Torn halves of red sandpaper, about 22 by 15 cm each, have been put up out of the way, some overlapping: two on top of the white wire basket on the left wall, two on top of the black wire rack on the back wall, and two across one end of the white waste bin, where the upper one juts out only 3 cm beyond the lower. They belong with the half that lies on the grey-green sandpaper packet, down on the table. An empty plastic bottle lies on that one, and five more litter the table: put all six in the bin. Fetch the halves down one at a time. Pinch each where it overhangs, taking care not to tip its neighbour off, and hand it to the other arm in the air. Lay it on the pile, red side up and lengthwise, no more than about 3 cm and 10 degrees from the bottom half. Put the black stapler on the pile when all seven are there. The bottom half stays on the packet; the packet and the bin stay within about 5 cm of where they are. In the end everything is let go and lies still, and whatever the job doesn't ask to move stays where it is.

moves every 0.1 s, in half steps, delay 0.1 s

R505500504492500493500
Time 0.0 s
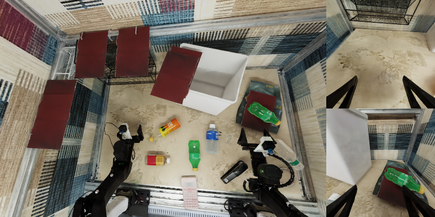C573 R576680267503508600600503497093 L419698275497546589600497505093

R510498508483502488500
R517494514475502481500
R521488519472502476500
R525502521461502470500
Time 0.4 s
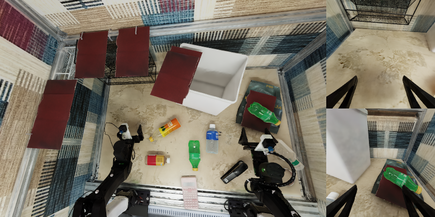C573 R577678268504514599600498497093 L419698275497546589600497505093

R526520517451500469500
R529522516445498467500
R529520514442496464500
R530518512438494463500
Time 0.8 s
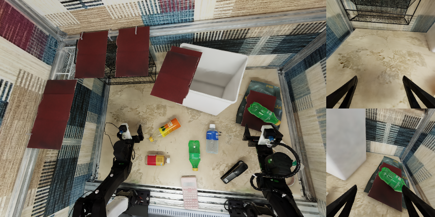C573 R581676272507531595599483499093 L419698275497546589600497505093

R533516509437490462500
R537520508432488463500
R541530505426486463500
R537534502421482464500
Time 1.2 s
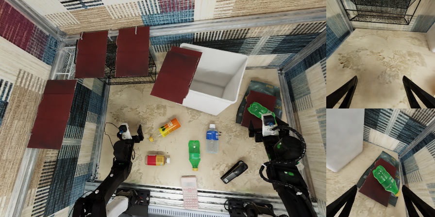C573 R585673277509553584594467510093 L419698275497546589600497505093

R539530498421478466500
R540526494420474468500
R540524488419470471500
R537524485421468476500
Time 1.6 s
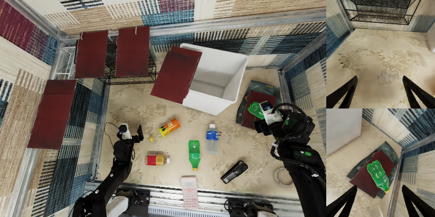C573 R592673284512578561584459535093 L419698275497546589600497505093

R532524479423466479500
R528522473427468485500
R526520471430468488500
R523518468435470493500
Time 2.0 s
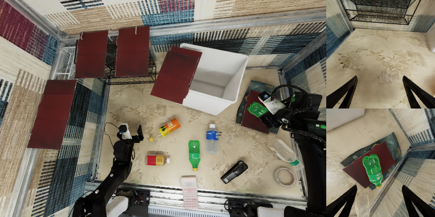C573 R596672289512591538574466558093 L419698275497546589600497505093

R522516465439472495500
R516516459446478497500
R511516455454482500500
R505516453464488501500
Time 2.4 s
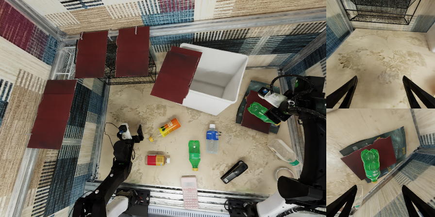C573 R600672290512597522565476572093 L419698275497546589600497505093

R504514457472492501500
R504514463479496501500
R505512472485498501500
R504512480489500501500
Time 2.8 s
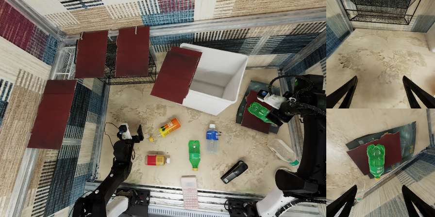C573 R599672287511598515563482575093 L419698275497546589600497505093

R506512483489500501500
R505512485491500501500
R504510489492500499500
R502504494
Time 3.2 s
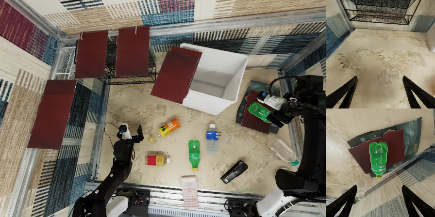C573 R600674285510599511563485576093 L419698275497546589600497505093

hold
R497496503
R499496504
R499496504
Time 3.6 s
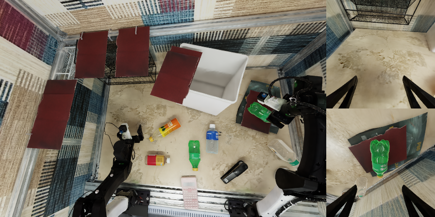C573 R600674285511599510563486576093 L419698275497546589600497505093

R497500503
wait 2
R495524509
R492550516502498501500
R493586521
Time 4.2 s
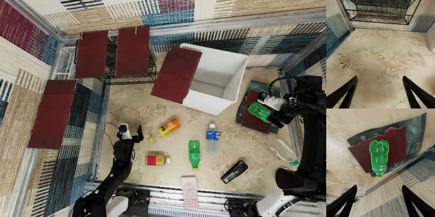C573 R600676285510599509563486576093 L419698275497546589600497505093

R493596529506498500500
R496588537513498498500
R499576542518498497500
R502554539518498497500
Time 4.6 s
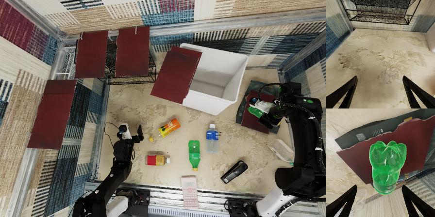C573 R600696286509599504563491577093 L419698275497546589600497505093

R502540532515500499500
R503520524513500498500
R499512515509500499500
R498506508
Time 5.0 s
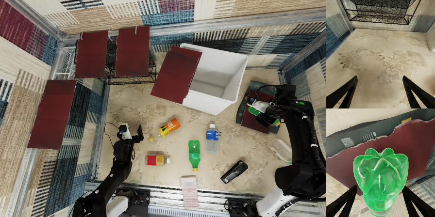C573 R601701289511599509563486577093 L419698275497546589600497505093

R498500506
hold
hold
R496500499500500500460
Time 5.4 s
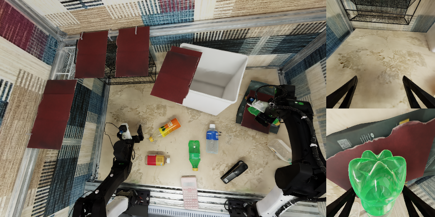C573 R601702290511599511563485576093 L419698275497546589600497505093

R496498499500500500460
R498496499502498501460
R498496499502498501472
R498496499502500501476
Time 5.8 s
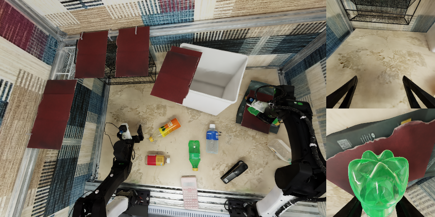C573 R600702289511599511563485577054 L419698275497546589600497505093

R500494500502500501476
R500494500500500500476
R500494500
R500494500
R500494500
R500494500
R500494500
R500494500
R499494502
R499496502
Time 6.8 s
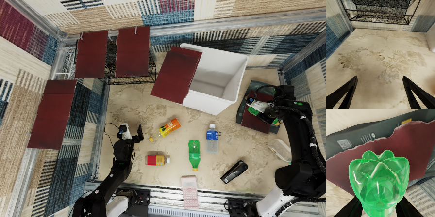C573 R600702289511599511563485577054 L419698275497546589600497505093

R499496504
hold
R499498502
R499498502
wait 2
R499472502
R501446503
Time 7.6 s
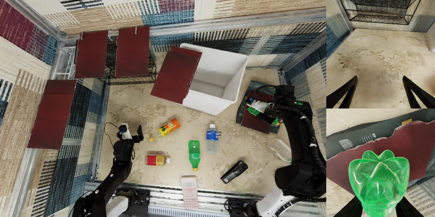C573 R600701289511599510562485577054 L419698275497546589600497505093

R496400499506502500490
R490372491510506501490
R475356473520516504490
R463340465532524506490
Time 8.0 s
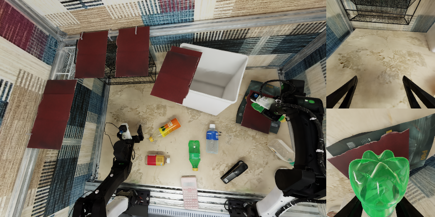C573 R600684291512598518563479574054 L419698275497546589600497505093

R452342461545530511490
R446354466554534516490
R447372474558538523490
R451378490563538527490
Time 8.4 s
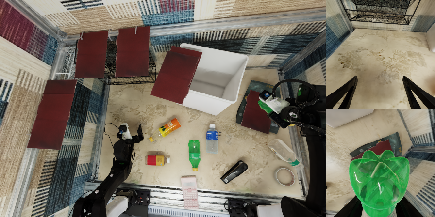C573 R593660284513592537572466561054 L419698275497546589600497505093

R452376499565536532490
R449370502566534536490
R448362504569532541490
R449360502567528545490
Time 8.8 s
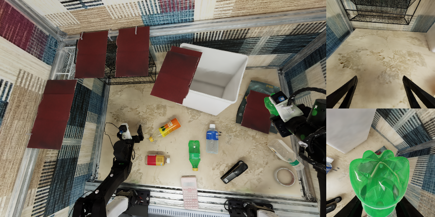C573 R584639279510578561584461537054 L419698275497546589600497505093

R451360501566524549490
R453360503565522551490
R446360512566516555490
R437360519565510557490
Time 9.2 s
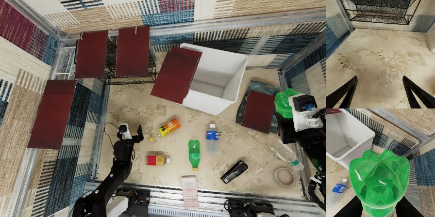C573 R574616274503554584595473514054 L419698275497546589600497505093

R424372547560502555490
R414382571557498552490
R404410606549494543490
R401432634543492535490
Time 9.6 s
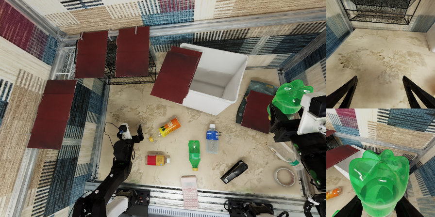C573 R559600280489532594599493514054 L419698275497546589600497505093

R406460652534492524490
R411476656528492518490
R413482650527490513490
R413482642526490511490
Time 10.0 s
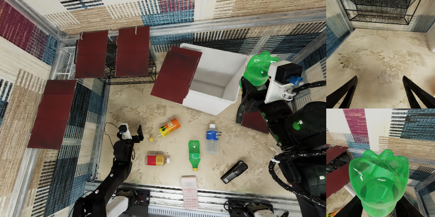C573 R543600302479523595598499521054 L419698275497546589600497505093

R425508625518490508490
R435536609509492505490
R457578581494494500490
R471602562484498497490
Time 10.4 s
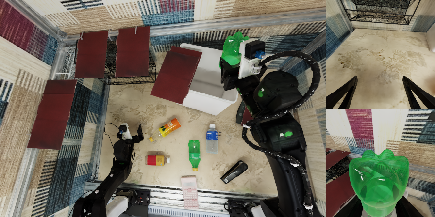C573 R532606319475520595597500526054 L419698275497546589600497505093

R482614542478498495490
R489620534475500494490
R490612530477500494490
R492600531480500496490
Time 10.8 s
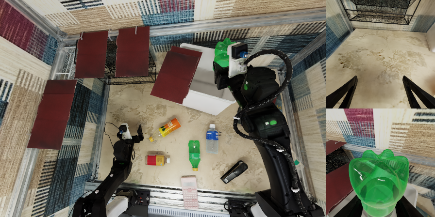C573 R531618321475531592596500527054 L419698275497546589600497505093

R493574527486500498490
R494554523492500499490
R495540522
R495532522
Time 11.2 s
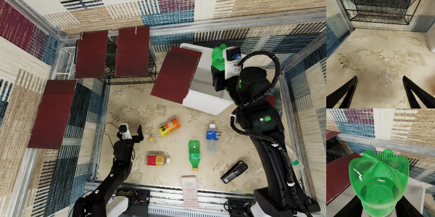C573 R531624322475537590596500527054 L419698275497546589600497505093

R495530522499500502525
R495530522499500502525
R495528522499500502519
R496520518
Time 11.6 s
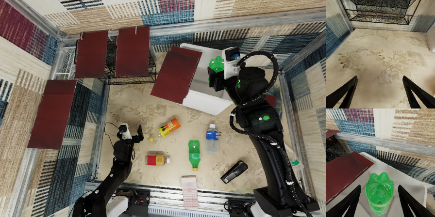C573 R530626323475537589596500527077 L419698275497546589600497505093

R499508510
R501496503
R502488501
R503488499
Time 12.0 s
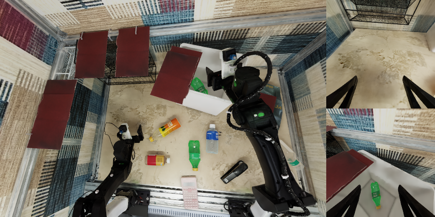C573 R530629325475538589596501527077 L419698275497546589600497505093

R503488497
R501490496
R501492496
R501492496
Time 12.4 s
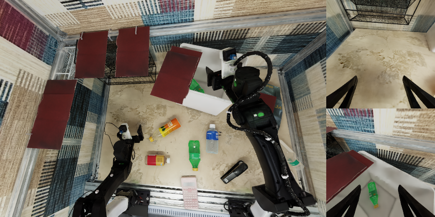C573 R530629325475537589596501527077 L419698275497546589600497505093

R501492496
R501492496
R501492496
R501492496
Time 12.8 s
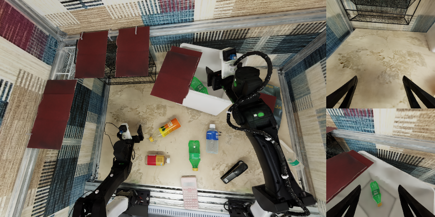C573 R530629325475537589596501527077 L419698275497546589600497505093

R501492496
R501492496
R501492496
R501492496
R501492496
R501492496
R501492496
R503492497
R501494496
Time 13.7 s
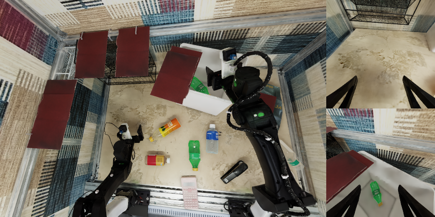C573 R530629325475537589596501527077 L419698275497546589600497505093

R501496498
hold
hold
hold
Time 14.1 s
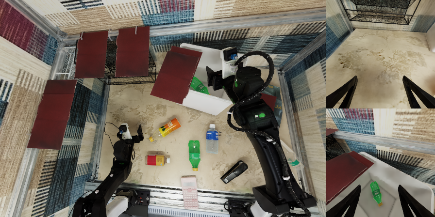C573 R530628324475537589596501527077 L419698275497546589600497505093

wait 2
R504478489504500501500
R507452477508500502500
R516426444511500504515
R523408417516500503515
R532430382511500504508
R537454369508500502500
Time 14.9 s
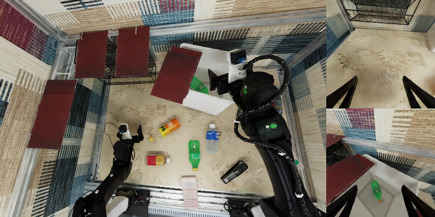C573 R533616312474532591596501527092 L419698275497546589600497505093

R539488361502502501500
R540504366498502499500
R550530373490504491500
R560548381483506482500
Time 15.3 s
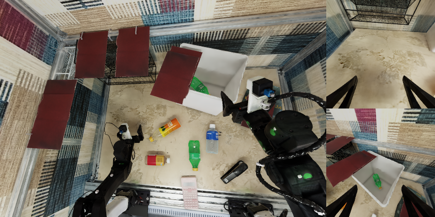C573 R540611289474531591596501527092 L419698275497546589600497505093

R578582403469510467500
R596612426457516452500
R609638451443516443500
R612658461434514438500
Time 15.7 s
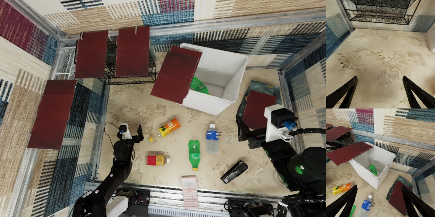C573 R553616271484543589597489522092 L419698275497546589600497505093

R614660460428510438500
R614656455424504442500
R614654453421500447500
R614646449419496452500
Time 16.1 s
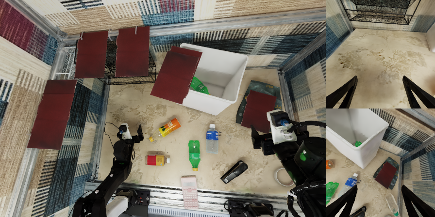C573 R571635265504571571593471523092 L419698275497546589600497505093

R613638444418490461500
R612632442416486466500
R613630438414482474500
R609630437413478482500
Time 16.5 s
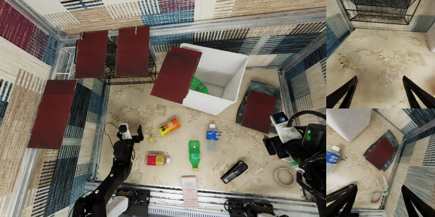C573 R589652258517590541588467535092 L419698275497546589600497505093

R608628434413476490500
R605626431412474499500
R591612435420472505500
R579600438429474512500
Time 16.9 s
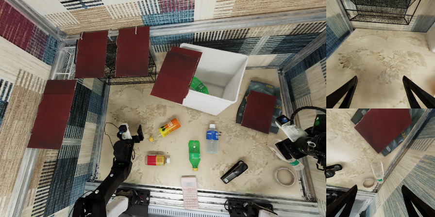C573 R607669251518598507584481550092 L419698275497546589600497505093

R553576446443476513500
R536556455456480513500
R512538462467484510500
R502526469474488508500
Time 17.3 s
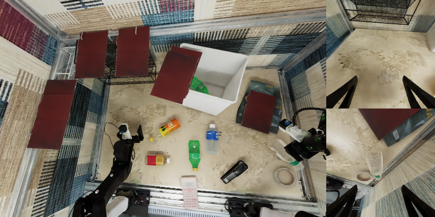C573 R616677248515599492581492559092 L419698275497546589600497505093

R497522472477492507500
R496522473479496508500
R497524476479496508500
R495526475479496508500
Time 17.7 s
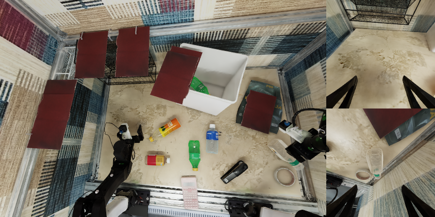C573 R616676247515598490579494561092 L419698275497546589600497505093

R497524478481498506500
R497512482488500504500
R500504487495500503500
R500502494
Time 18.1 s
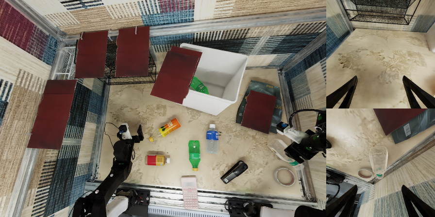C573 R616679245512598483579501562092 L419698275497546589600497505093

hold
hold
hold
hold
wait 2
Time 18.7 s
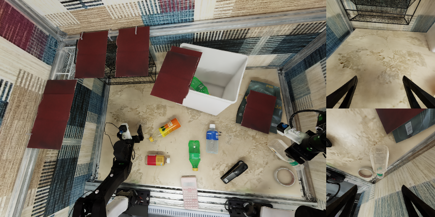C573 R616679244512598482579501562092 L419698275497546589600497505093

hold
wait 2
R498524499
R499548496500496500500
R500582494
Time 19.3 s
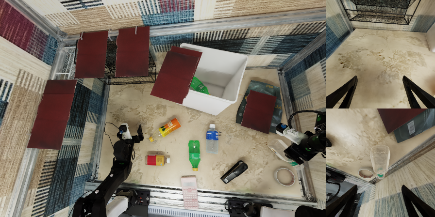C573 R615684242511597480579504562092 L419698275497546589600497505093

R506594500508494496500
R515596507511494493500
R520588515515496492500
R526564523516498490500
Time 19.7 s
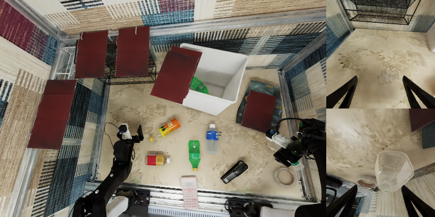C573 R613700238509597477577508564092 L419698275497546589600497505093

R524550523513498492500
R520530521510498495500
R514518515506500496500
R511510510
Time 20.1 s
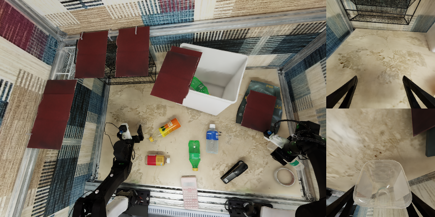C573 R615706240512598482577502564092 L419698275497546589600497505093

R507508504
R506508502
R506508500
R504506499500500500460
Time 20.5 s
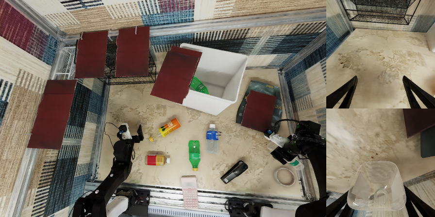C573 R616706241513598483577501564092 L419698275497546589600497505093

R504504499500500500460
R503502499500500500460
R500502500500500500474
R500500500500500500478
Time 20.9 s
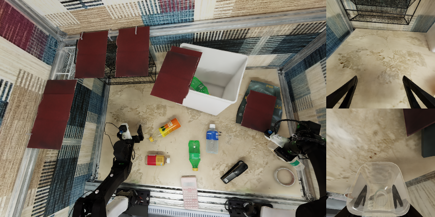C573 R617706241513598483577501564051 L419698275497546589600497505093

R498500499499500502480
R498500499500500500480
R498500499500500500480
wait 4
R497474501
R496446501
R486396504504502499490
R478352510514504496490
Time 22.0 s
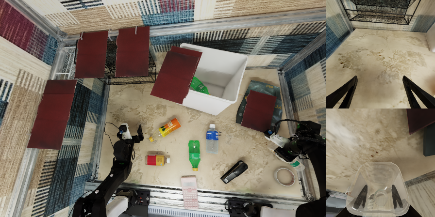C573 R616705241512598482577502564050 L419698275497546589600497505093

R458322518531508489490
R439312518544514487490
R424322519556518489490
R420336524563524493490
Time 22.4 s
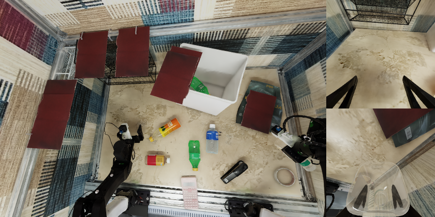C573 R610678245520598500578484561050 L419698275497546589600497505093

R420344531570526500490
R421346537575526503490
R423342542581526510490
R424338547584524515490
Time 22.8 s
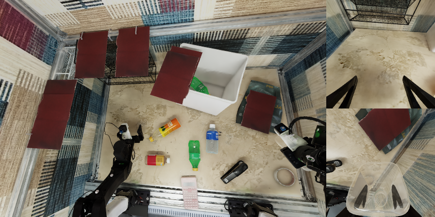C573 R598658247522594527583467546050 L419698275497546589600497505093

R424332551588522520490
R423328555591518525490
R424326553588516533490
R424320553589512537490
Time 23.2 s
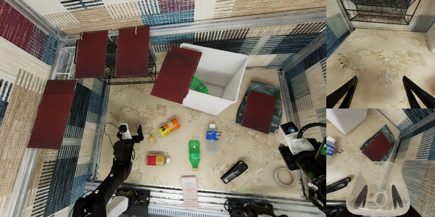C573 R586640252518581556588462527050 L419698275497546589600497505093

R424314553589508542490
R423310548590504546490
R421306550588500552490
R419300549589496555490
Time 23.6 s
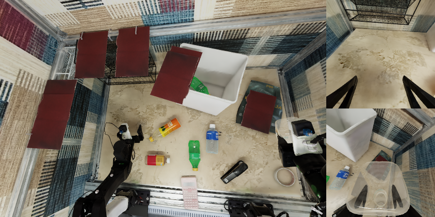C573 R575622260507562578595472513050 L419698275497546589600497505093

R409302565587490556490
R402308580583486556490
R399328604574484550490
R397352622567484545490
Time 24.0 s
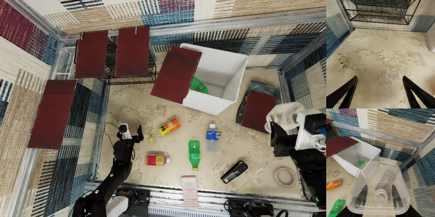C573 R561605272492537593599490512050 L419698275497546589600497505093

R402386632556484533490
R408402634550486527490
R415404632548486522490
R414402628546486519490
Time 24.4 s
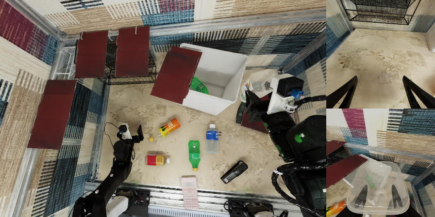C573 R548604293483527595598497518050 L419698275497546589600497505093

R417414618541486516490
R419430612537486514490
R434468586522488509490
R447502565510490508490
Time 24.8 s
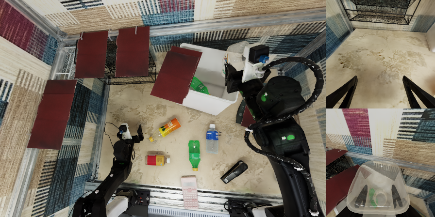C573 R535606319477518596597499524050 L419698275497546589600497505093

R464534532495492503490
R474550515487494500490
R480556504484496499490
R482564503482496498490
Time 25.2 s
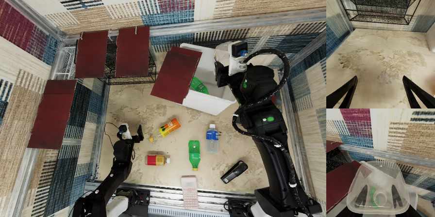C573 R532619324476529593597499525050 L419698275497546589600497505093

R482558505485496499490
R481548506489496501490
R484516505
R484486503504496506490
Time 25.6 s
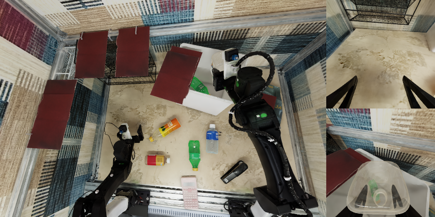C573 R532632324477541588597499525050 L419698275497546589600497505093

R485468501510496508490
R485464501510496508490
R485462501512498508528
R485460501513498506529
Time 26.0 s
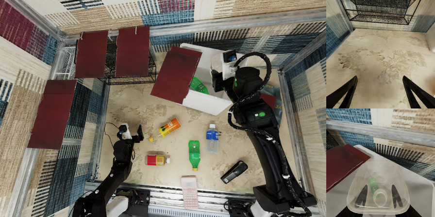C573 R532633324477543587597499526055 L419698275497546589600497505093

R486462504513498506522
R489462503513498506500
R492468504511498506500
R499482502506500502500
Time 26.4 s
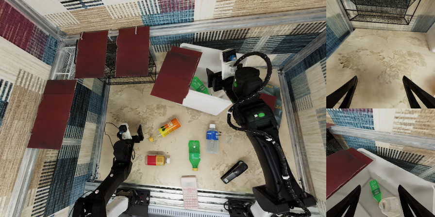C573 R530629324475538589596501527077 L419698275497546589600497505093

R500490500
R502496501
hold
R502506501
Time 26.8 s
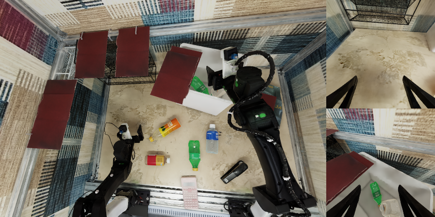C573 R530627324474536590596501527077 L419698275497546589600497505093

R502508501
R502508501
R500508500
R500508500
R500508500
R501508498
R501508498
R501506498
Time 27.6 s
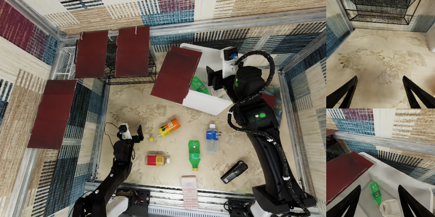C573 R530627324475536590596501527077 L419698275497546589600497505093

R501506498
R500504500
hold
hold
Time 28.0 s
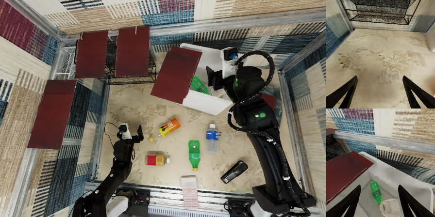C573 R530628324475537589596501527077 L419698275497546589600497505093

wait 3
R504476489506500502500
R508450475510500503500
R517422440513500504515
R527386406519500506515
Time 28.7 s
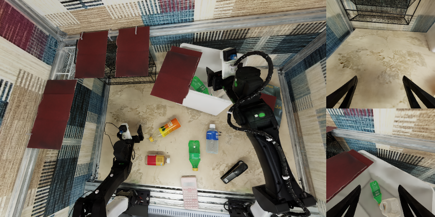C573 R530630323475540588596501527084 L419698275497546589600497505093

R539378361521500507508
R547380338523500507500
R548412326517500506500
R547442332511500504500
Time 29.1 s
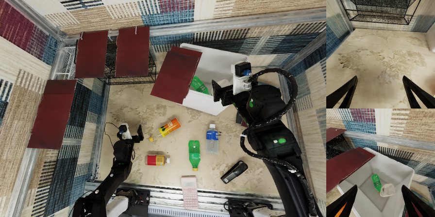C573 R537619300475537589596501527092 L419698275497546589600497505093

R535490343496500505500
R526528349482502505500
R510576366458504505500
R501616380441508506500
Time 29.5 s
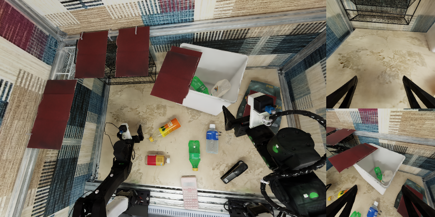C573 R540619276473541587596504528092 L419698275497546589600497505093

R495648399427516504500
R496670408420520499500
R497672419418524492500
R500674430420528488500
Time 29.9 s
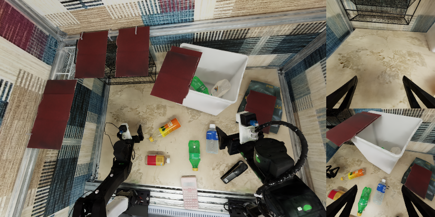C573 R536640263475569568597513521092 L419698275497546589600497505093

R500676443420530482500
R502674448422532481500
R505650458433530478500
R508626463444528478500
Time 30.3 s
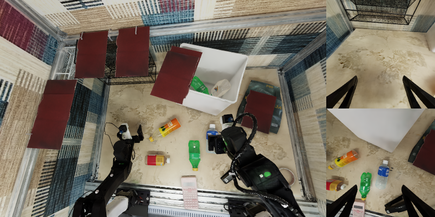C573 R533664258487590541599511507092 L419698275497546589600497505093

R510582470460524481500
R511550478473520485500
R513516485486514491500
R514498490494510494500
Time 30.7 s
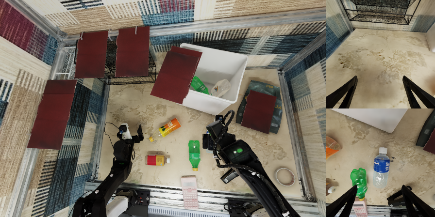C573 R532680255498598519600503496092 L419698275497546589600497505093

R514492490497506495500
R513492492497504495500
R514496490497504495500
R514496490497504495500
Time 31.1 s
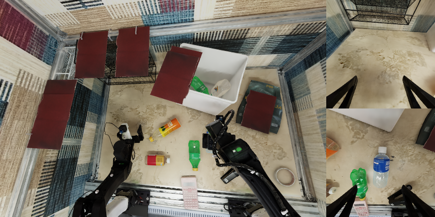C573 R532680255499598519600502495092 L419698275497546589600497505093

R511496493
R508496494
R505494497
R502494501
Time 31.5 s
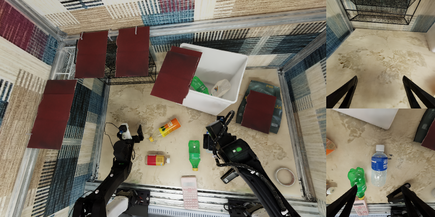C573 R534680253501598517600500493092 L419698275497546589600497505093

R500494500
R499496502
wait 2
R500522500503502509500
R500546500504504520500
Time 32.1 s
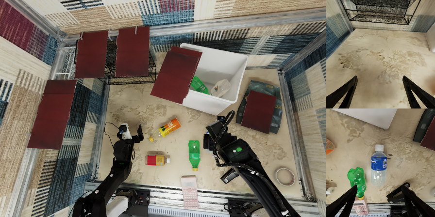C573 R534680254501598518600500493092 L419698275497546589600497505093

R496582499503506528500
R491600508506508533500
R480600523509504530500
R471594531510502527500
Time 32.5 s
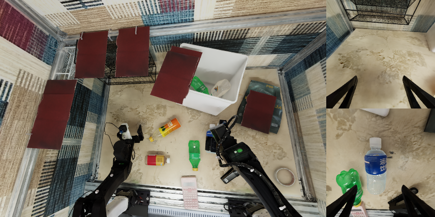C573 R536696250494599515599508489092 L419698275497546589600497505093

R467568536512500521500
R473562531508500515500
R483544520503500509500
R488528511502500507500
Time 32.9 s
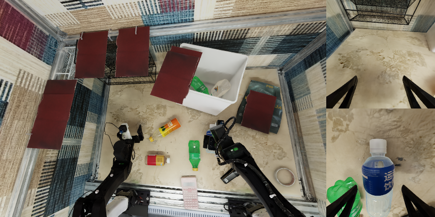C573 R533703254488597521598515489092 L419698275497546589600497505093

R492520504500500506500
R494520498
R497522495496500505500
R498522493494500504500
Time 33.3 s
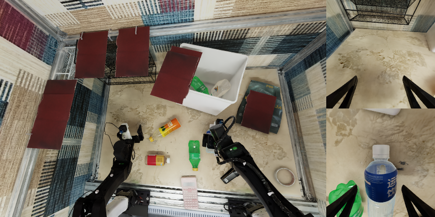C573 R532703256486596523598516489092 L419698275497546589600497505093

R498520493495500503460
R499512497497500501460
R500506500497500501460
R501504498498500499473
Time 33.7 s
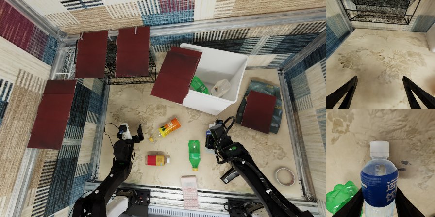C573 R532705255485597521598517489055 L419698275497546589600497505093

R501504498498500499476
R501504498498500499476
R501504498498500499476
R501504498
R501504498
R501504498
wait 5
R501474496
R504446495
R507394492506496500490
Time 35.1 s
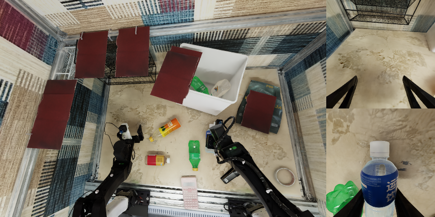C573 R532705254486597519598517489055 L419698275497546589600497505093

R506344496513494504490
R509304499533490509490
R513284498545484511490
R519290494556480510490
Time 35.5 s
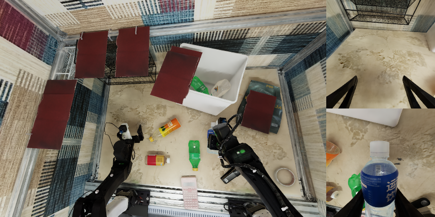C573 R532683255481594529597522493055 L419698275497546589600497505093

R523300495563478508490
R524304497570478504490
R525298502575478503490
R523288507582480501490
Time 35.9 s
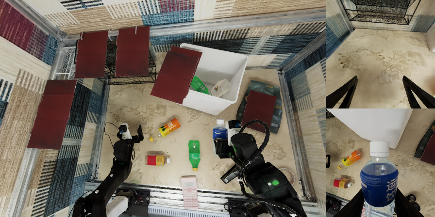C573 R535660254474584548596526507055 L419698275497546589600497505093

R523280512586482501490
R521274513589484498490
R522270511592488496490
R521268526594492495490
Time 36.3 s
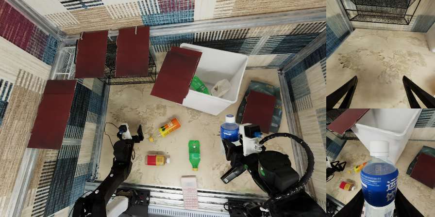C573 R538635255468563571595521524055 L419698275497546589600497505093

R519270538596496496490
R514292572589500498490
R506316599581504497490
R494362633565506500490
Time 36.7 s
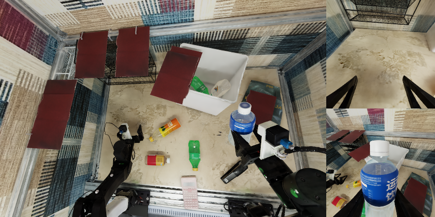C573 R539611264467535587594509532055 L419698275497546589600497505093

R484396646554506501490
R482412650547506505490
R481412647544506506490
R485406642544506508490
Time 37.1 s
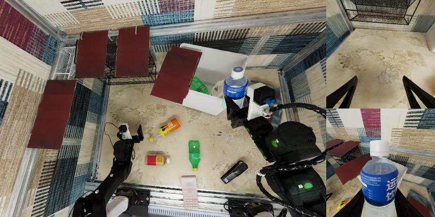C573 R535610295470524592595503530055 L419698275497546589600497505093

R486406640544506508490
R487432624534506505490
R489458612522506503490
R494502576503504497490
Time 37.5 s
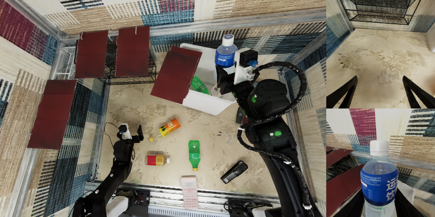C573 R531610320471516595596502529055 L419698275497546589600497505093

R499534548489504494490
R506560519476504490490
R506566506472504489490
R506546500478502491490
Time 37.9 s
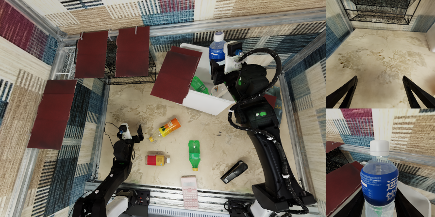C573 R529622328472527592596503528055 L419698275497546589600497505093

R508528496484502492490
R508496494496502494490
R509472492
R509456492511502499490
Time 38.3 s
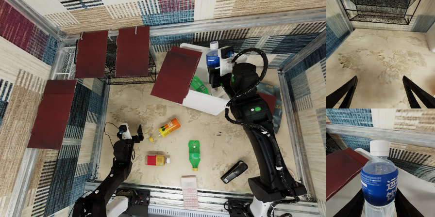C573 R529634328474541587596503528055 L419698275497546589600497505093

R508450494513502500490
R508450494513502500524
R509448497513502500524
R508450496513502500519
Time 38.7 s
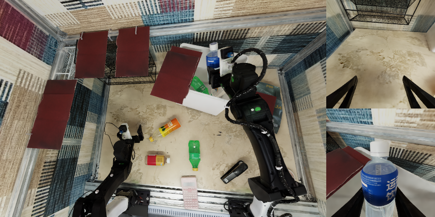C573 R529633328474541587596502528077 L419698275497546589600497505093

R508456496513502500500
R506474496506502500500
R504480495
R502480494
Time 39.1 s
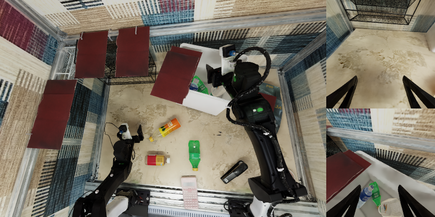C573 R530630328475539589596501527077 L419698275497546589600497505093

R500480494
R500482494
R499484496
R499492497
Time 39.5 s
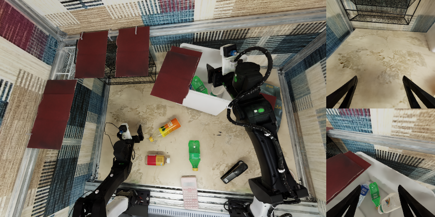C573 R531628328475537589596501526077 L419698275497546589600497505093

hold
R499504502
R497506501
R497504501
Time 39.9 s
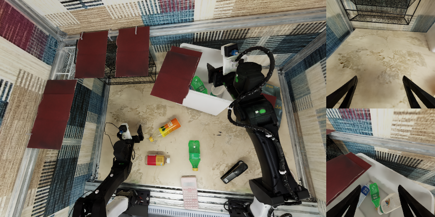C573 R531627328475537590596501526077 L419698275497546589600497505093

R497506501
R499506502
R497506501
R499506502
R497506501
R499506502
R499506502
R497506501
R499506502
R499506502
R499504502
R499504502
R499504502
R499504502
R499504502
R499504502
R501480490504500501500
R505458478508500502500
R514430446511500504515
R522400415516500503515
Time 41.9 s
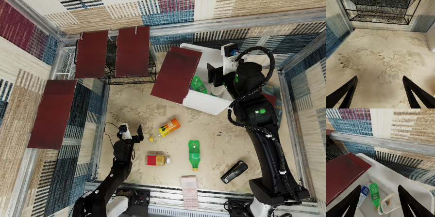C573 R531628327475537589596501526084 L419698275497546589600497505093

R531396380516500503509
R537398363518500504500
R539434349511500504500
R539464349506500502500
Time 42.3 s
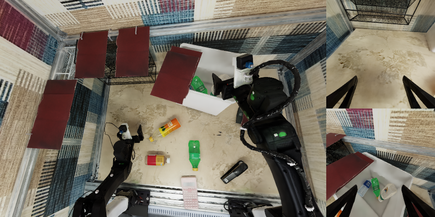C573 R536616306475534591596501526092 L419698275497546589600497505093

R535494349496500501500
R530508352489498501500
R510538360473496504500
R493572367458496507500
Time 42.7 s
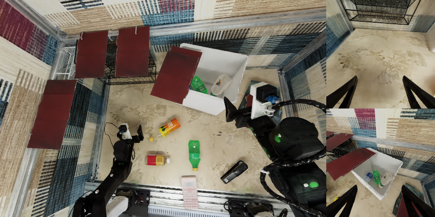C573 R542613285475535590596501526092 L419698275497546589600497505093

R463610387438494509500
R446644402424494509500
R441660411414498506500
R440664413411502502500
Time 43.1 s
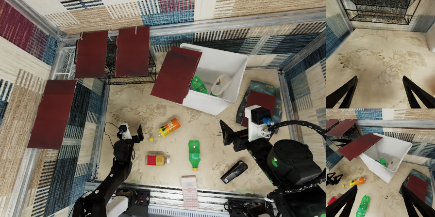C573 R535626267469556577595514529092 L419698275497546589600497505093

R441664411410506498500
R442652407414510493500
R445642404418514486500
R446638402420516480500
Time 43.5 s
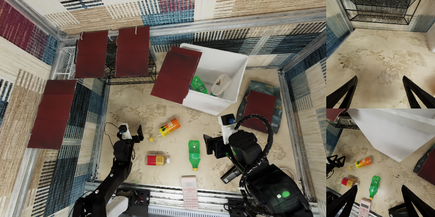C573 R523649256470583547595522521092 L419698275497546589600497505093

R451636404425520473500
R458636404427522466500
R468618412438522463500
R476600420447520462500
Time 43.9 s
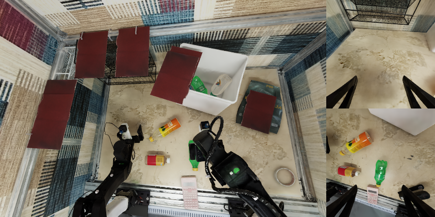C573 R511669244484597516598515509092 L419698275497546589600497505093

R491570436463518467500
R502548450471516472500
R514526463482512479500
R519512473489508484500
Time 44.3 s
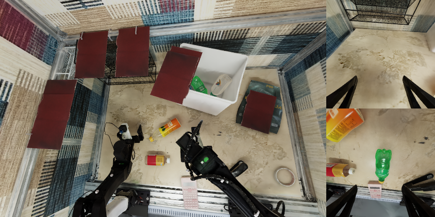C573 R506678238494600502600506502092 L419698275497546589600497505093

R522506478492504487500
R521506480492502487500
R519506479492502487500
R519506479492500487500
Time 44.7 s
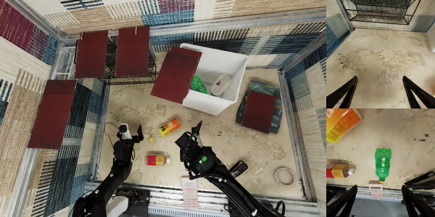C573 R507678238495600502600505500092 L419698275497546589600497505093

R516506482493500489500
R512504489494500492500
R508504494
R503502499
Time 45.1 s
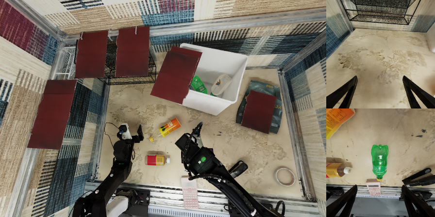C573 R509679236500600499600500500092 L419698275497546589600497505093

R500502500
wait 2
R496524505
R493550508
R492590510
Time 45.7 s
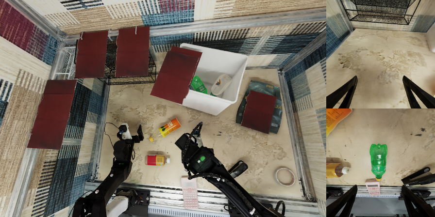C573 R509681236501600498600499500092 L419698275497546589600497505093

R491618514
R489622515
R487612519506500506500
R485582520508500509500
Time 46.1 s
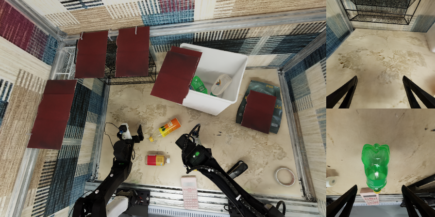C573 R509697235504600495600496500092 L419698275497546589600497505093

R487560519510500509500
R488534517508498509500
R494520511504498506500
R497512510
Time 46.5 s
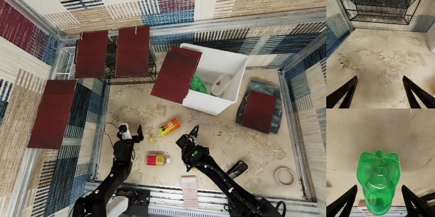C573 R508705236501600498600499500092 L419698275497546589600497505093

R501510504
R501510503
R502510501
R502508501500498500460
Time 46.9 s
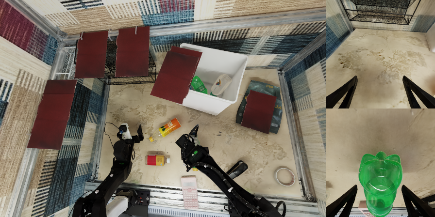C573 R507706237500600498600500500092 L419698275497546589600497505093

R504508499500500500460
R504506499500500500460
R504504499500500500473
R503504499500500500476
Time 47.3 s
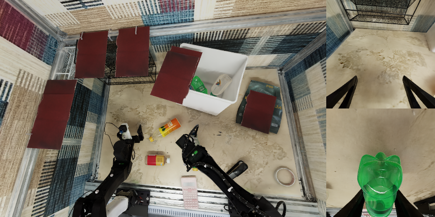C573 R507706237500600499600500500055 L419698275497546589600497505093

R503504499500500500476
R503504499500500500476
R503504499
R503504499
R503504499
R503504499
R503504499
R503504499
R503504499
R503504499
R503474499
R503446499
R507394504504498506490
R507346511511498512490
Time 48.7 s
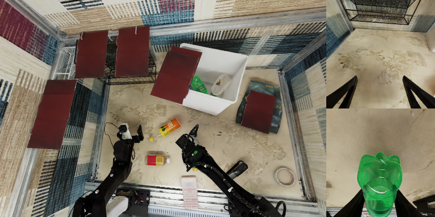C573 R507703237501600498600499501054 L419698275497546589600497505093

R519310519524492523490
R531292521534488530490
R543296524544484533490
R545306529552480534490
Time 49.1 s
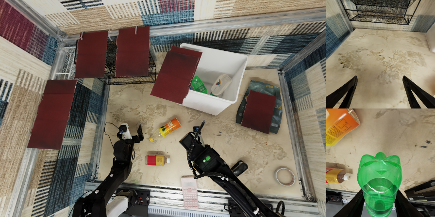C573 R511677242488598513599511505054 L419698275497546589600497505093

R543314535561478533490
R538314540568478531490
R533306547575478529490
R529298552581480529490
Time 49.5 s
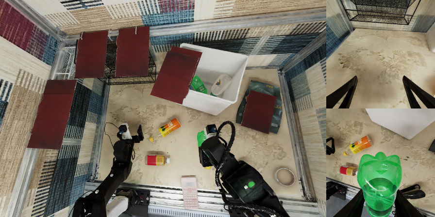C573 R518656246475591533597521516054 L419698275497546589600497505093

R531292554587482524490
R531288552590484521490
R531284554594486516490
R532278557595490512490
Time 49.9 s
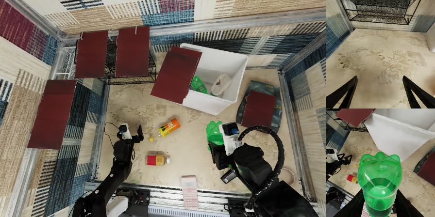C573 R526630255464569563593519532054 L419698275497546589600497505093

R530286577596494510490
R528292595594498508490
R518324624584502507490
R505352647573504507490
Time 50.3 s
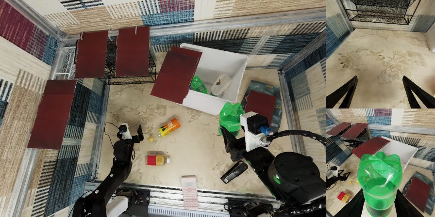C573 R533608269465541584593507535054 L419698275497546589600497505093

R491394661558504509490
R486418664549504510490
R486426658543504510490
R488424652542504512490
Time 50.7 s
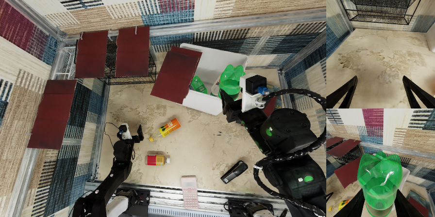C573 R532607295470530591595501531054 L419698275497546589600497505093

R489444631532504511490
R491472611523504507490
R492514571507502504490
R492544544496500501490
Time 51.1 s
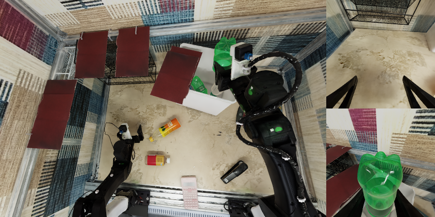C573 R530612321473524593596500528054 L419698275497546589600497505093

R495562522488500498490
R496570513484500497490
R497562510486500498490
R497550510488500498490
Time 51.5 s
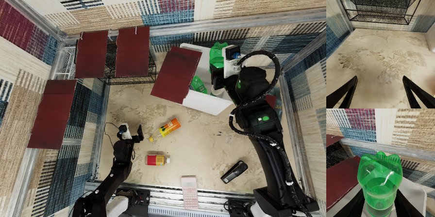C573 R529625323474535590596500528054 L419698275497546589600497505093

R498518506
R499492504
R502476501507500504490
R499470502509500505490
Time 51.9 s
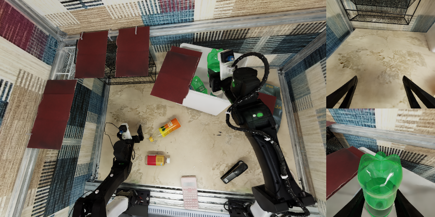C573 R529631324475541588596500528054 L419698275497546589600497505093

R499470502509500505524
R501470503509500505524
R499470502509500505519
R499472502509500505500
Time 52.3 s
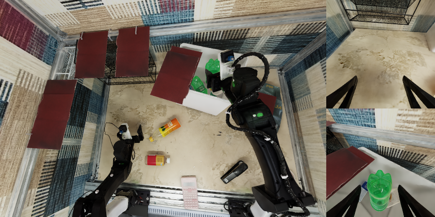C573 R529631324475541588596500528077 L419698275497546589600497505093

R499472502509498505500
R498476499507498504500
R499480497
R499486496
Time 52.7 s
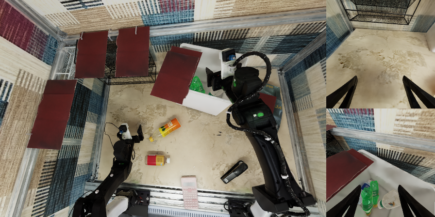C573 R529629325475538589596500527077 L419698275497546589600497505093

R497488495
R497488495
R499490496
R499490496
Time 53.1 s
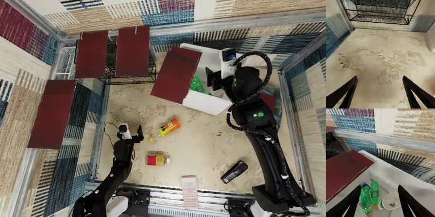C573 R529629325474537589596501528077 L419698275497546589600497505093

R501492496
R501492496
R501494496
R501494496
R501494496
R501496496
R501498496
hold
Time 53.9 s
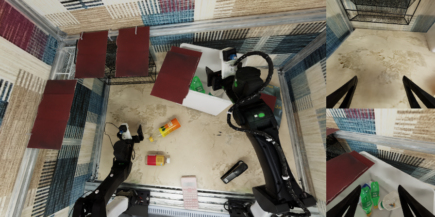C573 R529627324473536589596501528077 L419698275497546589600497505093

R500504500
R499508502
R499510502
R499510502
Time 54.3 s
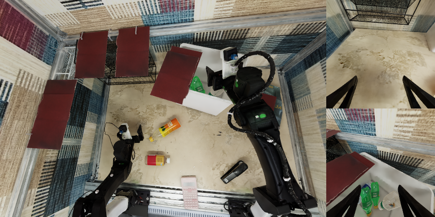C573 R529627324473536590596501528077 L419698275497546589600497505093

R499510502
R499510502
R499510502
R499510502
R499510502
R499510502
R499508502
R503484490502500501500 L509484499504508508460
R507460477506500500500 L520466498507514517460
R516430444512500502469 L535434497513528532465
R525404411516500503469 L548410495517538544486
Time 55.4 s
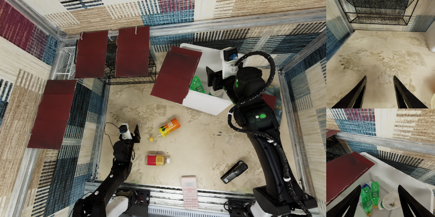C573 R530626322473536589596501528063 L420694275499544590600503500048

R535406375516500503483 L555400493521542553493
R540414357516500503500 L559398494523544558500
R542448347510500503500 L560398497524544561500
R540472351506500502500 L560396497526544563500
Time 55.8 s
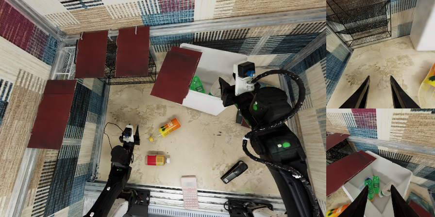C573 R536615299473534590596501528046 L429678274509532594594528482041

R537492367501500511500 L561394495529542564500
R532500382498498518500 L563392495531540565500
R527504410496498537500 L563394493533538566500
R522508433491496552500 L563392493535536566500
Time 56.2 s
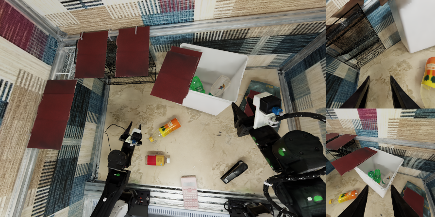C573 R543614277472532590596508528046 L438661274520521596576558471041

R512508458489492566500 L561390493538534565500
R504504470488488574500 L562386491540532564500
R498500474489484578500 L562386491545530563500
R495494471488482580500 L563384489547528564500
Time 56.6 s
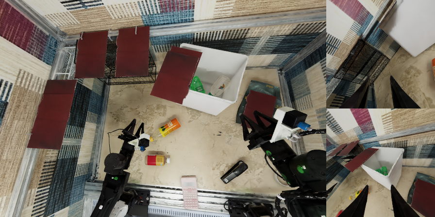C573 R548618271462529588588540525046 L447645274531510594550583475041

R494486468488478580500 L561386488549526562500
R492484466487476580500 L561384486550524560500
R493482464485472579500 L554396488548520554500
R493486462481470578500 L549410491543516548500
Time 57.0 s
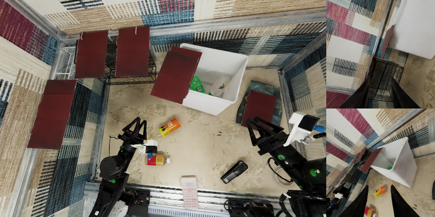C573 R550619267450520584568569524046 L455629273541498591525596490041

R494486460478468575500 L537440495532510538500
R495488456474464572500 L530458497522508528500
R494488454470462566500 L518474497513506519500
R497488453469460563500 L511482499509504511500
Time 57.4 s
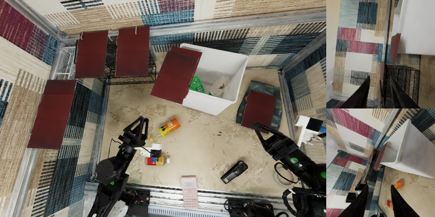C573 R552620263437510577535592517046 L460619272547492588508600505041

R494490454468462553500 L506490500504502506500
R495494456471462545500 L506492500
R493494464477468532500 L506492500
R494498475482474523500 L506492500
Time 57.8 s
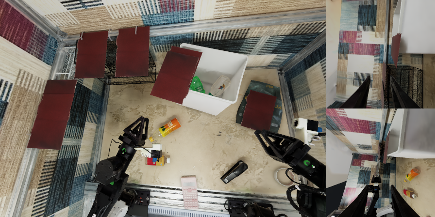C573 R554619257425502566507600505046 L461618272548491588504600508041

R492502485487482515500 L504492501
R496506494493490508500 L502494501
R498508499497494503500
R501510503
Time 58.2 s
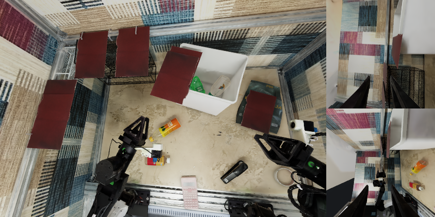C573 R553618254419500559498600498046 L461617272548491587504600508041

R501508503
R503508505
R503508505
R501508504
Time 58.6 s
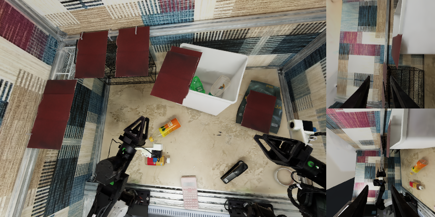C573 R553619255419499558498600498046 L461618272548491587504600508041

R501504503
hold
hold
hold
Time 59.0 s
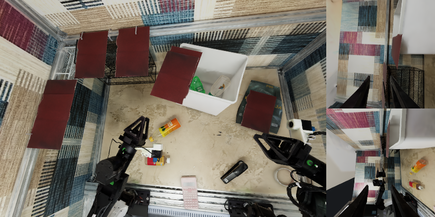C573 R553619255419500558498600498046 L461618272548491587504600508041

L506514521497496501500
L512532542496488501500
L518554573491480501500
L518568594491470501500
L511548596496470501500
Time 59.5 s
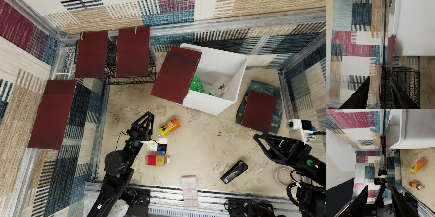C573 R553619255419500558498600498046 L466628281545499589501600500041

L505524588503472499500
L502494577508480496500
L504478571510484495500
L506478559509490497500
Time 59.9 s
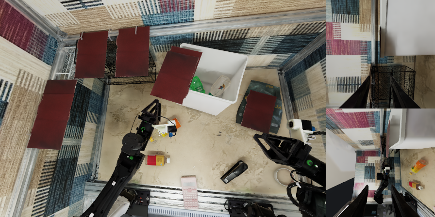C573 R553619255419500558498600498046 L470634295536502593500600497041

L505484550508492496500
L499490529505494497500
L495492515505496497500
L492492506505496497500
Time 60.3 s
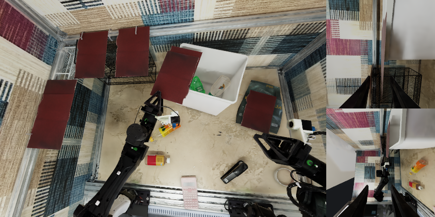C573 R553619255419500558498600499046 L471633301535501594501600499041

L491492503505496497500
L492494504504496499500
L491494503
L492498504503496499460
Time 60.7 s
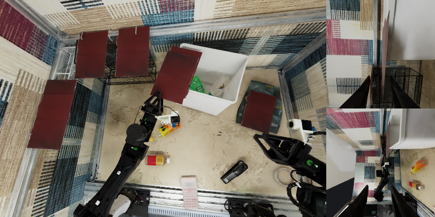C573 R553619255419500558498600499046 L471632301535500594501600500041

L495500503503498499460
L497502501500498500482
L499504502
L500506500
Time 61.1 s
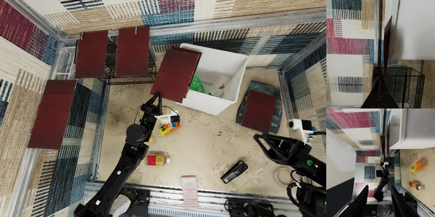C573 R553619255419500558498600499046 L471631301534498594502600501002

L500506500
L500504500
L500504500
L500504500
L500504500
hold
L500504500
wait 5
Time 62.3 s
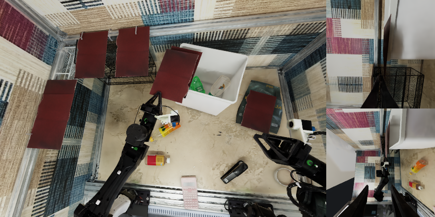C573 R553619255419500558498600499046 L471632301533499594501600501002

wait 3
L501476490
L502454482
L502434450
L501408418507500498499
L507412401508508496499
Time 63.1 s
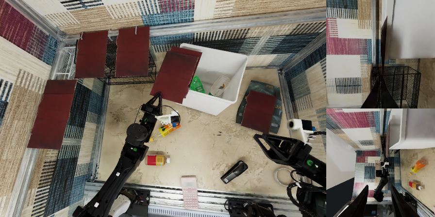C573 R553619255419499558498600499046 L472629297534503594500600497002

L506432403507516498499
L510476430501532503499
L524510451496548507499
L536518459496566507499
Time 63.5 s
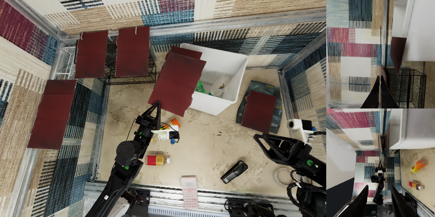C573 R553619255419499558498600499046 L474619285545497589502600502002

L542512457496576507499
L549504447499584504499
L557500443499590504499
L559494441499592502499
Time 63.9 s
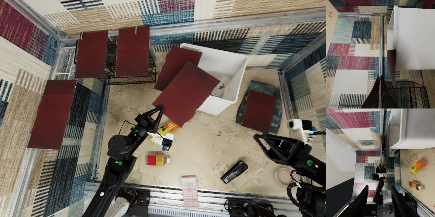C573 R553619255419500558498600499046 L478622282572501569499600499002

L555486440501592503499
R496500501498492499500 L551484435499590502499
R491500501500486500500 L547486433499590502499
R489502503500478500500 L537492438499582502499
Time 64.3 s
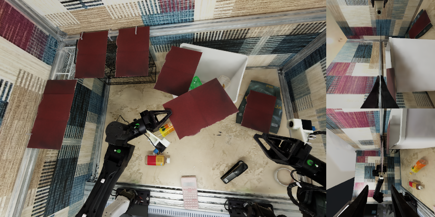C573 R553619255418500557498600498046 L487621277594501534499600499002

R485504499500472500500 L529496444497574501499
R484498497502474501500 L517498453497558501499
R484492492504478499500 L511496461497544501499
R487490489504484499500 L503494472496528501499
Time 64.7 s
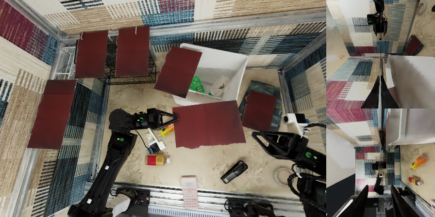C573 R552620257412500548498600495046 L491621271600501504499600500002

R489490490504490499500 L498494480496516501499
R492492493504494499500 L498496487495510503499
R492496493 L498496493495506503499
R493498496 L497496495
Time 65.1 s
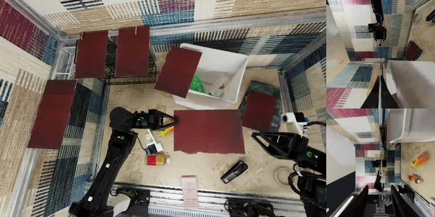C573 R552619256411500545498600497046 L492620269600502498499600500002

R495498496 L497498497
R495500496
R496502499
hold
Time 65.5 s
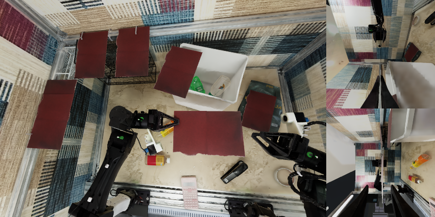C573 R551619256410499544498600498046 L492620268600502496498600499002

hold
hold
R500504500
R500504500
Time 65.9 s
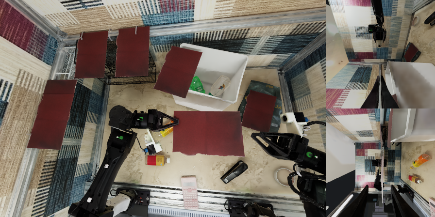C573 R551619256410499544498600498046 L491620269600502496498600498002

R500504500
R500504500
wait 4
R480500510
R460500520
R438500534
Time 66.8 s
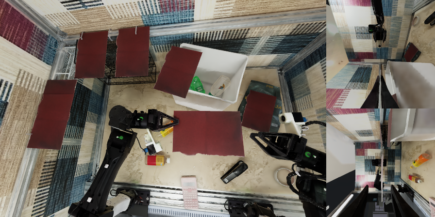C573 R548619255409499542498600498046 L491620269600502496498600498002

R436500548
R452496551501510498500
R468492546503512499500
R489488534505514497500
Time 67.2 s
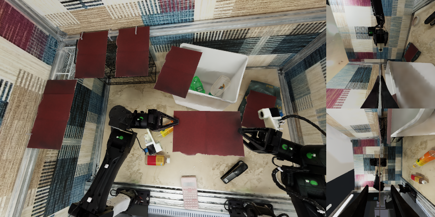C573 R537621260408500539498600495046 L491620269600502496498600498002

R500488525505512497500
R505486518505508497460
R506486515504506499460
R504488514504506499474
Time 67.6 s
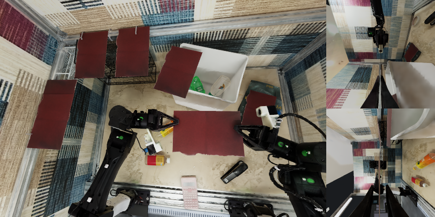C573 R536621261409500542498600495015 L491620269600502496498600499002

R504490514504506499500
R504490512504504499500
R505492510
R506494508
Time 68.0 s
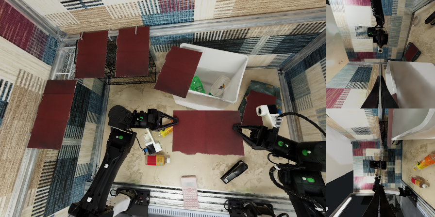C573 R536620262409500541499600497002 L491620269600502497498600499002

R504494506 L503504497
R504496506 L503504497
R504496506 L503504497
R503496505 L503504499
R503496505 L501504498
R503498505
R503498503
R503498503 L500504500
R503498503
R503498503
R503498503
R503498503
R503498503
R503498503
R503498503
R503498503
R503498503
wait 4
L501502498498500499540
L501502498498500499540
R497500495 L500502500498500499531
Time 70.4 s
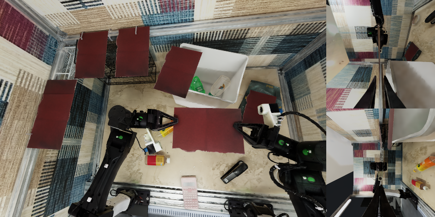C573 R538619266413499549498600498002 L491621269600502497498600499040

R484508478498486499498 L499494502501498498507
R480510472496482499498 L499492502
R480510472496482499498 L499492502
R483510475496482499498 L499494502
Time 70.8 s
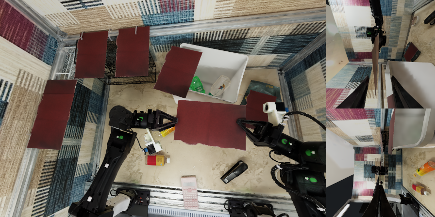C573 R539618266414499550498600499002 L491621269600502497498600499046

R484510478496484499498 L499496502
R514510482498488499498 L487498502500486500500
R546508488498494499498 L472498503500476500500
R573506495498508499498 L448492504502456501500
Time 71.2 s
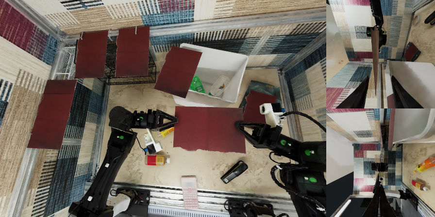C573 R539619263410499544499600498002 L491623269600502499498600496046

R586506501497522501498 L425474505506440500500
R573506501495538503498 L420464514513428498494
R561502501495552503498 L426462526516422497494
R559496507495566503498 L436470540515420494500
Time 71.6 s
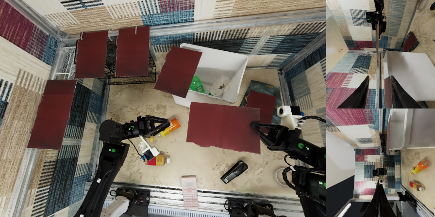C573 R551619263417500556498600497002 L480621269596502529498600497041

R570498517494578504498 L438476553513418494500
R582508527490586505498 L438474553513416492500
R588516533487588506498 L435466550514416490500
R592518534485590506498 L441462540516424489500
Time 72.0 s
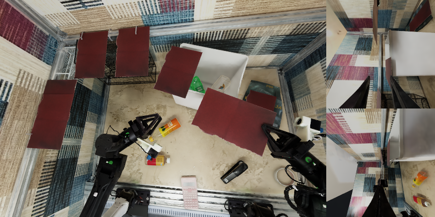C573 R558617263442500581498600499002 L472622276578500563500600499041

R591518530488590504498 L440458535516430489500
R592518526488592504498 L448460529514444488500
R596520521489592503498 L455462521514456490500
R599518518489594503498 L467462510513470492500
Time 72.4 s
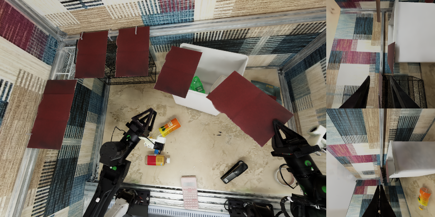C573 R565617266471502596496600497002 L467621280560497580502600502041

R603514515491594501498 L477464501512482496500
R604506509494596500498 L485466495512490496500
R607498508496596499498 L490466491511494497500
R608492504499596497498 L493468489511496497500
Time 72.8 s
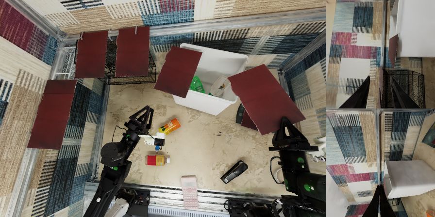C573 R575620269514508599496600492002 L464621282552495585503600503041

R606490499499596496498 L493468489509498497500
R601500495499594496498 L495470490509498497500
R595506491501590496498 L498478493507500498500
R585538490501578496498 L499490497
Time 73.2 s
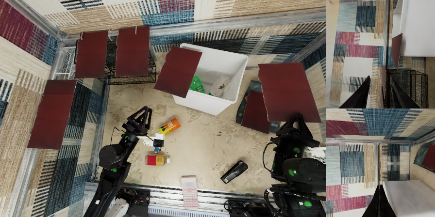C573 R587623272552511585497599489002 L464617281551491586505600508041

R575562491499568497498
R557602493496548501498
R543640497492532504498
R529664501490516505498
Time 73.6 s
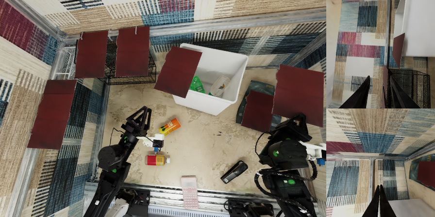C573 R594637273570514570497599484002 L463617281551491586505600508041

R525662506491508508498
R522654509495502509498
R517650514497498510498
R512638514499496510498
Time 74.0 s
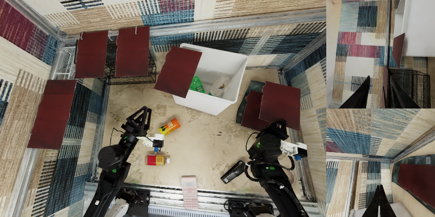C573 R596665273570524567494596472002 L463617281551491586505600508041

R508624513501496509498
R509600511508500507498
R508586507511502506498
R510564503513504504498
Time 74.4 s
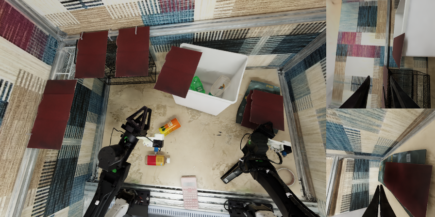C573 R596686275567529568492594467002 L463617281551491586505600508041

R513546500513504504498
R513522498512504502498
R512512496508504501498
R511508493
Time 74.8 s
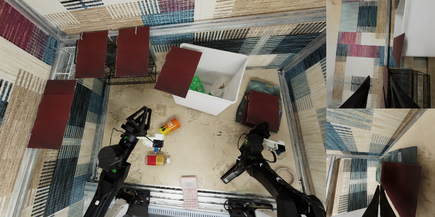C573 R596691276567526570491596472002 L463617281551491586505600508041

R511510491
R511514491
R512516489496506501498
R511514491496506501498
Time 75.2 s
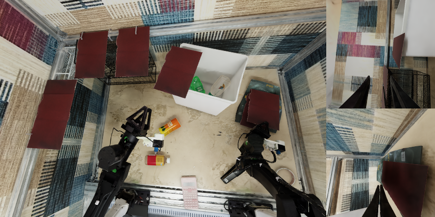C573 R596691276567526570491596473002 L463617281551491586505600508041

R509508492
R506508494
R504508495
R504506495
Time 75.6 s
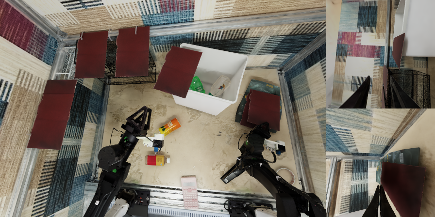C573 R597691275567526569490596473002 L463617281551491586505600508041

R504504495
R503502497
R501502496
hold
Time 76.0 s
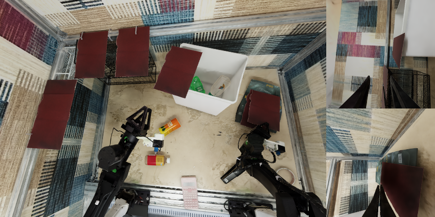C573 R597692275568527568490596473002 L463617281551491586505600508041

hold
hold
hold
hold
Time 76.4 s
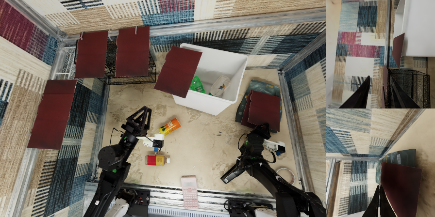C573 R597692275568527568490596472002 L463617281551491586505600508041

hold
R500498500501498498540 L506518521497494501500
R499498502501498498540 L510536541495488503500
R499502502491498501531 L518562573491478501500
R500504506483498507506 L519570595491470501500
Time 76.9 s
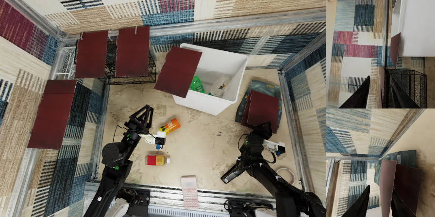C573 R598693274568528567490595470043 L466625286549497587503600502041

R501506511475498511500 L517546596498470499500
R499498516476498515500 L509518589504472499500
R497500516473498518500 L506484578511480497500
R494508511468498519500 L510468573514486496500
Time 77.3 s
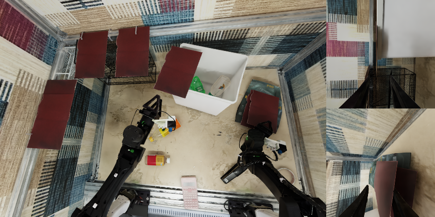C573 R599695275568540561487589457045 L470637301539505592500600495041

R493512502468498519500 L514468561512490496500
R491512495471498518500 L513476551509494497500
R483506469480498515500 L508482528507496498500
R476498450490498511500 L504482514507498498500
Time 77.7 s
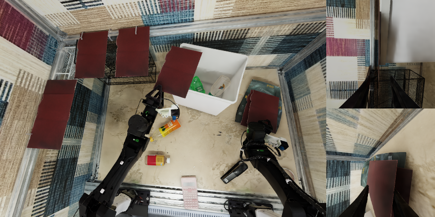C573 R598698274566554553482579442045 L472635309536502593501600498041

R470478438497498510500 L501484504507498498500
R467466434502498507500 L501484504507498498500
R471460453504498506500 L501484504507498498500
R480460466504500506500 L501484504505498497500
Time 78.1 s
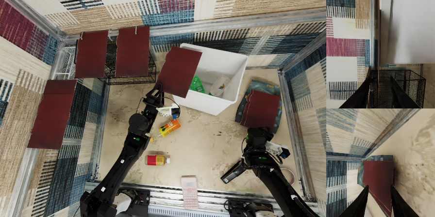C573 R595694264563556553480578440045 L472635309536501593501600498041

R492474480 L501484503505498497460
R494486487 L501488503504498499460
R495492496 L500494500503498499482
R494490500
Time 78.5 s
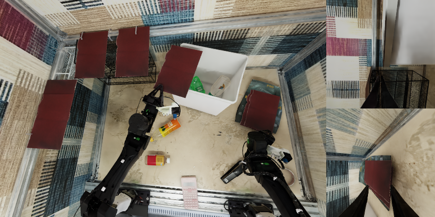C573 R594692262563558552479577439045 L472633310535499594501600500002

R493488502
R494486504506500500500
R494486504506500500500
R499488504
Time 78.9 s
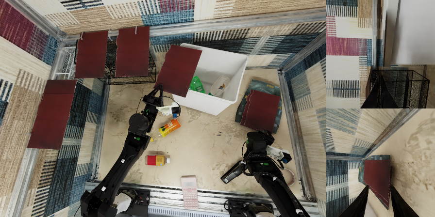C573 R594691262563558552479577440045 L472633310534499594501600501002

R499492502
R501496503
hold
hold
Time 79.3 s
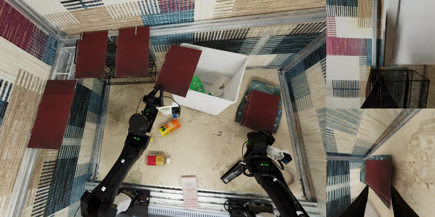C573 R594691262563557553479578441045 L472633310534499594501600501002

hold
R491484501504494508500 L501478490
R481472500507486517500 L502454482
R465448499513472532500 L504436451
R451438496515458543500 L501420420
R443438494514446547500 L503424400503510499499
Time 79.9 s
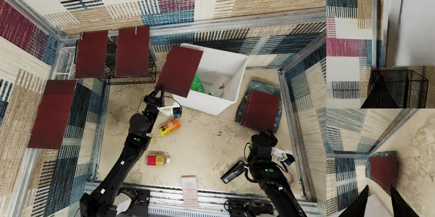C573 R590680262553556564475582449045 L474628306535500594501600500002

R435444493514438547500 L504448398502516501499
R424450494514430542500 L511494422494534504499
R417448496517426539500 L525526443490550511499
R413442495520422534500 L536536449489566513499
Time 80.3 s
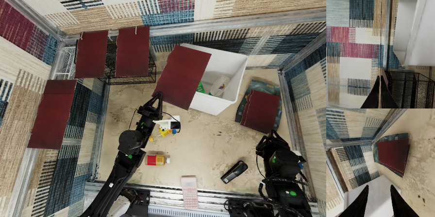C573 R585667261523554581470583454045 L477617293547494588504600505002

R411434496524420531500 L537532445490574511499
R409428495529416526500 L543522434492582510499
R409418495534416524500 L550516426493588508499
R409404495540414519500 L550512424495590509499
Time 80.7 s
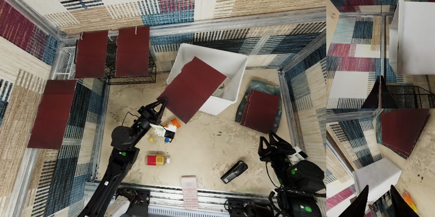C573 R577659259490545589472584454045 L481620287573498568501600502002

R411388496548414516500 L549508428496590507499
R411376494551414510500 L546512429494588506499
R416374493555414505500 L541514427491588508499
R418378488554416501500 L533516433491580508499
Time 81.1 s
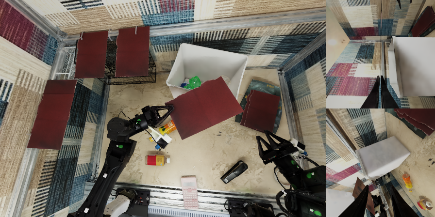C573 R567646259456526586478590462045 L489619280594499533500600503002

R423382483556416497500 L524514439491572508499
R427384478557418493500 L512516449490554505499
R432386476558420491500 L507516460490542505499
R440398472552426488500 L500516473490526505499
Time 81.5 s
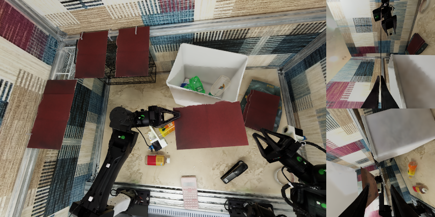C573 R558632259429508570488596476045 L493619273600500504500600503002

R446410472549432486500 L497512482491516503499
R457430471540446488500 L496512488491510503499
R464452474531456489500 L496514494491506503499
R476472477521470492500 L495514496491504503499
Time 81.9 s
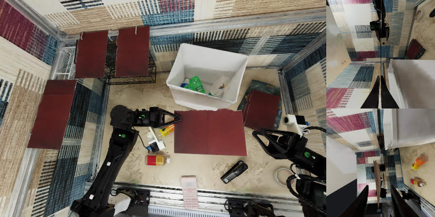C573 R553621258415500552495600491045 L493619271600500498500600503002

R484482484515478494500 L496514499489502503499
R489490488512484496500 L496512501491502503499
R492492491508486496500 L496510501491500503499
R494492492508488496500 L497510503493500502499
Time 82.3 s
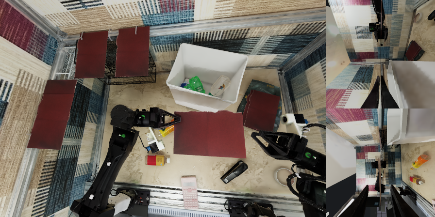C573 R552620256413500549497600495045 L493620270600501497499600500002

R494494494508488496500 L497504503
R496496494505490497500
R497498495505494497500
R499498497
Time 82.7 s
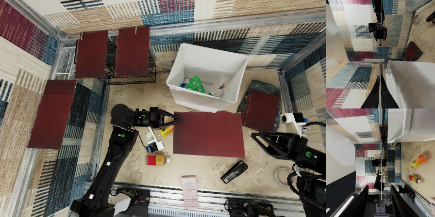C573 R551620256410500544498600496045 L493620271600502497498600499002

hold
hold
hold
hold
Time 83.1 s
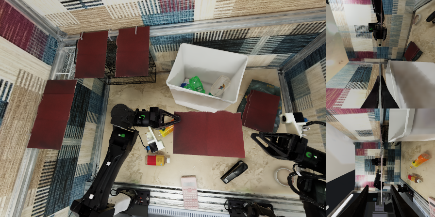C573 R551619255410499543499600498045 L493620271600502497498600499002

hold
R480500510
R460500520
R439500531
R436504542496506501500
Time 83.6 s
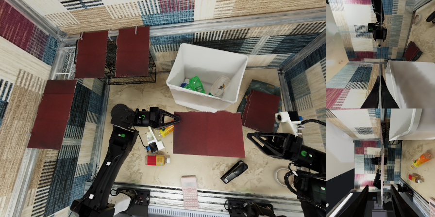C573 R545618256408499540499600500045 L493620271600502497498600499002

R451508541493510502500
R467508537493512502500
R487508527494514500500
R499506521496512501500
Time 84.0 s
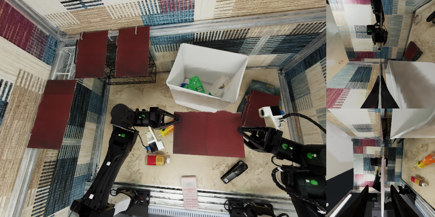C573 R537619260408499540499600499045 L493620271600502497498600499002

R504504514496510501460
R505506510496506501460
R504506508496506501475
R502502507 L500504500
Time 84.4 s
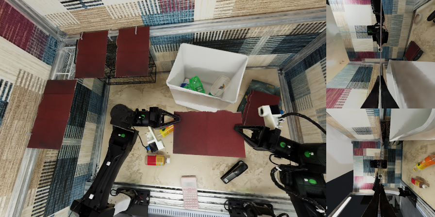C573 R537619261409500542499600499002 L493620271600501497499600500002

R503502505 L500504500
R503500505 L500504500
R504500506 L501504498
R504500506 L501504498
R504500506 L503504499
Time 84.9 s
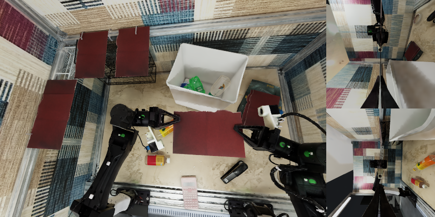C573 R537619261409500542499600498002 L493620271600502497498600499002

R504500506
R503498505
R503498505
R503498505
R503498505
R503498503
R503498503
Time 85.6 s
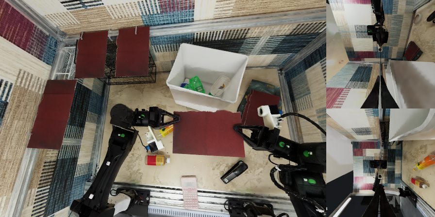C573 R536620262409500543499600498002 L493620271600502497498600499002

hold
hold
hold
L500502500500500500540
L498502499500500500540
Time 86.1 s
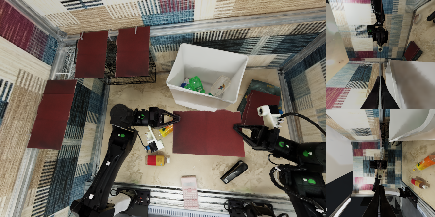C573 R537620263411500545499600497002 L492620271600502498498600499015

R498498493 L498502499500500500531
R493500483503488499498 L500498500500500500506
R490500480503486499498 L501496498
R492500480503486499498 L501496498
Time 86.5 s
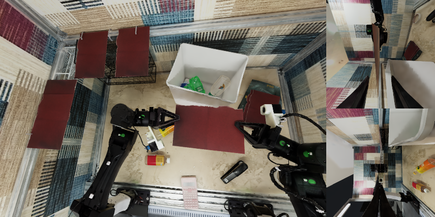C573 R538619264413500549498600497002 L492621271600502498498600498046

R491502482503488499498 L498496499
R494502487503490499498 L498496499
R524502491501494498498 L485494501500488500500
R554504495 L470496501500476500500
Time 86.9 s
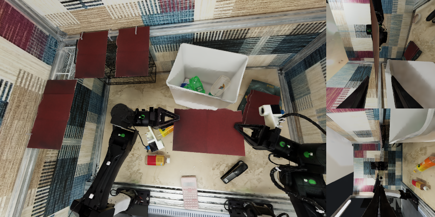C573 R537619262410500544499600498002 L492621271600502498498600498046

R576502500498512499498 L444492503503456499494
R575502501497520501498 L420476507507436498494
R560500503495538503498 L408458518516424497500
R553502507492552504498 L408448531523420495500
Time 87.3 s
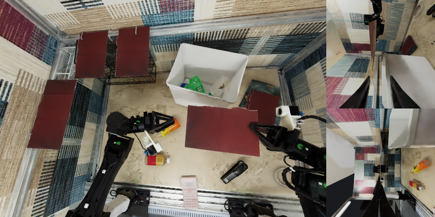C573 R550618262415499553499600499002 L483624271598504522497600495040

R552504515490566505498 L412450545525418495500
R563508525487578508498 L408458556523416493500
R573518534482586509498 L405458557523412493500
R579524541480590510498 L400454556526412492500
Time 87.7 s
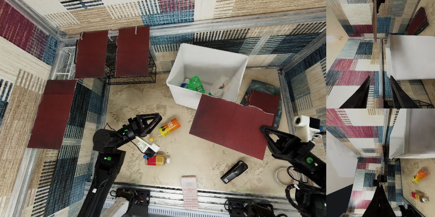C573 R555615261432498573499600503002 L473621275586501552498600501040

R579528541478590510498 L397446552528410490500
R584532538478592510498 L394440547529410488500
R588534533479592508498 L393440543527412488500
R592532528481592506498 L393438539528412486500
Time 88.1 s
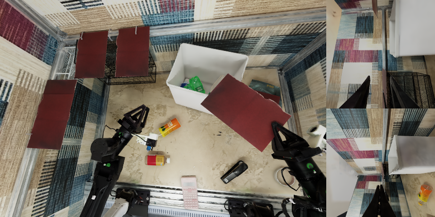C573 R563614265469500595496600499002 L458618285554494584498600508040

R593528524484592503498 L400438530526420485500
R593520518487592502498 L406440524524426485500
R592512513489594501498 L422448514521440488500
R595506512490596499498 L439456512518454489500
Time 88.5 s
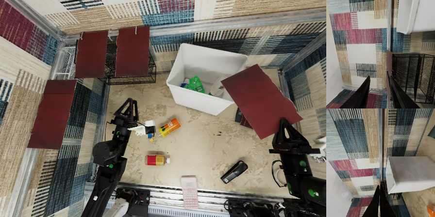C573 R572617268506505600496600496002 L447614289522486597498599514040

R596504508490596497498 L458462505515470492500
R596504504492598498498 L473464500515480494500
R591514498493594496498 L483462494514488496500
R583522496493590496498 L489462494514492496500
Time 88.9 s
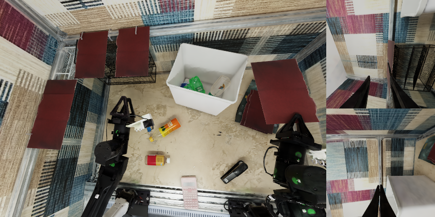C573 R583617271546507588496600494002 L442614291511485598497599515040

R573552495491576495498 L492462493514494496500
R563576495492564498498 L494464494514496496500
R545616498489544501498 L496466494511498497500
R531654502484526503498 L497474495509498497500
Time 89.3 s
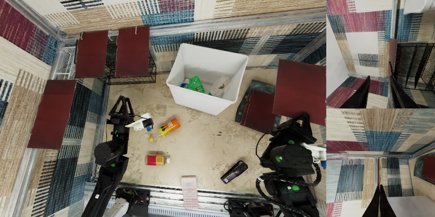C573 R591626272570509571496599491002 L442612290509482598498598519040

R521678507482512505498 L499480497
R516680509483504507498 L499486497
R510674514487498508498 L498492499
R505670518489494509498
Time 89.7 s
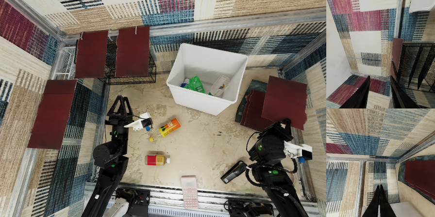C573 R594655272572519567494597478002 L441609290508478597499598522040

R502656520492494510498
R501642517495494509498
R500616513500496506498
R501602509503498505498
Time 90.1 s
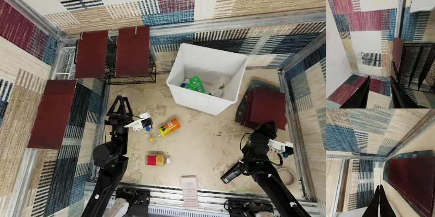C573 R594680274568527568492595470002 L441609290508478597499598522040

R501578504505500504498
R502562501506502502498
R503536499506504502498
R503522497
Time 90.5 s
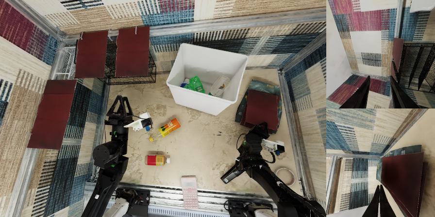C573 R594689275567527569491596472002 L441609290508478597499598522040

R504514495
R504518493
R505522491494504500498
R505522491494504500498
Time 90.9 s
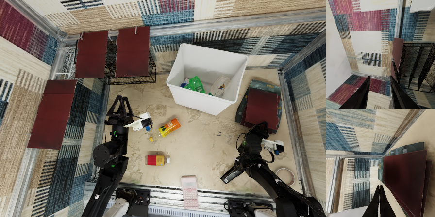C573 R594689276567525570490596475002 L441609290508478597499598522040

R505518491494504498498
R504512493
R504506495
R503500497
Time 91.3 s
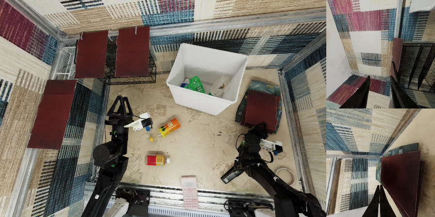C573 R594691275567526569490596473002 L441609290508479597499598521040

R503502497
hold
hold
hold
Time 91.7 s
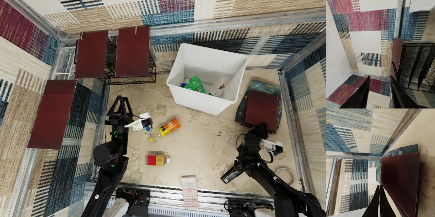C573 R595691275568526568490596473002 L441609290508479597498598521040

hold
R500502500498498499540 L501514523496496499500
R498500499498498499540 L497528547494492498500
R499504502489498503530 L495550585490484497500
R501508504481500506506 L490566608489478496500
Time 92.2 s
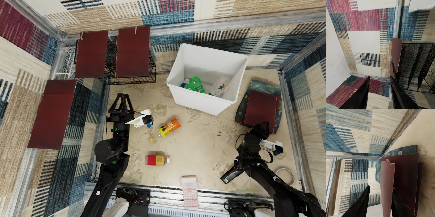C573 R595692274568527568490595472042 L442613296506482598498598518040

R500510506473500510500 L489552606493478496500
R500502513472498516500 L485530592497482495500
R498500512469498517500 L484498575504488495500
R498504508466498520500 L484482568508492496500
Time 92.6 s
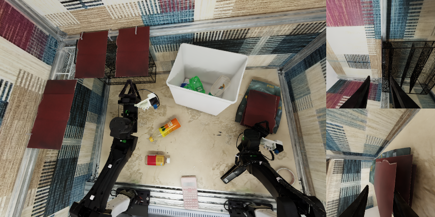C573 R596694276568539562487590458045 L443623313499489599497599511040

R492510499465496518500 L481484559505492497500
R490512491467496519500 L483498551
R482506465476498515500 L488508532
R476496444486498512500 L490512518
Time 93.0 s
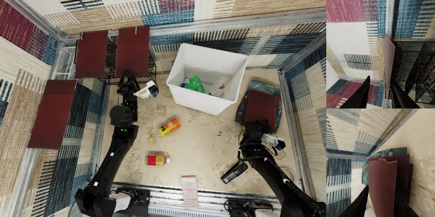C573 R595697275565553554482580443045 L442619322496485599498599515040

R470476431495498509500 L489514507
R467464426499498508500 L490512505
R470458444500498506500 L490510505
R480458458 L490510505
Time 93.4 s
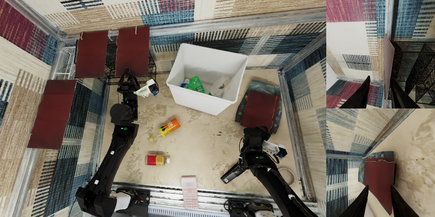C573 R592694266564556553481578441045 L441619322496486599498599514040

R490474473 L492510506498498499460
R495488482 L494510504498500499460
R497492489 L497508501498500499483
R496490492 L500502500
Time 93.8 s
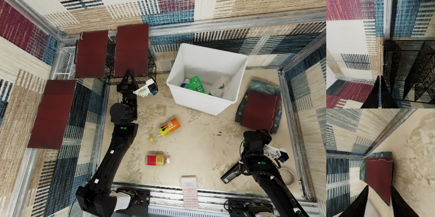C573 R591691263563557553480577440045 L440621323495487599498599513002

R496488494
R497486495
R497486497
R498486499
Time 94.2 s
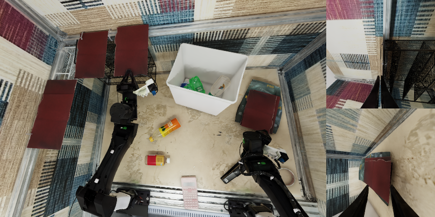C573 R591691262563557552479577440045 L440621323495487599498599513002

R499492502
R499496502
R499496502
R501496504
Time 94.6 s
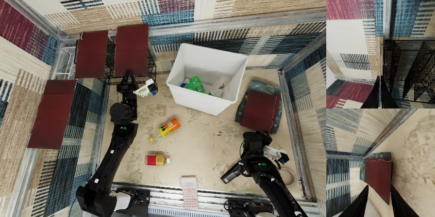C573 R591690262563557553479578441045 L440621323495487599498599513002

R499496504
R499496504
R499496504
R499496504
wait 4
R491488495504494508500 L500476487
R482474492507486517500 L502454475
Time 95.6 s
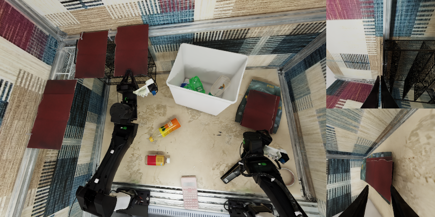C573 R590689262563557553479578441045 L440621323495487599498599513002

R463450484513472532500 L505440434502506501499
R447444476514458542500 L505422394504512499499
R434448470510446545500 L509422349506522500499
R429458466508438547500 L522438328506532500499
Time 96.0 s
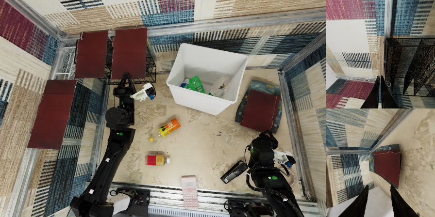C573 R585674260545556570473583451045 L439614311497488599498599512002

R422464468507432542500 L548472341501550504499
R418464469510426539500 L568500362496564507499
R411460471514424534500 L585522393490576511499
R408456472519420532500 L596540407487582515499
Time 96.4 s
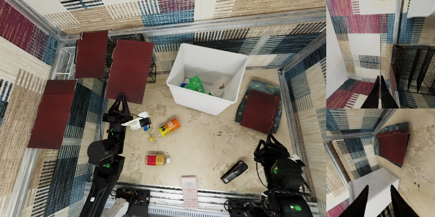C573 R578661255514552584470583454045 L446607287523485596501599516002

R406450473523418526500 L598544414485586514499
R406444473528416524500 L594544411485588514499
R404438471532416519500 L595538403486588512499
R402430470537414516500 L593534396488590511499
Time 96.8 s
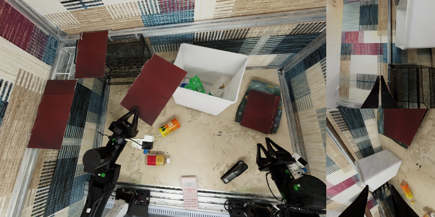C573 R569652251480540590474586456045 L459612276559492580500599510002

R405418469543414510500 L590534391487590508499
R409408470548414507500 L586534391487588508499
R412398467554416503500 L584536391485588508499
R415390464557416500500 L584538393485588508499
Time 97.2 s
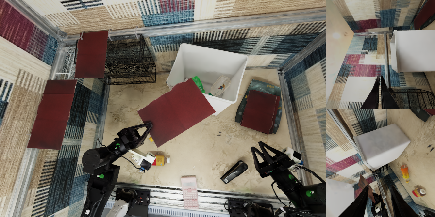C573 R558642247449523583482591463045 L471614263587496550500600507002

R418384461561418495500 L576536403485580508499
R425388459561420493500 L567530412485572506499
R435402460556428491500 L546514429490556505499
R442414458552434490500 L533502444495544503499
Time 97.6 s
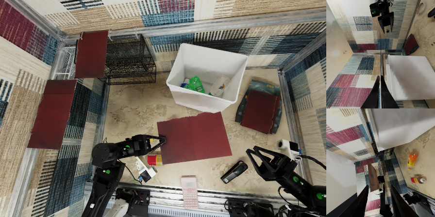C573 R549628244424506565490597479045 L482620251599501516499600500002

R454434462544446489500 L518498464496528501499
R461448464537456489500 L509500478497516501499
R475468473526470492500 L504498487497510501499
R485484480519478494500 L503498490497506501499
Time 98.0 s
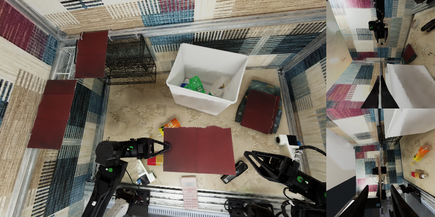C573 R545621241414501551496599491045 L484620247600501507499600500002

R490492486515484494500 L502498492
R493494489512488496500 L504498495
R495494490512488496500 L504498495
R494494492511488497500 L503500497
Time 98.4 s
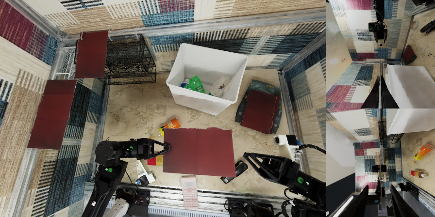C573 R544620240412500548497600494045 L484619246600501505499600500002

R496494492509490497500
R497496495507494498500
R499498496
hold
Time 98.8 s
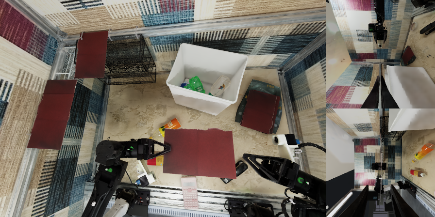C573 R543619239410500544498600497045 L484620246600502505498600498002

hold
hold
hold
R480502515
R460502525
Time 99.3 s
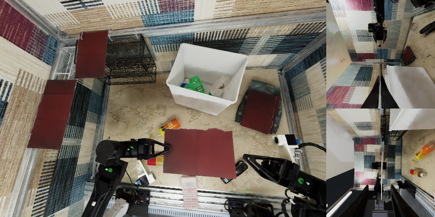C573 R543619239410499543499600499045 L484620246600502505498600498002

R439502539
R435500550500506500500
R450500551500512500500
R466498546503514499500
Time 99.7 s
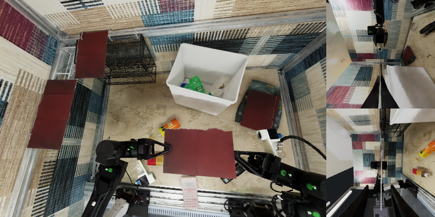C573 R530620243407500537499600496045 L484620246600502505498600498002

R487496534503514499500
R499494523504512499500
R501494515503510499460
R503496509502508501460
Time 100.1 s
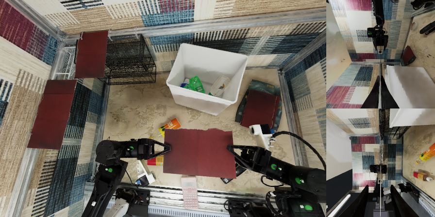C573 R529620246409500541499600497025 L484620246600502505498600498002

R502496507502506501475
R502498507
R502498507
R500498506
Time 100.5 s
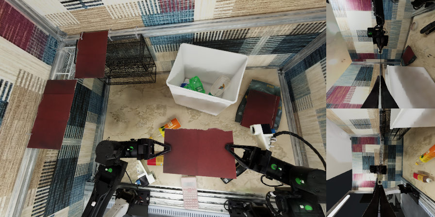C573 R529619247409500542499600498002 L484619246600502505498600499002

R500500506
R502500507
R503500505
R503500505
R503500505
R503500505
R503500505
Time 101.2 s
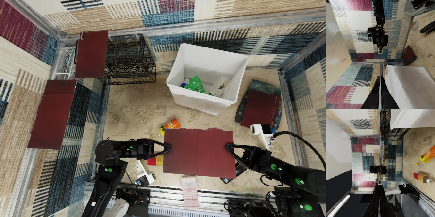C573 R529619247409500542499600498002 L484619246600502505498600499002

R503500503
hold
L501504498500500500540
L501504498500500500540
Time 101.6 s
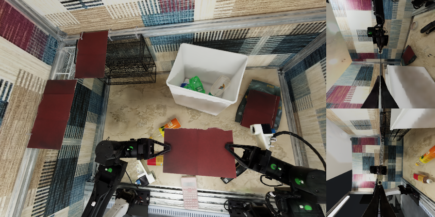C573 R529619248410500544499600498002 L484619247600502505498600499015

L501504498498502499531
R496502488501490498498 L497504501498500499506
R492502485501488498498 L497504501
R492502485501488498498 L497504501
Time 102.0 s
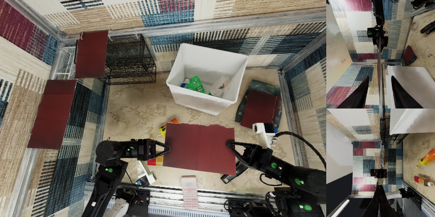C573 R529619249412500547498600497002 L485619246600501504499600500045

R492502487501490498498
R495502490501492498498
R523502495 L485500501499488502500
R551502498500500500498 L470500501499478502500
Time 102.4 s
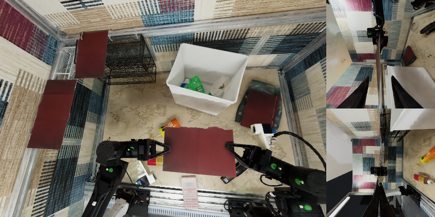C573 R529619247410500543499600498002 L485620246600501504499600499045

R577502504498512499498 L445498501500456500500
R580500505497520501498 L424490500504440499500
R570498506495534503498 L413480503506428500495
R561500512492548504498 L409476508506424500495
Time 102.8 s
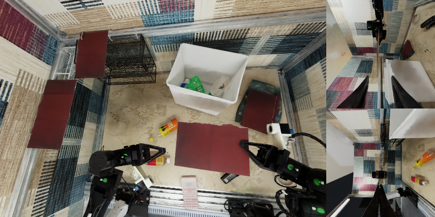C573 R542618249415499552499600500002 L475620244596501526499600500044

R558504521488562504498 L407480514502420501500
R570510538484574505498 L404488517499418502500
R579518547481584506498 L401490518499416502500
R586522551481588506498 L398490517499414504500
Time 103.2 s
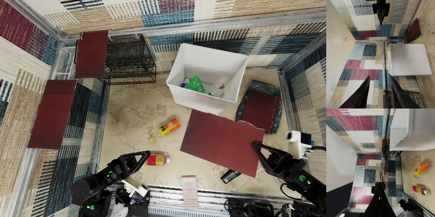C573 R549615250433499574499600500002 L463614242581498559500600504041

R587520549483588507498 L393494518499412504500
R592518547485590506498 L390492515499412504500
R595514544486590504498 L387488511499412504500
R599506539489592503498 L387480505501414504500
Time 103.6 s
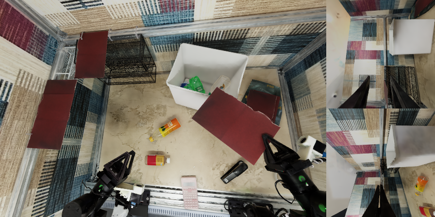C573 R557617256464504593497600495002 L449612242553498585498600504041

R603496534493592502498 L386472503503414505500
R604492530495592503498 L384462496507414504500
R606496529494594500498 L382454489507414504500
R606496524494594500498 L377452485508412502500
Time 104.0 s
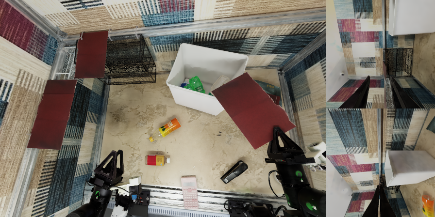C573 R567617262500507600496600493002 L437612243520500598495600501041

R607494520496596499498 L370448480508410502500
R607492514499596497498 L368450480508408502500
R604492511501596496498 L368452478506408502500
R599486505503594497498 L373452475504408501500
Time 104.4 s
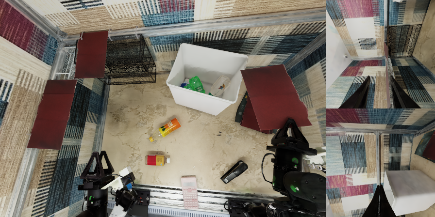C573 R578618268540511591497599489002 L422608242481500598493600499041

R590496502505586497498 L385450471504418499500
R581510497505576497498 L399448469508428496500
R566556496501560498498 L420452468509444497500
R558592498498546499498 L435458468509456497500
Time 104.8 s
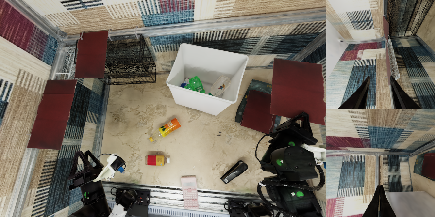C573 R588620272568510573497599489002 L410605241450501586492600494041

R545630498493530502498 L454462472509470497500
R534658500490516505498 L468464477509482497500
R522664505489504507498 L477466480511488497500
R516662508492498510498 L483468482509492497500
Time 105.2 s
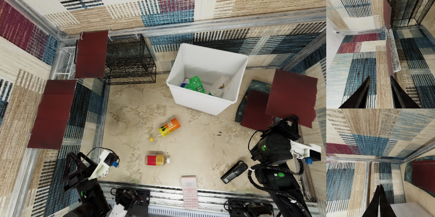C573 R592640273574515565496598482002 L406604240442501581493600494041

R511658512494494511498 L485470482509492497500
R508658515494490511498 L485472482509494497500
R506642513497492510498 L488476486507494498500
R507626511501494511498 L493484489504496499500
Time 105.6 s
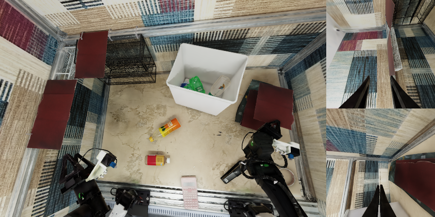C573 R594671274570525567494595470002 L405602239440499580494600496041

R506602508506498508498 L496490494
R504588506508500507498 L499496497
R506568500509502505498
R508552496510504503498
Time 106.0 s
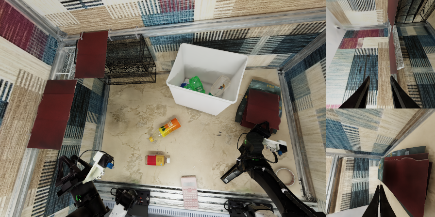C573 R593686275567529568492594468002 L404601238439498579494600497041

R510526495510504501498
R511516493506504502498
R512510489504506501498
R510510489
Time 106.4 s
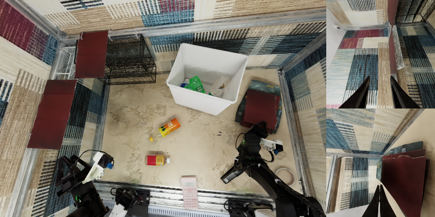C573 R593689276566526570491596473002 L404600238439498579494600497041

R511512487500506500498
R511514487498506499498
R511516487496506499498
R509512490498506499498
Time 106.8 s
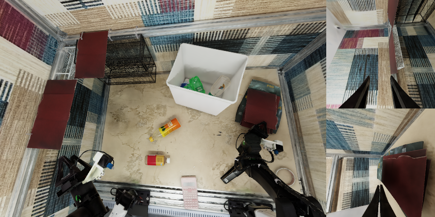C573 R594690276567526570491596473002 L404600238439498579494600497041

R507506492
R506502494
R504500495
R503500497
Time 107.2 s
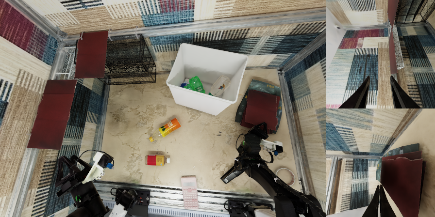C573 R594690275568526569490596473002 L404600238439498579494600497041

hold
hold
hold
hold
R498502499498498499540 L477516505502492501500
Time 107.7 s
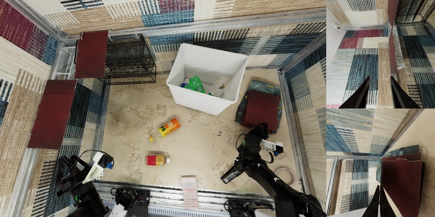C573 R595690275568526568490596473002 L404600238439498579494600497041

R498502499498498499540 L454530512506484502500
R499506502489498503530 L423556523508472502500
R501508504481498506506 L409576540509468505500
R499510508471498512500 L416566550510476503500
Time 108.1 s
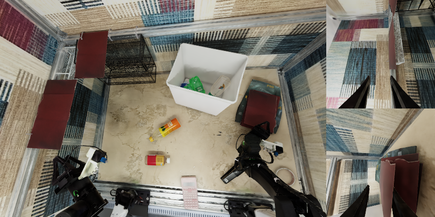C573 R595693274569529566490594468045 L391607238425496566493600498041

R498504514470498515500 L427546556510486503500
R494502513467496517500 L441518559512498502500
R494512506463496517500 L446508556512504502500
R493518496461496517500 L459504550511508499500
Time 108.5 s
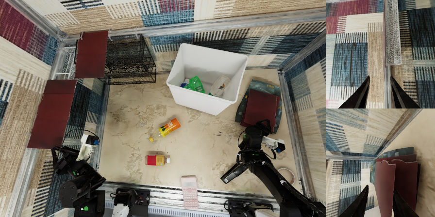C573 R596693276567543560485588455045 L378614245418495557492600497041

R490516491463496515500 L468502546509510499500
R482510465473496512500 L487498534508512501500
R474502443482498509500 L496490520510510501500
R469484429491498508500 L503486509510508501500
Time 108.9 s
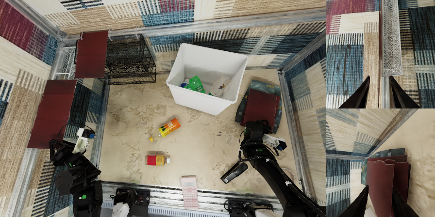C573 R596696273565554553480580443045 L374616250419496559492600497041

R465468426496498505500 L502488507508506501500
R470460444 L501492504506504500500
R480460458 L499494504507502498500
R492476472 L499494502506502500460
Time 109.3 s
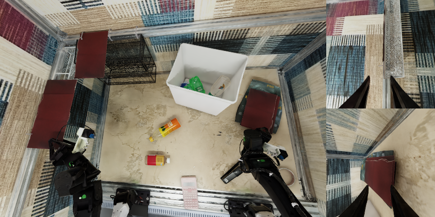C573 R591690264563556554479579443045 L374615251421494561492600500041

R496488480 L499496502504500499460
R498492487 L499500502502500501482
R497490491
R496490492 L499504502
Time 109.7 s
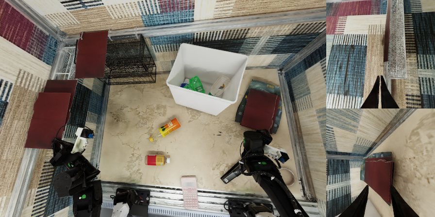C573 R591690263563557553478578441045 L374614251421492561492600502002

R496488494 L499506502
R497488497 L499506502
R499492497 L500506500
R500496500 L500506500
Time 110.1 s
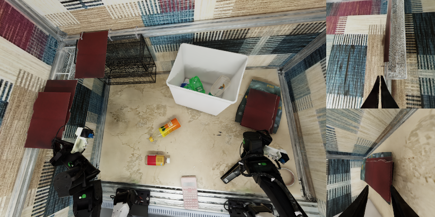C573 R591689262563557552479578441045 L374614251421492561492600502002

L500504500
L500504500
L500504500
L500504500
L500504500
L500504500
L500504500
L500504500
L500504500
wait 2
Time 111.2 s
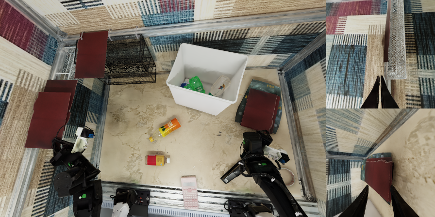C573 R591689262564557552479578441045 L374614251421493561492600502002

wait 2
L511478497
L523456495498502499499
R492484498503494509500 L558444490500512500499
R484470491507488517500 L588434481503522499499
R468444481513474532500 L626450470503536499499
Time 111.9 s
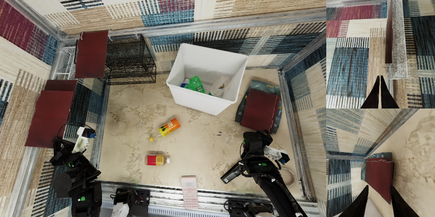C573 R590687262562557555478579443045 L382610252425493566492600501002

R456430473518464542500 L645464461500542500499
R449432464517454545500 L655478464499550502499
R442444458513446544500 L652492472497554503499
R436456458512438540500 L640510483496556505499
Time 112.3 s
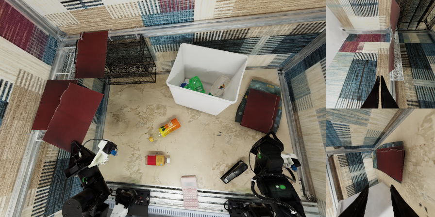C573 R586670259543554572471584454045 L407604248447491584494600506002

R429458460514434534500 L637524494493560508499
R424454462518430529500 L634532502493564508499
R419448465522426524500 L637526505496568507499
R418444467528424518500 L645526506496574505499
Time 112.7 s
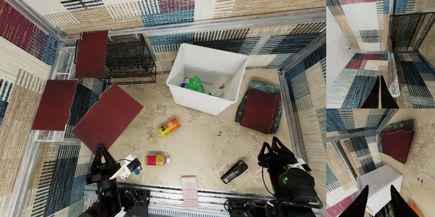C573 R579656252515547587468586460045 L429607247478492597493600506002

R418440467532424512500 L654526506497580503499
R416434466535422507500 L657524503496584501499
R416424468539422502500 L663528503494586498499
R416416468544420495500 L669526498492588498499
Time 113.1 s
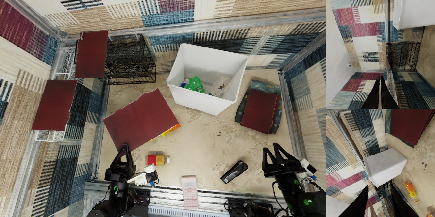C573 R571644246483529594474591467045 L453613249519496598492599506002

R416404466549420491500 L670520495492590493499
R419398463551422485500 L669514490492590493499
R423388458556424483500 L665502485493590489499
R431394461553432479500 L646482478496584486499
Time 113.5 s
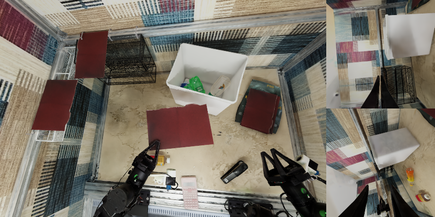C573 R563632242454512588484596479045 L479624252557508582489599498002

R439408461547438478500 L627466478497574482499
R452430467538450481500 L593456478500558481499
R464448474531462483500 L570454479501546484499
R475468479521474486500 L540454481502530486499
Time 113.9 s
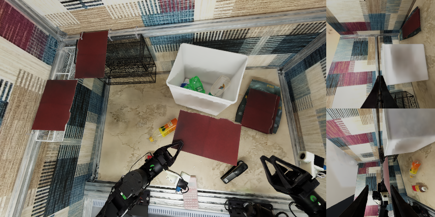C573 R556621238436502577494600493045 L496626251579509561492600496002

R484480484516482490500 L519456487504518489499
R490486491513488492500 L507460492506510489499
R494490494511490493500 L503464497503506490499
R496492494508492494500 L501466498503504490499
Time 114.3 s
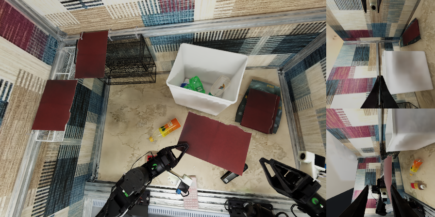C573 R555619237433500574496600496045 L498625249583507556493600497002

R496494494508492494500 L501468498502502492499
R497494495508494496500 L500472500502502492499
R497494497506496496500 L500480500
L500492500
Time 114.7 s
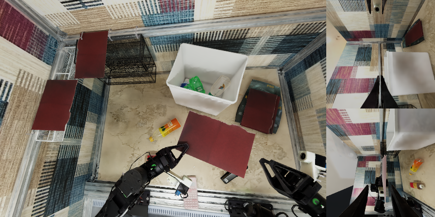C573 R555618236431499572498600499045 L498621249584503555497600499002

hold
hold
hold
hold
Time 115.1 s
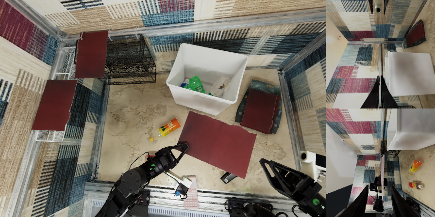C573 R554618236430499572499600500045 L498620249584503554498600498002

R484500516
R467502531
R450502549
R450504562499506502500
R466500560502512501500
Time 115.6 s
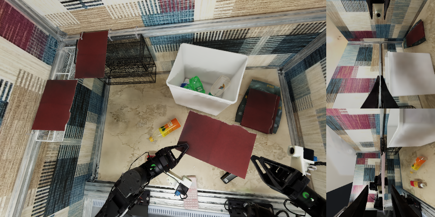C573 R547619239426500567499600498045 L498620249584503554498600498002

R479494550504516499500
R498488533506516500500
R505482516509514499500
R508482509509510499460
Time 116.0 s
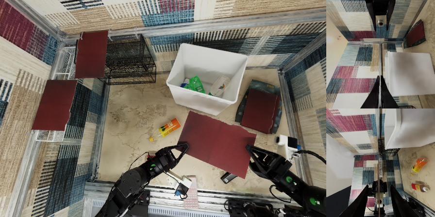C573 R543621247428503569498600495045 L498620249584503554498600498002

R503486505506506500460
R501488503506504500474
R499490502506502500500
R500492500
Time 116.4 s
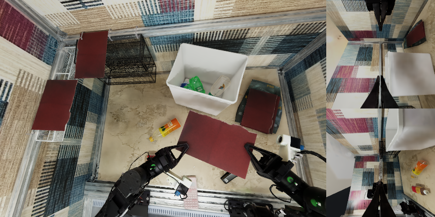C573 R543620248430501571499600497002 L498620249584502555499600498002

R500494500 L502504501
R500496500 L502506501
L502506501
L502506501
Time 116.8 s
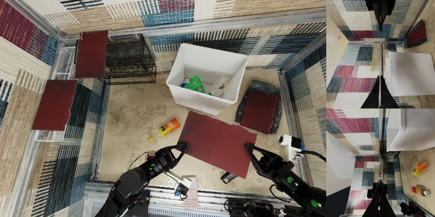C573 R543619248430501571499600498002 L498620249584502555499600498002

L502506501
L500508500
L502508501
L502510501
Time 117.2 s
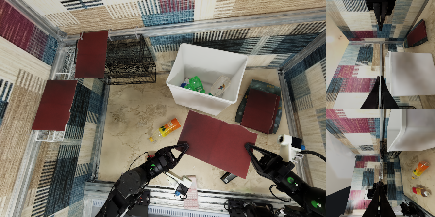C573 R543619248430500571499600499002 L498619249584501555499600499002

L502510501
L500510500
L500508500
L500508500
L500508500
L500508500
L500508500
L500508500
L500508500
L500508500
L500508500
L500508500
L500506500
L500506500
L500506500
L500506500
L500506500
L500506500
L500506500
L500504500499500502540
L500504500499500502540
L500498500501500498531
L498476499505500491506
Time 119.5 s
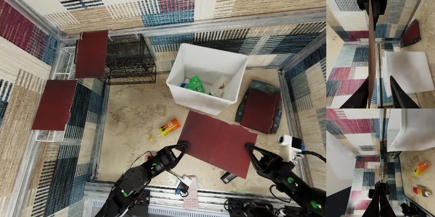C573 R543619248430500572498600498002 L498624249583508555493600497043

L499474497503500490500
L499472497504500489500
L499472497504500489500
L498472499505500491500
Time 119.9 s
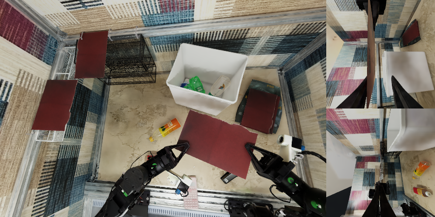C573 R543619248430500572498600498002 L498623249583507555494600497046

R525502489 L477480486504498493500
R550502481499502497498 L455486471
R571500481498512499498 L425484467503488497494
R569504483496518501498 L404480473503478499494
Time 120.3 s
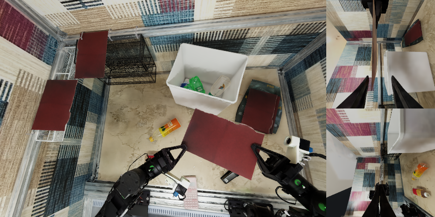C573 R551617247435499576499600501002 L493621246583503556497600499044

R554508501491532503498 L398482496502462501500
R551514519487546506498 L397494519499446504500
R554516534484560510498 L394504541496434507500
R563514544482570509498 L386508551493426508500
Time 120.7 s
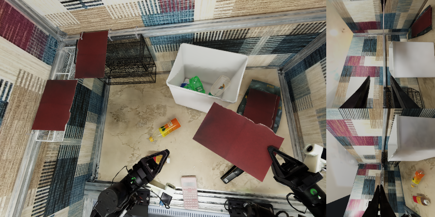C573 R558616247449498586499600501002 L478614245570497571501600504040

R573512547482576509498 L378504553495420509500
R579506547485580508498 L370494550498418508500
R584502544488582504498 L365484546499416508500
R588502541489584503498 L362472543502416507500
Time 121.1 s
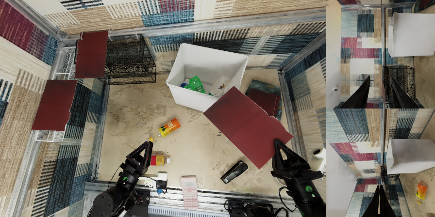C573 R564615252478501598496600499002 L462615253539501592497600500040

R591506543489586503498 L362462537504416506500
R593506539489588503498 L362458535504418506500
R594502535489590501498 L362462535503418505500
R595496531494594500498 L363462533503418505500
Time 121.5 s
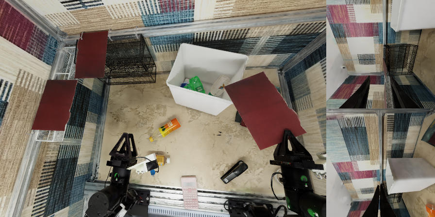C573 R573616261514507599495600494002 L443612259501500600495600500040

R594494527495594496498 L367458528503418503500
R594488520499594496498 L368454524503420503500
R589492517500588494498 L371450521504422501500
R582500514502582494498 L372450517504422499500
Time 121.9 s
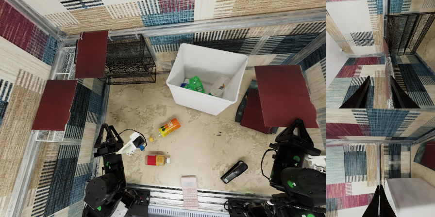C573 R584617268554509584496600492002 L424608265462500593493600497040

R568542512497568497498 L389456512504430499500
R555576512494554498498 L403462508504438501500
R541620509489534501498 L427468499504454501500
R531654508486518504498 L444470497504466501500
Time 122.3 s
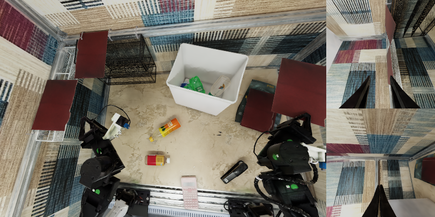C573 R591625272574509567496599490002 L410605269435500576494600495040

R523676507481504506498 L467472491504478501500
R515678511485496508498 L480474491502488501500
R509674518486490510498 L487480494502492501500
R506674521488486511498 L491482495
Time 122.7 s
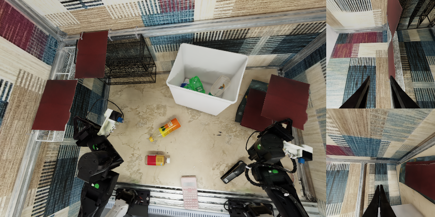C573 R594654272574518564494598479002 L406604269430499571495600497040

R501658521491486510498 L490484497
R501642517494488511498 L492484498
R499618515499492508498 L494488498
R501602511502494507498 L496494499
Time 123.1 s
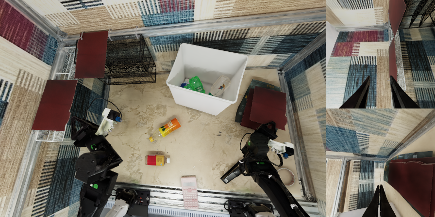C573 R594678274569526567492595471002 L406602268428498570495600498040

R502580507504498506498
R503562503505500504498
R504536501
R505522497
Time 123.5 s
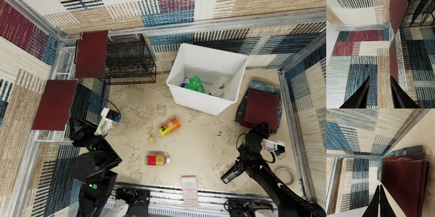C573 R594688275568526568491596472002 L405602268428498569495600497040

R504516493
R505520491
R506524489494500500498
R506526489491500501498
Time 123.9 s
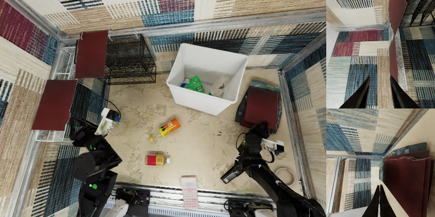C573 R594687276568524569491597476002 L405602268428498569494600496040

R505524491492500499498
R504518495494500500498
R501514496
R501508498
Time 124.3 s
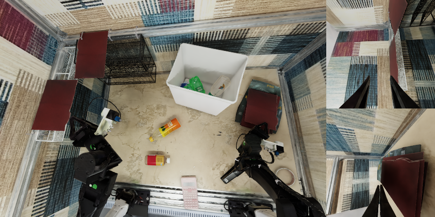C573 R594689275568526569491596473002 L405602268428498569494600496040

R501504498
hold
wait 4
R501502498498500499540 L486512510499496502500
R501502498498500499540 L470524522501490503500
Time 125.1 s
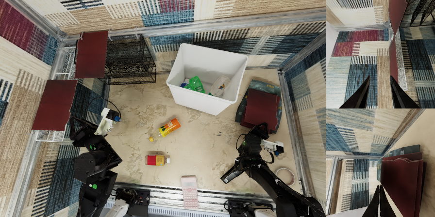C573 R594689275568526569491596473008 L405602268428498569494600496040

R501506503491500503530 L445548541503480505500
R501506504483500507506 L430570559502474507500
R501506509475500511500 L426576566501476509500
R499498515473500512500 L429566563504478508500
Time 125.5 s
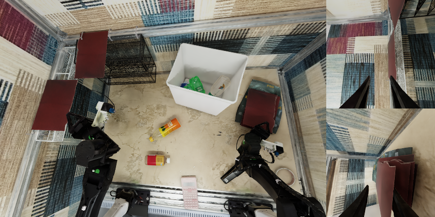C573 R595694274568534565489592463045 L393611276418497557492600494040

R500494513472500514500 L438538547507486504500
R499498508468502515500 L448518538510494503500
R496500499468502515500 L451502534510500503500
R494500492470500513500 L452492537510502503500
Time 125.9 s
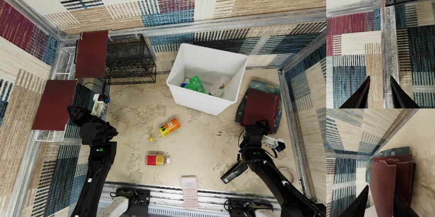C573 R595695276565549558483584449045 L382618282413496549491599493040

R486498466480500510500 L462486534508506502500
R481490443489500507500 L473488531506508502500
R476468433 L491494522506508500500
R472454432 L501496517504508499500
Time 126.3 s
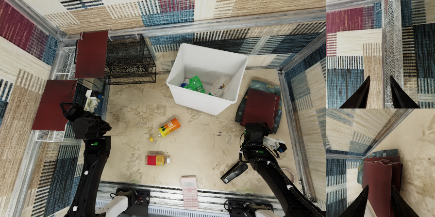C573 R594696269563558552479577440045 L375616286413494549490599495040

R474448450 L504500512504506499500
R485450463 L506500508503506499500
R495466475501506496500 L506500508
R501478484501506496500 L504500508
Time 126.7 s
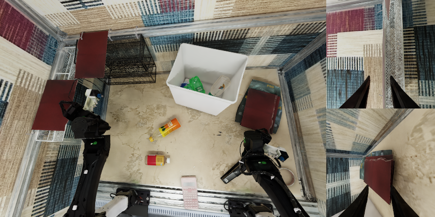C573 R590691263561558554478577440045 L376616287414494550490599495040

R502480492502504494500 L504502506502504501460
R501476498506504496500 L503504505502502501460
R502474501506504496500 L501504503500502500482
R502474501508504496500 L501504503
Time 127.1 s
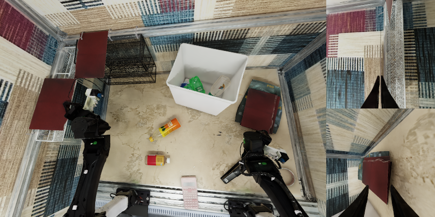C573 R590692261562560552478576439045 L376616288414493551490599496002

R501474503508502496500
R501476504508502496500
R498486506
R498492506
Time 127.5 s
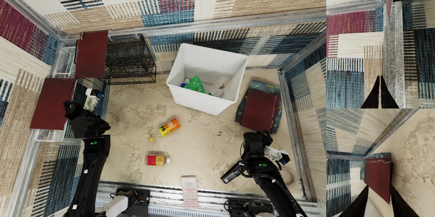C573 R591689261563557552479578441045 L376616288415493552490599497002

R499496504
hold
hold
hold
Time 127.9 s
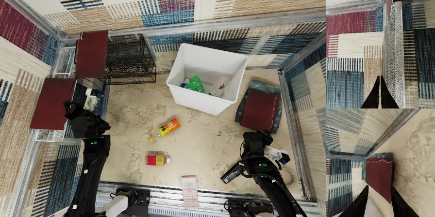C573 R590688262564556553479579442045 L376616288415493552490599496002

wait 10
L511476497
L523454495
L559442488500512500499
L590432481502522501499
R484486497504490508500 L630442469502536501499
R469468492508482515500 L650450459504546501499
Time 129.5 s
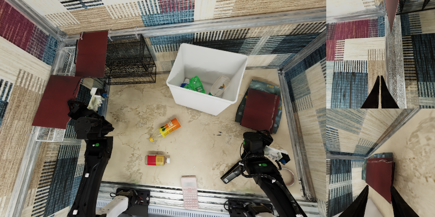C573 R590688262563556553479579442045 L388611288420494560490599497002

R442436483515464526500 L661472452502556501499
R422414474519450532500 L663492452497562503499
R407410468519438532500 L655506452494568504499
R399416467515432530500 L647512449495572503499
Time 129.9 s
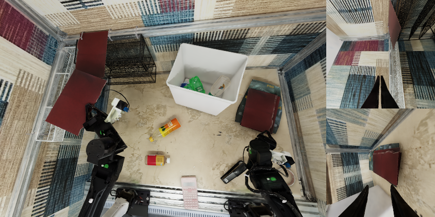C573 R582672259545554572477584451045 L415608280444493582490599502002

R395428468515428526500 L640514445495576503499
R392430469516424522500 L641514443497578501499
R390422470522422518500 L643518444496580501499
R388412470527422515500 L646522445494580500499
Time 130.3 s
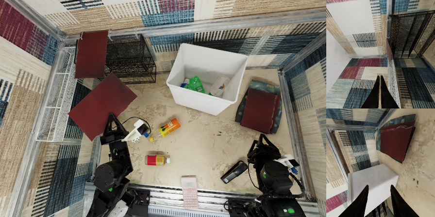C573 R569658254512548587481587455045 L437611271480493598491600505002

R387404472532422512500 L647524443494580500499
R387396472537422510500 L648526439492582499499
R389384472542422507500 L647526437492582499499
R389372472549420505500 L646522432492582499499
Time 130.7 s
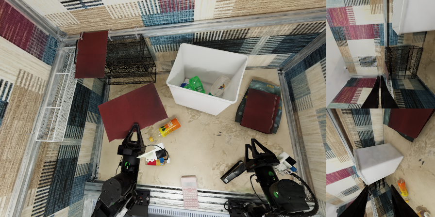C573 R555647250479537591489591461045 L460615263520497598494600504002

R390364470555422505500 L645522430490582499499
R393360467559424505500 L646522428490582499499
R404368464558430502500 L631522434490576499499
R414374466557438500500 L620522441490570499499
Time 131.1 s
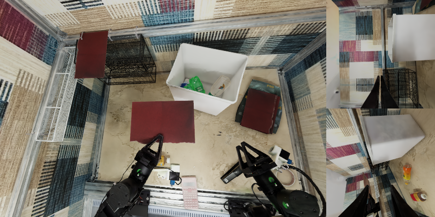C573 R542633247450519584496597476045 L481619254556501583496600502002

R432394469551450500500 L591512452492554499499
R445414474542460499500 L568498459495542496499
R465438478532472500500 L542484469499526496499
R477448482527482500500 L523474480502516494499
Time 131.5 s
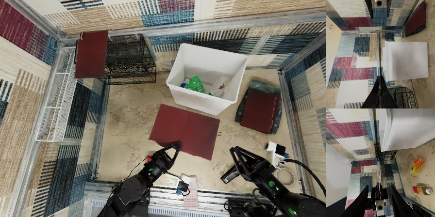C573 R534625245435508575499599489045 L493624249573507568494600496002

R486454485523488499500 L511470487504508493499
R490458486521490501500 L507468492504506493499
R492460487519490500500 L504468493504504493499
R492460487519492500500 L504470493506502496499
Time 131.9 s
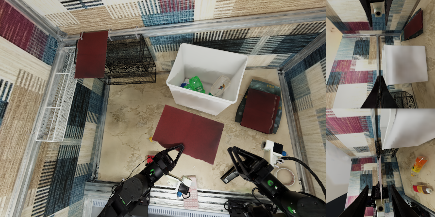C573 R533624245433506574499600491045 L494624248575507566495600496002

R493464489517494499500 L504472495506502496499
R496474492513496500500 L501478496
R498486493508498501500 L500488500
R499494496
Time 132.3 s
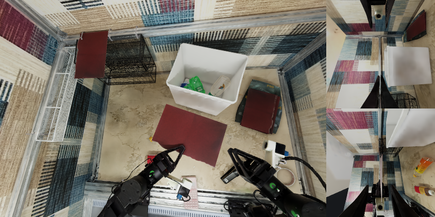C573 R532620244431502572500600498045 L495621248576504565497600498002

hold
R500506500
R499510502
R501510503
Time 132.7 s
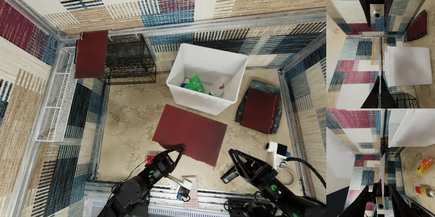C573 R532619243431500572499600500045 L495620247576503565497600498002

R501510503
R501510503
R501510503
R501508503
R501510503
R501508503
R499508502
R499504502
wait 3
R486502518
R470502534
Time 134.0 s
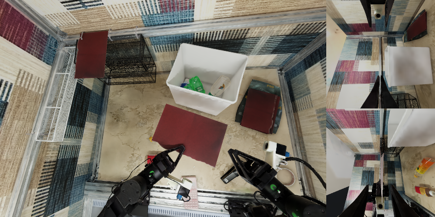C573 R532619243430500572499600499045 L495620248576503565497600499002

R456496551500498500500
R454488565
R465468556510504503500
R477454539513504504500
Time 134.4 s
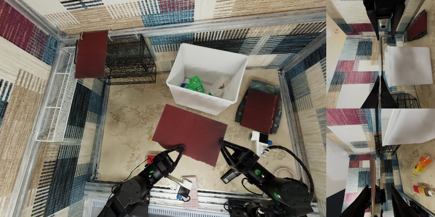C573 R523626252428508569502600491045 L495621248576504565497600498002

R491446520517506506500
R498452512515506505500
R503460505511504504460
R503466505510504503460
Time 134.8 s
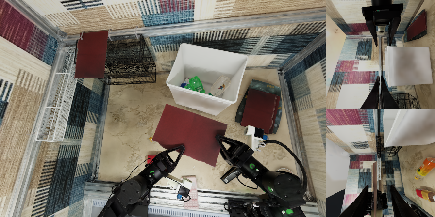C573 R522624254428505570501600494025 L495621248576504565497600498002

R503468505510502503475
R503478505506502502500 L498492499
R501480503506502502500 L498496499
R501490503
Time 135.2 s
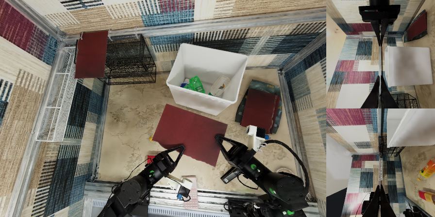C573 R522620254429501570500600497002 L495620248576503565498600499002

R501496503 L498504499
R501496503 L498506499
R501496503 L499506497
R501496503 L501506498
R501496503 L501506498
R501496503 L499506497
R501498503 L501506498
R503498503 L501506498
R503498503 L500508500
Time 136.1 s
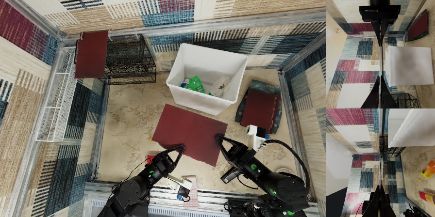C573 R522620255428501570499600498002 L495620248576502565498600499002

R503500503 L500508500
L501508498
L503506497
L501506498
L500506500
L500506500
L503506499
L503506499
L503506499
L501506498
L501506498
L501506498
L500506500
L500506500
L503506499
L503506499
L503506499
L500506500497500501540
L503506499497500501540
L499500502499498497531
R494500492498494499499 L496484505502496492506
R492502491498492499498 L496478507503496490500
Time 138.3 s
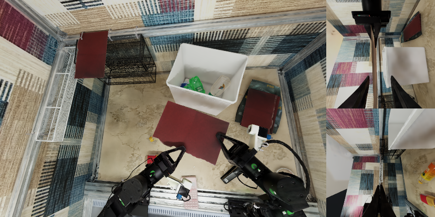C573 R523620256431500572499600499002 L495623247577508564493600497045

R492502491498492499498 L496478505503496490500
R492502491498494499498 L496480505502496492500
R494502492 L496484505502496492500
R521502486 L475488487502496494500
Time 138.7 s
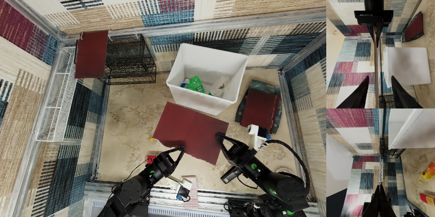C573 R522620255430500571499600499002 L495622247577505564495600498045

R547500478 L453492470
R575500476498512499498 L421492472501492496495
R584502475496520501498 L400492484501486498495
R579514490491536501498 L379498530501474498500
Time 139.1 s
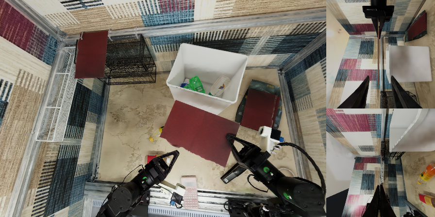C573 R533615253434498575499600502002 L484617243573498568501600502041

R578526511485550501498 L374508558498468499500
R580534526480564502498 L370514575496464499500
R592536534480576502498 L372510576499466497500
R600528535482582503498 L373500572501468496500
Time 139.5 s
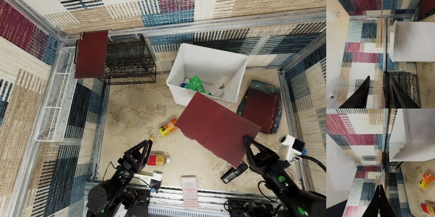C573 R544616254455500589499600499002 L460616255554495584502600504041

R609518534485586501498 L373490572506470496500
R614506531489588501498 L375488575508470496500
R615500529491588501498 L374482577510470495500
R615504527491588501498 L375472575514468496500
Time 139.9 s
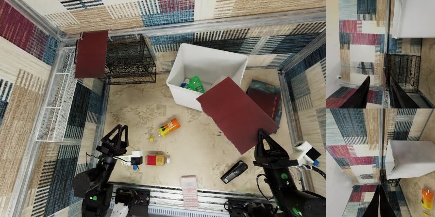C573 R557616260491504600498600495002 L436617268533493594503600506041

R615506523492590499498 L371460573518468497500
R614504518492590499498 L369448573521466501500
R611502513494588498498 L366444574523464501500
R613500510497588497498 L380448566520468502500
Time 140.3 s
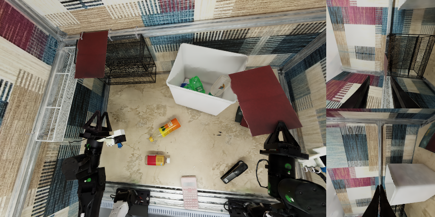C573 R569616265526507596497600493002 L416615280516489598503599511041

R611500507497588497498 L390454559518470504500
R604510505499582497498 L417458540514476502500
R599520501499576497498 L438464528511480504500
R583560498496560499498 L464472513510488503500
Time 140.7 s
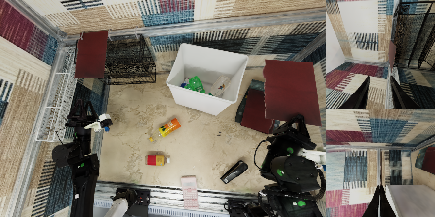C573 R584617270563509577497600491002 L399611290501482598500598518041

R570592500494548500498 L476478509506492502500
R546632500489528501498 L484486505504494501500
R528664503484512503498 L487488506
R515676505484500505498 L487490506
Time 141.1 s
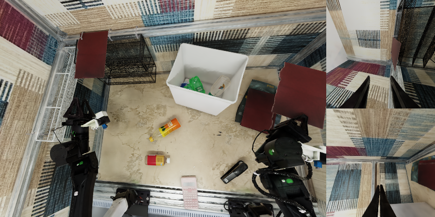C573 R593634271575513565496599485002 L398610290499479598499598521041

R510670509487494508498 L487492506
R506664513491490510498 L490494505
R503664516490488511498 L493496502
R500650513494490511498 L496500501
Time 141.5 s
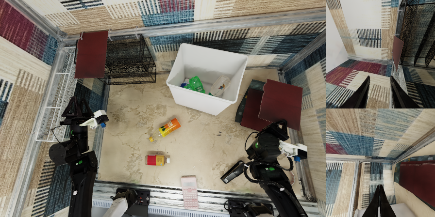C573 R595661273572522566493597475002 L397608291498478598499598522041

R499634510497490510498 L497504501
R499612504502494507498 L497506501
R500596500505496504498 L499506502
R501572498506500502498 L499504502
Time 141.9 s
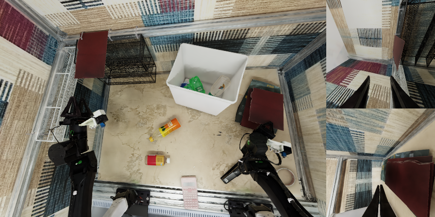C573 R594682274568528568491595470002 L396608291498478598499598522041

R501556496506500502498 L502504501
R504530493506502502498
R506518489
R506514487
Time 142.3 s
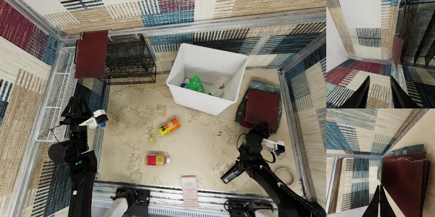C573 R594687275567526569491596473002 L396609291497479598499598521041

R505518485
R506520483
R505520485494504498498
R504514489
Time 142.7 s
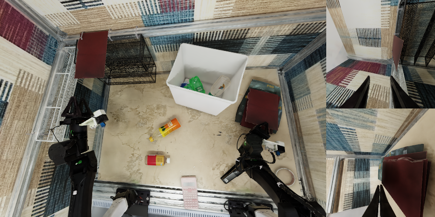C573 R594688274567526569491596473002 L396609291497479598499598521041

R504508493
R504504495
R504502495
R502502494
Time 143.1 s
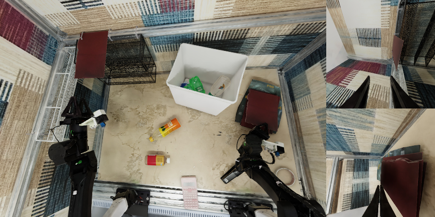C573 R594689274568526569490596473002 L396609291497479598499598521041

R501502496
hold
hold
hold
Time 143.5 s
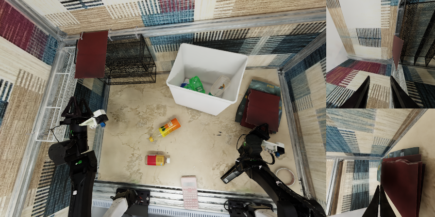C573 R595689274569526568491596473002 L396609291497479598499598521041

hold
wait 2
R498502499497498501540 L496512524498496499500
R500502500497498501540 L495526549494492498500
R499506502491498503530 L488548589492486498500
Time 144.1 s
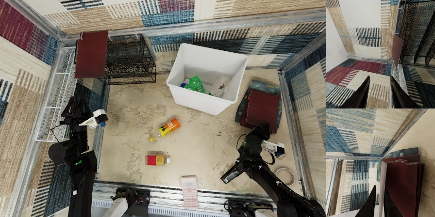C573 R595689273569527567491595471040 L396610293496480598499598520041

R498506506485498508506 L487560616490482497500
R499506510477498512500 L484546613492482498500
R499498516475498517500 L480526599496484499500
R502496513473500518500 L478496581504488501500
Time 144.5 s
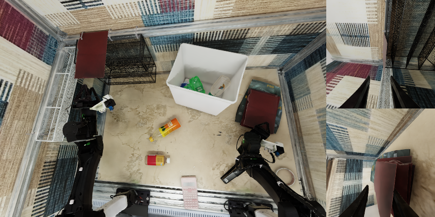C573 R595692274568537563489591459045 L395622311489489599500599511041

R501502509468500519500 L481486576504492501500
R499510497469500517500 L485492565
R497512491469500517500 L491500558
R490508465479500514500 L496508537
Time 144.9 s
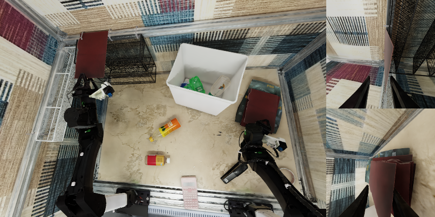C573 R595694275565551556484582445045 L392619321486486598499599514041

R482498446488502511500 L499510523
R478478432498502508500 L503512511
R475464429502502507500 L503508509
R478456444504502506500 L501508509
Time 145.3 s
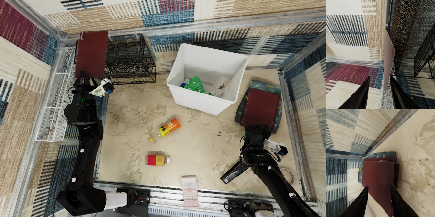C573 R593694267564557552481577439045 L392619323485486598499599514041

R488456460505504504500 L501506509
R498472474 L500506506500500500460
R502486482 L501502503500500500460
R502490488 L502500501502500501482
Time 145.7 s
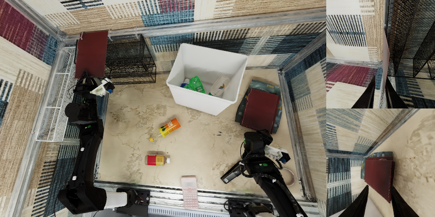C573 R590689262562558553480577440045 L392620324485487598499599513010

R502490492 L500496500
R502488494504504499500 L500496500
R501486496504504499500 L500496500
R501488498504504499500 L501494498
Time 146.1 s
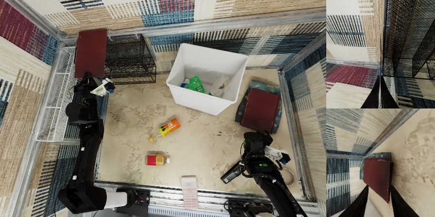C573 R590689261563558552479577440045 L392621324486488598499599512002

R503490499 L501494498
R502492501 L501494498
R501494503
hold
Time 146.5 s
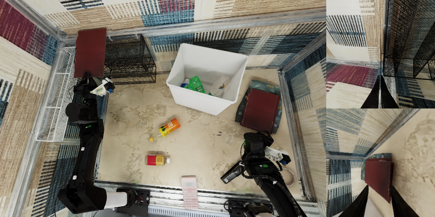C573 R591688261563557552479578441045 L392620324485486598499599514002

hold
hold
hold
hold
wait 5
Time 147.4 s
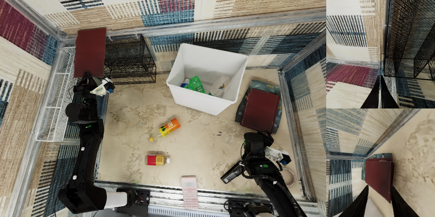C573 R591687261563557553479578441045 L392620324485486598499599514002

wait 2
L502478488
L503456478
R489488494503492509500 L510444438498506499499
R481474487506486519500 L516426400502512501499
R461446477514472534500 L533422355506522500499
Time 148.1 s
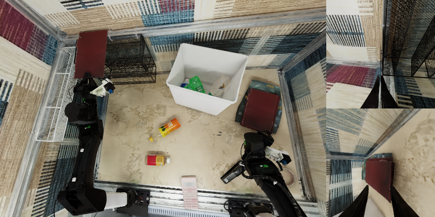C573 R590685261561557555478579443045 L393617320487489599499599511002

R447432468517460545500 L540440334504532499499
R440434459518448548500 L569476346496546501499
R432444457516440547500 L602502369489560501499
R422456456515432543500 L638526400484574503499
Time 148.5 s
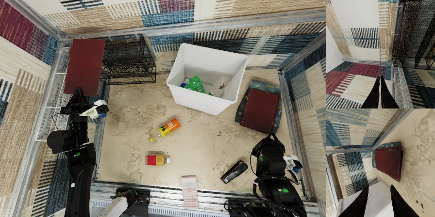C573 R585667256538555574470583453045 L401606294503484599498599516002

R414454459519426540500 L654542416480582502499
R412450461523422533500 L662548423480584504499
R409444464529420528500 L667548422480586504499
R404438464532418523500 L668542416482586505499
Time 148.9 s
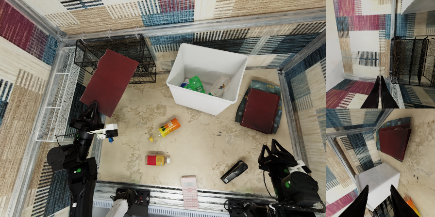C573 R577655249505546589469585458045 L424609283541490591500599511002

R402434464536416518500 L664538411484586505499
R402426464540414513500 L661540407484584505499
R403420462544414508500 L657540406483582507499
R404408458550414502500 L653542407483582507499
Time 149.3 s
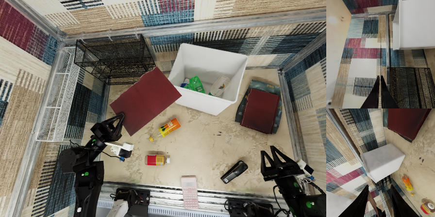C573 R568644243473529592474590464045 L450612271575494566501600507002

R405402456554414497500 L648538407485580508499
R409392451558414490500 L643538410487580508499
R414386447562416484500 L641536416487578506499
R424390450559424481500 L624526425490570505499
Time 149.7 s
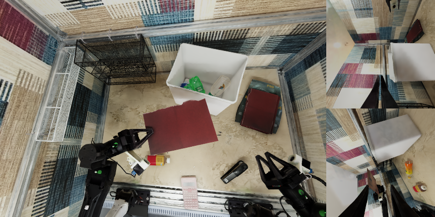C573 R558632238443511581484596476045 L476617258596500529500600502002

R434402451553432479500 L605518431492562506499
R447426457544444483500 L572508448494546504499
R459444464535456484500 L549504459495534503499
R471468472525470487500 L523506474495520503499
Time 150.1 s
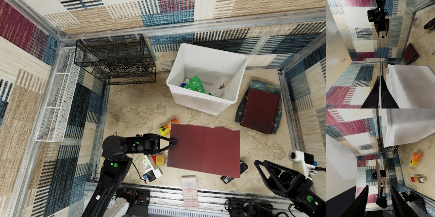C573 R551621234425501566494599491045 L491619249600501503499600501002

R480478477520478490500 L509504486495512503499
R485486482515484492500 L502502492496508501499
R488488486513488494500 L500500494496506501499
R489490488512490496500 L499502496495506503499
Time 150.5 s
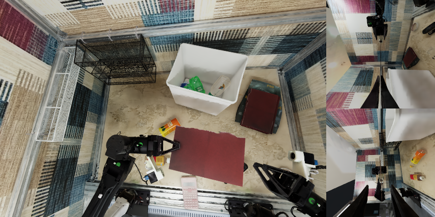C573 R550620233422501562496600494045 L492620248600501500499600502002

R493490489512490496500 L499504496493504502499
R492492491510492495500 L499504497493504502499
R496498494505494497500 L499504497
R497502497
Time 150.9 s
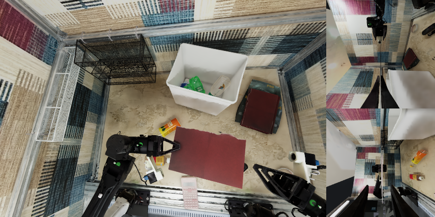C573 R549618232419499559499600499045 L492620247600502497498600500002

hold
R501504503
R501504503
R501504503
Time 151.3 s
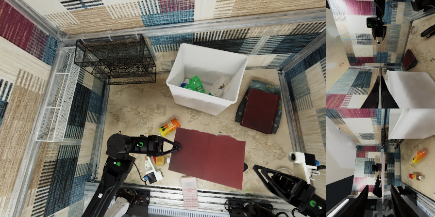C573 R549618231419499558499600500045 L492620247600502497498600498002

R482504515
R464504526
R445504539
R443502551497510501500
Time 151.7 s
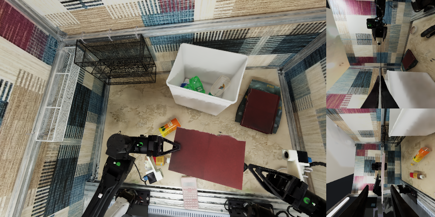C573 R544619232416499554499600500045 L492620247600502497498600498002

R459496550500514500500
R474488546503518499500
R498480533507518498500
R505480523509516499500
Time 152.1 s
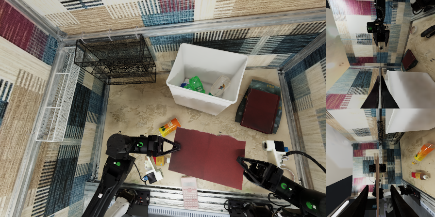C573 R535622239416502555499600493045 L492620247600502497498600498002

R506478508511510499460
R505478504509508499460
R504478501509506499474
R502484501504504499500 L500496500
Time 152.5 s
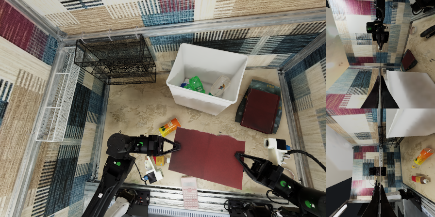C573 R536621240418501557499600496002 L492621247600502497498600498002

R503486499
R502490501
R502494501
R502496501
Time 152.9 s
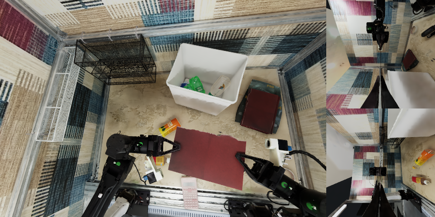C573 R536620240418501558499600498002 L492620247600502496498600499002

R502496501 L500504500
R501498503 L500504500
L500504500
L500504500
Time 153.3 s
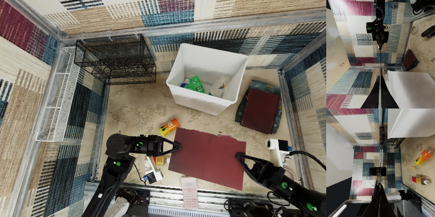C573 R536620240419501558499600498002 L492620247600502497498600499002

L500504500
L500504500
L500504500
L500504500
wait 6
L500502500500500500540
L500502500500500500540
L500500500500500500531
R496504492500494500498 L500498500500500500506
R494506492498492499498
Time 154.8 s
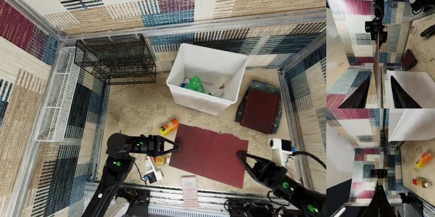C573 R537619241421500561499600499002 L492620247600503497497600498045

R492506491498492499498
R492506491498492499498 L500496500
R494506494
R524506491 L485496499503488499500
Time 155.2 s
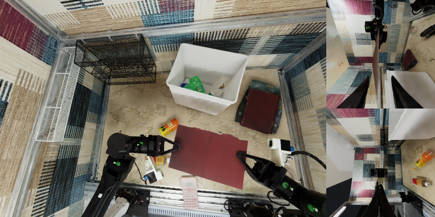C573 R536619241419500559499600499002 L492621247600503497497600498045

R552506488498500499498 L470496501503478499500
R576504493497512501498 L449498502500460500500
R574502493497518503498 L430492507500446500500
R559504500494532504498 L437506517482446503540
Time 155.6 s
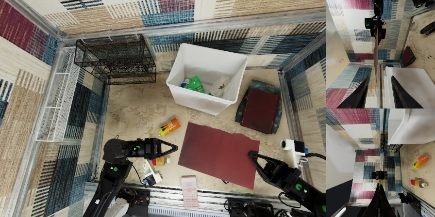C573 R547618241424499565499600500002 L486621246599503512497600498045

R553508517490546505498 L451526526463450505540
R556512533487562506498 L471552537441458508529
R569514548485574508498 L478572541425462509509
R577514555485580508498 L481576538421464510500
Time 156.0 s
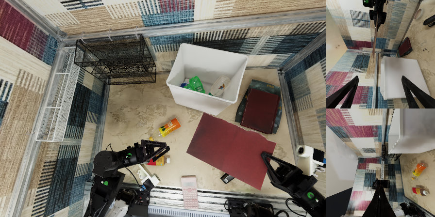C573 R553616242437498578498600500002 L481623249595508530497599484091

R583512555485584506498 L483572532421466510500
R587506549488586504498 L484564530423466511500
R590500546489586501498 L484560530425464511500
R593498543491588501498 L485560527426464514500
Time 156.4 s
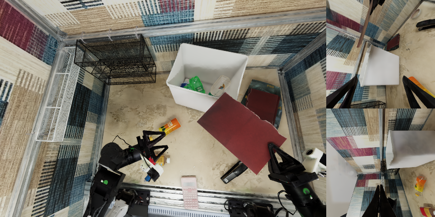C573 R559617249465502594495600496002 L478635254588528540497585448093

R596498540492588499498 L488562523427464516500
R599504539490590499498 L486564523429462519500
R602504536490592499498 L484566522430460521500
R603498532492594498498 L482568522431460524500
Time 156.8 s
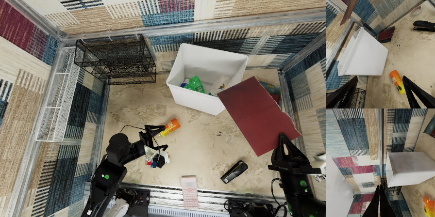C573 R569616258505506600495600494002 L476646258575552540503559419093

R605494526495596496498 L483568520433458524500
R604490523497596495498 L481568519434458527500
R602482517502596492498 L480568517438456530500
R593486512504590493498 L480566517441456533500
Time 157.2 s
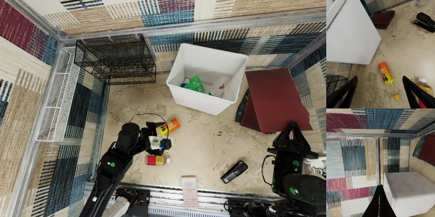C573 R578618266540511591495599490002 L474655261561571534512535407093

R586498507502582492498 L479568514441456538500
R572538505497568495498 L477570513445454541500
R562572503495556496498 L475572513446454543500
R549614499492536499498 L472572510448456548500
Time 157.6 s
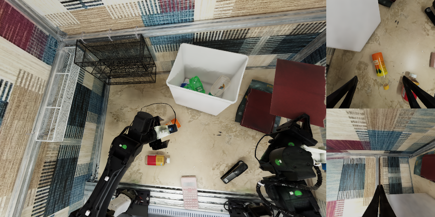C573 R589622272570509571496599491002 L472667266537590521529510405093

R539650498487520502498 L472570510452456551500
R527670500484506505498 L472564503457462549500
R519668506485498508498 L472558497462466546500
R511664512487492508498 L471542491470474539500
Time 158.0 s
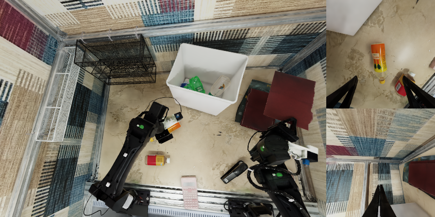C573 R593647272574517565494598481002 L471677270513599506545500411093

R508664513487490508498 L476528490477480530500
R506650513491490508498 L482514486485486520500
R505634510496492507498 L487506487490492511500
R504610506500494506498 L492504487493496508500
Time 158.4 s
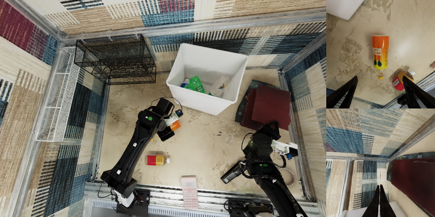C573 R594673273570526567492595471002 L468680270502600500552499415093

R503592503503496505498 L497504491494498504500
R506570500506500502498 L498504493495498503500
R508554496506502502498 L500504494
R508532494504504499498 L499504496
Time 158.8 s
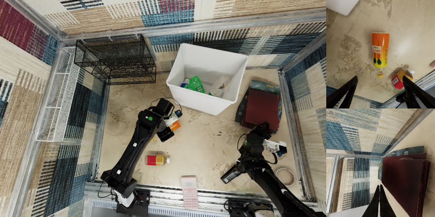C573 R593687274567528569491595471002 L467680269501600499553499415093

R509514492 L501504498
R509510490 L503504499
R511512487
R511516485494504498498
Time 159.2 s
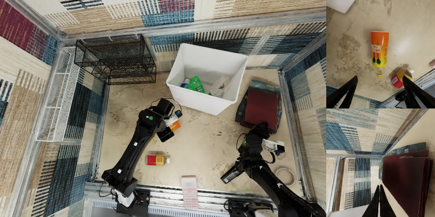C573 R593686275567525570491596475002 L467680268500600497553498415093

R511518485494504498498
R509518486494504498498
R507514492494504498498
R504506495
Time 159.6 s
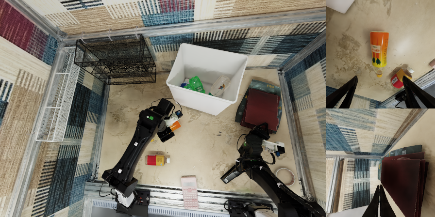C573 R594688274567526569491596473002 L468680268500600497553498415093

R504502495
R504502495
R503502497
R501502496
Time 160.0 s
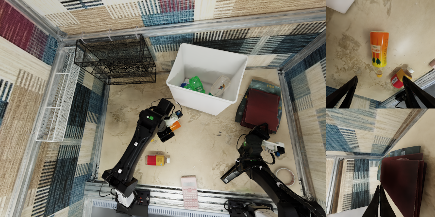C573 R594688274568526569491596473002 L468680268500600497553498415093

hold
hold
R501502498498500499540 L501526504
R501502498498500499540 L501550509500504500500
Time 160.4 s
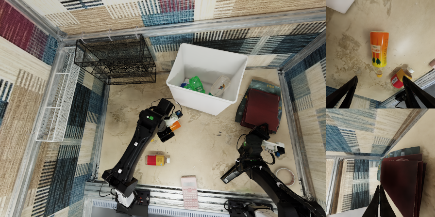C573 R595688274568526568491596473014 L468680269500600498553498415093

R499506502491500503531 L501590511
R501508504483498507506 L501612511
R501508509475498511500 L502616513503506499500
R500502513472498514500 L505610518508506496500
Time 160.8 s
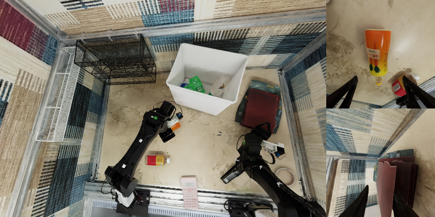C573 R595691273569533564490592463045 L467695267498600494553496415093

R496502513471498518500 L508586521508506496500
R493508508467496519500 L507566517508504496500
R492514499467496519500 L505538516508504496500
R492516493467496519500 L502522507505504497500
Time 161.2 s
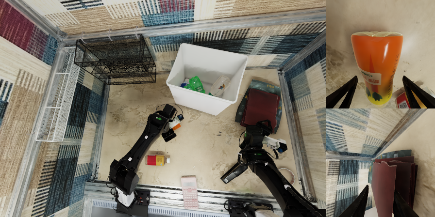C573 R596692275567547557484585450045 L468706269499600496552497415093

R483510469476496515500 L499514504
R475502448486496512500 L496512499
R469484433495496509500 L496510494
R466470430500498506500 L494512494
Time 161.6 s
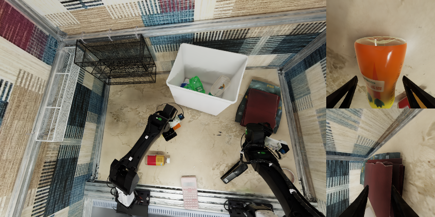C573 R595693268565556551480578441045 L469707270500600498551498414093

R469462448503498505500 L494508494497502501460
R479464462 L497504497500500500460
R492478474 L498500499500500500460
R495490484 L498500499500500500472
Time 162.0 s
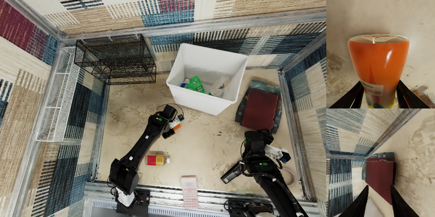C573 R591688262563556553479579442045 L468708270500600497550498414056

R497494491 L498500499500500500477
R496492494 L498500499500500500477
R494490498 L498500499500500500477
R496490499
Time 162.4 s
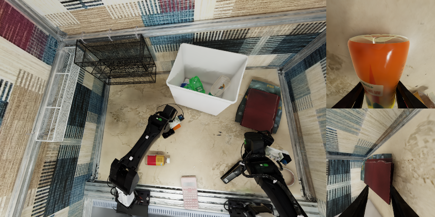C573 R591688261564557552479577440045 L468708270500600497550498414054

R496490499
R498492499
hold
hold
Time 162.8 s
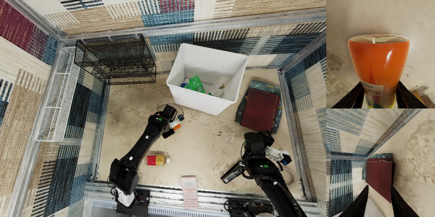C573 R591687261564556553479578442045 L468708270500600497550498414054

hold
hold
R491502489491492501520 L497470497
R481500475485482501520 L495442496
R462496454472468503511 L496388494508498496490
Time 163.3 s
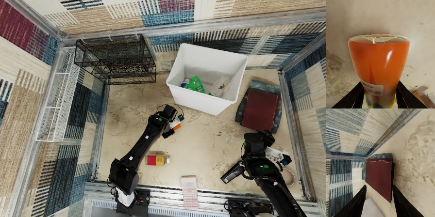C573 R590686259563557553480578440064 L468708269500600496550497414054

R448496439458454505500 L497338497517494493490
R438502427448446506500 L503306505538490479490
R434510418440442503500 L506294508554484469490
R429514414437438505500 L506312508562480464490
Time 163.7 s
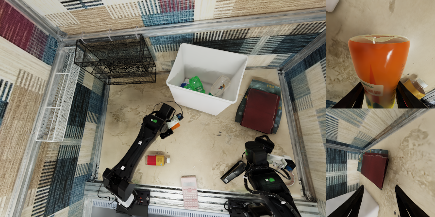C573 R583683250551567555493566425065 L468686269506599509552505415054

R430508412436438504500 L509340511564478460490
R430500412437438505500 L514362521563478455490
R429498409439438505500 L522364530567478450490
R429500403437440505500 L526352536571478445490
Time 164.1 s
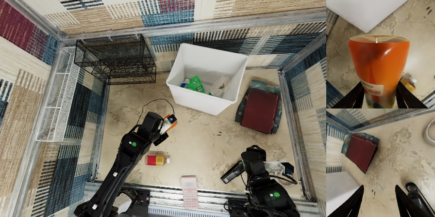C573 R573682238535581547517544412065 L467667268521591536561517422054

R432498400437440505500 L527336538574480442490
R432496400437442505500 L529326539577482439490
R435494397439444505500 L529322539577484437490
R443494405444450505500 L527320534576486434490
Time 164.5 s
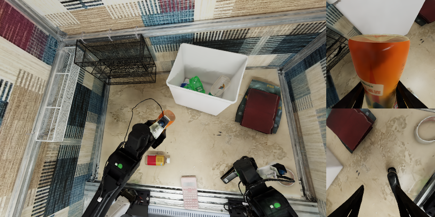C573 R563681226524590535540523411065 L469653270534572561571523433054

R451496412446458503500 L525312533577488433490
R464498431457470503500 L522304528577490431490
R471498446465476503500 L520296523578494429490
R483498463476486503500 L518292516581496427490
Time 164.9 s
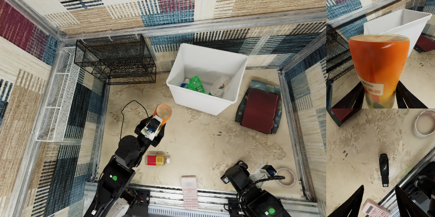C573 R556680215518596519559505419065 L471634275545537581581522446054

R488496477482492503500 L515288511581498426490
R490496486489496503500 L513284506581502426490
R490496491491496503500 L512280502581504426490
R490496492492498504500 L523294518581508427490
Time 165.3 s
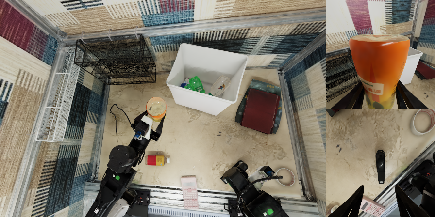C573 R556680213518597516561502421065 L474613279548496588587513453054

R489496494492498504500 L534316536577510433490
R491498495492498504500 L553340568568510440490
R495500496495498503500 L562348581564510445490
R497500497 L566368587557508455490
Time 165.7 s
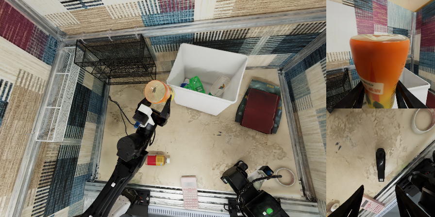C573 R554679212516598513561501421065 L484601296546465582588505453054

R501500498 L564396588547506465490
L558422580537506472490
L555440575528504478490
L551458563518504485490
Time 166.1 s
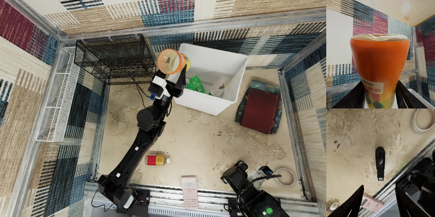C573 R554679212516598513562500421065 L495594316542447573588504452054

L548472558509504490490
L544506552490504499490
L542532552475504506490
L534560538459504516490
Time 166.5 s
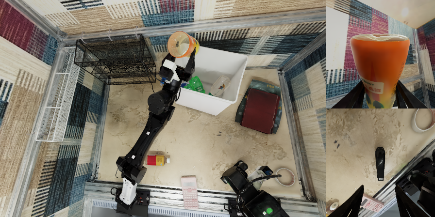C573 R554679212516598513562500421065 L502595326542447573588503452054

L527572526451504522490
L521578513446502524490
L511564497448502525490
L504528482456502519490
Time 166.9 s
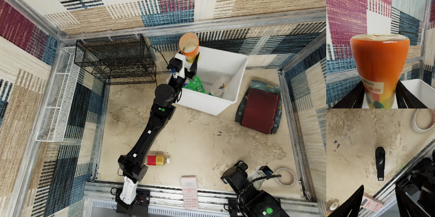C573 R554679212516598513562500421065 L506618334549480585587503451054

L500504475461502517490
L500484475472502510490
L500470475481500506490
L501454477494500500490
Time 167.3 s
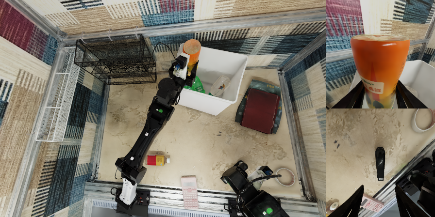C573 R554679212516598513562500421065 L505627333550504587587502450054

L502452480
L504448482504500493490
L503444484509500490490
L505436485512500489525
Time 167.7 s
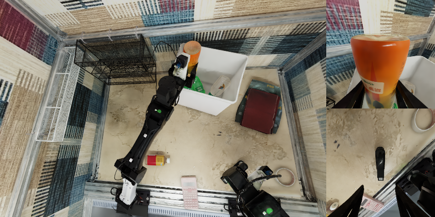C573 R554679212516598513562500421065 L505629332549510586587502450054

L505432485513500487525
L502434486512500489520
L501452490509500492500
L497476495506500496500
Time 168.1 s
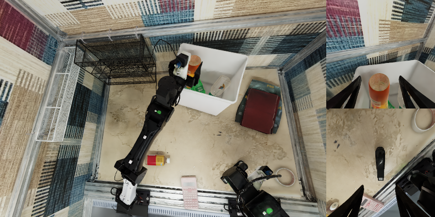C573 R554679212516598513562500421065 L506623331551506586586501449078

L496490499
L496494501
L496498501
L496500499
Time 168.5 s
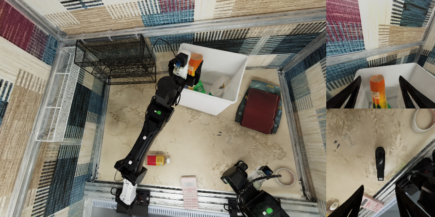C573 R554679212516598513562500421065 L506621330551503586586500449078

hold
hold
hold
hold
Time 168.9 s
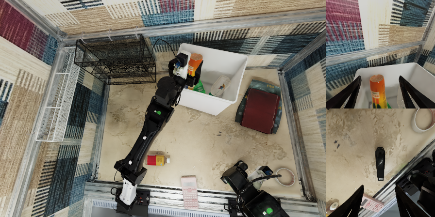C573 R554679212516598513562500421065 L506621330551503586586500449078

hold
hold
hold
hold
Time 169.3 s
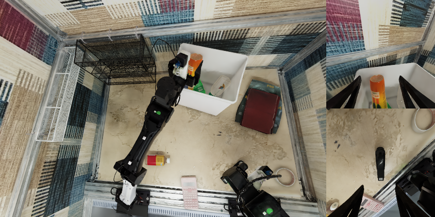C573 R554679212516598513562500421065 L506620330551503586586500449078

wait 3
R498526499 L491480489503500499515
R496550499500496500500 L485460474505500497515
R498588499 L471454448503500499509
R497606503499494502500 L459448426503500499500
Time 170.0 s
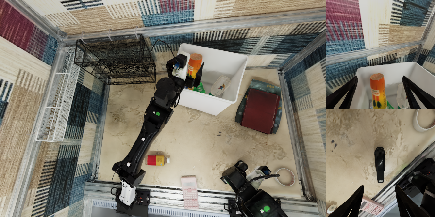C573 R555684211517598512562499421065 L505620328551505586586500449092

R494608511503494503500 L446460402497500501500
R491602520504494506500 L439470390495500503500
R490578524506496506500 L434492380491500510500
R492560525506498506500 L431512376485500514500
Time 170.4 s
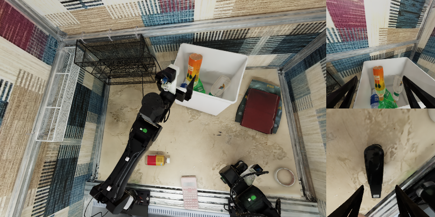C573 R556701210518598511564497423065 L495614311551508586586500449093

R489532520506498506500 L435546378475504530500
R491518514 L440578381469506544500
R496510507 L450610395462512559500
R500508500 L460638405456516570500
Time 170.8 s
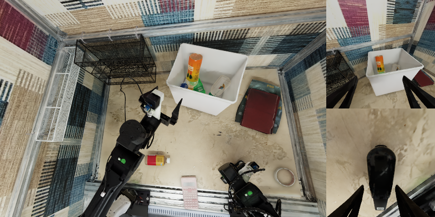C573 R555705213515598515564502423065 L483614289550519585586506448093

R503508497 L467656409452522575500
R504510495 L468664405452526577500
R504508495494500498460 L463660400450532576500
R502506494496500499460 L459648394450534574500
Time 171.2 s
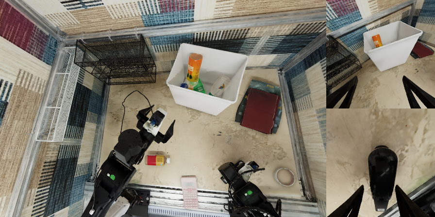C573 R555706213516598514564500423047 L476632273544552573575524438093

R499502497497500501463 L458638390452538570500
R499502497497500501478 L458638385450542568500
R499502497497500501478 L454636382451544566500
R499502497497500501478 L454632384450546564500
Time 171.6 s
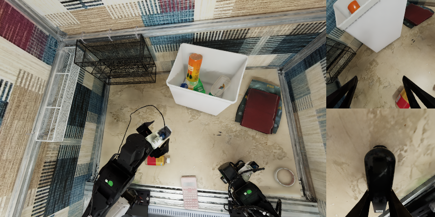C573 R556706213516598513564500423032 L469648259535577554554531422093

R498502499 L453628381448548561500
R498502499 L451622381447548558500
R498502499 L448618382446548556500
R498502499 L446612381447548554500
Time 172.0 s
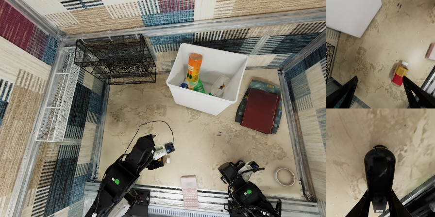C573 R556706213516598513564500423032 L463664243521593529527523407093

R498500499 L449598393448544548500
R499502497 L452588402452542543500
L462568424460532533500
L469556439465524529500
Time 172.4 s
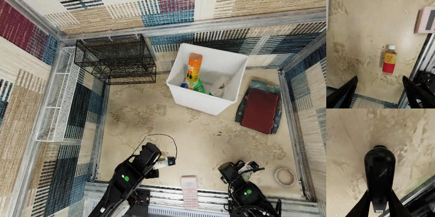C573 R556706213516598513564500423032 L458675232509599512508511401093

L476538456472516520500
L483528467478510516500
L486522472479506514500
L485520474481504513500
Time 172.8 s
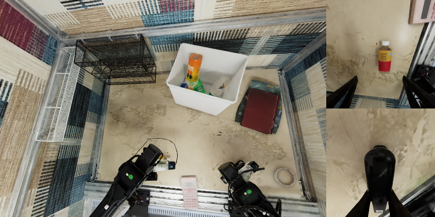C573 R556706213516598513564500424032 L457678229504600507500507400093

L487520475481504513500
L487520475481504513500
L488516477484502511500
L490510484489502507500
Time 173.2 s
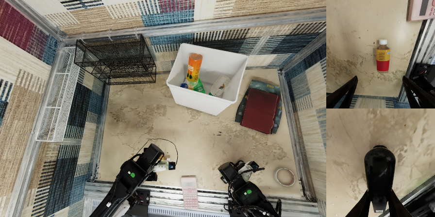C573 R556706213516598513564500424032 L456680227500600501499501400093

L493502489492500504500
L497500495
hold
hold
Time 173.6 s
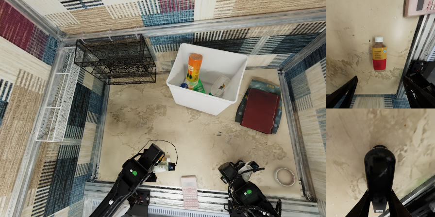C573 R556706213516598513564500424032 L454681225498600497498497400093

L503498503
L503498503
L503498503
L503498503
L503498503
L503498503
L503498503
L503498503
L503498503
L503498503
L503498503
L503498503
L501498503
hold
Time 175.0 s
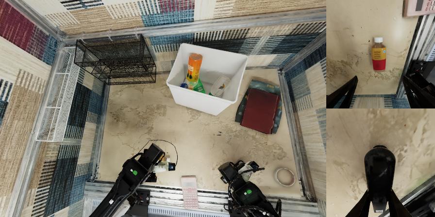C573 R556706213516598513564500424032 L455681225498600497498497400093

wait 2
R498474499 L501524503
R498448499 L501550503500498500500
R497398503 L499590502500496500500
R496356507 L496618499
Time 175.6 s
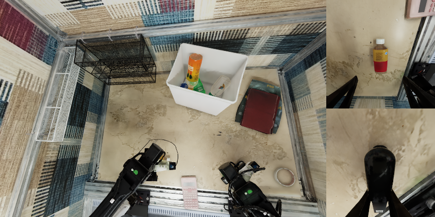C573 R555702213516598511564498424032 L455685226499600498498498400093

R511350525503496503490 L501622503500494500500
R530366531497492501490 L506612508503494497500
R556414554490484497490 L508586513506494496500
R563448577486474498490 L507564511506496496500
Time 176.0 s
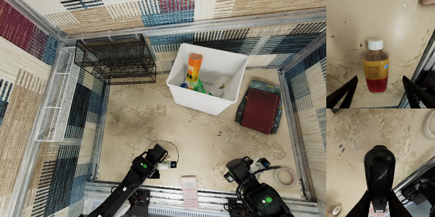C573 R558681221514598515563503423032 L455703224497600496499496400093

R566476606487464500490 L505538510506496496500
R561482627494458504490 L499522504
R558480645504454508490 L495514496
R556478655510452508490 L492512493
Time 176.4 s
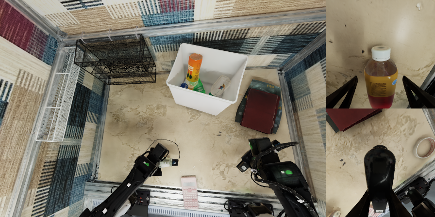C573 R572681238513599505571494429032 L456706227500600500499500400093

R557478662513452506490 L489512488
R559478660515454505490 L487512487497496503500
R559478660515456505490 L489510488497498503460
R560478658516458503490 L494504494497498501460
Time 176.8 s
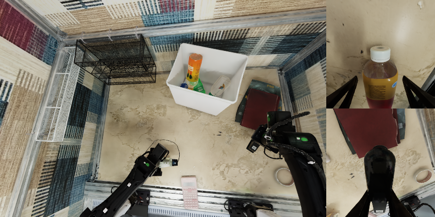C573 R584681262509599508582497443032 L455708225499600498500498400075

R556478649515460501490 L496500499499498502460
R553478635513462500490 L497498501500500500476
R542484610510466501490 L498500499500500500482
R535490592508470501490 L500498500500500500484
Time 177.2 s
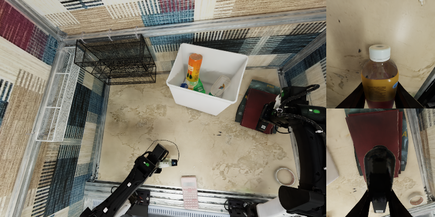C573 R595682286508598515590500457032 L455708226499600498501498400047

R519516557506478502490 L500500500500500500484
R506540533504484501490 L500500500500500500484
R495548515503490503490
R492548518508494502490
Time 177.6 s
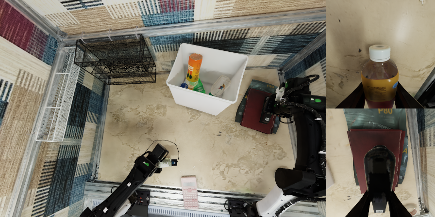C573 R599689290507599512594498465032 L455708226499600498501498400047

R493528527514496502490
R496510532518498502490
R495496534519498500490
R494500523515498501490
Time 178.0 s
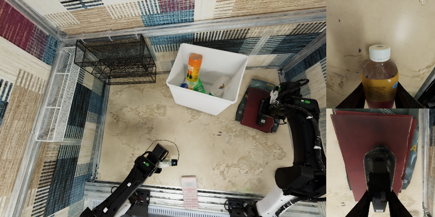C573 R599696291507599514594499465032 L455708226499600498501498400047

R491502514510498503490
R491506510508498502490
R490502505505498504490
R489502503
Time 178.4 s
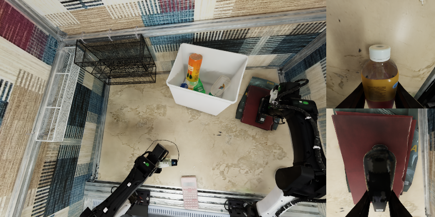C573 R599697293507598518594499466032 L455708226499600498501498400047

R489500503
R489500503
R489500503
R489500503
R491500503
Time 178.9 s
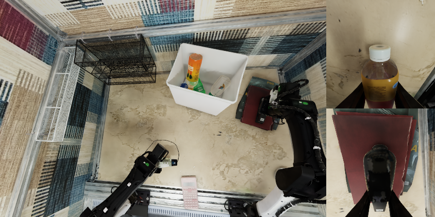C573 R599697293507598518594499466032 L455708226499600498501498400047

R491500503
R491500503
R493500502
R493500502
R496500501
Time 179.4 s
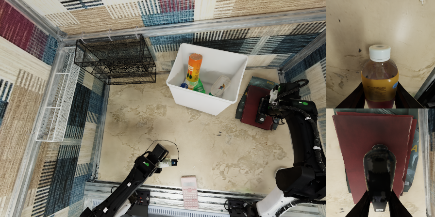C573 R599697293507598519594500466032 L455708226499600498501498400047

hold
hold
hold
hold
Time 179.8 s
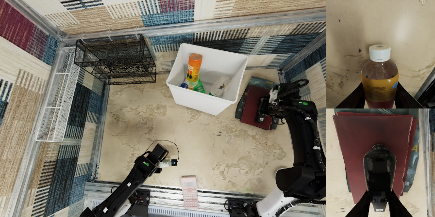C573 R599697293506598519594501466032 L455708226499600498501498400047

hold
R501500498498500499534 L500472500
R501500498500500500534 L500444500
R501500498498500499526 L506394506506498496490
R504496499 L515354520513494492490
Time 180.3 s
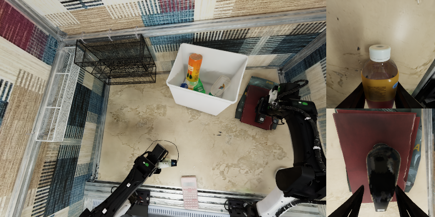C573 R598698293504598518594502466065 L455703225499600497501497400047

R507492504 L525336533525484481490
R506492506 L530342537531476475490
R506492508 L532362542534470467490
R504494508 L540372551538466460490
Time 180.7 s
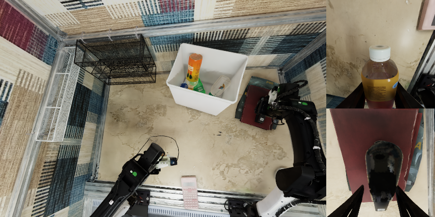C573 R598697292504598518594502466065 L460681232510599513509512401047

R504474501 L547376562540466454490
R503454497 L555370571545466447490
R500418481503502499500 L562362579549466440490
R495396465503502499500 L565354584550466436490
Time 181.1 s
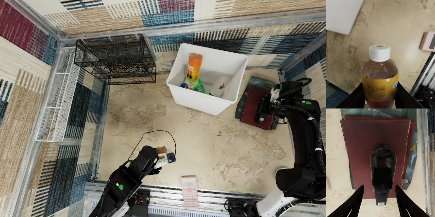C573 R598691294505598520594502466065 L465664240526590534531526408047

R487400430505502497500 L568346588552468431490
R482394412512500496500 L570338588551470428490
R478404394521502494500 L570332588552472424490
R481420397526502492500 L568322588553474421490
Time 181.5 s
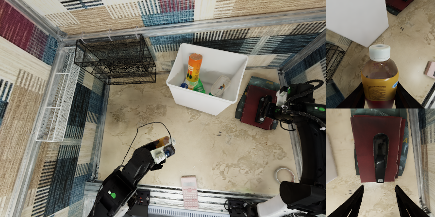C573 R595678281505598521594502466065 L473649251541573555552530420047

R481436397530502491500 L568314588554478419490
R481442397532502492500 L566308587555480417490
R482446408532502492500 L566304587553484414490
R483446423532502494500 L566306587554488412490
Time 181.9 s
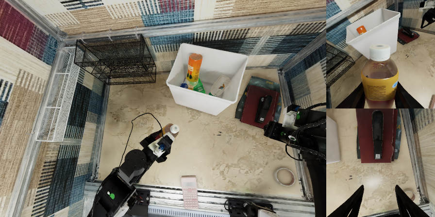C573 R591669260508595531594503466065 L482631262553545571570524433047

R491458451527502494500 L574312596551492414490
R494474468518500495500 L579312600553494414490
R497490489511500497500 L589326613553498423490
R500498500509502499500 L592342618551500428490
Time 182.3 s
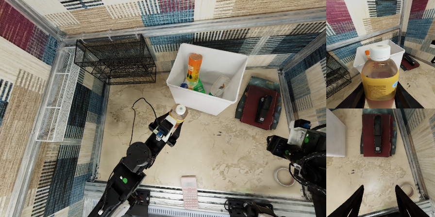C573 R589664252510591540594504467065 L495617279560514579579509439047

R501500503507502498500 L592372623546500443490
R501498504507502498500 L592396618540500454490
R501496504507502498500 L586420610535500465490
R501494504507502498500 L580436602530500472490
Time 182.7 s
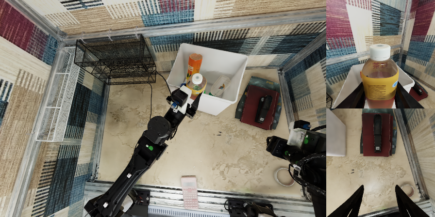C573 R590664252510591540594504467065 L511610302560493580580502440047

R501494504507500498500 L569468590518500483490
R501494503 L563498577506500494490
L547536555490500505490
L537564542478500516490
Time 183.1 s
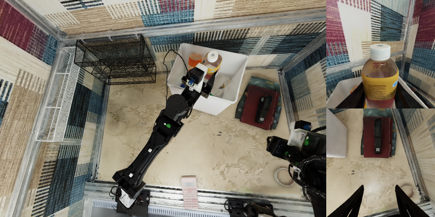C573 R590664252511590543594504467065 L521609315560487579580501440047

L524568525475500517490
L517556514479500514490
L511536506487500508490
L508512502
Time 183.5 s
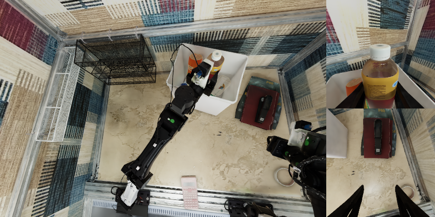C573 R590663253511589544594504467065 L524621319560505580580501440047

L508494501
L508486501506500496490
L508482502508500494532
L508482502508500494532
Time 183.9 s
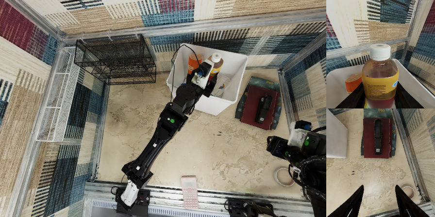C573 R590663253511589544594504467065 L524622319560507580580501440055

L506482502508500494522
L504486501506500496500
L502488501
L499492502
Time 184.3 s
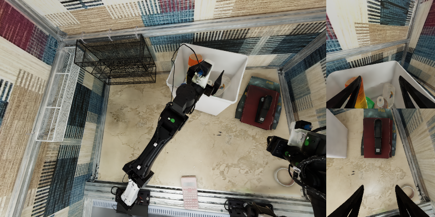C573 R590663253511589543594504467065 L525621320560504580580501440077

L499498502
hold
hold
L500504500
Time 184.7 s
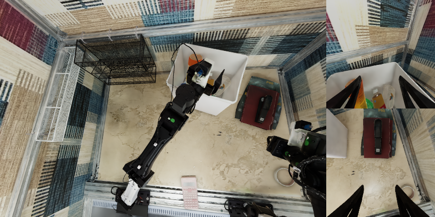C573 R590663253511589543594504467065 L525620320560503580580501440077

L500504500
hold
L500504500
L500504500
L500504500
L500504500
L500504500
hold
hold
hold
L500504500
L500504500
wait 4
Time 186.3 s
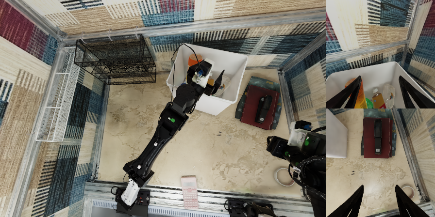C573 R590663252511589543594504467065 L525621320560504580580501440077

hold
L490476486503500499500
L480454472505500497500
L461444447503500499500
L442412420506500496500
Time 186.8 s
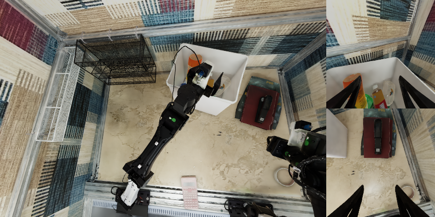C573 R590663252511589543594504467065 L525627319560510579580500440077

L420392392508500496500
L408390375508500496500
L411412378505500497500
L418436389502500501500
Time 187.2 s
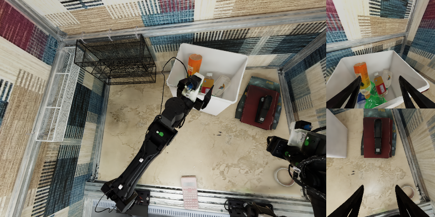C573 R590663252511589543594504467065 L513622304560516579580500440077

L440458419499500502500
L456476441
L475486467
L485492480
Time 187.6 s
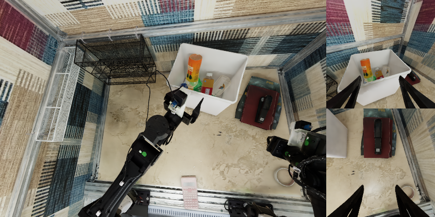C573 R590663252511589543594504467065 L504616292560517579580500440077

L492486487
L491480489
L491478489
L491478489
L491478489
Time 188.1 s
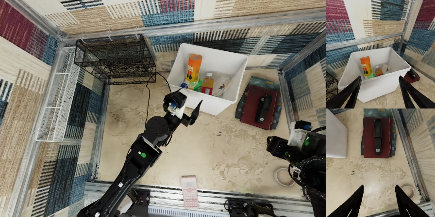C573 R590663252511589543594504467065 L504618291559519578580500440077

L493478489
L496486494
hold
L501504503
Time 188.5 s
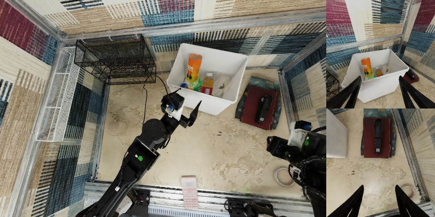C573 R590663252511589543594504467065 L502614289560516579580500440077

L503506503
L503506503
L503506503
L501506503
L501506503
L501506503
L501506503
L503506503
L501506503
L501504503
L501504503
L502504501
L502504501
L501504503
L501504503
L501504503
L502504501
L502504501
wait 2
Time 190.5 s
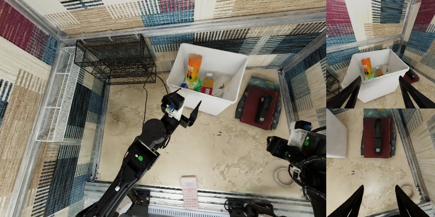C573 R590663252511589543594504467065 L502615290560517579580500440077

hold
hold
hold
hold
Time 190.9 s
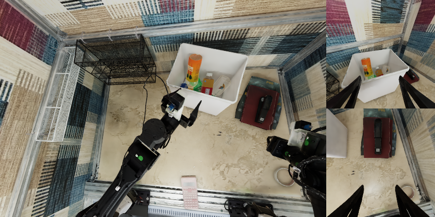C573 R590664252511589543594504467065 L503615290560517579580500440077

done
